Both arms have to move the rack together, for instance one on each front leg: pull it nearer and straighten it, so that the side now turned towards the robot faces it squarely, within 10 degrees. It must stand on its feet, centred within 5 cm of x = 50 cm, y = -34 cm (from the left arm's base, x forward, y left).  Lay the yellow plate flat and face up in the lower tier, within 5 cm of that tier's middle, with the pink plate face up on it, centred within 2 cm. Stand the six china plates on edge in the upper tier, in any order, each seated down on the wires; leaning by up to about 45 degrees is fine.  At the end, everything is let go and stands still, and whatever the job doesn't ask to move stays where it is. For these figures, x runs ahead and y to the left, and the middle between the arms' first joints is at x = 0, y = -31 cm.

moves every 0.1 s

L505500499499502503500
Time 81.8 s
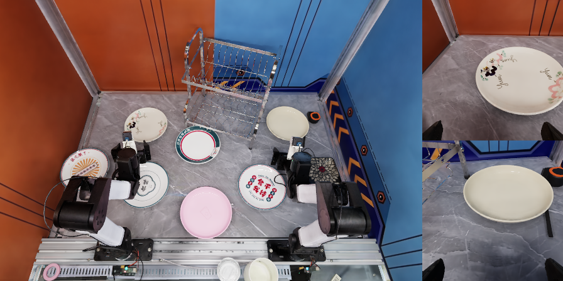C559 R589721375504544590600504493095 L423719382480532593598512517096

L509500498498505506500
L517500496497509510460
L521499494496511514460
L527498493496514517460
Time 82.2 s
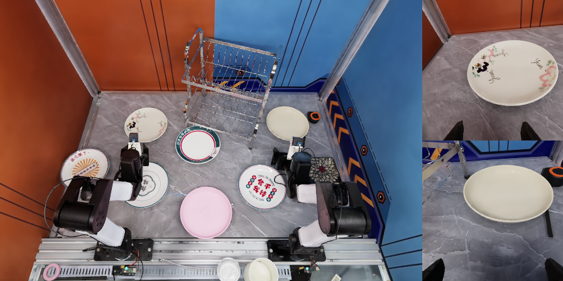C559 R589721375504544590600504493095 L428721381485535593597521508052

L528495493497516519474
L528496492497516521484
L527497492496516522500
L528498491496517522500
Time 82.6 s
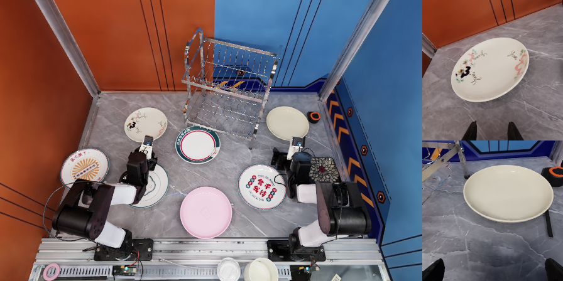C559 R589721375504544590600504493095 L438720379495537593591539490031

L527498491497517522500
L526499490497517522500
L527501490497517522500
L526501490497517521500
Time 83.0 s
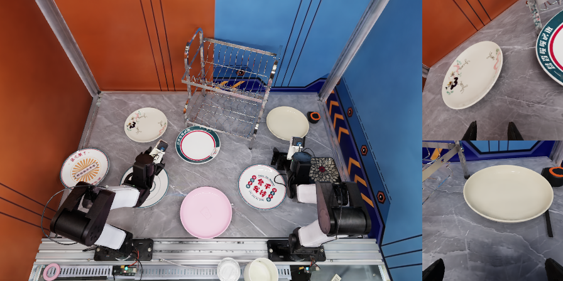C559 R589721375504544590600504493095 L448721376504540591578556472031

L526501490497517521500
L525500490497517521500
L526500490498517521500
L526499491498517521500
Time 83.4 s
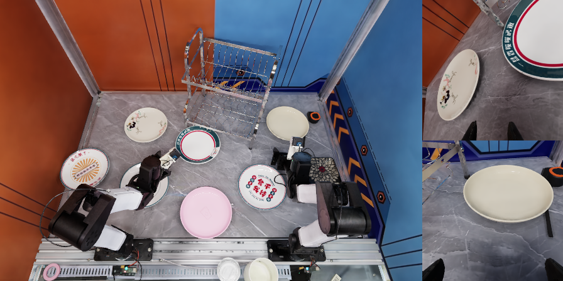C559 R589721375504544590600504493095 L455723373511546588561567458031

L526498492499517520500
L526496494500517520500
L526493495501517519500
L527493496501518519500
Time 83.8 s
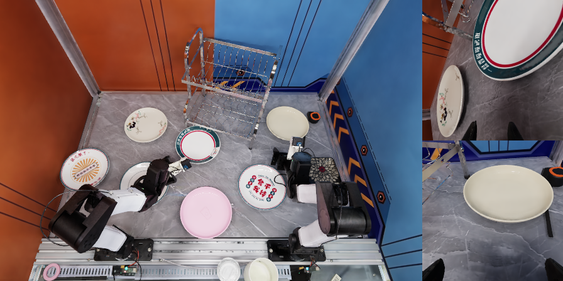C559 R589721375504544590600504493095 L465726368518553583534576444031

L526494496501517519500
L526495496500517519500
L527497496500518520500
L526500497500517520500
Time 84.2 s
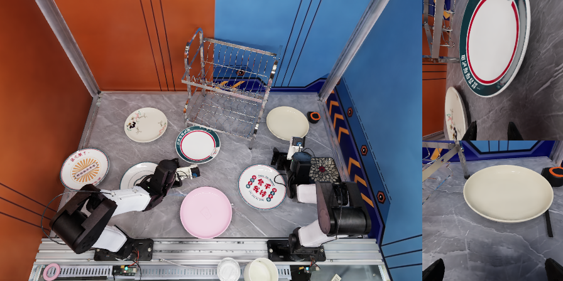C559 R589721375504544590600504493095 L474726366524558578508579439031

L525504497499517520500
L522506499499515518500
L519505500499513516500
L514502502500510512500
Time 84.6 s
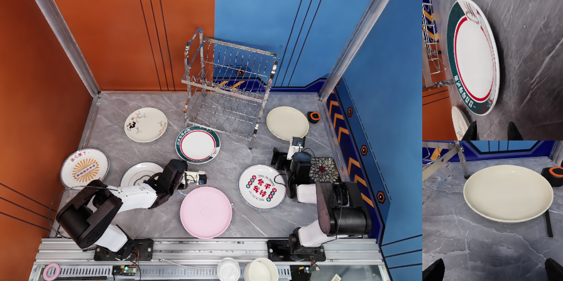C559 R589721375504544590600504493095 L481729364525563573485577438031

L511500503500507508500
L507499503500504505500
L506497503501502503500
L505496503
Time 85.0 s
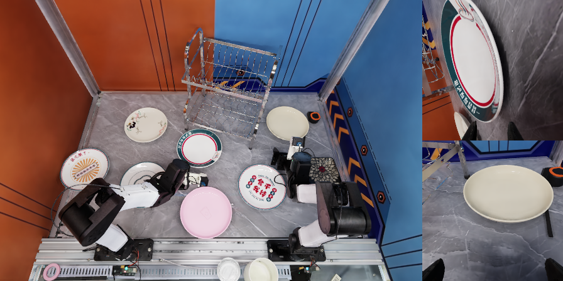C559 R589721375504544590600504493095 L482730364525565572477576439031

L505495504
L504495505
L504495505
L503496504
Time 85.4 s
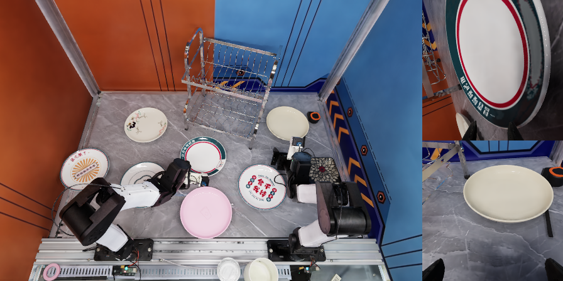C559 R589721375504544590600504493095 L483729364525565572477576440031

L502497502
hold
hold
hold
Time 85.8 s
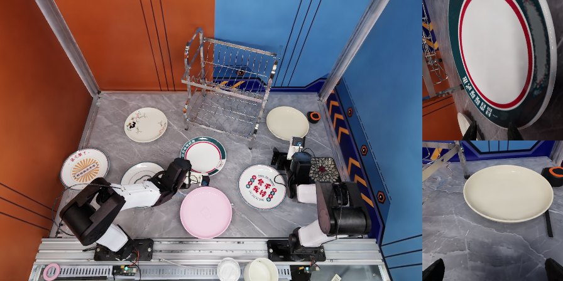C559 R589721375504544590600504493095 L484728365525564572477576440031

hold
L500498493498504500500
L500495486497507501500
L501494479496511501500
L502492475495513500500
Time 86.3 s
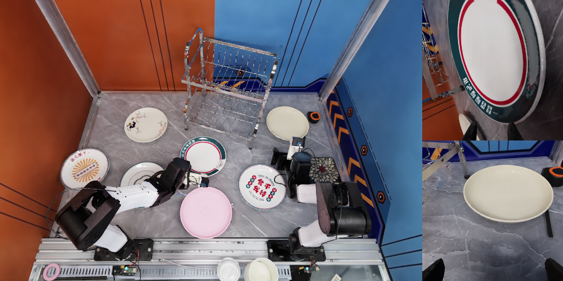C559 R589721375504544590600504493095 L484726363527566570473575440031

L502498471494514501500
L501507468492515503500
L500511471492513504500
L500511475493511503500
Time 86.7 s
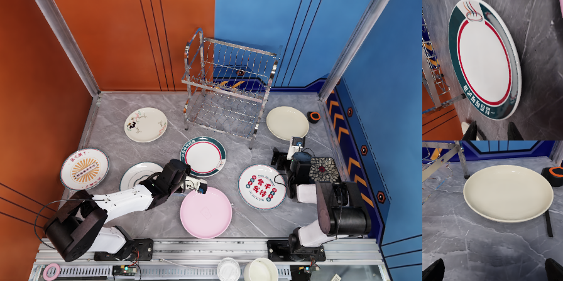C559 R589721375504544590600504493095 L485725357534569564465572441031

L499509482495507502500
L498508486496505501500
L498506489497504500500
L498505490497503499500
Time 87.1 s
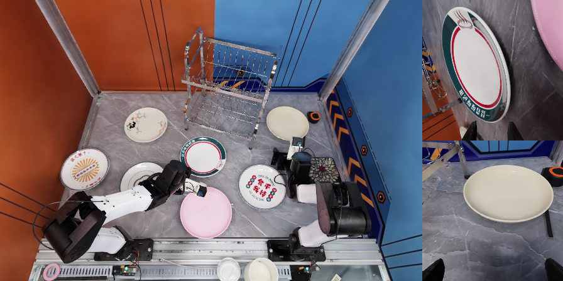C559 R589721375504544590600504493095 L485726355535571561462570440031

L498504491498502499500
L497504492
L498503494
L500501497
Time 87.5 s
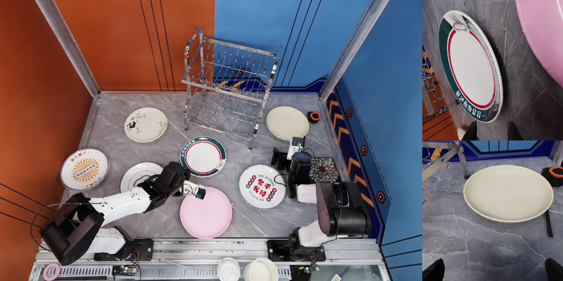C559 R589721375504544590600504493095 L485727353536572560461570440031

L500500499
L500500499
hold
hold
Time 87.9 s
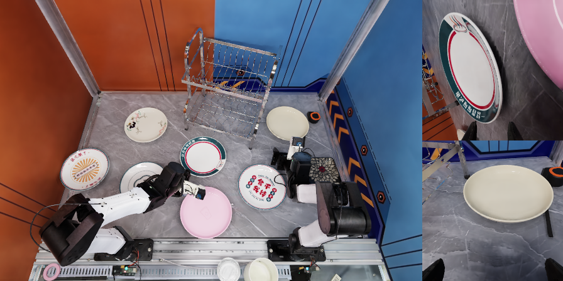C559 R589721375504544590600504493095 L485727352537572559461570440031

hold
L504508506
L508515512
L511520517
L514517521
L516507524504500497500
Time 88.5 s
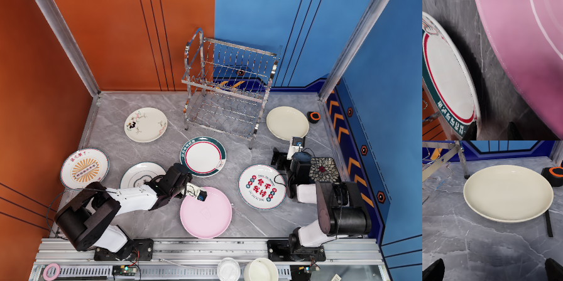C559 R589721375504544590600504493095 L486737353533576555458565436031

L518500527505500495500
L517496526506500495500
L515496523505500496500
L512497518504501497500
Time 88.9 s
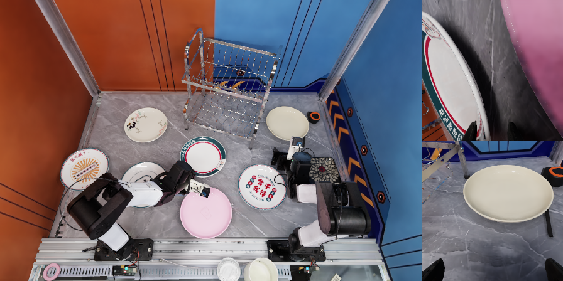C559 R589721375504544590600504493095 L489738358535574557460567438031

L509497515503501498500
L507498512503500498500
L506498510503500498500
L505498509502500499469
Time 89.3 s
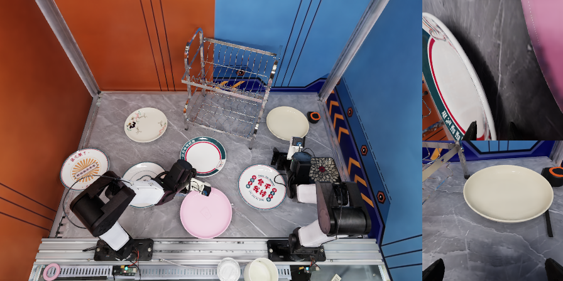C559 R589721375504544590600504493095 L490738359536573558460568439031

L504498508502500499469
L504497508502500499489
L501504503499500501494
L497510498497500503500
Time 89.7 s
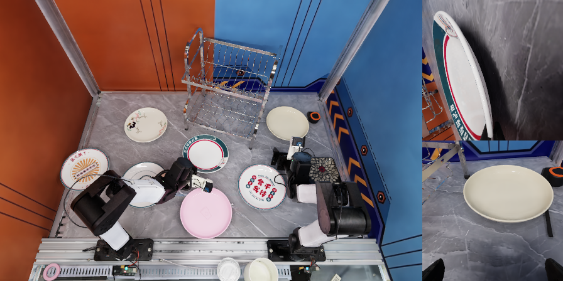C559 R589721375504544590600504493095 L493735362539569561463573442005

L496510496497500503500
L495510495496500503500
L494510494496500503496
L495510494496500503496
L495510494496500503496
L495510495496500503496
L495510495496500503496
L495509495497500503496
L493506492499500502496
L491502490502500500496
L486497485507500497496
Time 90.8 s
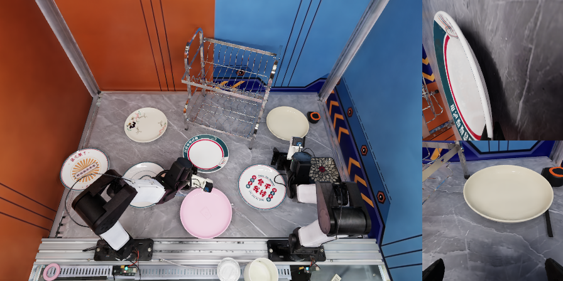C559 R589721375504544590600504493095 L493735363539568562463573443005

L482490482511500495496
L482475483514500493496
L485461487517499491496
L491442494517499491496
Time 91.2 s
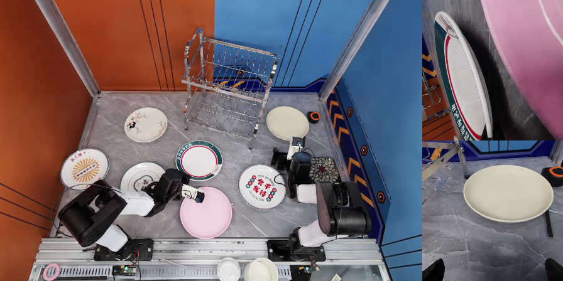C559 R589721375504544590600504493095 L484736353541565564463576446005

L497424502517499490496
L506404509517498485496
L513389513518497479496
L521376517517496473496
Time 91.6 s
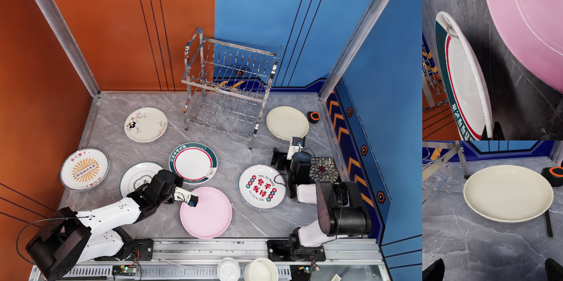C559 R589721375504544590600504493095 L480725348540568562462574444005

L525369518516495468496
L525369514514495465496
L523371510512495464496
L521371506511496462496
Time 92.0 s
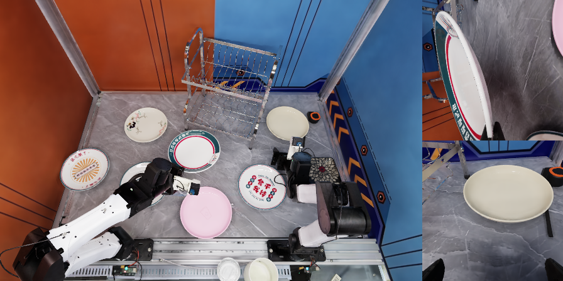C559 R589721375504544590600504493095 L483704349546563562477576439005

L520368504510496461496
L520363504511496459496
L520359503511496458496
L519357504511495456496
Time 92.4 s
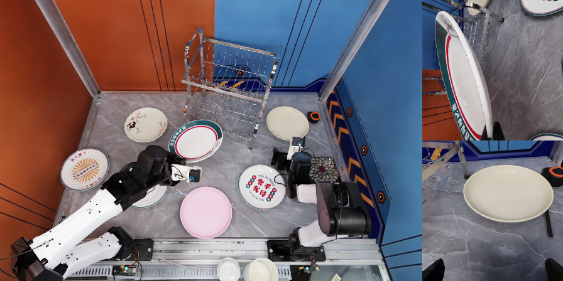C559 R589721375504544590600504493095 L486683348554559560496573432005

L518358504511495456496
L517361506510496456496
L517364506509496456496
L516366508509496456496
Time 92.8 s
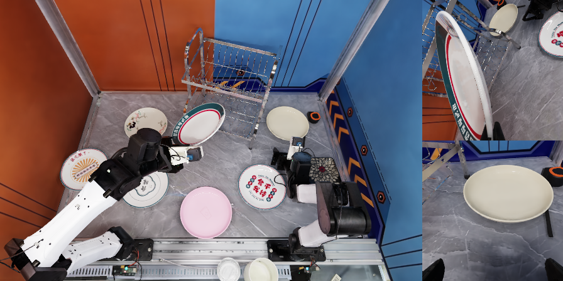C559 R589721375504544590600504493095 L490662349563551559517564425005

L514366509509496456496
L514368513510496456496
L514370514510497456496
L515376518510497456496
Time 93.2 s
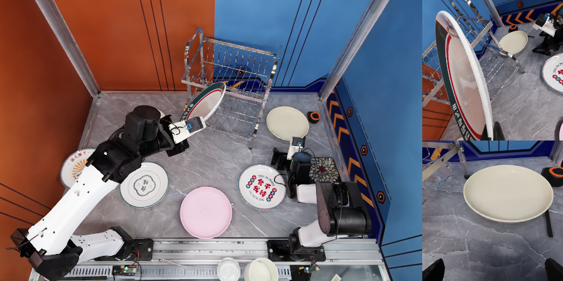C559 R589721375504544590600504493095 L495646355569544558537548420005

L516380520509498456496
L517387525509498457496
L518391528509498458496
L519396531509498459496
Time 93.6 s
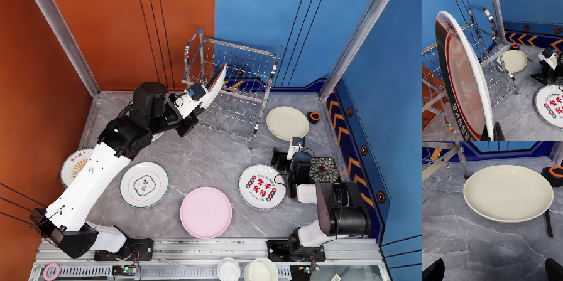C559 R589721375504544590600504493095 L501639367572539557552524418005

L519396533510498459496
L517400530513499461496
L515408527514499464496
L512415516517500469496
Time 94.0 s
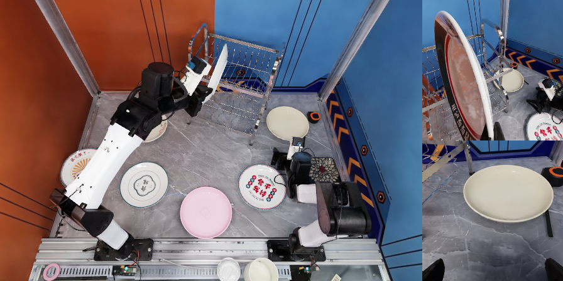C559 R589721375504544590600504493095 L507634379575531558560503420005

L509419508518501473496
L505421499520502477496
L503423493521503480496
L501423490522503482496
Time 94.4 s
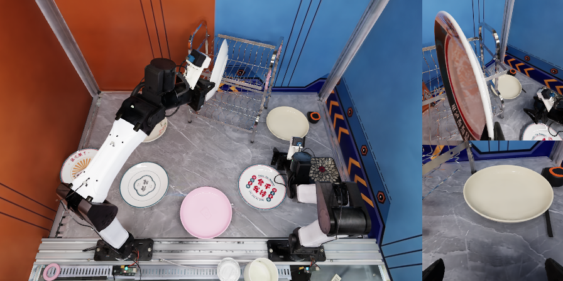C559 R589721375504544590600504493095 L508633383576528559562497422005

L501423490523503483496
L502424490523503483496
L502424490524503483496
L501426491524502484496
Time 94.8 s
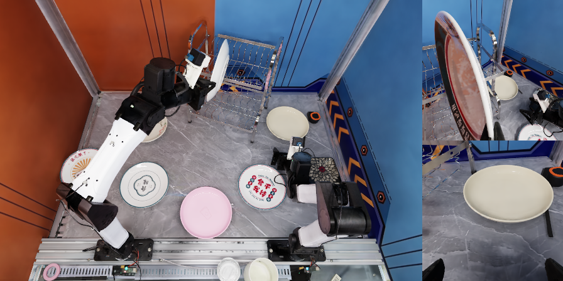C559 R589721375504544590600504493095 L509632382577528557561493421005

L499427493525501485496
L498429495525500486496
L497435496523499487496
L497444496521499489496
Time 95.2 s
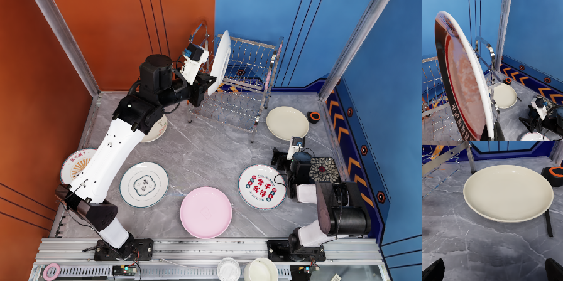C559 R589721375504544590600504493095 L509625382579520558560496420005

L497453497518499490496
L498461499516499492496
L500470502513499494496
L501480505510499495496
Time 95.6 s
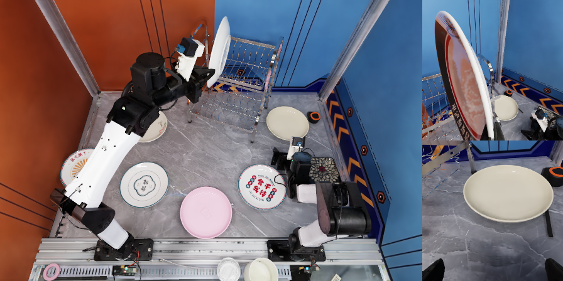C559 R589721375504544590600504493095 L508617380580511559560500420005

L502488505507499497496
L502492505505499498496
L502497504
L502501504
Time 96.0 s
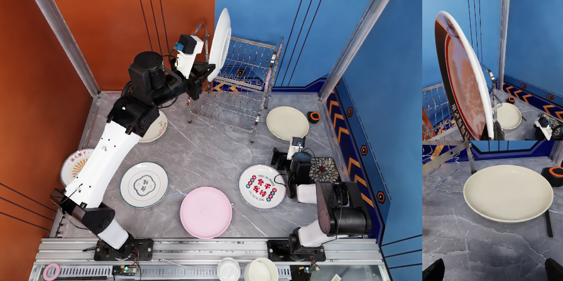C559 R589721375504544590600504493095 L508613380580504560560503420005

L502504503
L502506503
L502506503
L502507503
L502507503
L502507503
L499508496500501503496
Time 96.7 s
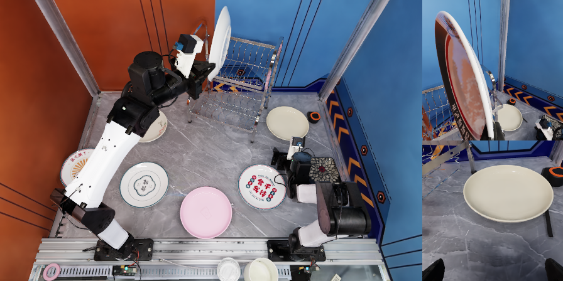C559 R589721375504544590600504493095 L508612380580503560560504420005

L496510489502501506496
L491514476505501511496
L484510461509502514496
L477509449513502517496
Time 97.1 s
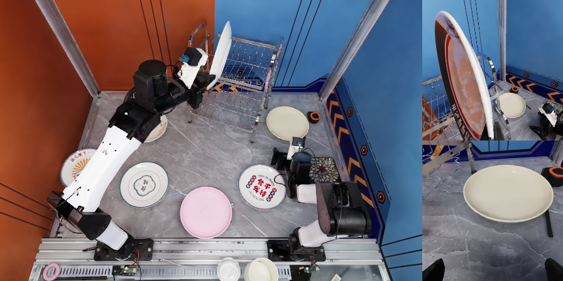C559 R589721375504544590600504493095 L507621377579512560558513420005

L472509444517503519496
L475523452517503522496
L479539463516503525496
L486558477513503527496
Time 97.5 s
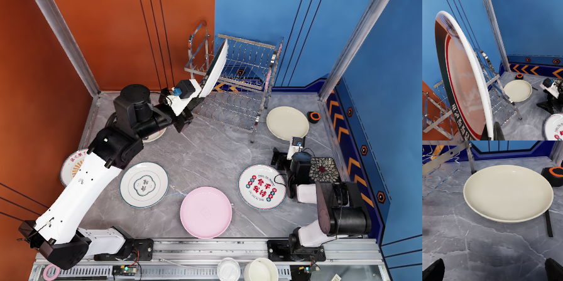C559 R589721375504544590600504493095 L500625361580516559550538422005

L490571486511503528496
L491576492510504528496
L491572493512504527496
L491565495514505525496
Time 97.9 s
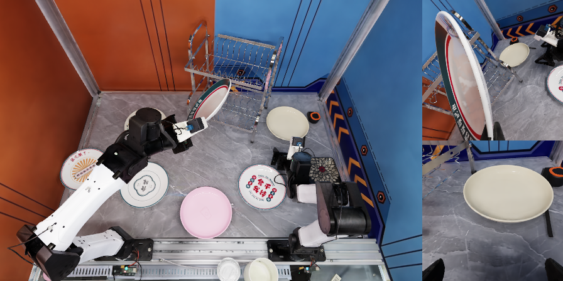C559 R589721375504544590600504493095 L498654358574537556531555423005

L491559495516506523496
L491557497516507522496
L491557499516507522496
L491559500515507522496
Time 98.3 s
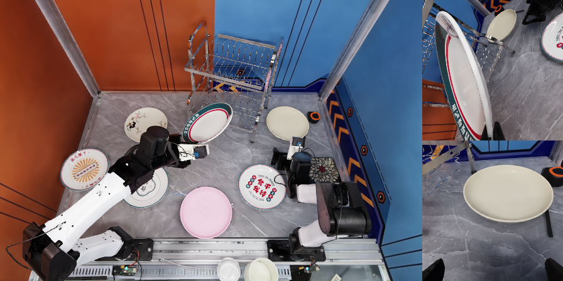C559 R589721375504544590600504493095 L495677357567549555509569428005

L491560500515507522496
L490561501514507522496
L489562501513507522496
L488563502512507521496
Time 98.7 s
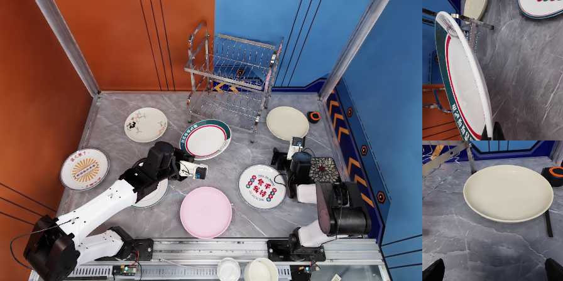C559 R589721375504544590600504493095 L492699356559558556485576437005

L487565502511507522496
L487556501509506519496
L489546500508505516496
L492528501507503511496
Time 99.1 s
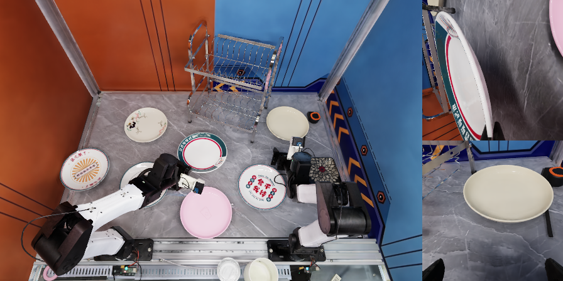C559 R589721375504544590600504493095 L488718355549566557465575444005

L495517501506502507496
L497509501503501503496
L498506500
L497507498
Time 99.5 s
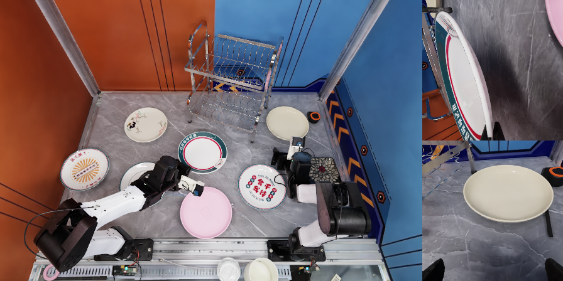C559 R589721375504544590600504493095 L488719356549564560460577450005

L496509497497498501496
L496511496496498501496
L496511496496498501496
L497510496496499501496
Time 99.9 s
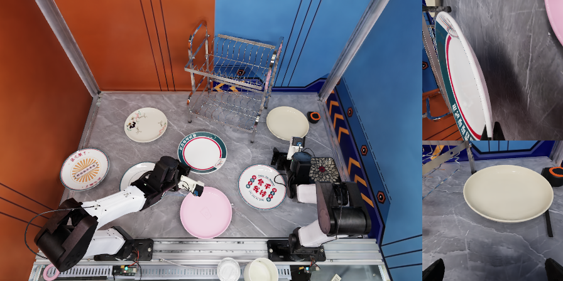C559 R589721375504544590600504493095 L487720356548564560460577450005

L497507496496499500496
L498504498497499500496
L499503498
L499503498
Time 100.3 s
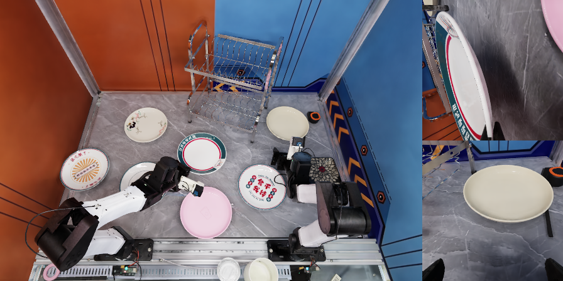C559 R589721375504544590600504493095 L487720355548565560460576449005

L499503498
L499503498
L500502498
hold
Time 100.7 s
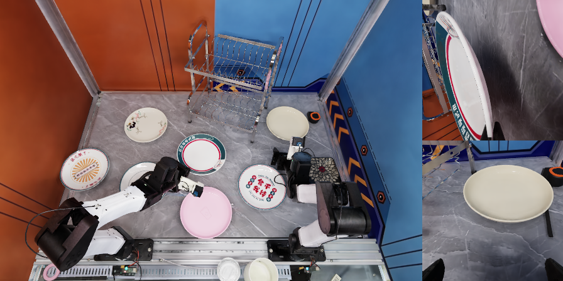C559 R589721375504544590600504493095 L487721355547566559460575448005

hold
hold
hold
hold
R494494502499501500460 L501508500
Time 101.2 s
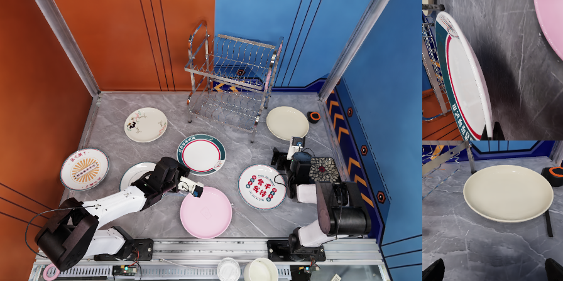C559 R589721375505544590600504493086 L487721355547566558460575447005

R488488503499503500460 L500517501
R480476505498506500463 L500526501
R475466507499508500483 L501528501
R475463504497511500491 L503520503504500497496
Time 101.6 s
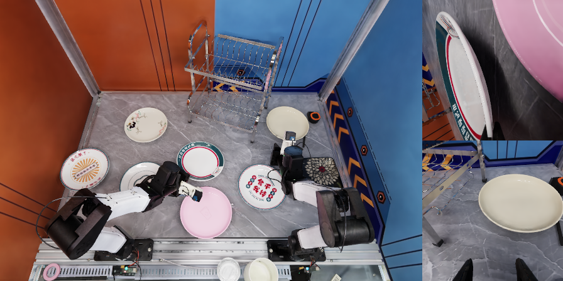C559 R580712378505543590600504493041 L486732353545570555457571444005

R478469500494514500500 L505511506506500496496
R479475495492515499500 L505505506506500496496
R480477493491516498500 L503506504504500497496
R480478494491517498500 L499510500501500499496
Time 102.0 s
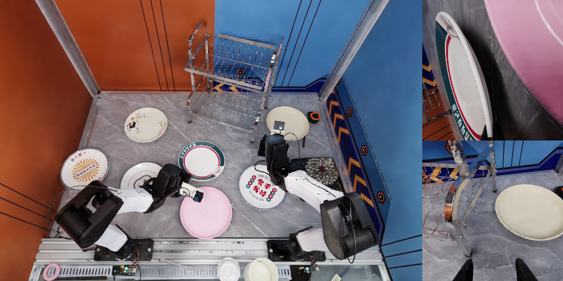C559 R567701379511546588599505485041 L487735355547567558460574447005

R479476496492518497500 L496514496498500501496
R480485501492518497500 L494517491496500503496
R480497504490518495500 L492521487493500505496
R486507505490516494500 L489524484492500506496
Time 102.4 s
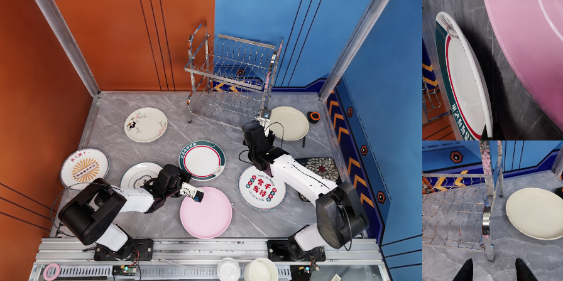C559 R555693383520550584597504474041 L487735355548566559460575448005

R490508505491515494500 L486528483490500507496
R497507502494512495500 L486527483490500507496
R501505500496510495500 L487527483490500507496
R505504497497508496500 L488527482490500507522
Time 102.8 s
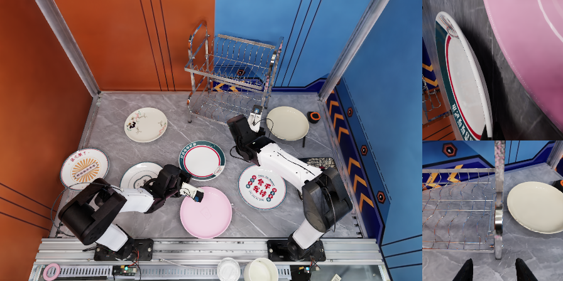C559 R550695386528554580594501466041 L487735355548566559460575448007

R506502496498506496500 L488527482490500507522
R506500496498504496500 L488527482490500507516
R506500496499503496500 L487525483491500507500
R505499497499503496500 L488524485491500507500
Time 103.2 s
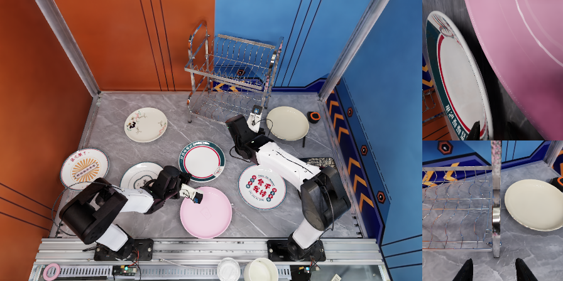C559 R551695386530555578593500464041 L486738353546568557459573446025

R505499497500503497500 L490519488493500506500
R504499498500503497500 L493514491494500505500
R502500499 L493514490494500505500
L493514491494500505500
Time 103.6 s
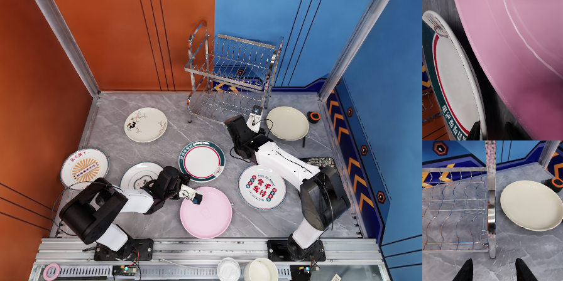C559 R552695385533554578592498462041 L486738353546568557459573445025

L493514491494500505500
L490509488495500504500
L487503484495500504500
L484492480497500503500
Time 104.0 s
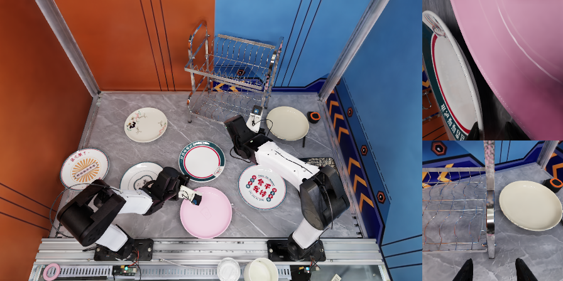C559 R552695385534554577592497462041 L484738351545569556458572445025

L484482479499500501500
L487471483503500498500
L489464486505500497500
L491460498503495492500
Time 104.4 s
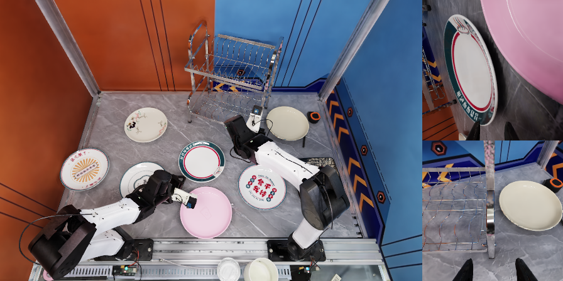C559 R552695385534554577592497462041 L481727347549564559462577448025

L491459508499490488500
L494466519494487486515
L498464529493484483515
L502466534493484481508
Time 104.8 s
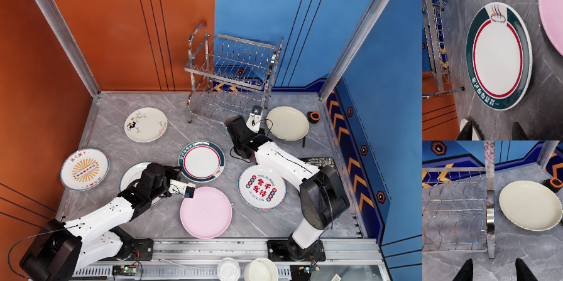C559 R552695385534554577592497462041 L479718352548560563479578441040

L503471535491484481500
L503476536491484481500
L504475538491483480500
L504475539492483480500
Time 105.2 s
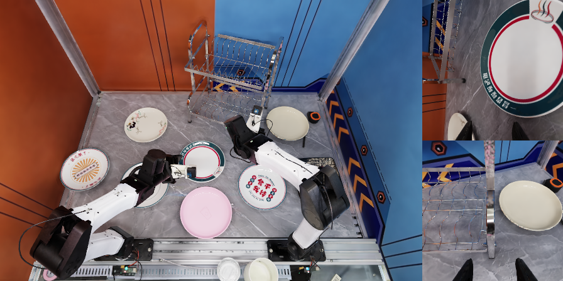C559 R552695385534554577592497462041 L479714363547560565503572431040

L503474541492483479500
L502475542493483479500
L502477542493483479500
L502478542493483480500
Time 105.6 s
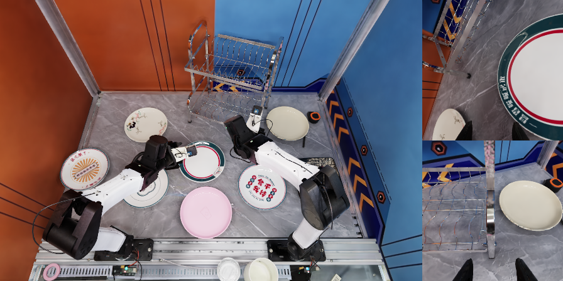C559 R552695385534554577592497462041 L478711375545559567528562427040

L502478543493483480500
L501477543493483479500
L500479543493483479500
L499482542493483479500
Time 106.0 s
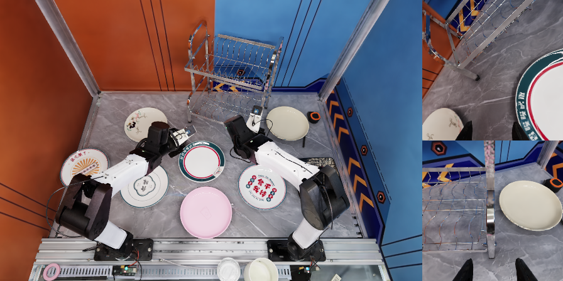C559 R552695385534554577592497462041 L478709388544557570551548429040

L499483542493484480500
L498483542493484480500
L498483542493483480500
L498483542493483480500
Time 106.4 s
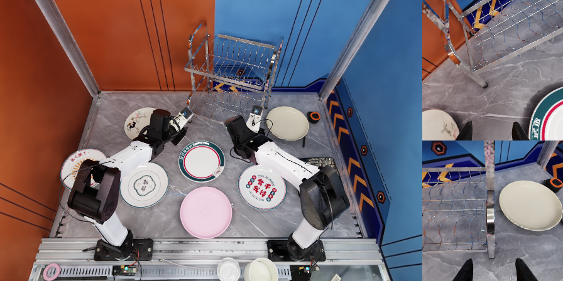C559 R552695385534554577592497462041 L478708401542556572570530435040

L498484541493483480500
L497486541493483480500
L496486541493483480500
L495487536494485482500
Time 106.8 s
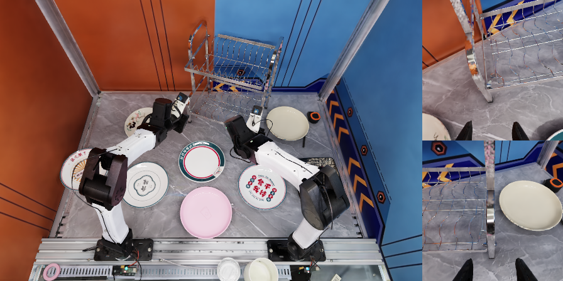C559 R552695385534554577592497462041 L478707413540554574584510447040

L495487531495487484500
L496488522497490488500
L498489517498493491500
L498489511500495495500
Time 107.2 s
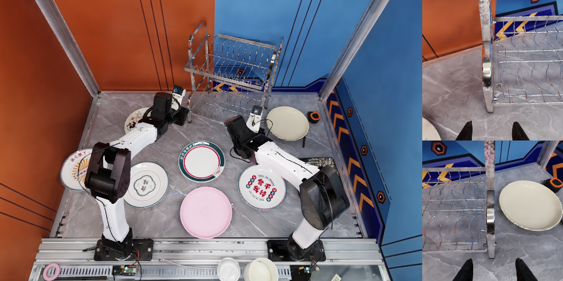C559 R552695385534554577592497462041 L477707418539554575589497455040

L498488508501497497500
L497488507502498499500
L497487507503499499500
L498487508504499500500
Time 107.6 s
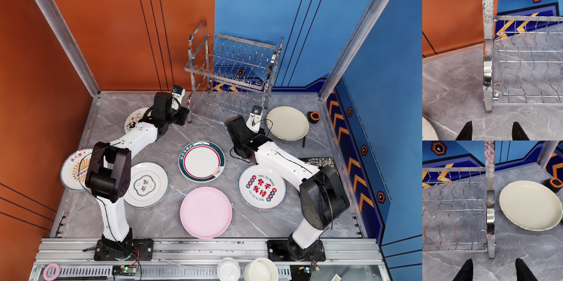C559 R552695385534554577592497462041 L477708418539555574590495457040

L498486508504499500500
L498488507504500500500
L498492505
L498497502
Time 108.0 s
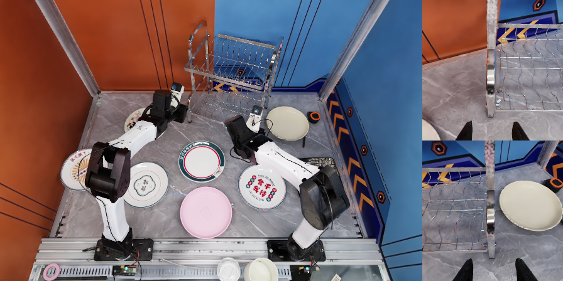C559 R552695385534554577592497462041 L476705420539553576590495457040

hold
hold
hold
hold
hold
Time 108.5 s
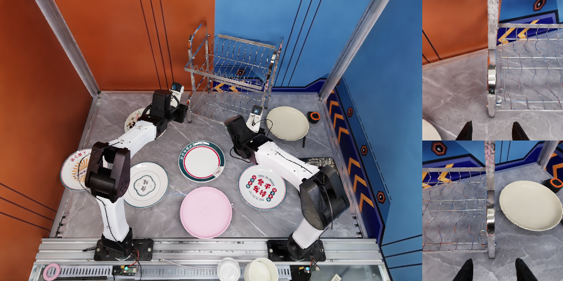C559 R552695385534554577592497462040 L476705420538553576590496457040

hold
hold
hold
hold
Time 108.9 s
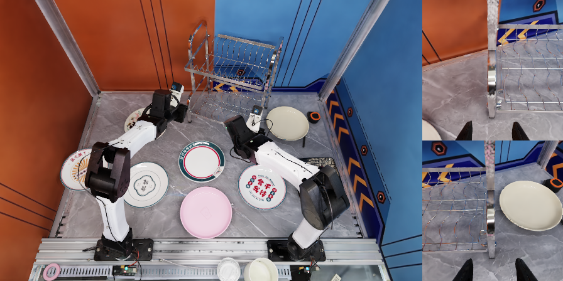C559 R552695385534554577592497462040 L476704420539552576590496457040

hold
hold
hold
R503506510 L504507509
R506512520 L508513519
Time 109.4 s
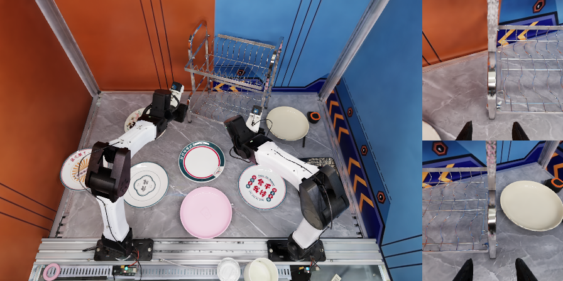C559 R551696386533554578592498462040 L477705421539552576590496457040

R508517526 L510518525
R511516528 L511520525
R510510525 L509516520
R507506523 L509510519
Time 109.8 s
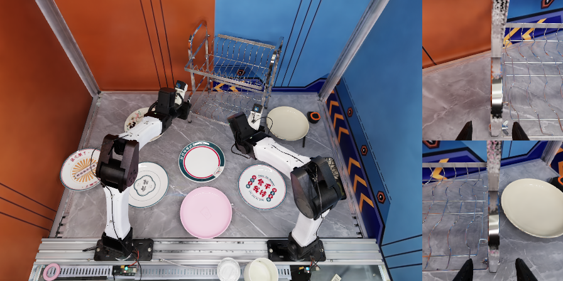C559 R554702393534555576592496461040 L479712429538553576590496457040

R506503520 L507506516
R506503517 L507506514
R505502513 L506506509
R504501510 L505506506
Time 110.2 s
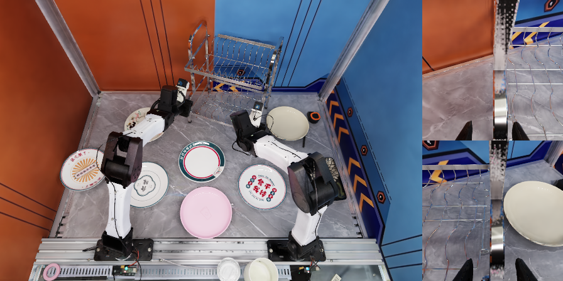C559 R556704397534554577592497462040 L481713433539552576590496457040

R503499507 L504505503
R503498505 L503503501
R504498504500500500460 L503502500499499500460
R504498503500500500460 L503502500499499500460
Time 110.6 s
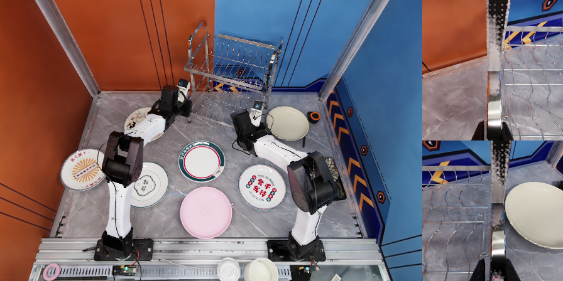C559 R556704398533554577593497462015 L482713434540552576590496456015

R503498502500500500483 L501502501499498500483
R502498502500499500489 L500503501499499501489
R502498502500499500489 L500502501499499501489
R501498502500499500489 L499502501499499501489
R501498502 L499502501
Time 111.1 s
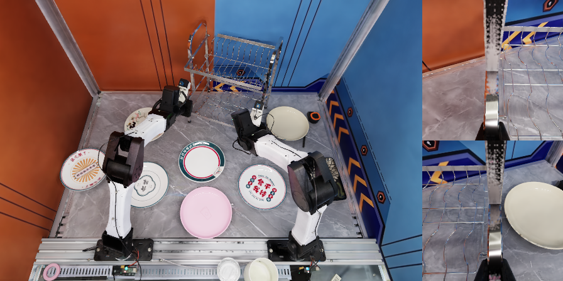C559 R556705398533555577592498462012 L482713433539552576590495457012

R501498501 L499502501
R500498501 L500502501
L500502501
L500502501
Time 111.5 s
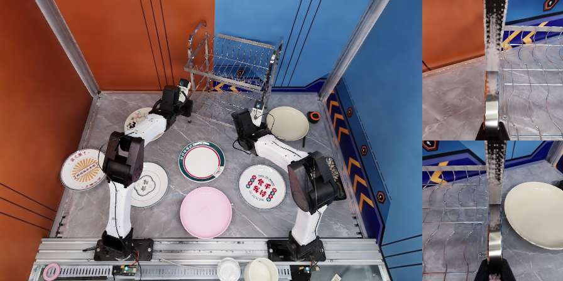C559 R556705398533555577592498462012 L482713433539552576590495457012

L500502501
R501500500501500499490 L500502500501500501490
R501501498503500500490 L500501499502500501490
R501503497504500500490 L500501497504500501490
R502505495505500501490 L500501496505500502490
R502506493505500501490 L500500494506500502490
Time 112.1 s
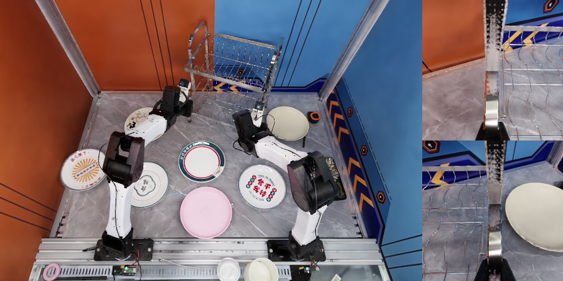C559 R557706399532553579593500462012 L482713434538550577590497457012

R502506491505500501490 L500500492505500502490
R502503488504500501490 L500498490504500503490
R502501487504500501490 L500496488504500503490
R501499487 L499496488502500503490
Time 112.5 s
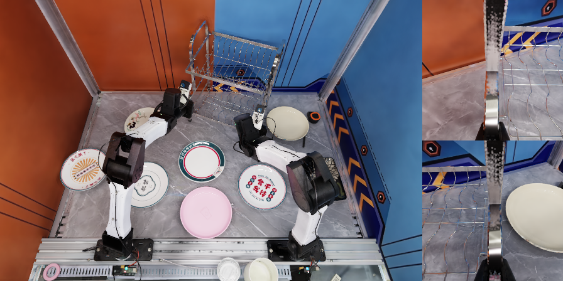C559 R557707398531549581593502463012 L483713433538548580591499458012

R501499487 L499495488502500503490
R501499487502501501490 L500494489502501503490
R501499487 L499494490502501503490
R502499488 L500494491502501503490
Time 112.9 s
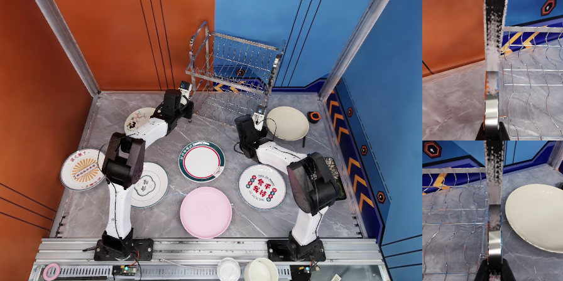C559 R557707398531548582593503463012 L483713433537548580591499458012

R502499488 L499494491502501503490
R502499488 L499494492502501503490
R501499490 L498494492502501503490
R500499494 L496494495502501503490
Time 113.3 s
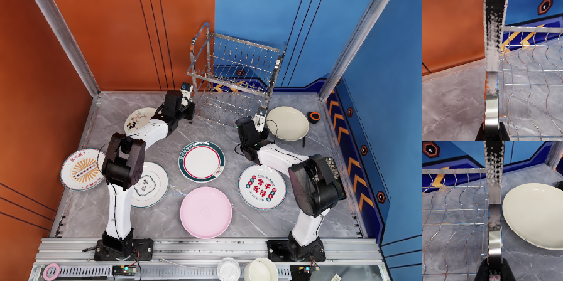C559 R558707396531548582593503463012 L484713431538547580591499458012

R499499496 L497494497502501503490
R499499497 L498494498502501503490
R500499497 L499495498502501503490
R500499498 L499495499502501503490
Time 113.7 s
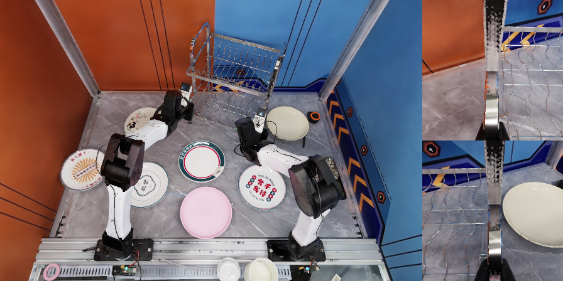C559 R558707395531548582593503463012 L483712430537547580591500458012

L499496500502501502490
L499496501
L500496501
L500497501
L500497501
L500497501
L500497501
R501499501 L500497501
R501499501 L500498501
L500498501
L500498501
L500498501
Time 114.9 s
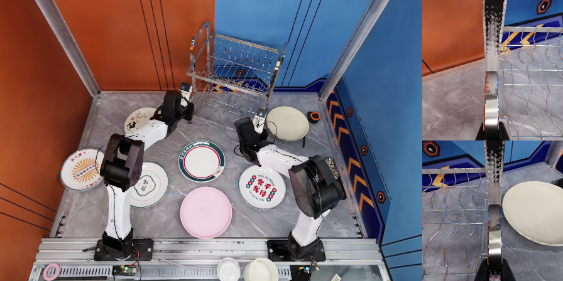C559 R558707394531548582593504462012 L483712430537547580590501457012

L500498501
L500498501
hold
R500499500501499501490 L500497497501499502490
R501499498 L500494494502499502490
R500499496502497501490 L497494488502497502490
R501499495502495501490 L495494484503495502490
R501499494502494501490 L495495481502494501490
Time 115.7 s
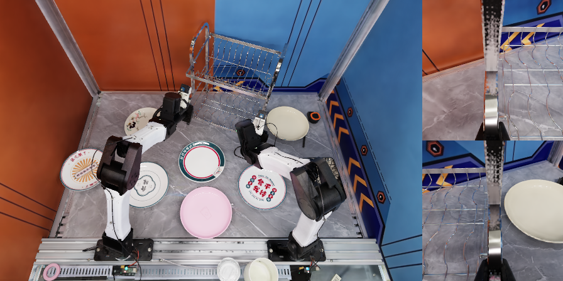C559 R557707393528548583593506465012 L482710426534547581591504459012

R501499495501493500490 L494498480502493500490
R501499496501492499490 L493500478501492499490
R501499496501491498490 L493502475500490498490
R501499496500490498490 L492504474499489497490
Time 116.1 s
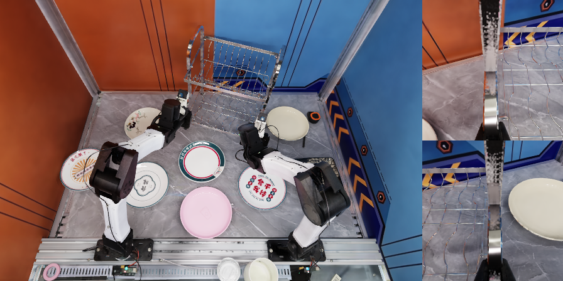C559 R556707390522548585596507472012 L479709418528546584594507465012

R500499497500490497490 L492507473499489497490
R499499497499489496490 L491510472498488496490
R498499498499489496490 L490512471497488495490
R498499498499489496490 L490512471497487495490
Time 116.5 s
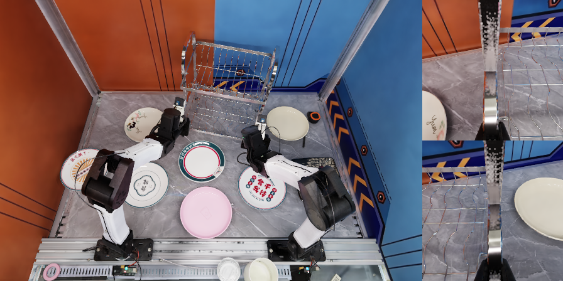C559 R555707388514549586598506480012 L475709409521546586596506474012

R497499498499489495490 L490512470497487495490
R498499498499489495490 L491512470496487495490
R498499498499489495490 L492511472496487495490
R500499500500491496490 L495511480497490496490
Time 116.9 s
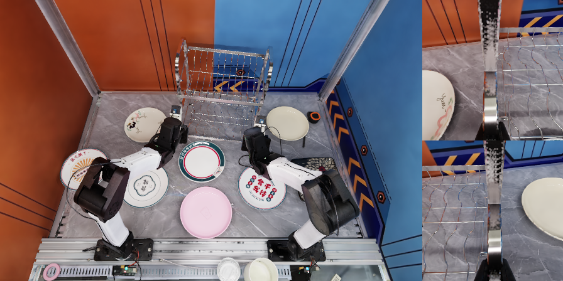C559 R554707387507551586599505489012 L473710400514546588598505482013

R500499500500492496490 L496510481497490496490
R500499500501492496490 L496510482497491496490
R499499500501492496490 L496509482497491496490
R499499500501493496490 L496509484497491496490
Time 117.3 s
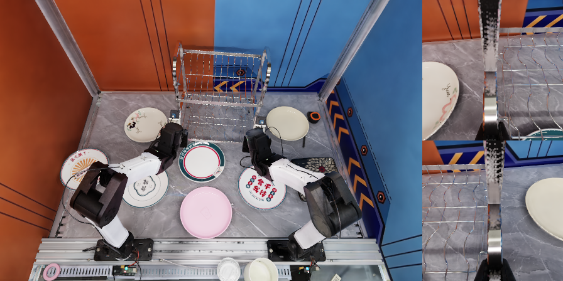C559 R554707386503552586600505494012 L472710396510546588599505487013

R500499501501494496490 L496509486497492496490
R500499501502494496490 L497509486497492496490
R500499501502494496490 L497509487497492496490
R500499501502494496490 L498508488497493496490
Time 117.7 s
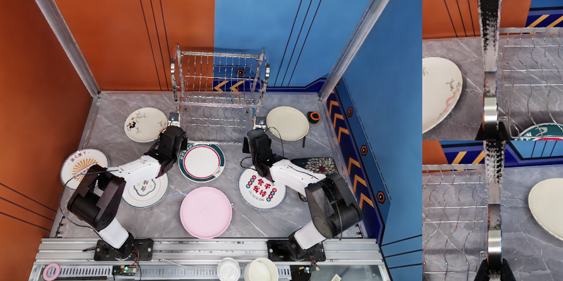C559 R553707385500552586600505497012 L471710393507546589599505490013

R500499501502494496490 L497508488497493496490
R500499501502495496490 L498509490497493496490
R500499502502496496490 L498509492497494496490
R501499503502496496490 L499509495497495496490
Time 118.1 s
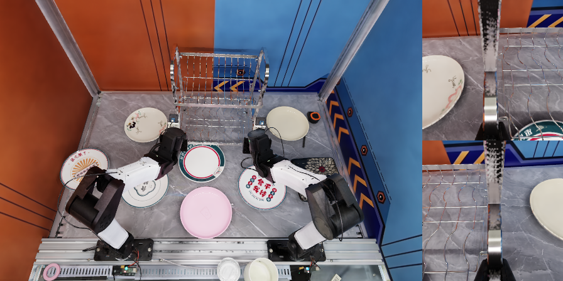C559 R553707385499552586600505498012 L471710391506546589599505491013

R501499503502496496490 L499509495497495496490
R501499503502496496490 L499509495497495496490
R501499502502497496490 L499509495497495496490
R500499502501497496490 L499509496497495496490
R500499502501498497490 L498508497497496496490
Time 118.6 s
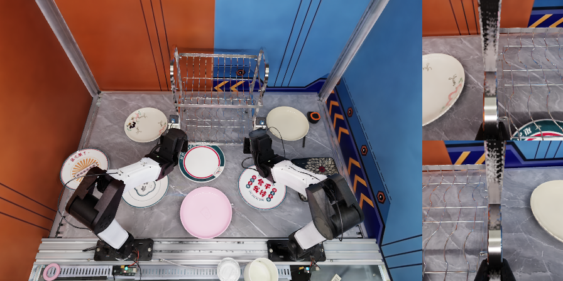C559 R553707385498551586600505500012 L471710390504546589600504493013

R500499501501498497490 L498507498497496496490
R500499501501499497490 L498507499497497497490
L498506500498498497490
L498505501498499498490
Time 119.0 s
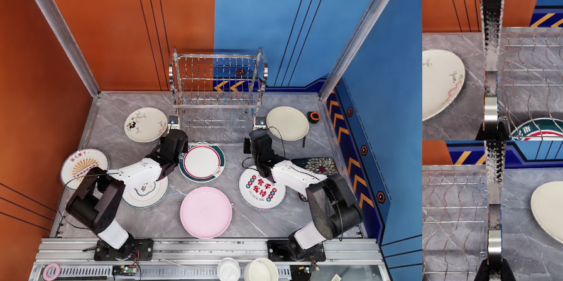C559 R553707386497551586600504501012 L471711390503547588600503495012

L499504501
L501503501
L501503501
L501502501
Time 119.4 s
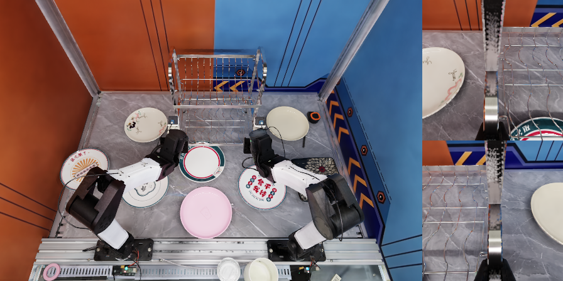C559 R553707386497551586600503502012 L471712389503547588600501496012

L501502501
R500500500500500500521 L501502501500501500520
R500500500500501500521 L501502501500501500520
R500501500500501501517 L501501502500500499516
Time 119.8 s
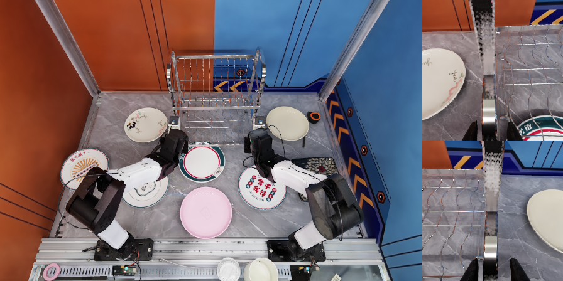C559 R554705386500548588600498502031 L471712389503548588600505494031

R498506498497501504500 L501501501500499497500
R497508497497500505500 L502501501500499496500
R496508497496500505500 L502501501500499496500
R496508497496500504500 L502500501500499496500
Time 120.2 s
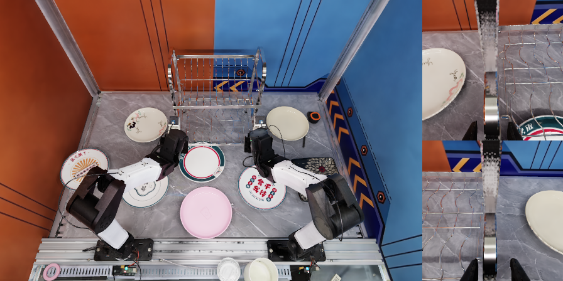C559 R554705387500548588600500500031 L470712389503548588600504494031

R497508497496499503500 L502500501500499497500
R498507497497499502500 L502499501
R498505498 L502498501
R498500492 L502494494
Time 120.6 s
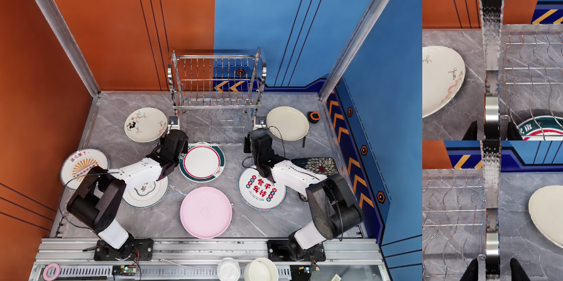C559 R554706386498550587600502500031 L470713389503548587600502495031

R500496486 L501490488
R501488475 L501484476
R500478466 L499478465
R512477457500496494500 L489482452500505507500
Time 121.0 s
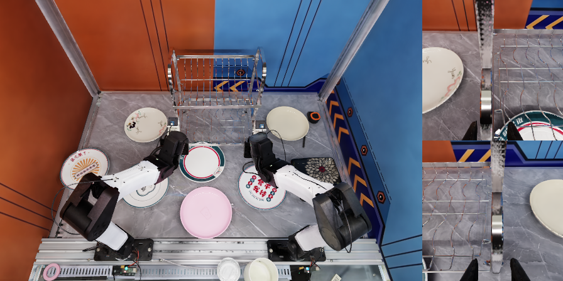C559 R553705380496552586600503502031 L472709386505547588600500494031

R526485452497493488500 L476493445498509515500
R537498461493490481500 L468506454497512522500
R539505474490487478500 L469512467496515526500
R536512488488485476500 L472517483496517528500
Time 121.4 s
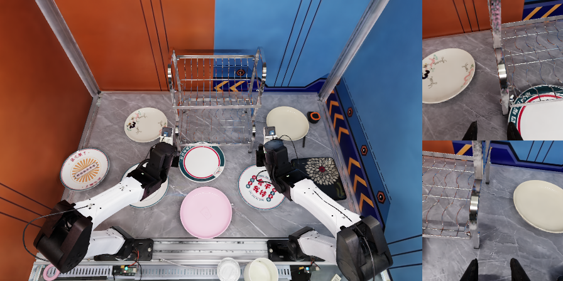C559 R563699369497555583599491510031 L464704373508547588598514483031

R531516492487482475500 L475520490496519528500
R527514496488479476500 L477521495496521528500
R526507501490478477500 L481518499497522527500
R525503507491477477500 L483514503499523526500
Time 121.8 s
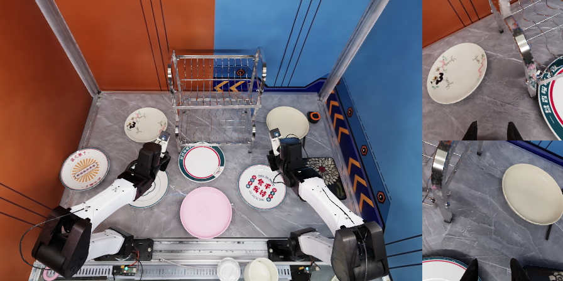C559 R574705369499567574593473525031 L455710373509554584588536468031

R524503511492477477500 L485512506501524525500
R523505512491476478500 L485514508501524525500
R523507512491476478500 L485517509500524526500
R523507513491476479500 L485518510500524526500
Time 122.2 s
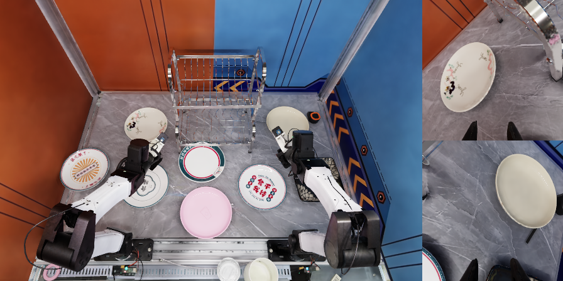C559 R583708373501575566580460544031 L447713377511557581570553453031

R522507514492475479500 L485517510501525525500
R520508515492476479500 L485515511502525524500
R518510516492476479500 L485512512503525524500
R513512518492476479500 L486510514504526524500
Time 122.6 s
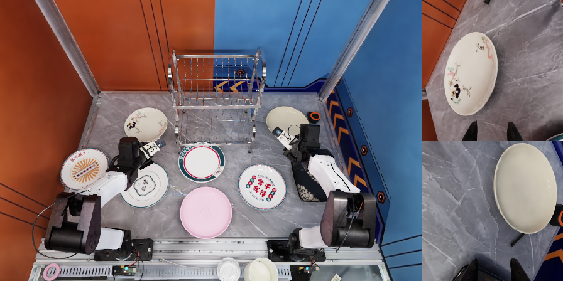C559 R589712379503581559561452563031 L439721381513562577547565440031

R510513520491476479500 L485508516505526523500
R507515522491477479500 L484506518506526523500
R506516523491479479500 L484505518507526523500
R504515519492482480500 L485506517506526523500
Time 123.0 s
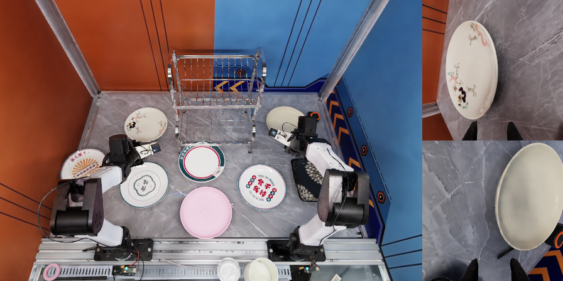C559 R590718387506585553539449577031 L432726385514565575520572433031

R502513516493485482500 L485506516506525522500
R499508510495488486500 L488505513506523519500
R500504507496491489500 L491504511505521517500
R502501503497494492500 L497502507505517513500
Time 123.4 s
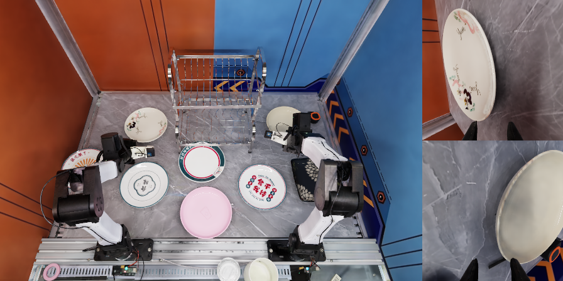C559 R589721390509586550525450583031 L426729389516566573495575434031

R502500502498496494500 L500500506504514509500
R501499500498497496500 L503498503503510505500
R501500500498497496500 L504497502502507503500
R501500500498498497500 L505497501502505501500
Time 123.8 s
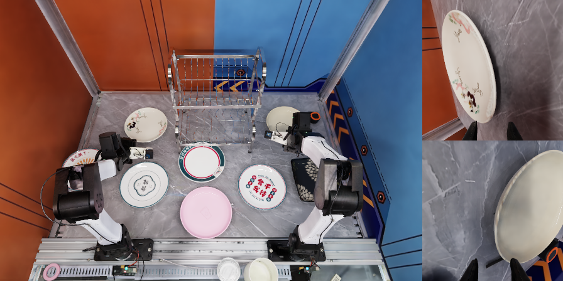C559 R589721391510586550522450583031 L425729390517566573486575436031

R500500500498498497500 L505498500501504500500
R500500499498498498500 L505498500501504500500
L505498500501503500500
L504499500
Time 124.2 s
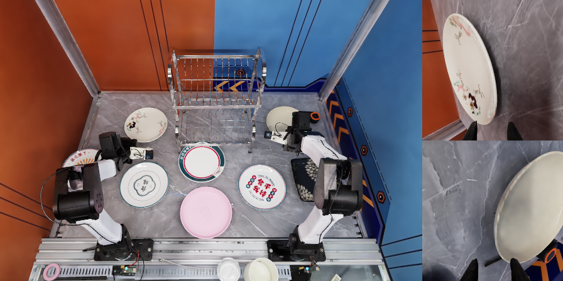C559 R589721391511587548520450585031 L426729390518565573484576437031

L502499500
L502499500
hold
hold
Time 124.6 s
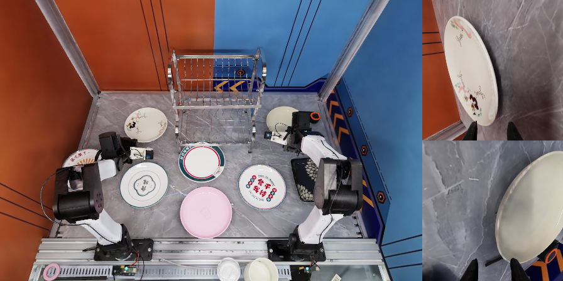C559 R589721390511587548519451585031 L426729390519565574484576437031

hold
R502508507
R504516514
R505521518
R506520519
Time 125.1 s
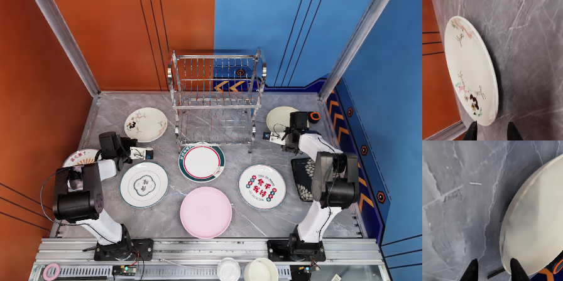C559 R589728393511589545519454587031 L426729390519565574484576437031

R505514518504501500500
R506511518505501500500
R506508515505501500500
R506507513505501500500
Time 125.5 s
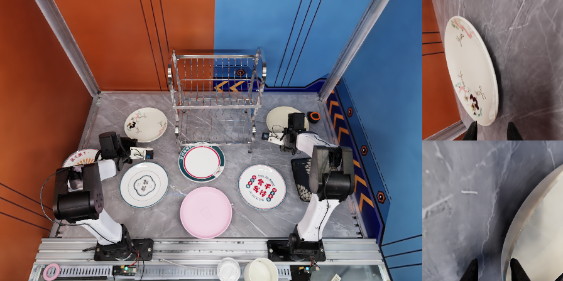C559 R589733396511589545519454586031 L426729390519565574484576437031

R505504511504501500500
R504502509504501500500
R504500507503501500500
R504498506503500500500
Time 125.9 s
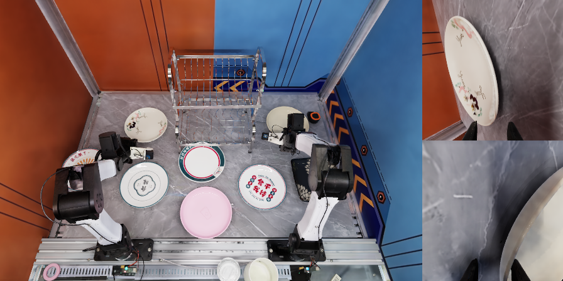C559 R590735397511588546519452586031 L426729390519565574484576437031

R504498505503500500469
R504498504503501500469
R504499504502501500488
R503500502
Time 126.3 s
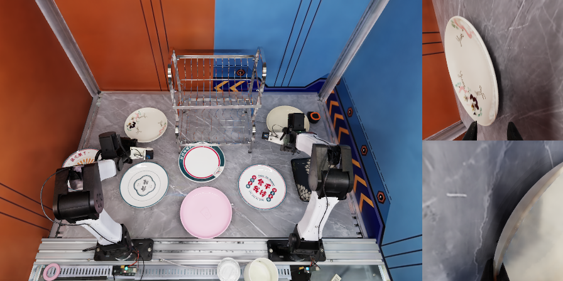C559 R590735398511587547519451585003 L426729390519565574484576437031

R502499502
R501499501
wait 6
R500495500
R500490500
R500480500
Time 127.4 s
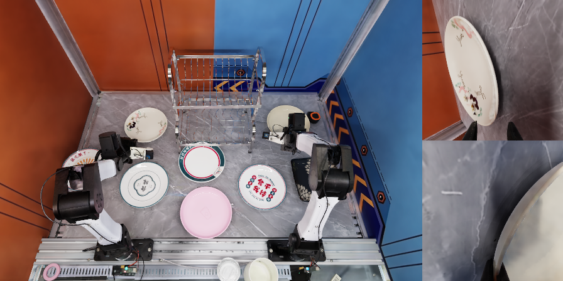C559 R591734398512587548519451585003 L426729390519565574484576437031

R500469500
R500456501
R500445501
R500434486503501500498
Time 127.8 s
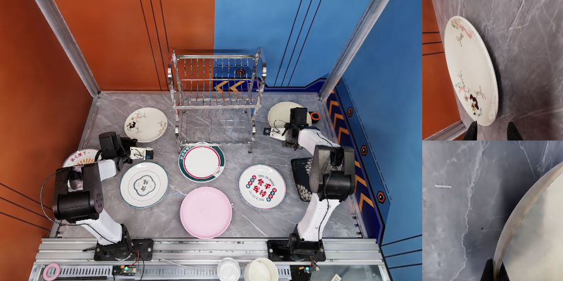C559 R591726399512587547519451585003 L426729390519565574484576437031

R501430470
R494434452501502500498
R487443441500503499498
R478458432498503499498
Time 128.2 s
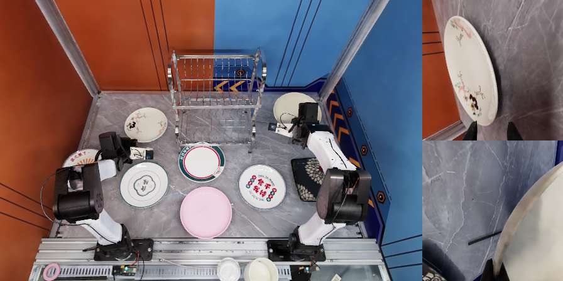C559 R589704388513584553520445581003 L426729390519565574484576437031

R472467429497503499498
R469472429498503499498
R471473429499504499498
R470478430500504499498
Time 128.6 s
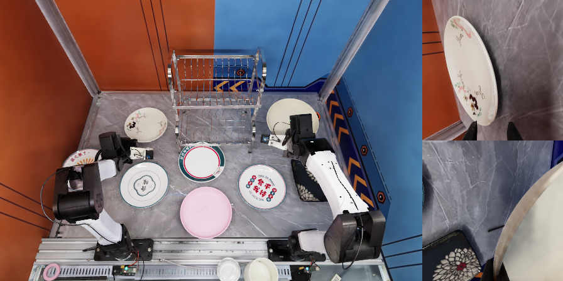C559 R577693369512582556518443580003 L426729390519565574484576437031

R468482431500503499498
R464491437501502499498
R462496443501501499498
R459503456502501498498
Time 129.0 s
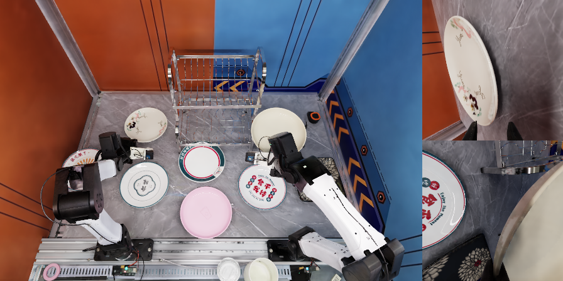C559 R560688351507580559512440579003 L426729390519565574484576437031

R456505466503501498498
R452509480505502498498
R449512490506502497498
R447514501507502498498
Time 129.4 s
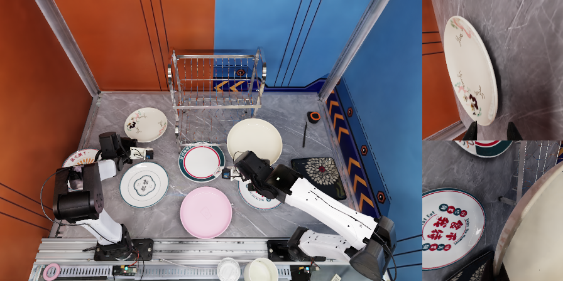C559 R540694343505580560502440580003 L426729390519565574484576437031

R442510509510502501498
R440507516511502503498
R439507519512501504498
R449507518511501504498
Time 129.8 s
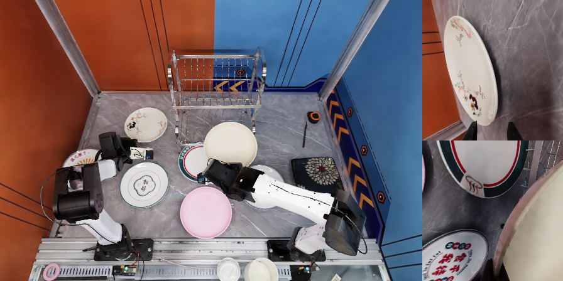C559 R520703345504578563498437578003 L426729390519565574484576437031

R457505516510501504498
R471499513508501504498
R478495511508502503498
R489491507507502502498
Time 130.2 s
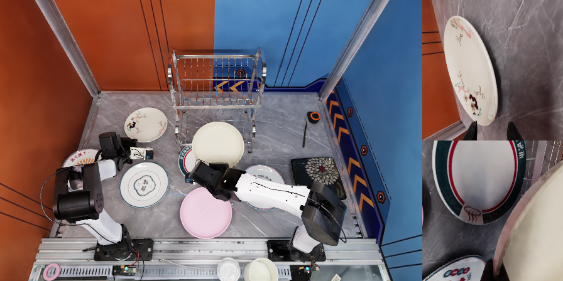C559 R511707348501576565499435576003 L426729390519565574484576437031

R494489505506502501498
R499489503505502501498
R500489503505502500498
R501490503504502500498
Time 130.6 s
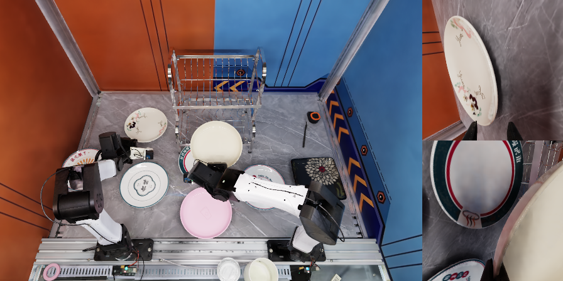C559 R510706348501575566499434575003 L426729390519565574484576437031

R501490503504502500498
R501491502504502500498
R501494501
R501496500
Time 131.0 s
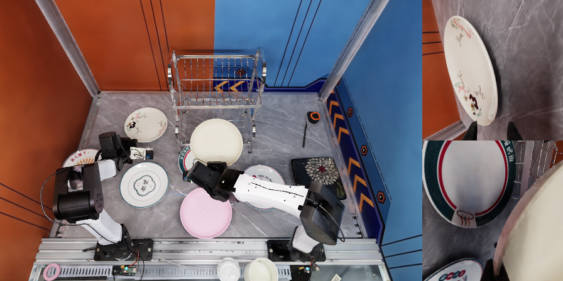C559 R509705349502572569501431572003 L426729390519565574484576437031

R502498500
R501499499
R502500499
hold
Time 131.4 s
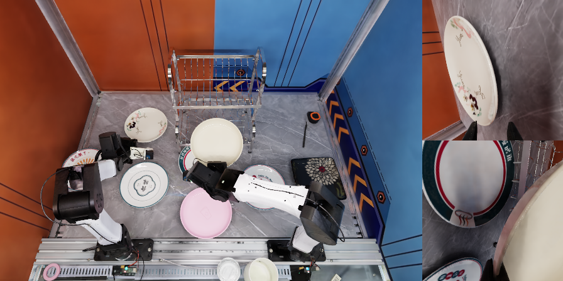C559 R510704349502572569501431572003 L426729390519565574484576437031

hold
hold
R500501514500499500498 L501505510
R500501529501498501498 L501511519
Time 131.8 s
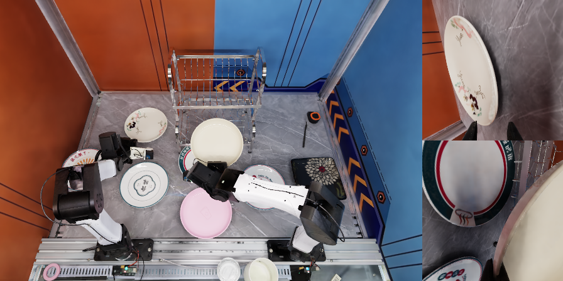C559 R510704350503572570500430572003 L426729391519565574484576437031

R498503547502497501498 L502515525
R494507559502495502498 L503518528
R489511563502493502498 L503514525
R486513562502492502498 L502512524
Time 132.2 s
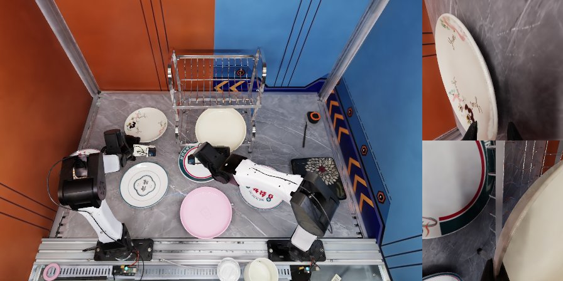C559 R513706367505570571501429570003 L427735397519566573484575436031

R483511558502492503498 L501509521
R483510555502492504498 L502509519
R484511546499493504498 L502508515
R485514538497493504498 L501507512
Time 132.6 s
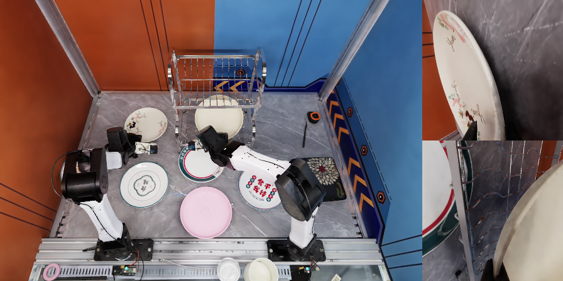C559 R512709383504570571500429570003 L428736400519565573484576437031

R486519528493494503498 L500506509
R488524521491494503498 L500505508
R490527513488495503498 L500505507500500500469
R494530507485495502498 L500505507500500500469
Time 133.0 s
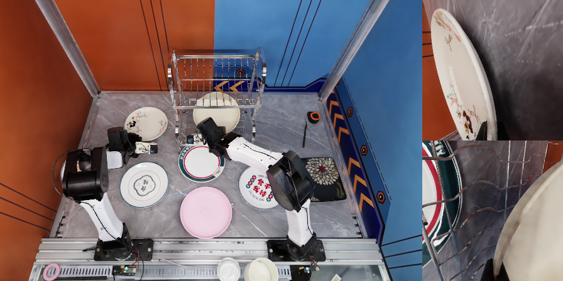C559 R510713391502574567501433574003 L428737401519565574484576437008

R495528502485496502498 L500503506500501500489
R495526498485496502498 L500502503
R496521496488496502498 L500503500
R496517496491497502498 L501503499
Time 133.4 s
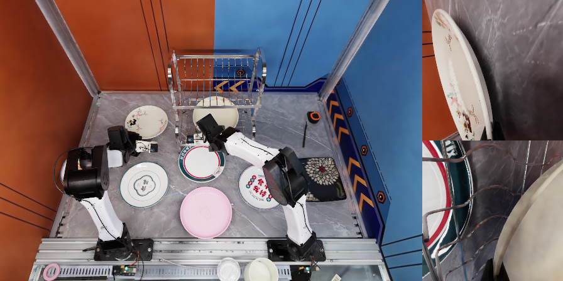C559 R510717391501581559499441581003 L428737403519564574484577438005

R497514497494498502515 L501503498
R497512499495498502515 L501502498
R496512500496498503512 L501503498
R497513499496498502500 L500503498
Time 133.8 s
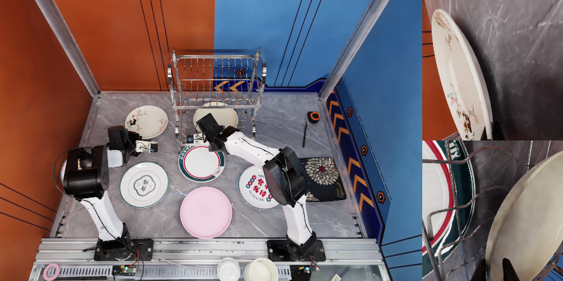C559 R510717391500581558499442581016 L428737403519564574484577438005

R498514499496498502500 L501502498
R498511499497499501500 L501502498
R498506499 L501498498501500499496
R498502500 L501493498503500499496
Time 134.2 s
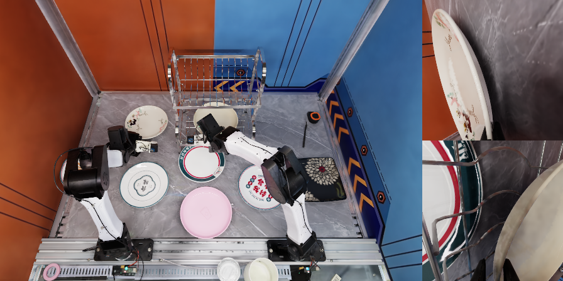C559 R510720391499583556499444583017 L428737403519564574484577438005

L501483499506500498496
L501473499510500497496
R500497496 L501458499513500497496
R501492492 L503442500516501496496
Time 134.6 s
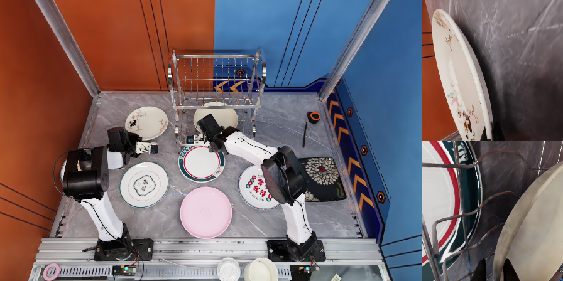C559 R509720391498583556499444583017 L428737401520564574484577438005

R501484487 L502423504516501496496
R503476482502500500500 L500407510518500497496
R503469467506500500500 L500392508519499494496
R503463454510500500500 L501384506519498491496
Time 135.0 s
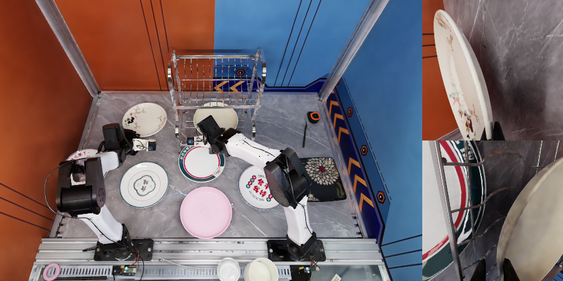C559 R510717387498582558500442582017 L429722398521562575487578439005

R503462442511500500500 L504383496518497485496
R503467437510501499500 L507387486516496480496
R508475436507497499500 L510396474513495475496
R514477438507494499500 L513402467511496473496
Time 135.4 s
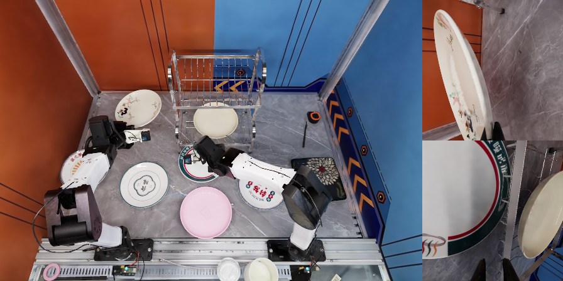C559 R507710368495578562495438578017 L430701393525556579502582442005

R520482444505489498514 L515405463510496472496
R519485450504485498514 L516406460510497473496
R516491458502481497507 L519407457510498474496
R513496460500478497500 L521408455510499475496
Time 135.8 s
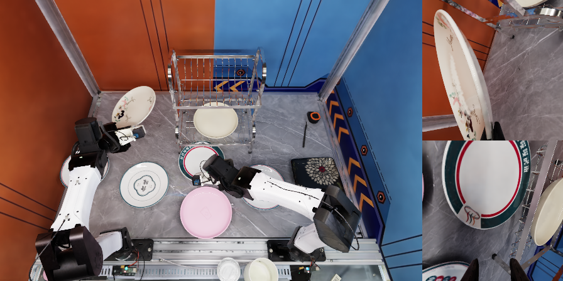C559 R514708348487578561481438576030 L434681378534549580529576441005

R510500462499475497500 L526411454510500476496
R509502462499474497500 L529414453509501477496
R508504463499473497500 L533417453508502478496
R507505464498473498500 L536419452508503479496
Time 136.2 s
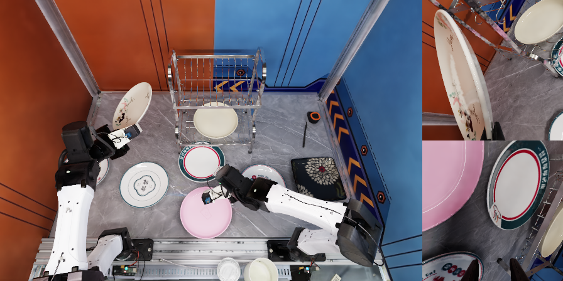C559 R518710336476581553462441572030 L441664364541543580546566441005

R507507464498472498500 L538418454508503479496
R507508464498472498500 L538418456508503479496
R508510463498472498500 L536415461509502479496
R509511463498471497500 L532414466510500479496
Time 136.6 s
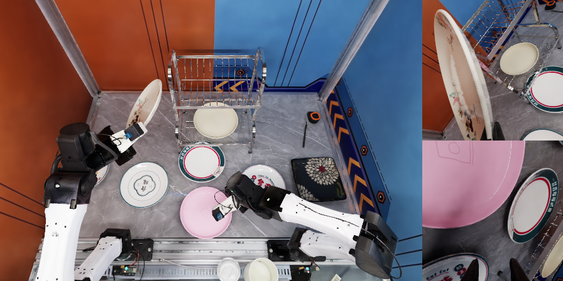C559 R521712328466583545447444563030 L454649353553538576552556435005

R511513462498471497500 L530412475511498478496
R512515461497471496500 L529410483511496477496
R514517460497471496500 L531411495511494475496
R515518460497471496500 L532412503511492473496
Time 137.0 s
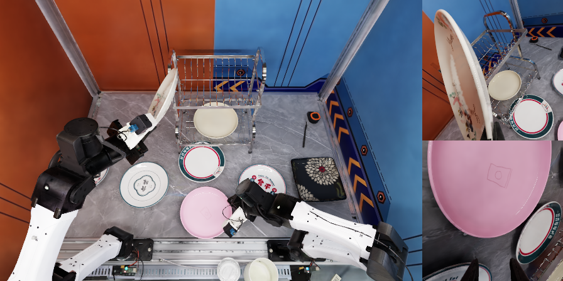C559 R524715317457584533431446548030 L469632345563530571556545431005

R515518463497474496500 L536419513509489472496
R514516467497477496500 L538422520509487470496
R511513475498482497500 L540427526509484469496
R510511480498486497500 L540431530510482467496
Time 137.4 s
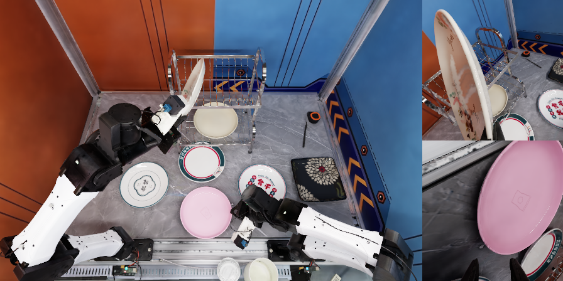C559 R527719308452585520421448532030 L492626350564530570563531429005

R508508486498491498500 L540436531510481466496
R507507490498494498500 L540439531509481465496
R506506493499497498500 L531439526510483465496
R507506493499498498500 L523437521511484466496
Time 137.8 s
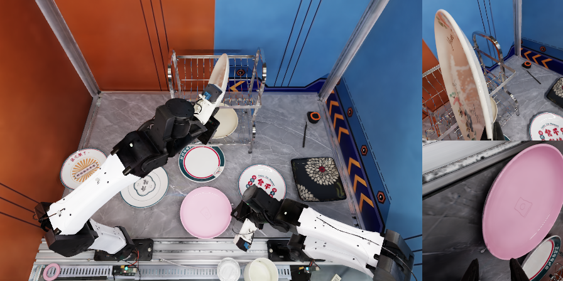C559 R527719306451586518419448529030 L511631359559529575573519435005

R507506494 L508434514513486469496
R507506494 L499430509514488471496
R506505495 L490428505515490473496
R503503496 L485429502515492476496
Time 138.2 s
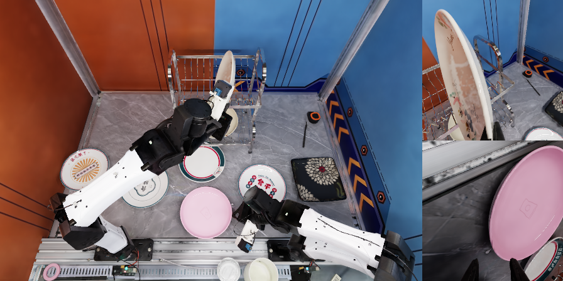C559 R528721305452586517419450529030 L516631362556526579579513440005

R502501498 L484432500515493478496
L485435499514494480496
L486438499514495481496
L486439498514495481496
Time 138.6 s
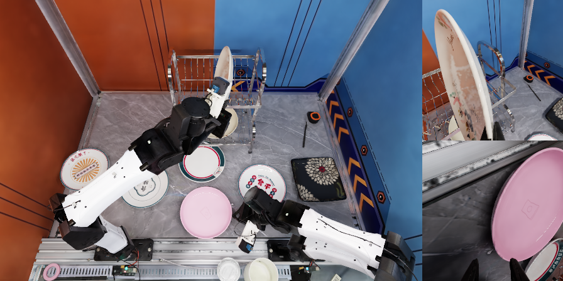C559 R529721305453587516418450528030 L515627363555521581581511442005

L487444498513496482496
L489452497511497484496
L491459496509499487496
L493467496508500489496
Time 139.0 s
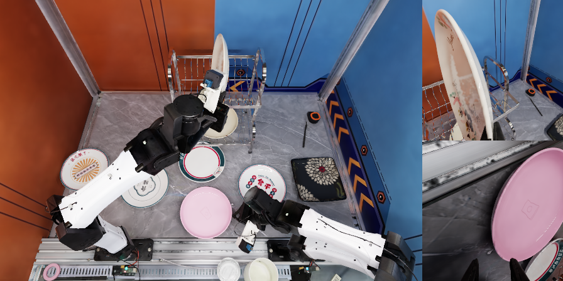C559 R529721305453587516418450528030 L513618363553511584584508446005

L497476497506501492496
L500487499503501495496
L504499501
L506506502
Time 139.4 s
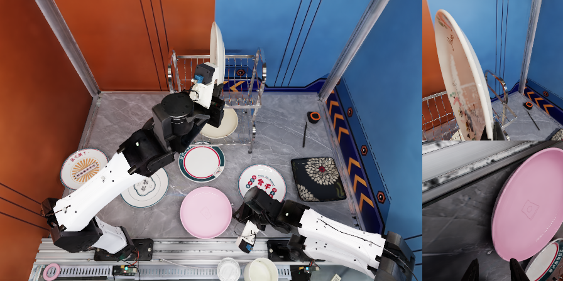C559 R529721305453587516418450528030 L511611362553503585584504447005

L506508502
L506508502
L506508502
L506508502
L505508502
L504507502
L503505501
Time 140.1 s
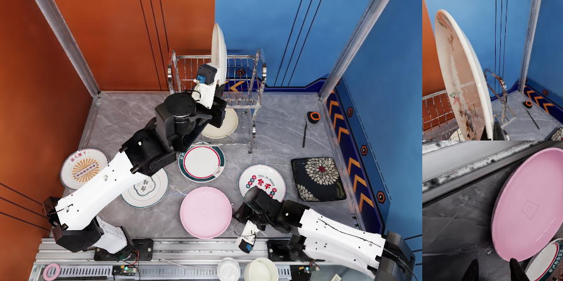C559 R529721305453587516418450528030 L512613362554504584584504446005

L501503500
L500502500
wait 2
R494509501 L500507512500501501496
R489519502 L501512523500502501496
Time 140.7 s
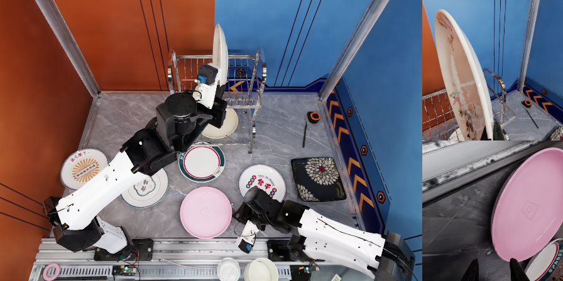C559 R529721305453587516418450528030 L513613362554504584584504445005

R485525504 L503523539499504501496
R483524506 L505532552499504500496
R481516509503501504500 L508541555497505500496
R481511511504502505500 L511543552495506499496
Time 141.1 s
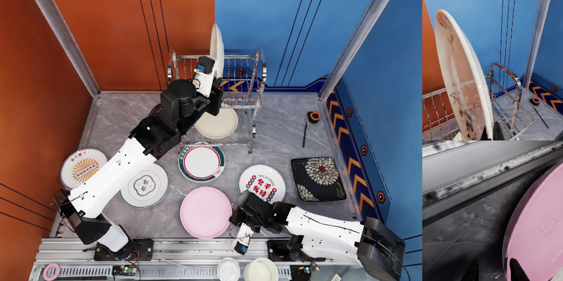C559 R526731304455589513416454528030 L512625380554510583583504445005

R484509510504502504500 L512541543495506498496
R487509509503502503500 L509536536495505496496
R490506508503502503500 L505530528496503495496
R493505507503502502500 L503525523498502495496
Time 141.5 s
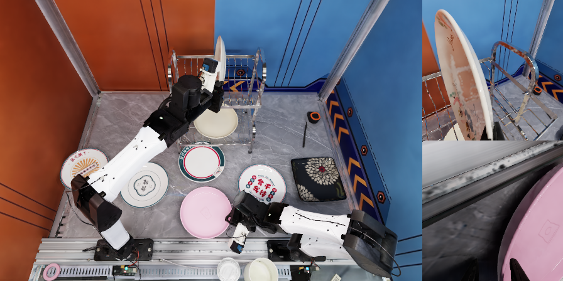C559 R523734306454588513417452528030 L514641391557519580582499442005

R495502505503502502500 L502519517499501495496
R497501505502502501500 L501516513500501495496
R498501504502502501470 L501514508500501496496
R499501504502502500470 L502516504501501496496
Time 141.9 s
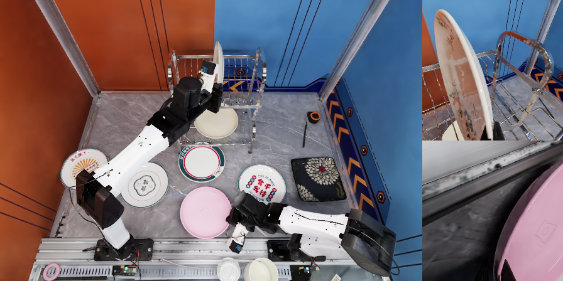C559 R522734306452587514418450527007 L513646395556520580582496443005

R499501503501502500489 L505520502498502498496
R500501503 L506527500495502501496
R499500502 L506534498491502506496
R499500502 L506542498489502510496
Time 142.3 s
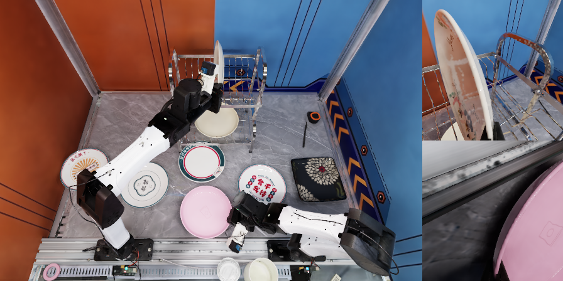C559 R522734307452587515418450528003 L514647396557518580582495443005

L504548498487502513496
L503554498485502517496
R500495500 L503554498485501516496
R500490500 L502554498486501514496
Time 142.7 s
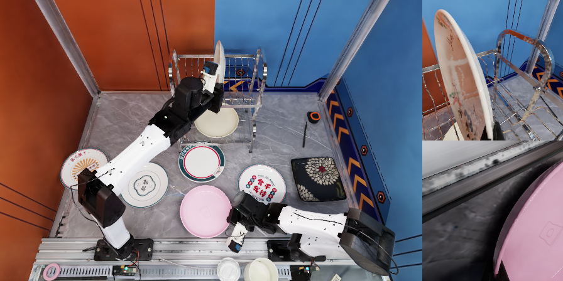C559 R522734307452587516418450528003 L514647396556521580582499443005

R500480500 L501554498486501512520
R500470500 L501553498486501511520
R497458501 L501552498486501510515
R497453501 L500549498487500510500
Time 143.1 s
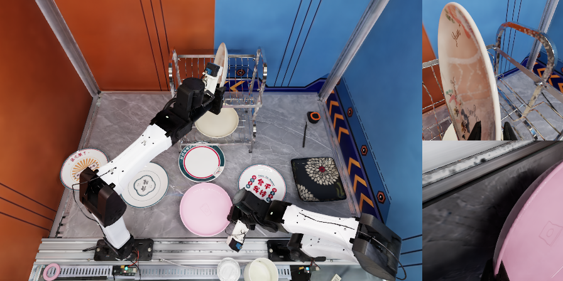C559 R522729307453587516418450528003 L515650396556524579582500442023

R497452507501507500498 L499543497488500509500
R497454514501514500498 L498535497490500507500
R496462520501521500498 L494519491494500504500
R495469524502524500498 L491503487
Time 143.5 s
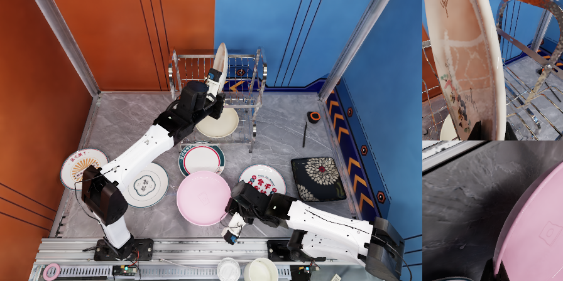C559 R519714312454585525423448537003 L514658395555533577582500442023

R494478525502525500498 L485492477500500500500
R494481527502526501498 L480481470503500499500
R493481529504527503498 L473464459506500496500
R492479530505527504498 L468448454510500494500
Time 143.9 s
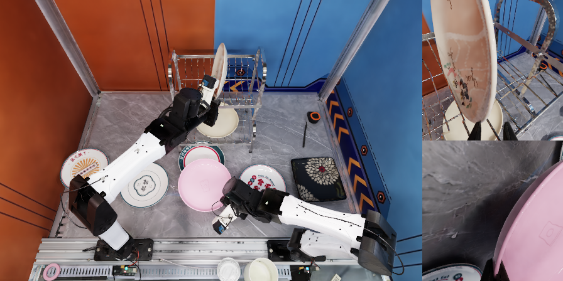C559 R517711319463586535433449554003 L510656387556533576581500441023

R491480530506527505498 L459448449511498495500
R490480531506527505498 L452456446510495498500
R491481531507527506498 L443486444505492506507
R491480532507527506498 L438510445499490512507
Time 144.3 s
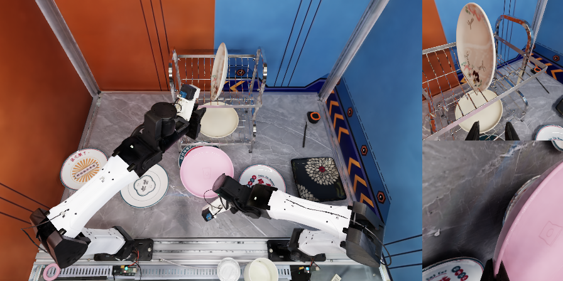C559 R514709327473584547449446567003 L496646369555526580582503443028

R492481531508527506498 L435534449494488518500
R492481532508527507498 L434546452492486521500
R494483531509527506498 L435555456490486524500
R495484531509527506498 L434560458489486525500
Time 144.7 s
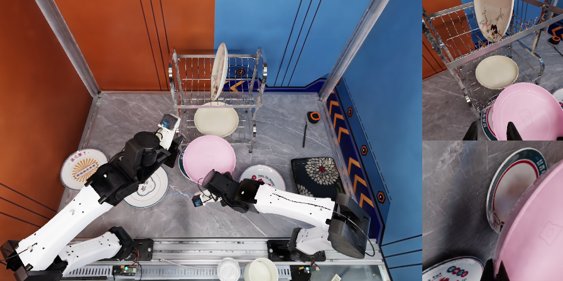C559 R511708336483581556468441574003 L478660352541542581585514450030

R496484531509528506498 L433562461488486526500
R497484530510528506498 L433564462488486527500
R500485528509525505498 L434566463487486528500
R502486525509522505498 L435567463487485529500
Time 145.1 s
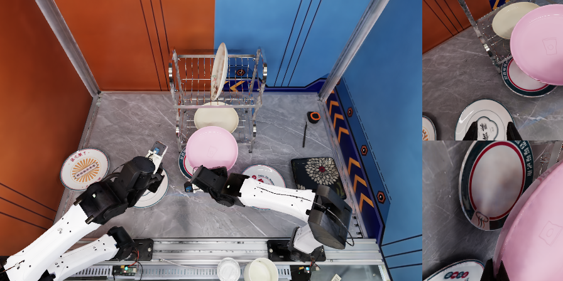C559 R508707343494577563488436576003 L460681340520561577584530455030

R504487519508517503498 L436567464487485530500
R504487515507514503498 L436566465487485530500
R505487512506510501498 L440562468488486531500
R504487510505506501498 L445558471489487531500
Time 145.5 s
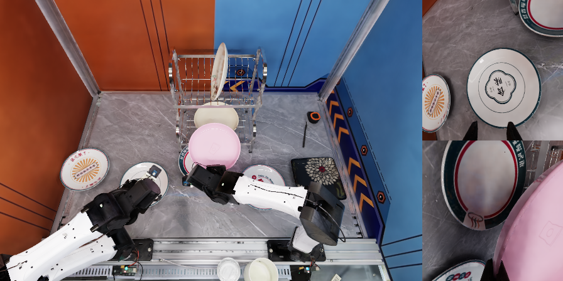C559 R508707346499575566498434575003 L444703328494574567577546455030

R504488508504504500498 L459554475489489532500
R504488508504503500498 L468549479490490533500
R504488508504503500498 L484541481494494531500
R504488508504503500498 L495534482498498528500
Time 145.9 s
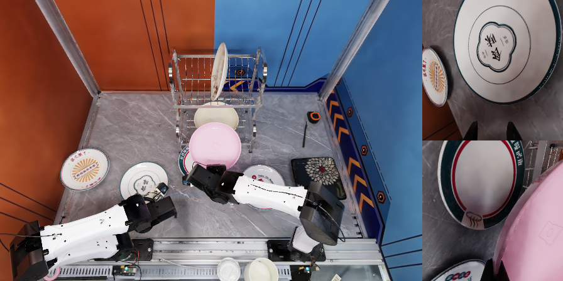C559 R509707347500574567499433574003 L439721320466577554558562447030

R503489506504503500498 L510522487504504523500
R501491504503502500498 L519515493509507519500
R501495502 L527507504514508514500
R501498500 L534501514517509510500
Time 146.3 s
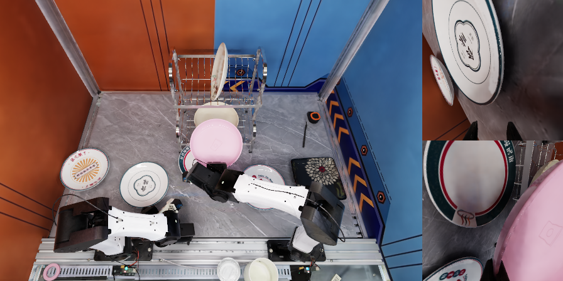C559 R509704348502572569500431572003 L446730316455567559535574443030

L532495519517508506500
L524492520515507505500
L511489515511505504500
L504488511509504504500
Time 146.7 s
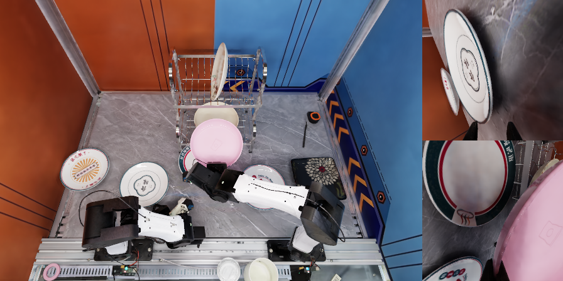C559 R509704348502572569500431572003 L454732320457560567531580448030

L499487508507503504500
L497487506506502505500
L496488505505502505500
L496488505505502505500
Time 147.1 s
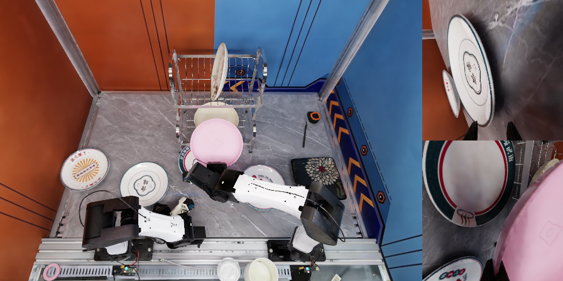C559 R509704348502572569500431572003 L455731321458559569531581450030

L495489504504501506500
L495491503502501505500
L496494501501500504500
L496496500
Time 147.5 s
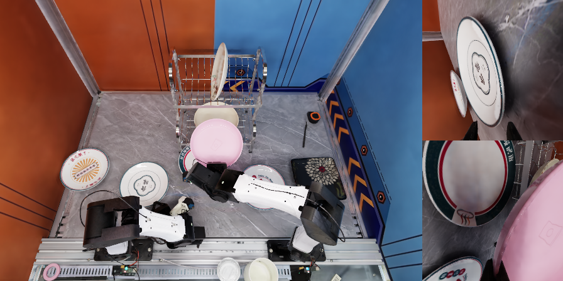C559 R509704348502572569500431572003 L454728322457555571528584452030

L498498500
hold
hold
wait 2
R501500515501499501498 L496509505
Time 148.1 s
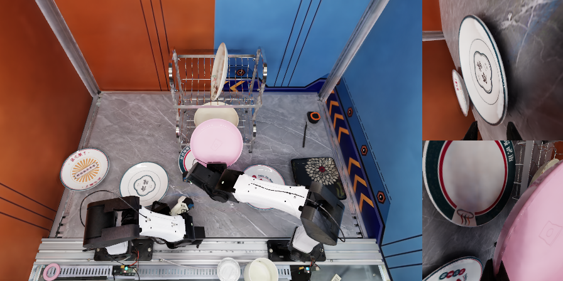C559 R509704348502572569500431572003 L454728322456554572527584453030

R502501530502498502498 L492518510
R502503549502497502498 L489522515
R499505559502495503498 L489522517
R492510562502493502498 L494518517
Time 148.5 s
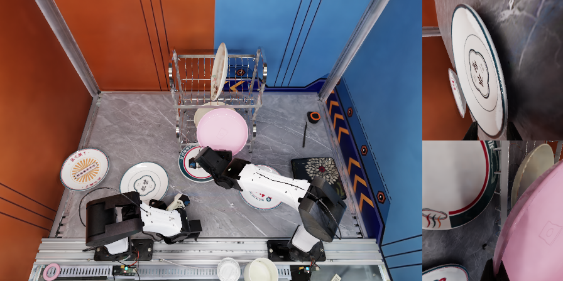C559 R515704362504571571504429570003 L449733325454555570527584452030

R485512564502491502498 L497516517501504499500
R480508561503491503498 L498513515501504498500
R480504559503491504498 L499511513501503498500
R481503549501492504498 L501508511501503498500
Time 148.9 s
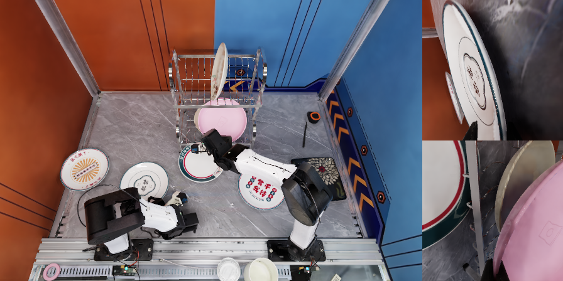C559 R515709380503570571501429570003 L447736329454555570526583452030

R482505542498493504498 L503505509501503497500
R483508530495494503498 L502503506501503498500
R484512523492494503498 L502502504502502498500
R488516513490494502498 L502502503502501498470
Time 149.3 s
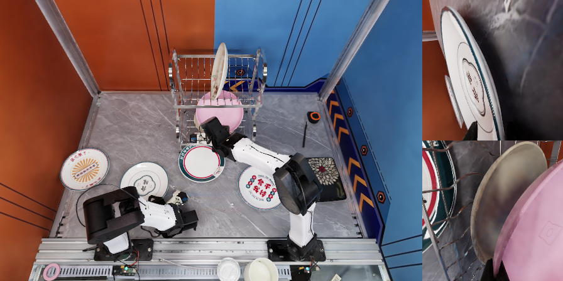C559 R513709390500572569502431572003 L447737330455555570525583451020

R490519507489495501498 L502501502502501498470
R492519503490496500498 L501501502502501498489
R492517501491496501498 L501502501501500498495
R492513501493496501498 L501501501500500499495
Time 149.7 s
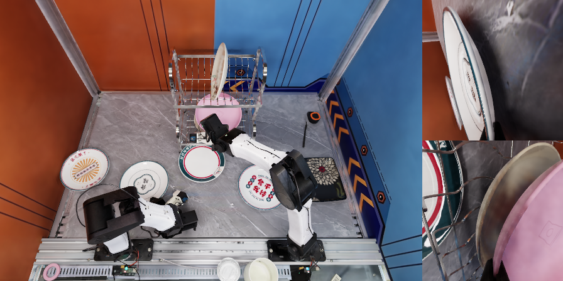C559 R513712391499577563501437577003 L447737331456554572526584452005

R493510502495497501498 L501501500499500499495
R493508503496497502514
R493508503497497502512
R493508503497497502509
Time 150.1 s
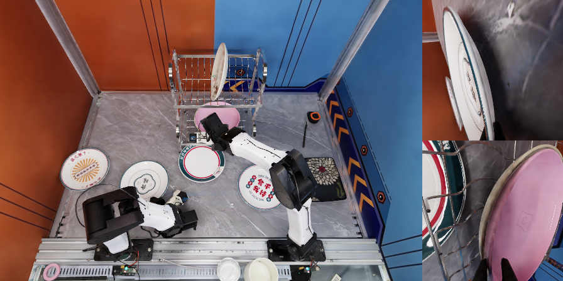C559 R512712391498579562501438579014 L447737331456554572526584452005

R494509502498498501500
R496507501
R498504501
L500497499500500500495
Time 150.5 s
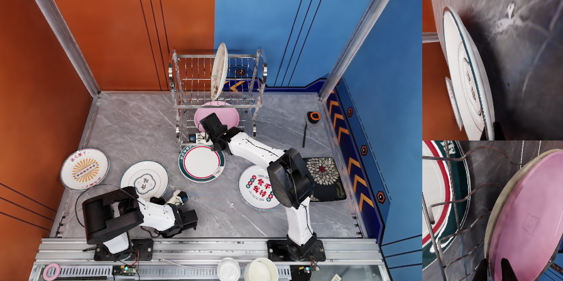C559 R511715391497580560500440580014 L448737331456554572526584452005

L500492499
L500482499502500501495
L499473500503500503495
R500496497 L499460501505500505496
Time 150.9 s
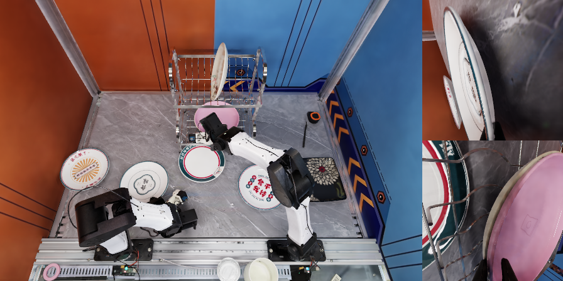C559 R511714392497580560500440580014 L448735330457557570529582451005

R501492493 L498448503507500506496
R501484486 L497435503508501507496
R502476480502500500500 L494428503508501508496
R504469467506500500500 L488420503508502506496
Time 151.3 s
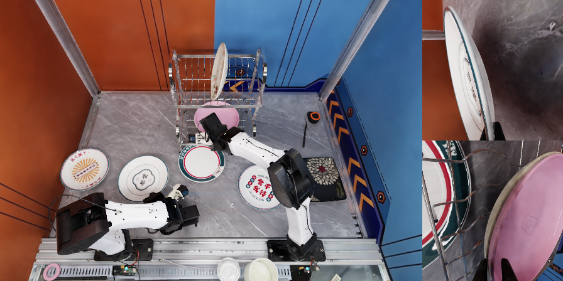C559 R511713390497580560499440580014 L450720330458557571533582453005

R504463455510501501500 L483415504509503502496
R505464442511501501500 L479411504511505497496
R504466439511503502500 L477409505512506494496
R509476437510508501500 L480410506513507492496
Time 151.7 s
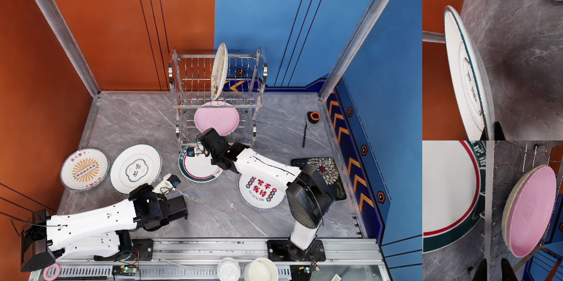C559 R510704371494575566496433575014 L447697330471559575546578457005

R515486437509514500500 L484412507514507491496
R525500437507520498516 L497416510515508489496
R535511439506525497516 L506420512516507487496
R542516446507528496509 L518422514516507484496
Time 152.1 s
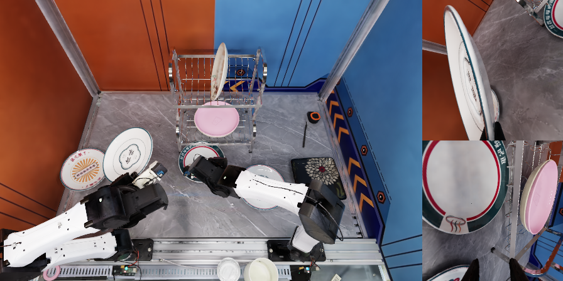C559 R509704353499571570503430571029 L445677330486557581555573459005

R546517452508530496500 L525422516516507480496
R548517458508529496500 L535422518516506477496
R549521461508529494500 L541420520516506474496
R552526463508527492500 L547419521516506472496
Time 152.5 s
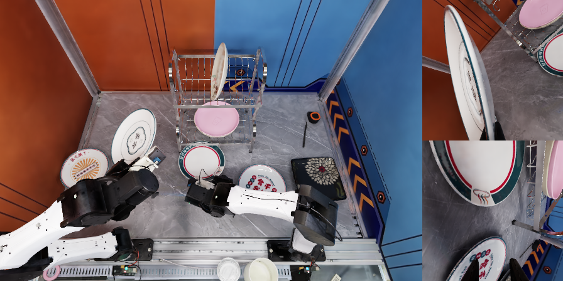C559 R517712338518569570522428566029 L455655334505550587565565459005

R553525463509526491500 L550418522516507470496
R554522464510526491500 L551417523516507468496
R554519464511525491500 L553415524516507466496
R551516468511523491500 L555415525516508464496
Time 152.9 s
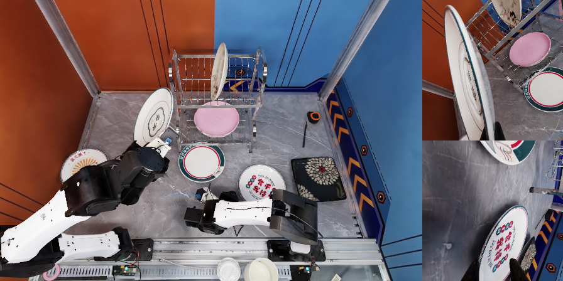C559 R526722327536565567533424555029 L470640340521543588572554457005

R549512471510521490500 L556413526516508461496
R542505478508517491500 L557417529516509460496
R537500483507513491500 L560419531515510459496
R531494489505508491500 L560427533514510458496
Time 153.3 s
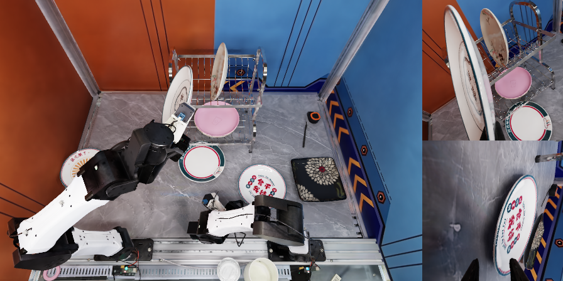C559 R532727321546561565541421545029 L487630349535534587580538453005

R527492493503504490500 L560430534513510457496
R524491495502502489500 L551433530513510458496
R523490496501501489500 L543432525513509460496
R523490496501500488500 L530430516514507463496
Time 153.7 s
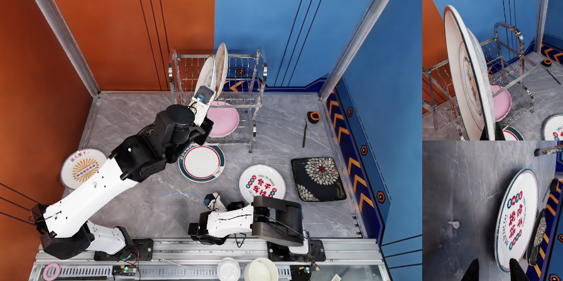C559 R533727320548560564544421542029 L503632360546530584582522447005

R522490496501500488500 L520427510515505466496
R520490497500500489500 L510426503515504470496
R514491499500500491500 L504428501515502474496
R510493500500500493500 L501430499515501476496
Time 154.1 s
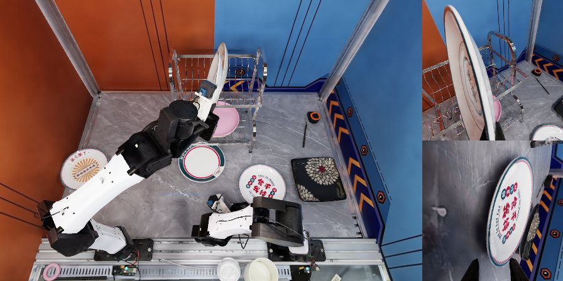C559 R537726319552557564538418542029 L507630362551526582582514445005

R506494500500499495500 L500433499515501478496
R504496501 L500435500515500479496
R501498501 L500436499515500479496
L500439500515500480496
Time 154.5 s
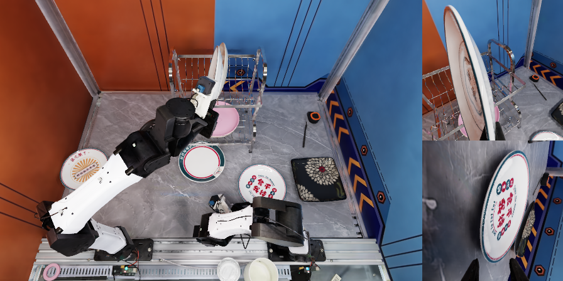C559 R538725319554555564535417542029 L507625362552520583583511445005

R498499501 L500449500513500483496
R498500501 L500461500510500486496
R498500501 L500471500508500489496
R498500501 L500478500506500492496
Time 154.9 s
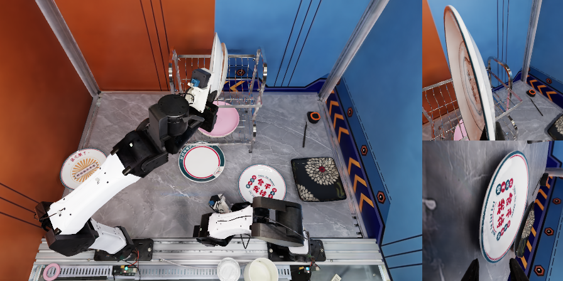C559 R538725319554555564535416542029 L508617362554510584584507446005

L500483500505500494496
L499487499504500495496
L499491499503500497496
L499496499
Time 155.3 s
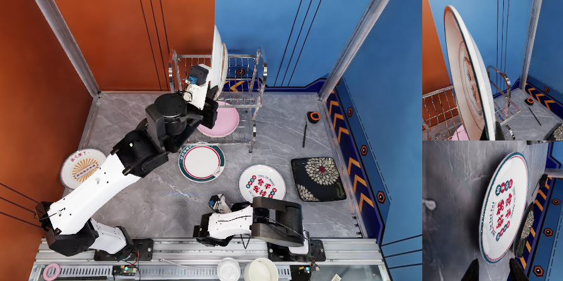C559 R538725319554555564534416542029 L508613362554504584584505446005

hold
L498502499
L498503499
L499503499
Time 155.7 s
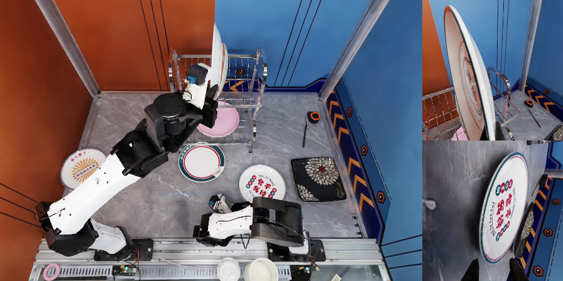C559 R538725319554555564534416542029 L508613362554503584584504446005

L499504499
L500505500
L501506501
L501506501
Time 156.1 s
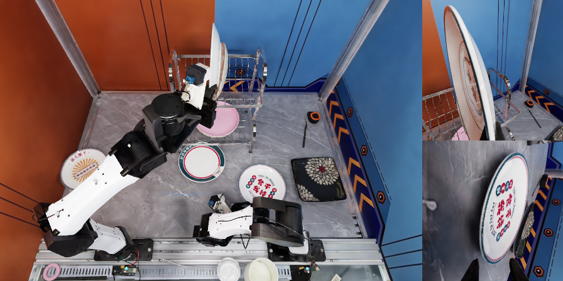C559 R538725319554555564535416542029 L507612362554503584584504446005

L502505501
L501504501
L501502501
L501502500
R504508505 L501507513499499501496
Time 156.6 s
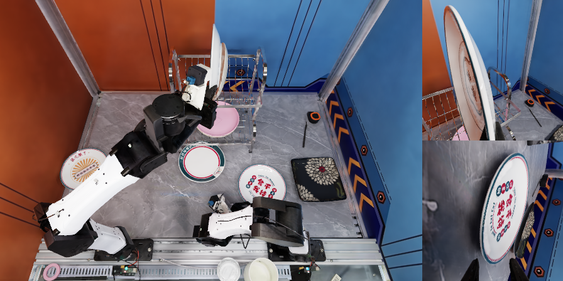C559 R538725319553555564535416542029 L507613362554504584584505446005

R509516510 L501512525
R513520514 L503524542499497501496
R515519517 L509535554499497501496
R511516517 L515545558496499501496
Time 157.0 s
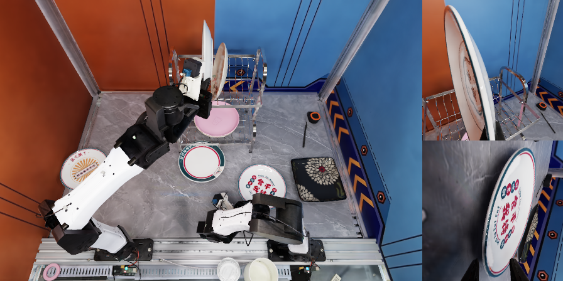C559 R542729323554555564535416543029 L503619374547505588588505452005

R509514516 L517548557494501501496
R507512513 L515544548493503499496
R506510512 L512538541493503496496
R504507509 L511532531494503495496
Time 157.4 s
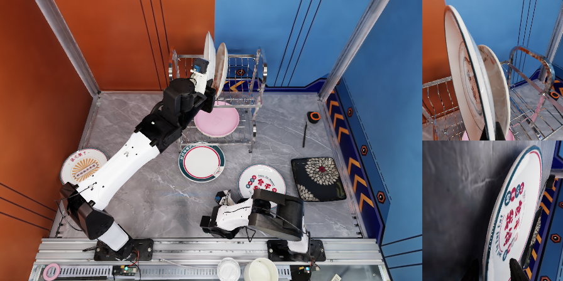C559 R544733326553555564535417543029 L505636390546516587588505453005

R503505507 L510529526495503494496
R502503505 L510526519495503495496
R503502504 L509524515496502495496
R503502503501501500471 L508522510497501496496
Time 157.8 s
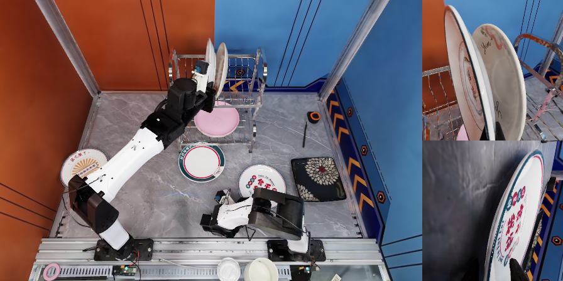C559 R544733327552556565535417543021 L506644395547520586588501452005

R504501502501501500471 L507522507498501496496
R504501502501501500488 L508525505496501498496
R505500502 L508530504493501501496
R504500501 L508529503491501504496
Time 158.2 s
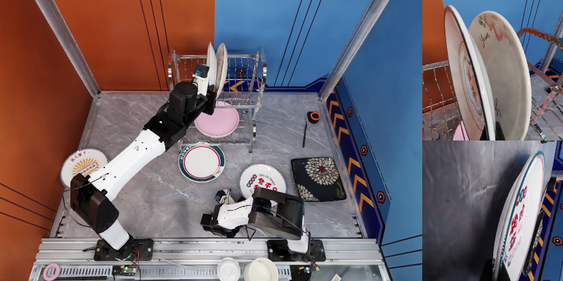C559 R544734327552555565536417542005 L506648395548520586587499452005

R504500501 L509537503489501508496
R503500500 L508543502487501512496
R502500500 L507548501486501516496
R501495500500500499496 L505547500486501514496
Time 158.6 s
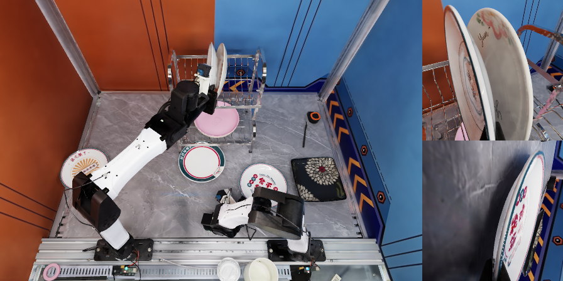C559 R545734328552555565536417542005 L507649396547522586587502451005

R501490499501500498496 L503546499486500512496
R501480500502500497496 L503545499486500511519
R501470500503500496496 L503545499486500510519
R500456500504500496496 L503545499486500510515
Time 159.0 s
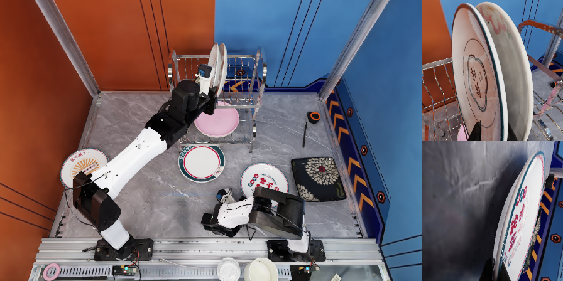C559 R545732328554554564536416541005 L507650396547524585587504451023

R499444501505499496496 L504542500487500509500
R501433501505499495496 L503539499488500508500
R503426501504498494496 L502530498490500506500
R501420503505494500496 L497515490493500504500
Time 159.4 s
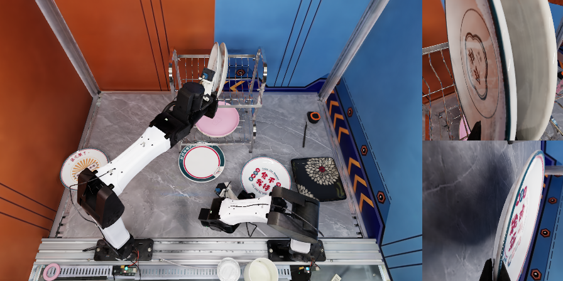C559 R544717328554555564539416538005 L507657397543532584588506452023

R499415506506490506496 L495505483496501502500
R497416506507486511496 L491492474500502499500
R494420506508485513496 L486482464502502498500
R493425504509484514496 L480465452506502495500
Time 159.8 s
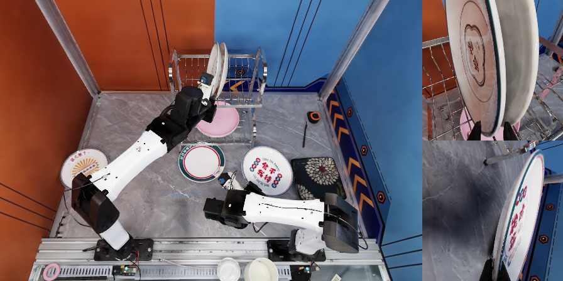C559 R543697328540561568551423539005 L506657393543534584587507452023

R491427502511484515496 L475450448509501493500
R491426500512484517496 L472465443512501500500
R491424499513486519496 L472487441513501509500
R492422500513487521496 L481522453510501518507
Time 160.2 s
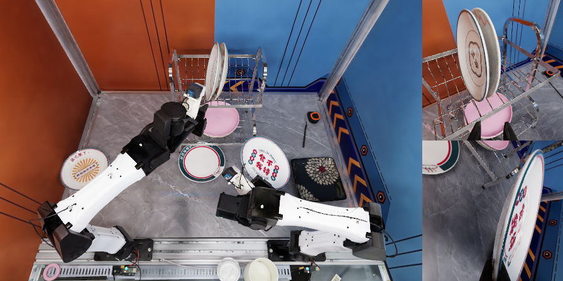C559 R542677326515564575561434544005 L499646372548524584585512448025

R493421500514488522496 L489539469508501523507
R493420502514489524496 L494548482507500525500
R492419503514490526496 L495551486507500526500
R490416507515491528496 L494547486507501526500
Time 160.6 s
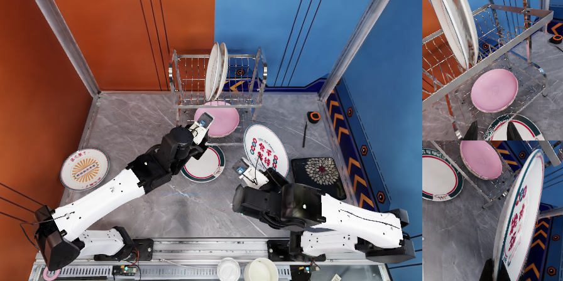C559 R542658324495560579568444547005 L499664363544535583576536445030

R487414510515492530496 L493542486508502524500
R484412514515492532496 L492540487508502523500
R481410518514492534496 L492543487508502523500
R478410522514491537496 L492544488507502524500
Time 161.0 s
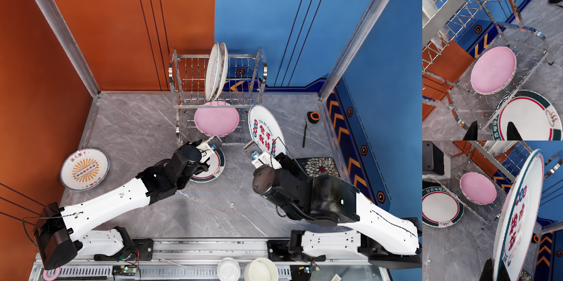C559 R542640328481552583576454546005 L499679358538542582560556443030

R475408524515490539496 L492546488507502524500
R470409530517489540496 L492547489506502524500
R466408534519488542496 L492553489505503525500
R462413544520487543496 L491555489505503525500
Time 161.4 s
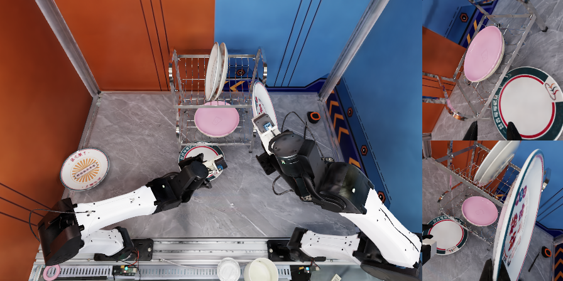C559 R541630339471545585584470545005 L499695353532549581540571442030

R461414549521485544496 L489554489505503525500
R464416546523484543496 L488552489505503525500
R466417539525483540496 L487551488505503525500
R469419524526484535496 L485550488505503525500
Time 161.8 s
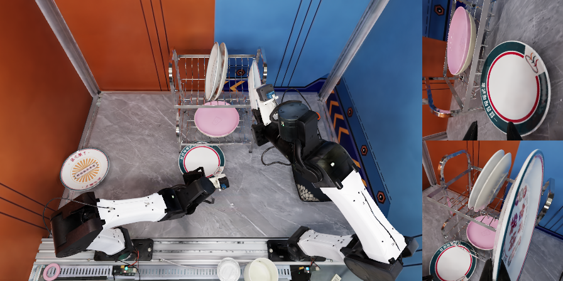C559 R539628357464537586590488543005 L498712348524554580515580442030

R472419513526484531496 L483550487505503525500
R471425501524484526496 L483543489504502521500
R473429495523485523496 L483536491504501518500
R482430492523489520496 L484524495504500513500
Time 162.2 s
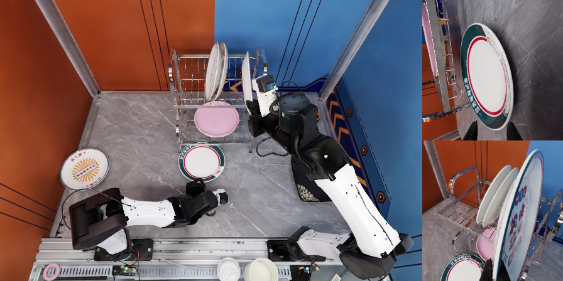C559 R535626361455532584587496548004 L496725344517557580495582442030

R487431492522491518496 L485516497504500510500
R489431492522492517496 L486509499503499506500
R490431493522493517496 L488506499503498504500
R492432493522494517496 L488505500502498503500
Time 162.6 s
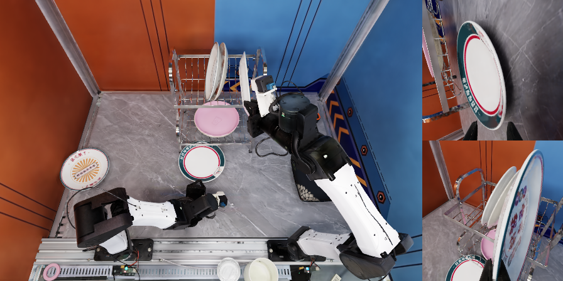C559 R533626360451531582585499552004 L496728343515556581490583444030

R495433495522496516496 L488506499502498504500
R498436497522498515496 L487506499501498504500
R500442498520499514496 L487506499501497504500
R501452499517500512496 L489506499501498503500
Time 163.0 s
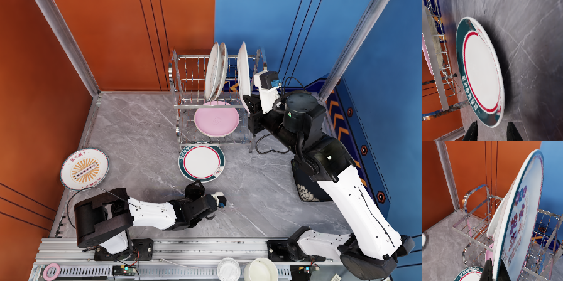C559 R532618359447521582584500554004 L494728343514556582489583445030

R500461500514501509496 L493504500
R500471502511501507496 L495502500
R499479503508501505496
R498486502506500504496
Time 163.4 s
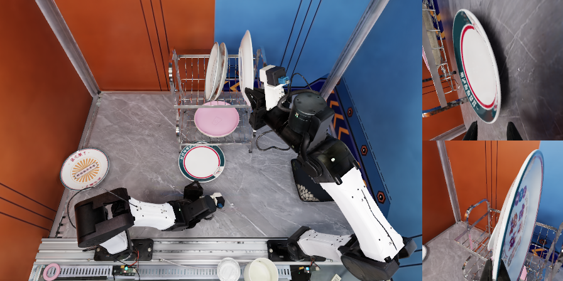C559 R533612358446512583584501554004 L493729343512556582488583445030

R499490502504500502496
R499494502503500501496
R499499502
hold
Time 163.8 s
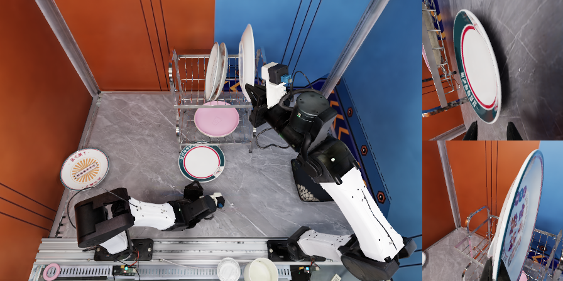C559 R533609359446507584584500554004 L493729343512556582488583446030

R499503501
R499504501
R499505501
R500505501
R500504501
R499505501
R499504501
R500504501
R500504501
R499504501
R500508512 L504506508
R501512522499500500496 L507511515
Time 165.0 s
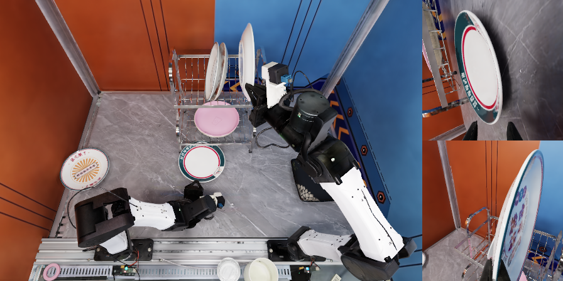C559 R533609359446506584584500554004 L493729344512555583489584446030

R501522538498500501496 L508516521
R500529549 L508518522
R497534552498498502496 L511512521
R494534549498497503496 L514508519500503498500
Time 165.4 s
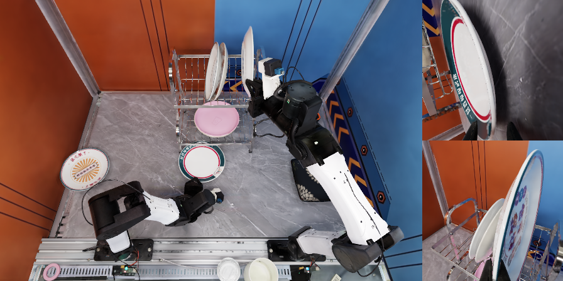C559 R535619373450512586586501550004 L492735349509556582488583445030

R493532542499496504496 L515505517500503498500
R494530537500496505496 L515504515500503498500
R495526529501496505496 L513503512500503498500
R496523524501497505496 L511503510499503498500
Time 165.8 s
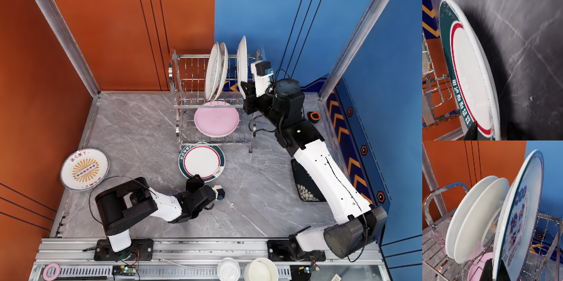C559 R534636387449518584586504551004 L493737353510556583489583445030

R496517517501497505496 L510502507499503499500
R496513512502498505496 L510501505
R498511507502498505496 L509501504499502499470
R499511504502498505496 L509502504499502499470
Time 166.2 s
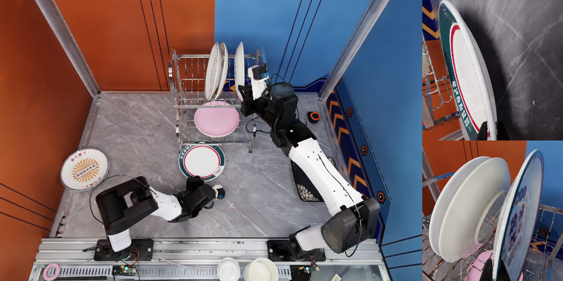C559 R534643391448518584585505552004 L494737353511556582488583445008

R498514503499498503496 L508501504500502499489
R497520501495499501496 L507498504
R496527500491499497496 L506498503
R495535499488499494496 L505498502
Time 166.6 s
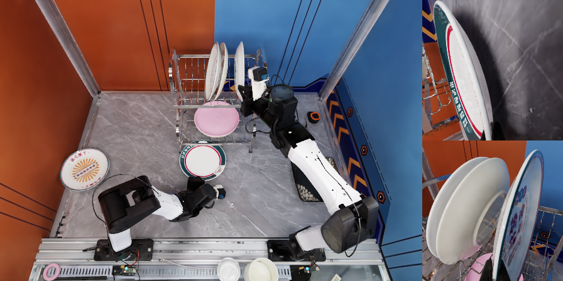C559 R534644391448516584585505552004 L494738354511556582487582445005

R497541499486499491496 L505498502
R497547498483499488496 L504498501
R498547498483499489496 L503495493
R499546498483499491496 L502493486
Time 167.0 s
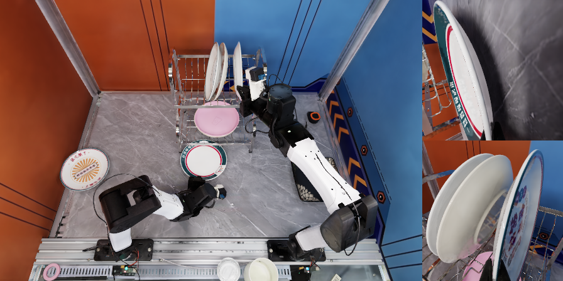C559 R533644391448517583585501553004 L495738354512556582487583445005

R501545498483500493520 L500490472502499499496
R501545498482500494520 L498487459503499499496
R501544498482500494515 L493480451505497499496
R501542498483500494500 L486474452507494500496
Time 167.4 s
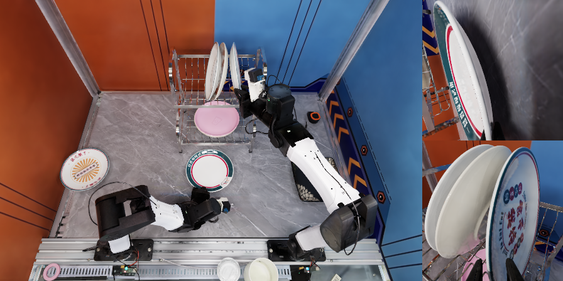C559 R532646391448520583585501553023 L500737342519558579485582444005

R501538498485500495500 L480456466509491500496
R501530496488500496500 L477441478511489500496
R505518490492500498500 L480424489512488496496
R508509485495500499500 L484414495513488493496
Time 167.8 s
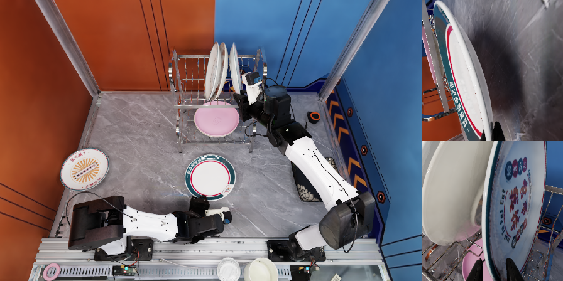C559 R532652391449529581585502553023 L501723329522557579489582444005

R514495475499500500500 L485412496511489490496
R520485466502500501500 L485413497510490489496
R526470455507500503500 L484414499509490487496
R530460450511500504500 L484414500508491485496
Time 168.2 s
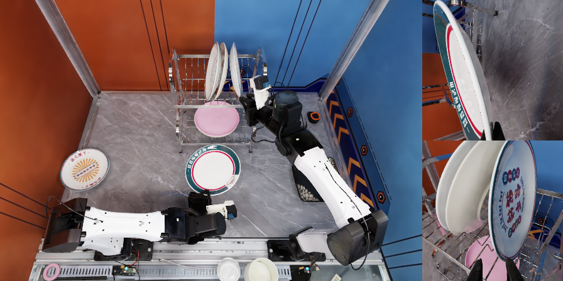C559 R538645382449524583585501552023 L504699326528552580505583444005

R537475447506505499500 L484413502507491482496
R542493448500510494500 L484411503506491480496
R542526462490516487508 L485411505506491478496
R542551476483520483508 L485411506505492476496
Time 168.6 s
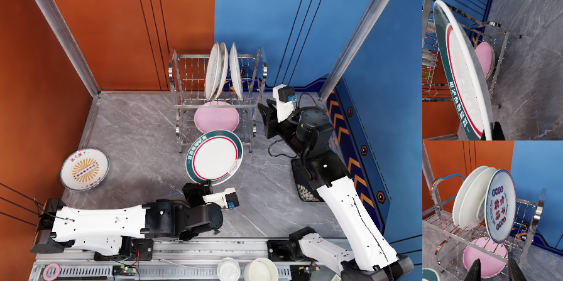C559 R549636365457518588589497545028 L505674325537546581525579444005

R539569487477523480500 L484413509504493475496
R537576490474523479500 L483414511503493474496
R538572488475523478500 L484417514501493473496
R540568488476523478500 L484420517500494472496
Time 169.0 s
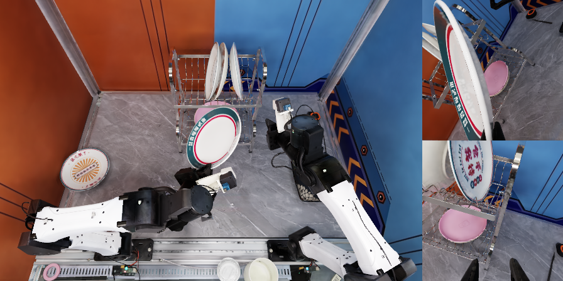C559 R557651363480542589595488527030 L505650328545535582547569445005

R539569488476523478500 L485425521499495472496
R539570487476523479500 L487430523499496472496
R539569485476523479500 L491435527499497471496
R539566483477523479500 L496438529499498469496
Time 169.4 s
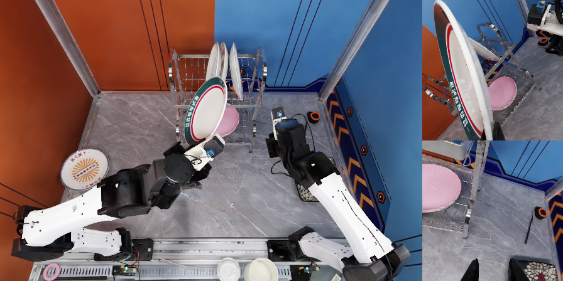C559 R565668362506561579596474513030 L501632337548527584565553446005

R539563482477523478500 L500445534499498468496
R539561480477523478500 L502447536499499466496
R539560479478523477500 L502451538499500465496
R539558477478522476500 L502451539499501465496
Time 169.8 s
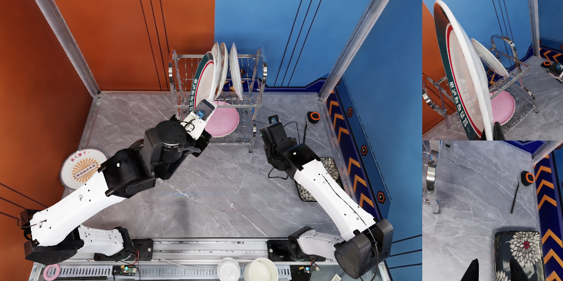C559 R572685360532572561591459501030 L501625351548521585578532447005

R538556476478521475500 L501453533501502467496
R537554475478521475500 L501454526502503469496
R536552474479520474500 L501457515505504474496
R536551473479520474500 L500456508506504477496
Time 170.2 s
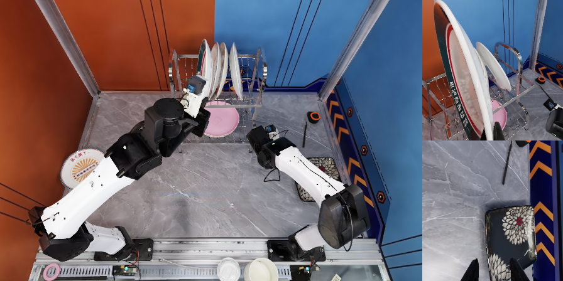C559 R577702359555574538581442496030 L502625363551519584584513447005

R534548474479518473500 L499456500508503482496
R532546475478517473500 L497456496509502485496
R528538478481514474500 L496457494510501487496
R523528483484512477500 L494458495511500488496
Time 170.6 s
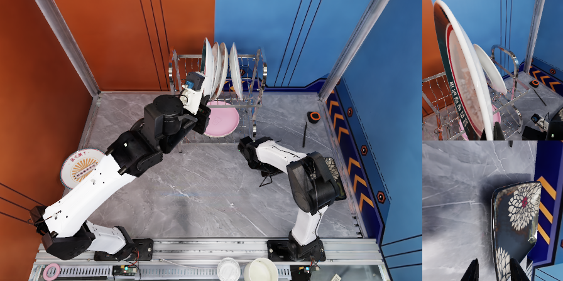C559 R581722357573567514568427497030 L503624363553518583583508445005

R519514485488508481500 L494459495511500488496
R516505486490506483500 L494459495511500489496
R516495485491503486500 L494462495510500490496
R516490485491501488500 L493467495508500491496
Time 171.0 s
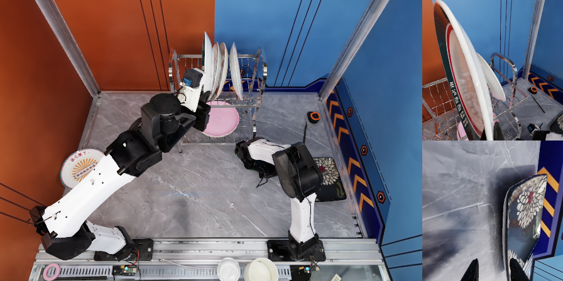C559 R582728357578562507562422495030 L503619363554512583584506445005

R515487484491500489500 L494474495507500493496
R515487485491500490500 L494484496505500496496
R515488485491499490500 L496491497503499498496
R515488485491499490500 L498499499
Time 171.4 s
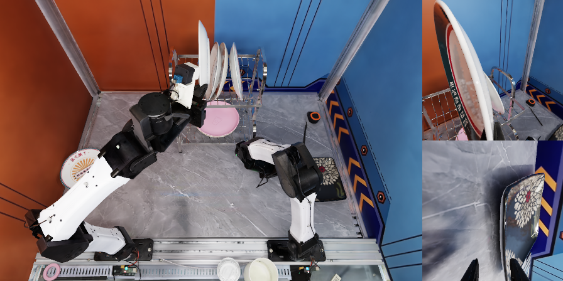C559 R582727357579561507561421495030 L501612362554503584584504446005

R513490485491499491500 L501505502
R511492486491500492500 L503508502498500503496
R509494487492500494500 L503509502498500503496
R506497490494500496500 L503508502498500503496
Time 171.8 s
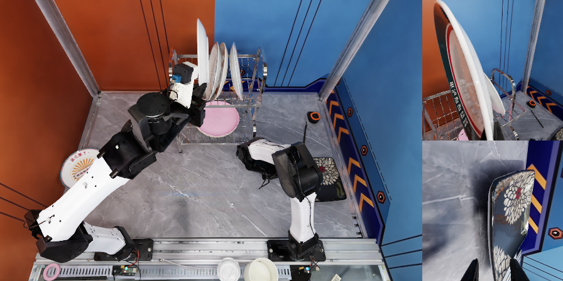C559 R584725355583556504556417499030 L501611362554502584584504446005

R504499493496500498500 L503509502498500502496
R501500497 L503508502498500502496
L503508502498500502496
L502508502498500502496
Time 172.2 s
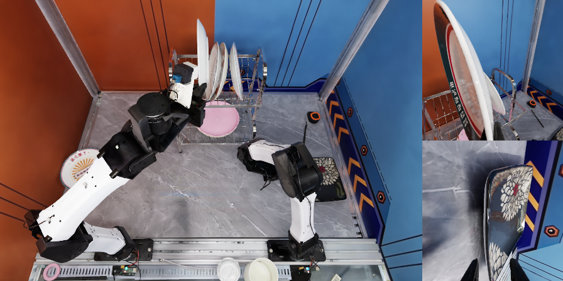C559 R585725354584554503554416501030 L501611362554502584584504446005

L502508502
L502507502
L502505501
L502504501
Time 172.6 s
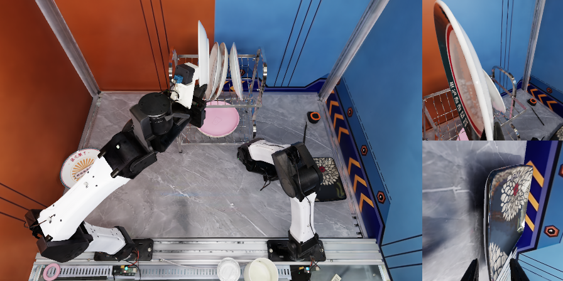C559 R585725354584554503554416501030 L501613362554504584584505446005

L501503501
hold
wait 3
R507508501 L501507512
R515514501500499501500 L501513525500501501496
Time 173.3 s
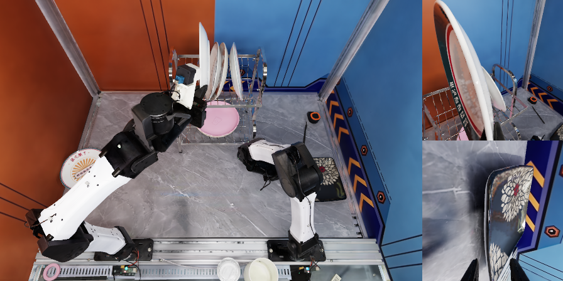C559 R586726354584555502555416501030 L501615364554506584584505446005

R521518501 L501523542500501502496
R522517502 L504529552500502502496
R518513507502497500500 L507532553498504501496
R515510508503496500500 L509530550496505499496
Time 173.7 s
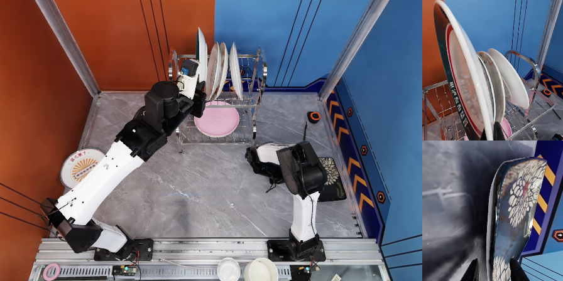C559 R593731352583555499555417503030 L500630381550515585586506449005

R513507508503496499500 L508525541494505497496
R511505507503497499500 L507521535494504495496
R508502508503497499500 L505513526494503493496
R506500506503497499500 L503506521496502493496
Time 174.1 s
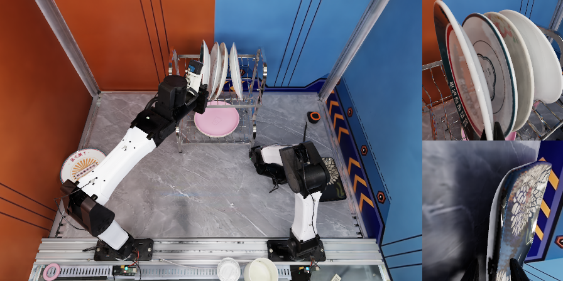C559 R596734353584555501555416503030 L502646393551528581584501446005

R503500504503498500500 L502499514497502493496
R502500503503499501500 L500498511497501494496
R501500503503499501470 L501501506498501494496
R500500503503499501470 L502507503498501495496
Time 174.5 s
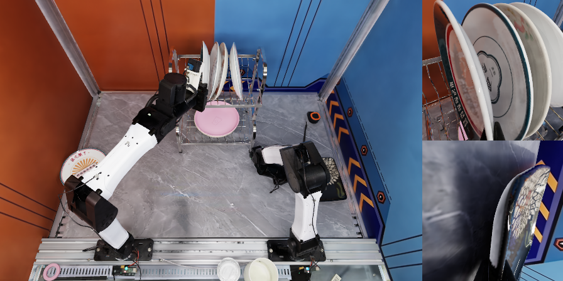C559 R597734354584555502554416503010 L501648396552528581584497447005

R500499502503499501488 L503515503496501498496
R500497501501499501494 L504522502493501500496
R500497501501499501494 L504530500490501504496
R499497501500499501494 L504538499487501508496
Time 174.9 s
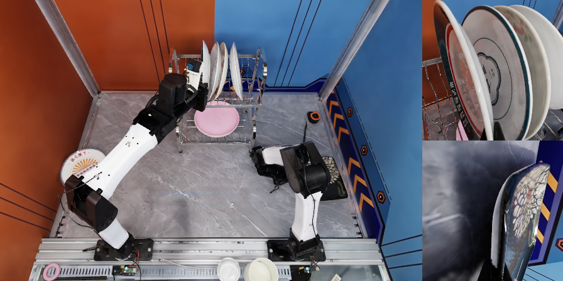C559 R597734354584555503555416502007 L502648396553527581584496446005

R499497500 L504544498485501512496
R499497500 L502549498483500515496
R500493500501500499494 L500549498484500514496
R500489500501500497494 L499549498484500512496
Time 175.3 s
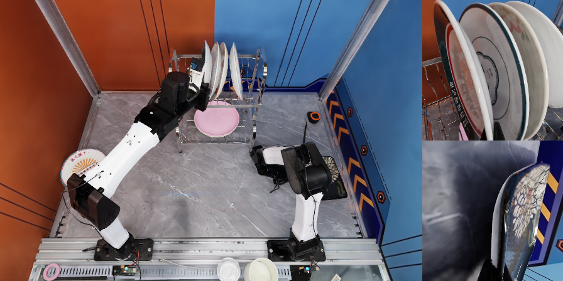C559 R597734354583556504556417502007 L503648396551530580584500446005

R501480500500500494494 L498549497484500510520
R501470500500500492494 L499548497484500509520
R502455500500500490494 L499546497485500508515
R503442501501499487494 L499539496486500507500
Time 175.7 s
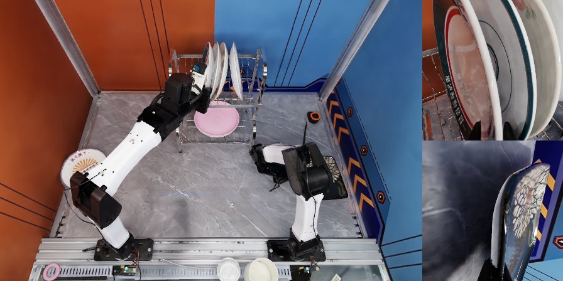C559 R597731354583556502556417502007 L503652397551535579584501446023

R504429501501498487494 L498531495489500505500
R506422499500498486494 L498525494490500504500
R498414500503494490494 L496516489493501503500
R489410501505490493494 L493508485495501502500
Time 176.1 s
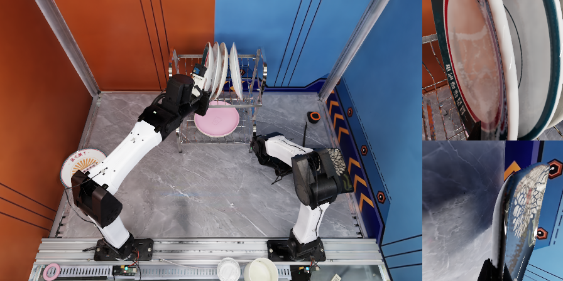C559 R594712355583556504556417497007 L501658396548542577585501447023

R483410501509485497494 L489492477499501500500
R481413500510483501494 L484476468503501498500
R483421497510482503494 L477455456508502495500
R483427497511483505494 L473438450513501493500
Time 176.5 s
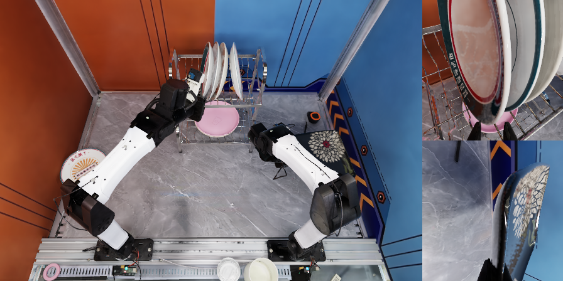C559 R586688354574562526565424495007 L497655389549541577585500447023

R482433497512483506494 L459448450513498498500
R480436498514483507494 L449468452512495504500
R480437499516484508494 L442504463506491513507
R480438500518484509494 L440530475502489519507
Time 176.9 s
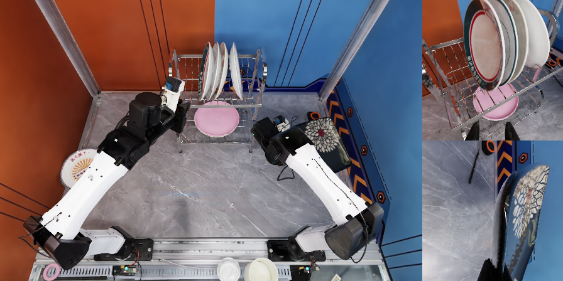C559 R580671351559567545575433500007 L484646373546534582586506449028

R480437501519485511494 L439545486499487523500
R479437502521485512494 L440551489498487525500
R478436503522486513494 L442550490498487525500
R477436503523486515494 L442547490498487525500
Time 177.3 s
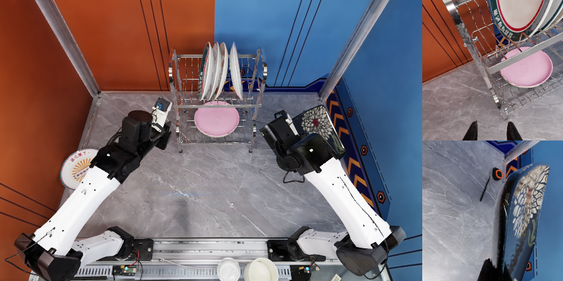C559 R574656347541567562582443507007 L466664370527548583587524458030

R476435504524486517494 L442545491498487525500
R474433505526486518494 L443546492497487525500
R472430507527487520494 L444546491496487525500
R470427508528487522494 L444546492496487525500
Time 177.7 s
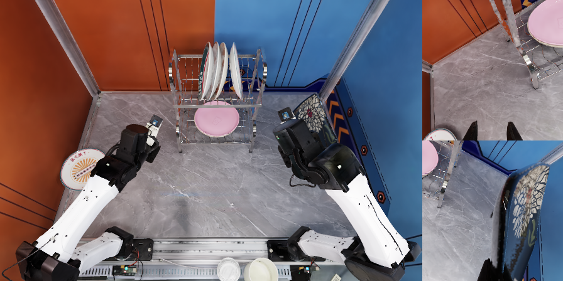C559 R569644343522563574587453515007 L450683366505559580584541464030

R469424509529486524494 L445543492496488525500
R468421509529486525494 L445541492496488525500
R467417508530485527494 L446537492497488525500
R465413509531485529494 L447536491497488525500
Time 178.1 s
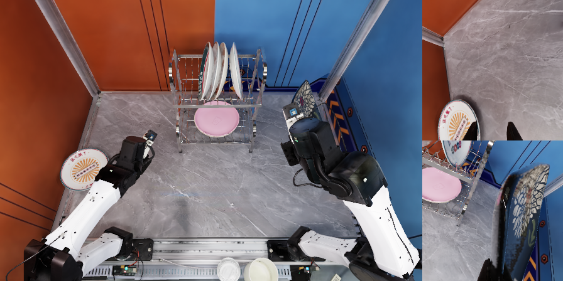C559 R565634342504557582590462522007 L436699363485566573577555466030

R463411509532484530494 L447535489497488525500
R461407510532484531494 L447535489496487525500
R458404512533483533494 L448534486495487525500
R457400513533482535494 L448534484494487525500
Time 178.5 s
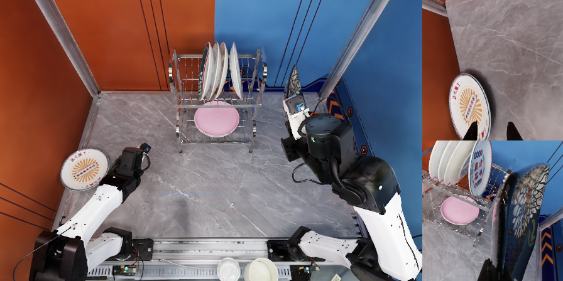C559 R557622342481544588591474533007 L419716356460567562564569467030

R453401519533481535494 L449530481494488525500
R451401524533480536494 L450527480494488524500
R452405530533482535494 L457519481496489522500
R454409532532482534494 L463512483497490520500
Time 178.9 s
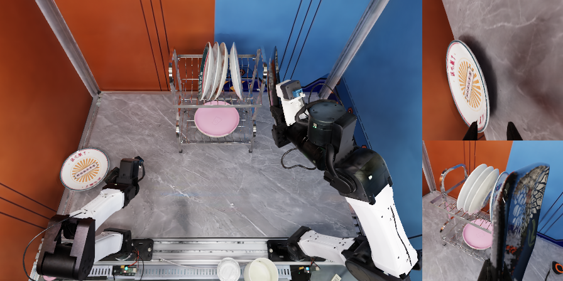C559 R547615349463533587589486543007 L406729348441564549553577464030

R462416526531485531494 L473503489500493516500
R470420520529487528494 L479498492501494512500
R479422509528490525494 L485494495502495509500
R486420502527493523494 L489493497502496507500
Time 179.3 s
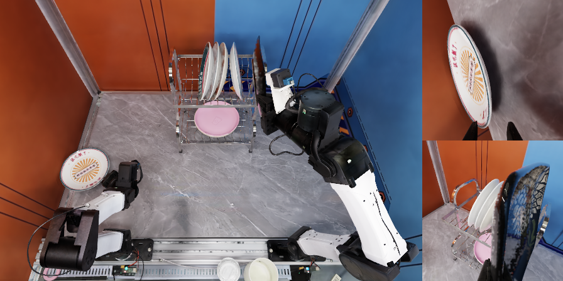C559 R540615356453527584586493550007 L401730347435559547548580465030

R491420498527495522494 L491494496502497506500
R493422498526496521494 L492496495501497505500
R494424498525496520494 L493497494501497504500
R495425498525496519494 L493496494500496504500
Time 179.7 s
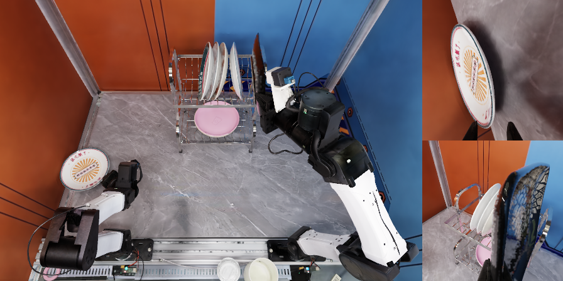C559 R539614356452524584586495551007 L401730347433558547546582465030

R496427498525497519494 L494497495500497503500
R497430498524498517494 L496497497500498502500
R499435498523499516494 L498499498
R500443499520500514494 L499499499
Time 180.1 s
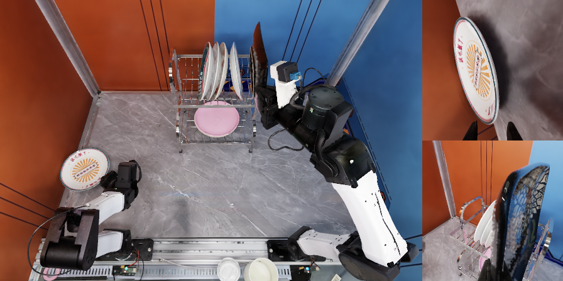C559 R539607356449515585585497552007 L399729346431556546545583467030

R499452500518500512494
R500461500515500509494
R500468500512500508494
R500473500510500506494
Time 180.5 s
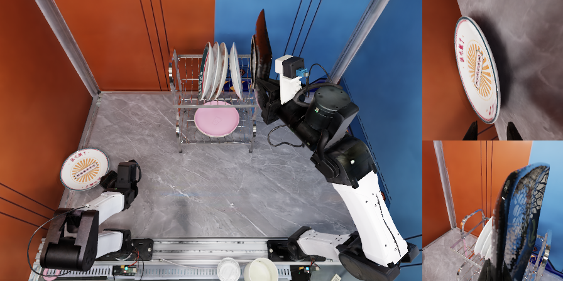C559 R538602356448507585585497552007 L399729346431556546545583467030

R500477500509500505494
R500481499507500504494
R500486500506500503494
R500491500504500502494
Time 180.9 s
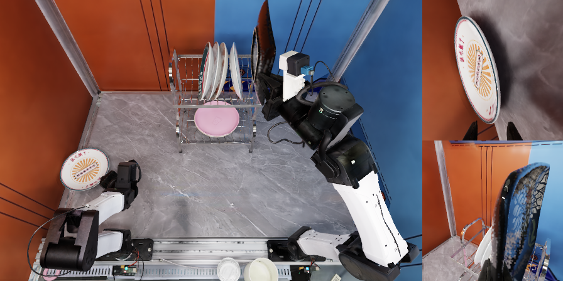C559 R539597356448500585585497552007 L399729346431556546545583467030

R500495500
R500498500
hold
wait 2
R500504514499500500494 L493507504
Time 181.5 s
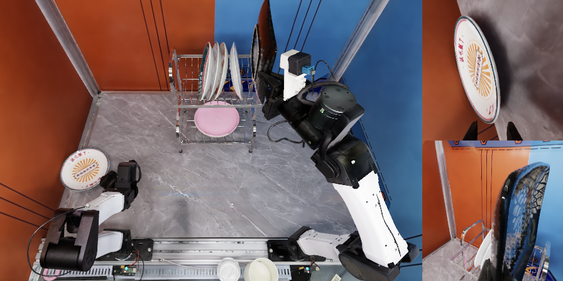C559 R539596356448498585585497552007 L399729346430556545545583467030

R500509527498499499494 L484512508
R499519547497498499494 L480516513
R496528559496497499494 L483514519503503500500
R494536562497496500494 L487508524505504500500
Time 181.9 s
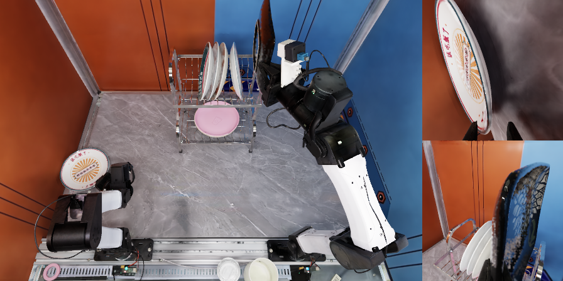C559 R541602371450502587587497550007 L392735345429558540546581463030

R491542559497494501494 L489504525507504500500
R491548550499494501494 L491501523507504500500
R492547543501495502494 L492499522507504500500
R494544529503496503494 L495500519505503500500
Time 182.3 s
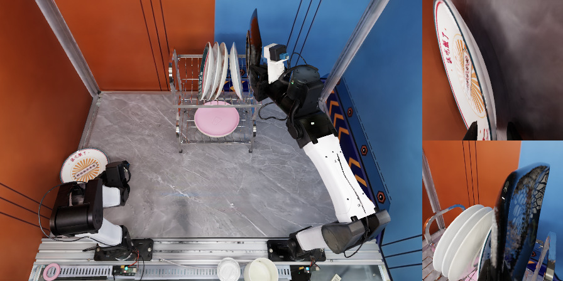C559 R540622388449509585586499552007 L388737349429557542545582466030

R495538518505496503494 L497500516504503499500
R497530507506497504494 L500500513503503499500
R499522501506498504494 L501500511502503498500
R500513497507498504494 L502501510502503499470
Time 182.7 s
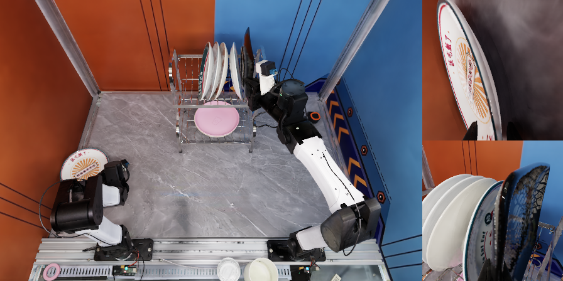C559 R538638393447510584585500553007 L387737350429556543545583466030

R501506495507499504494 L502501510502502499470
R501501493507499504494 L501500509502502499489
R502505492504498503494 L501499508502502499495
R503511492499498502494 L502499507502502499495
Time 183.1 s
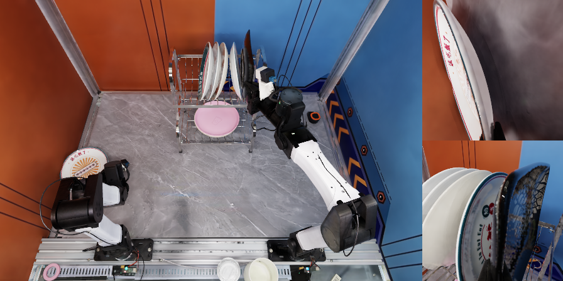C559 R539642394447504585585498553007 L387738351430556544545583466006

R502516493495498500494 L502499506502501499495
R502523494491499499494 L501498505
R502531494487499498494 L501498504
R503537494485499497494 L501494503
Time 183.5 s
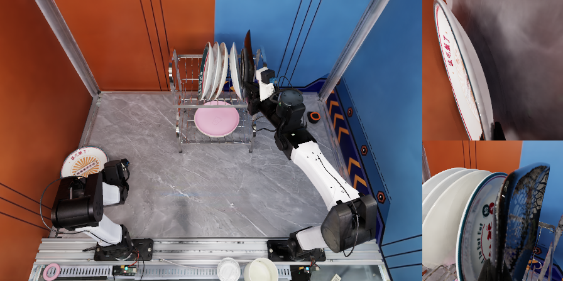C559 R539643393447503585585497553007 L387738352430556544545583466006

R504543495483499497494 L501489502503500501495
R503543495483499497494 L500480501503500502495
R503543495483499497494 L500470500504499503495
R503543495483500497518 L498457500505498505495
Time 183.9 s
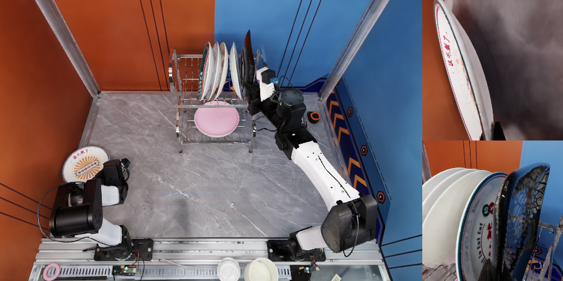C559 R539643393446503584584497554008 L389736352433558546546581464006

R503543495483500497518 L495444501506497508495
R503543495483500497514 L492432503506496508495
R502548496481500496500 L491424502506495508495
R501550498480500496500 L500422501506497505495
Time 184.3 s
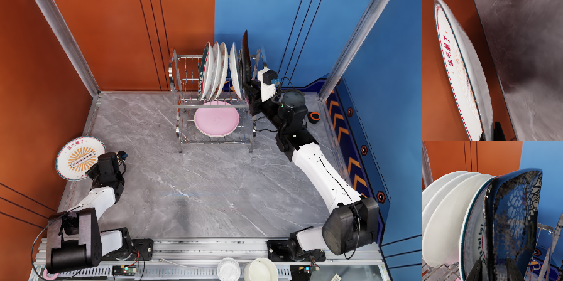C559 R540642392446502584584497554023 L390719354433555550544584467006

R501546499481500496500 L510424498507499502495
R504536493484500497500 L523429495508502497495
R508526487488500497500 L530431494510504493495
R514510476493500498500 L537433493513505489495
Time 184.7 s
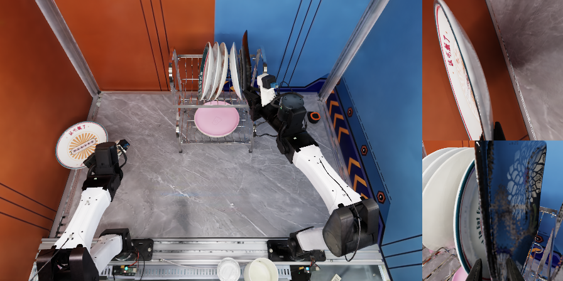C559 R541648391446509584584500554023 L399699356442555560546583468006

R518493468498500499500 L540434493515506486495
R523479458503499500500 L542436492516507484495
R525473452505499500500 L542437491517507483495
R530487452502501499500 L541437490517507483495
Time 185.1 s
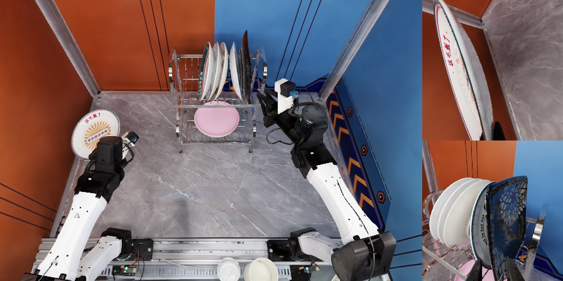C559 R550636376447497585585497553023 L416683356461557573555577469006

R534503456497503499500 L540437490518507482495
R537527464490505497540 L538435490518507481495
R538544470485507497540 L537434490519506480495
R536556475480508497540 L537432490519507479495
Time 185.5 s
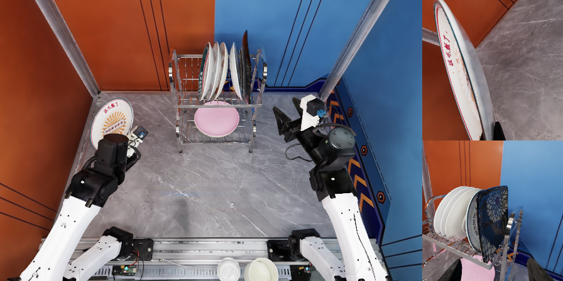C559 R564634362455493589589495545067 L433668354484555582564569467006

R535563477478509497533 L537432490519507478495
R534566479477509497524 L536432490518507477495
R534570480477510498508 L536431491517507477495
R529567482477509498500 L536432492516507476495
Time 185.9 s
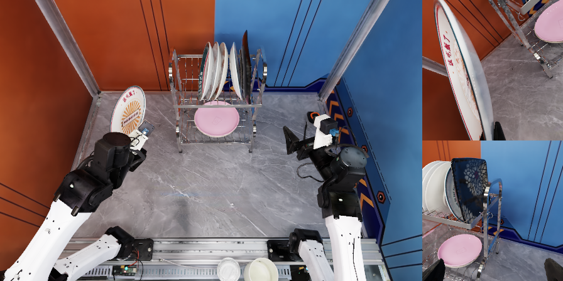C559 R577647354467504594594498533094 L449653351507548588572558463006

R524563484478507499500 L536431492516507475495
R515551488481504500500 L536430492515507474495
R509544491483503500500 L536428492515507473495
R502535495486500501500 L537427494515507472495
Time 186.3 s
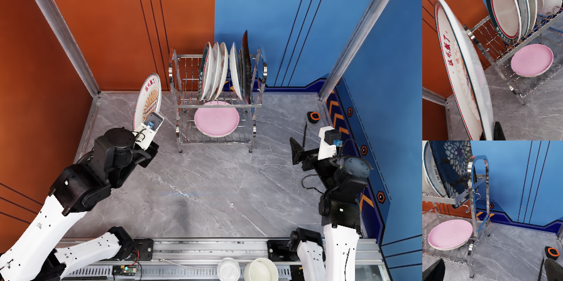C559 R582655350474512596597499526094 L465639348528539588577545455006

R499528496488499501500 L538426495514508471495
R499524498489499501500 L540425501514507469495
R498523499490499501500 L543422506514507466495
R498522499490499501500 L544427517513506465495
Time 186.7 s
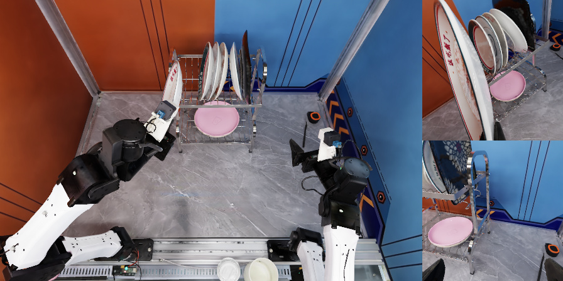C559 R583657349474514596597500526094 L481629348545531584579530447006

R499521499490499501500 L545432526512505464495
R499519499491499501500 L535441531511503467495
R499516499492499501500 L523446534512500469495
R499511500494500501500 L508447526513498474495
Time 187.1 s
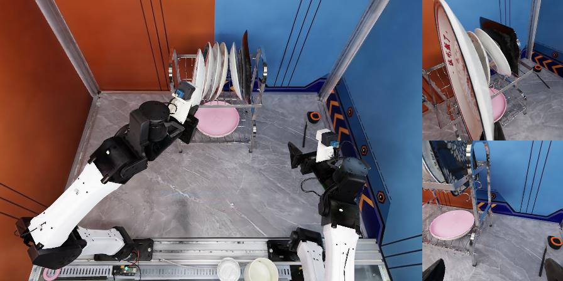C559 R582661349473520594596502527094 L496628359553526581581513443006

R500506500497500501500 L499443517514498476495
L495442506515498480495
R501498500 L492444501515498483495
R500497500 L491445498515498485495
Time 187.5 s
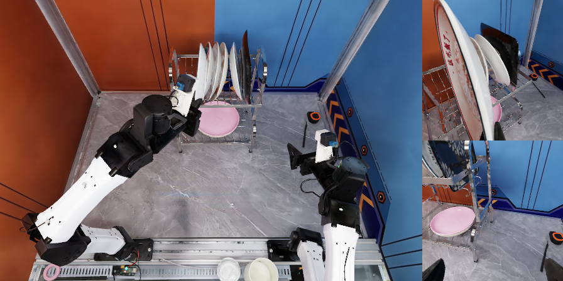C559 R582662349473522594596503527094 L498627363555522580581507442006

R500497500 L490447498515497486495
R500497500 L489448499515497487495
R500497500 L488448499515496487495
R500497500 L488451499514496488495
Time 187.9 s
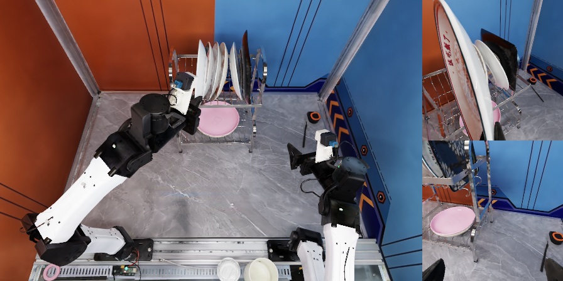C559 R582662349473522594596503527094 L498623363556518581582506443006

R500498500 L490457498513497490495
R500498500 L491467497510498492495
R500498500 L493476497508499494495
R500498500 L496485498505499496495
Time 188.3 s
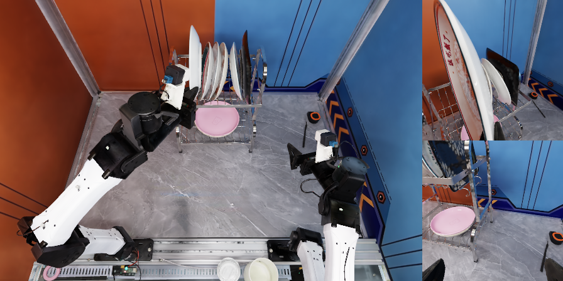C559 R582662349473522594596503527094 L495615363554507584584504445006

R500498500 L500492499503500498495
R500498500 L503500501
R500498500 L504505501
R500498500 L504506501
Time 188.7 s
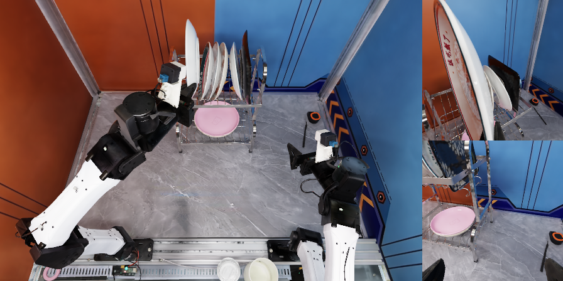C559 R582662349473522594596503527094 L495612362554503584584504446006

R500498500 L504506501
R500498500 L504506501
R500498500 L504506501
L503506501
L503506501
L503506501
L503506501
L503506501
L502506501
L502505501
L501505501
L501504501
L501504501
L501504501
L500503500
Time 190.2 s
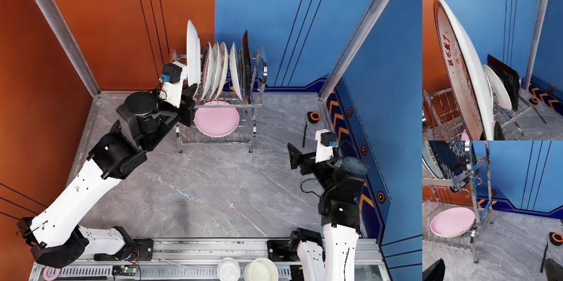C559 R582662349473521594596503527094 L495613363554504584584504446006

L500503500
L500502500
hold
hold
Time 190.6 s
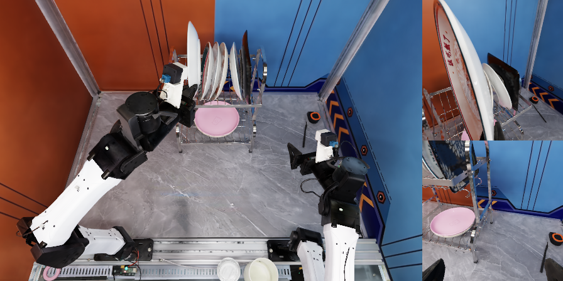C559 R582662349473521594596503527094 L495613363554505584584504446006

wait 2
L500506511500500501495
L501512523501499502495
L503524539501499504495
L504530550502499504495
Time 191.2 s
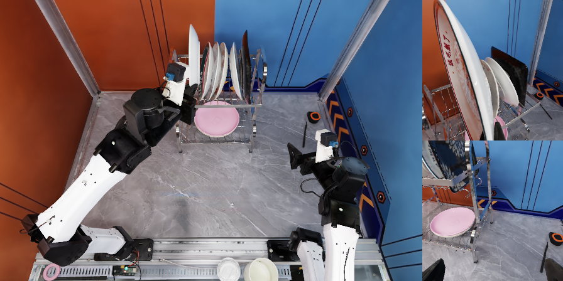C559 R582662349473521594596503527094 L495621370552509585585507447006

L505532552499500502495
L506527549498501500495
L505521542497502497495
L503517537496502495495
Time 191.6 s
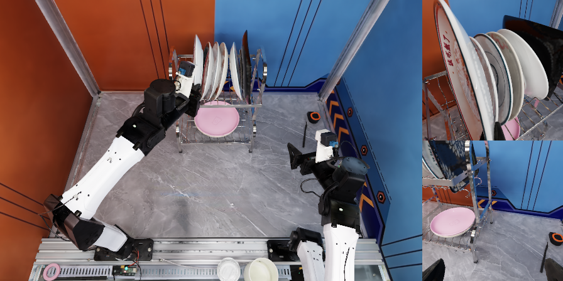C559 R582662349473521594596503527094 L496639387550522584585507448006

L502512529496501494495
L501508523496501493495
L502501516498500493495
L501497511499501493495
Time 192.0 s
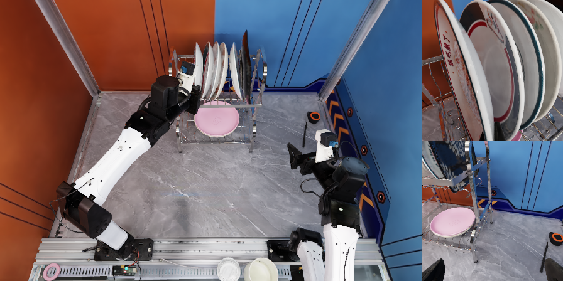C559 R582662349473521594596503527094 L495648394550529582585501448006

L503498506500501494495
L502503504499501495495
L503511502497500497495
L505518501495500499495
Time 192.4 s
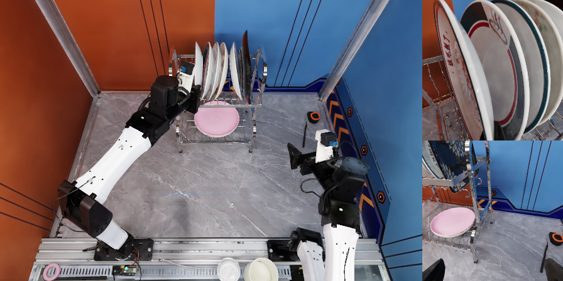C559 R582662349473521594596503527094 L496649396550528582585499448006

L505525499492501503495
L505533498489501507495
L503538498487500510495
L502544497485500514495
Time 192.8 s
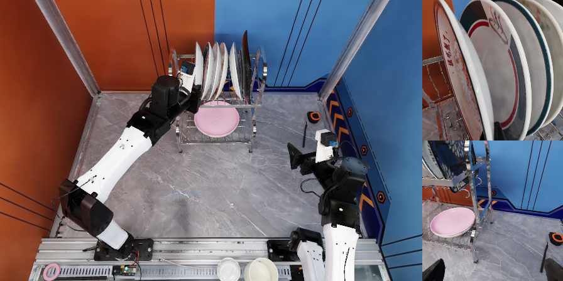C559 R582662349473521594596503527094 L496649396550528582585501448006

L502542495485500512495
L500542494485500511495
L499541494485500509519
L499541494485500508519
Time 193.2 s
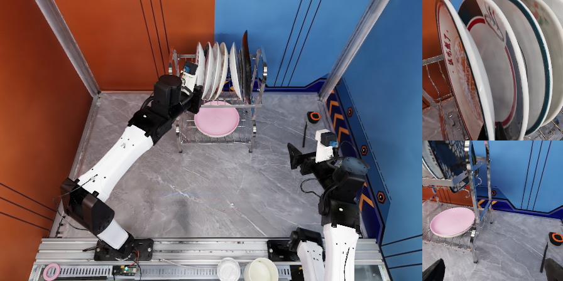C559 R582662349473521594596503527094 L496651396549531581585504448016

L499540494485500508515
L499535495487500507500
L499529495489500505500
L500523495491500504500
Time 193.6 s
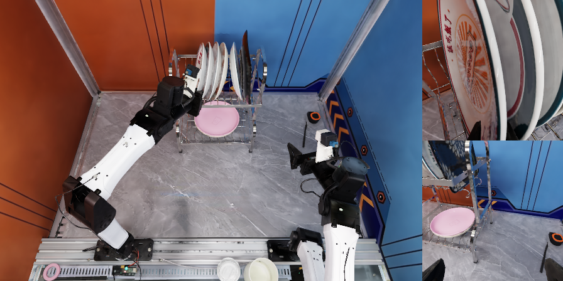C559 R582662349473521594596503527095 L496656396546538580586504448024

L501518494492501503500
L502515495493502502500
L502512495495502501500
L503511495496502501500
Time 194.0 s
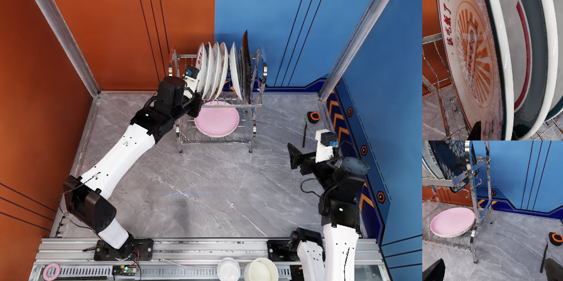C559 R582662349473521594596503527095 L495657396545541579586504449024

L500505490497502501500
L497500485498502500500
L492489476501502499500
L487476467504502497500
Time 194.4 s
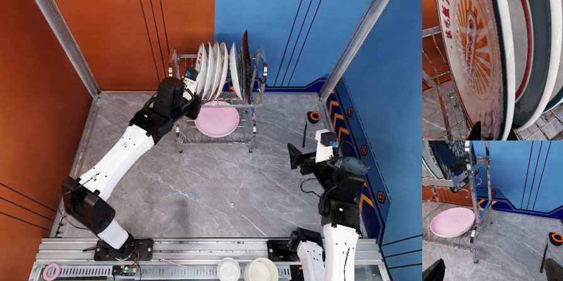C559 R582662349473521594596503527095 L494659393546543578585503448024

L481455457510502495500
L473439454514500494500
L465438452515498494540
L461445452512496495540
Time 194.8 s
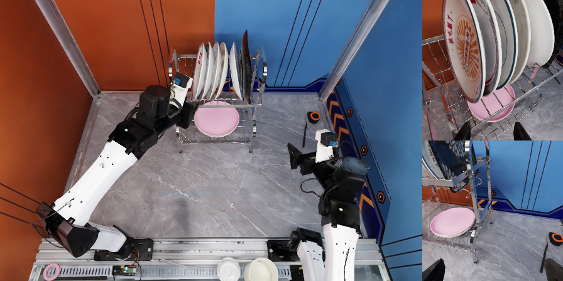C559 R582662349473521594596503527095 L489647377551537578583502444053

L464462458509496498540
L469474465506495499532
L474485478504495500523
L478489485504494501507
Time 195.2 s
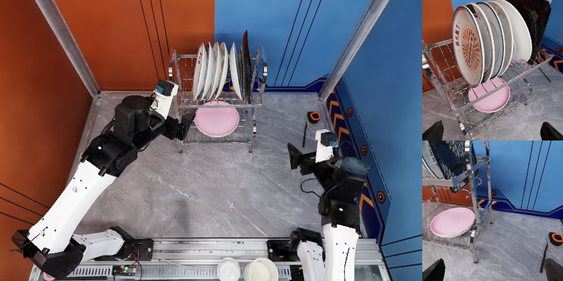C559 R582662349473521594596503527095 L483640365553534578582502443095

L482489494504494500500
L485489499505494500500
L486487502506494499500
L487485503507494499500
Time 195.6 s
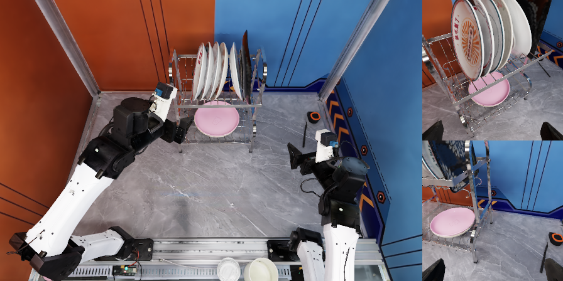C559 R582662349473521594596503527095 L482641363553537577582502443095

L487484503508494498500
L487484503508494498500
L489484503507495498500
L493484503507496498500
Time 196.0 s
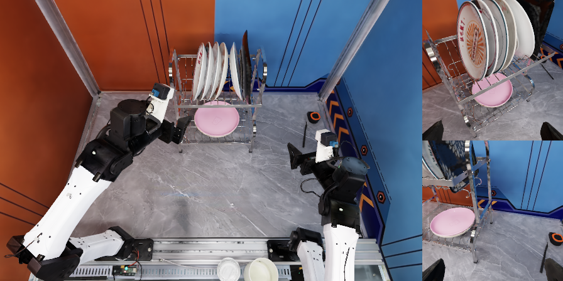C559 R582662349473521594596503527095 L480640363551535579583503445095

L496488504505498498500
L498493503503499499500
L499497502
hold
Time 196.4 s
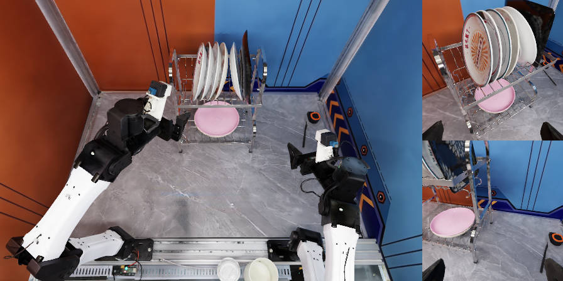C559 R582662349473521594596503527095 L480637364550531581585504447095

hold
hold
hold
hold
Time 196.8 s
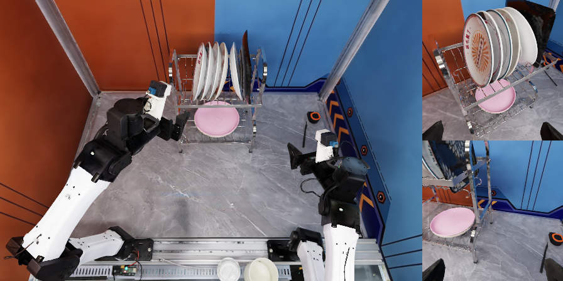C559 R582662349473521594596503527095 L479637364549531581585504447095

hold
hold
hold
hold
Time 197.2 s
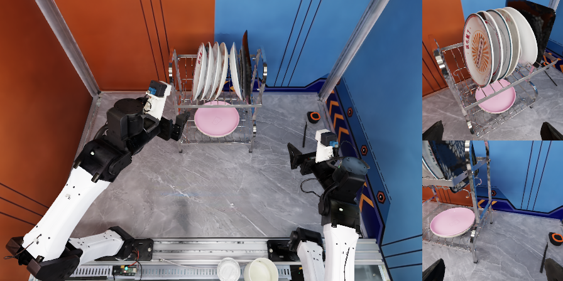C559 R582662349473521594596503527095 L479637364549531581585504447095

hold
hold
hold
hold
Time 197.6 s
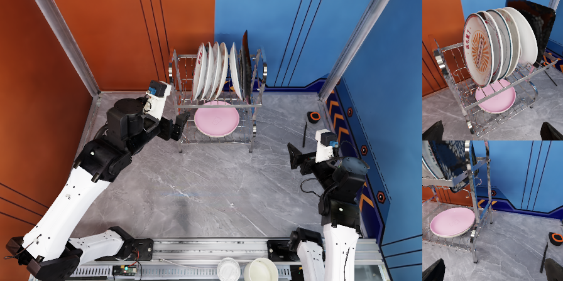C559 R582662349473521594596503527095 L479637364549531581585504447095

done
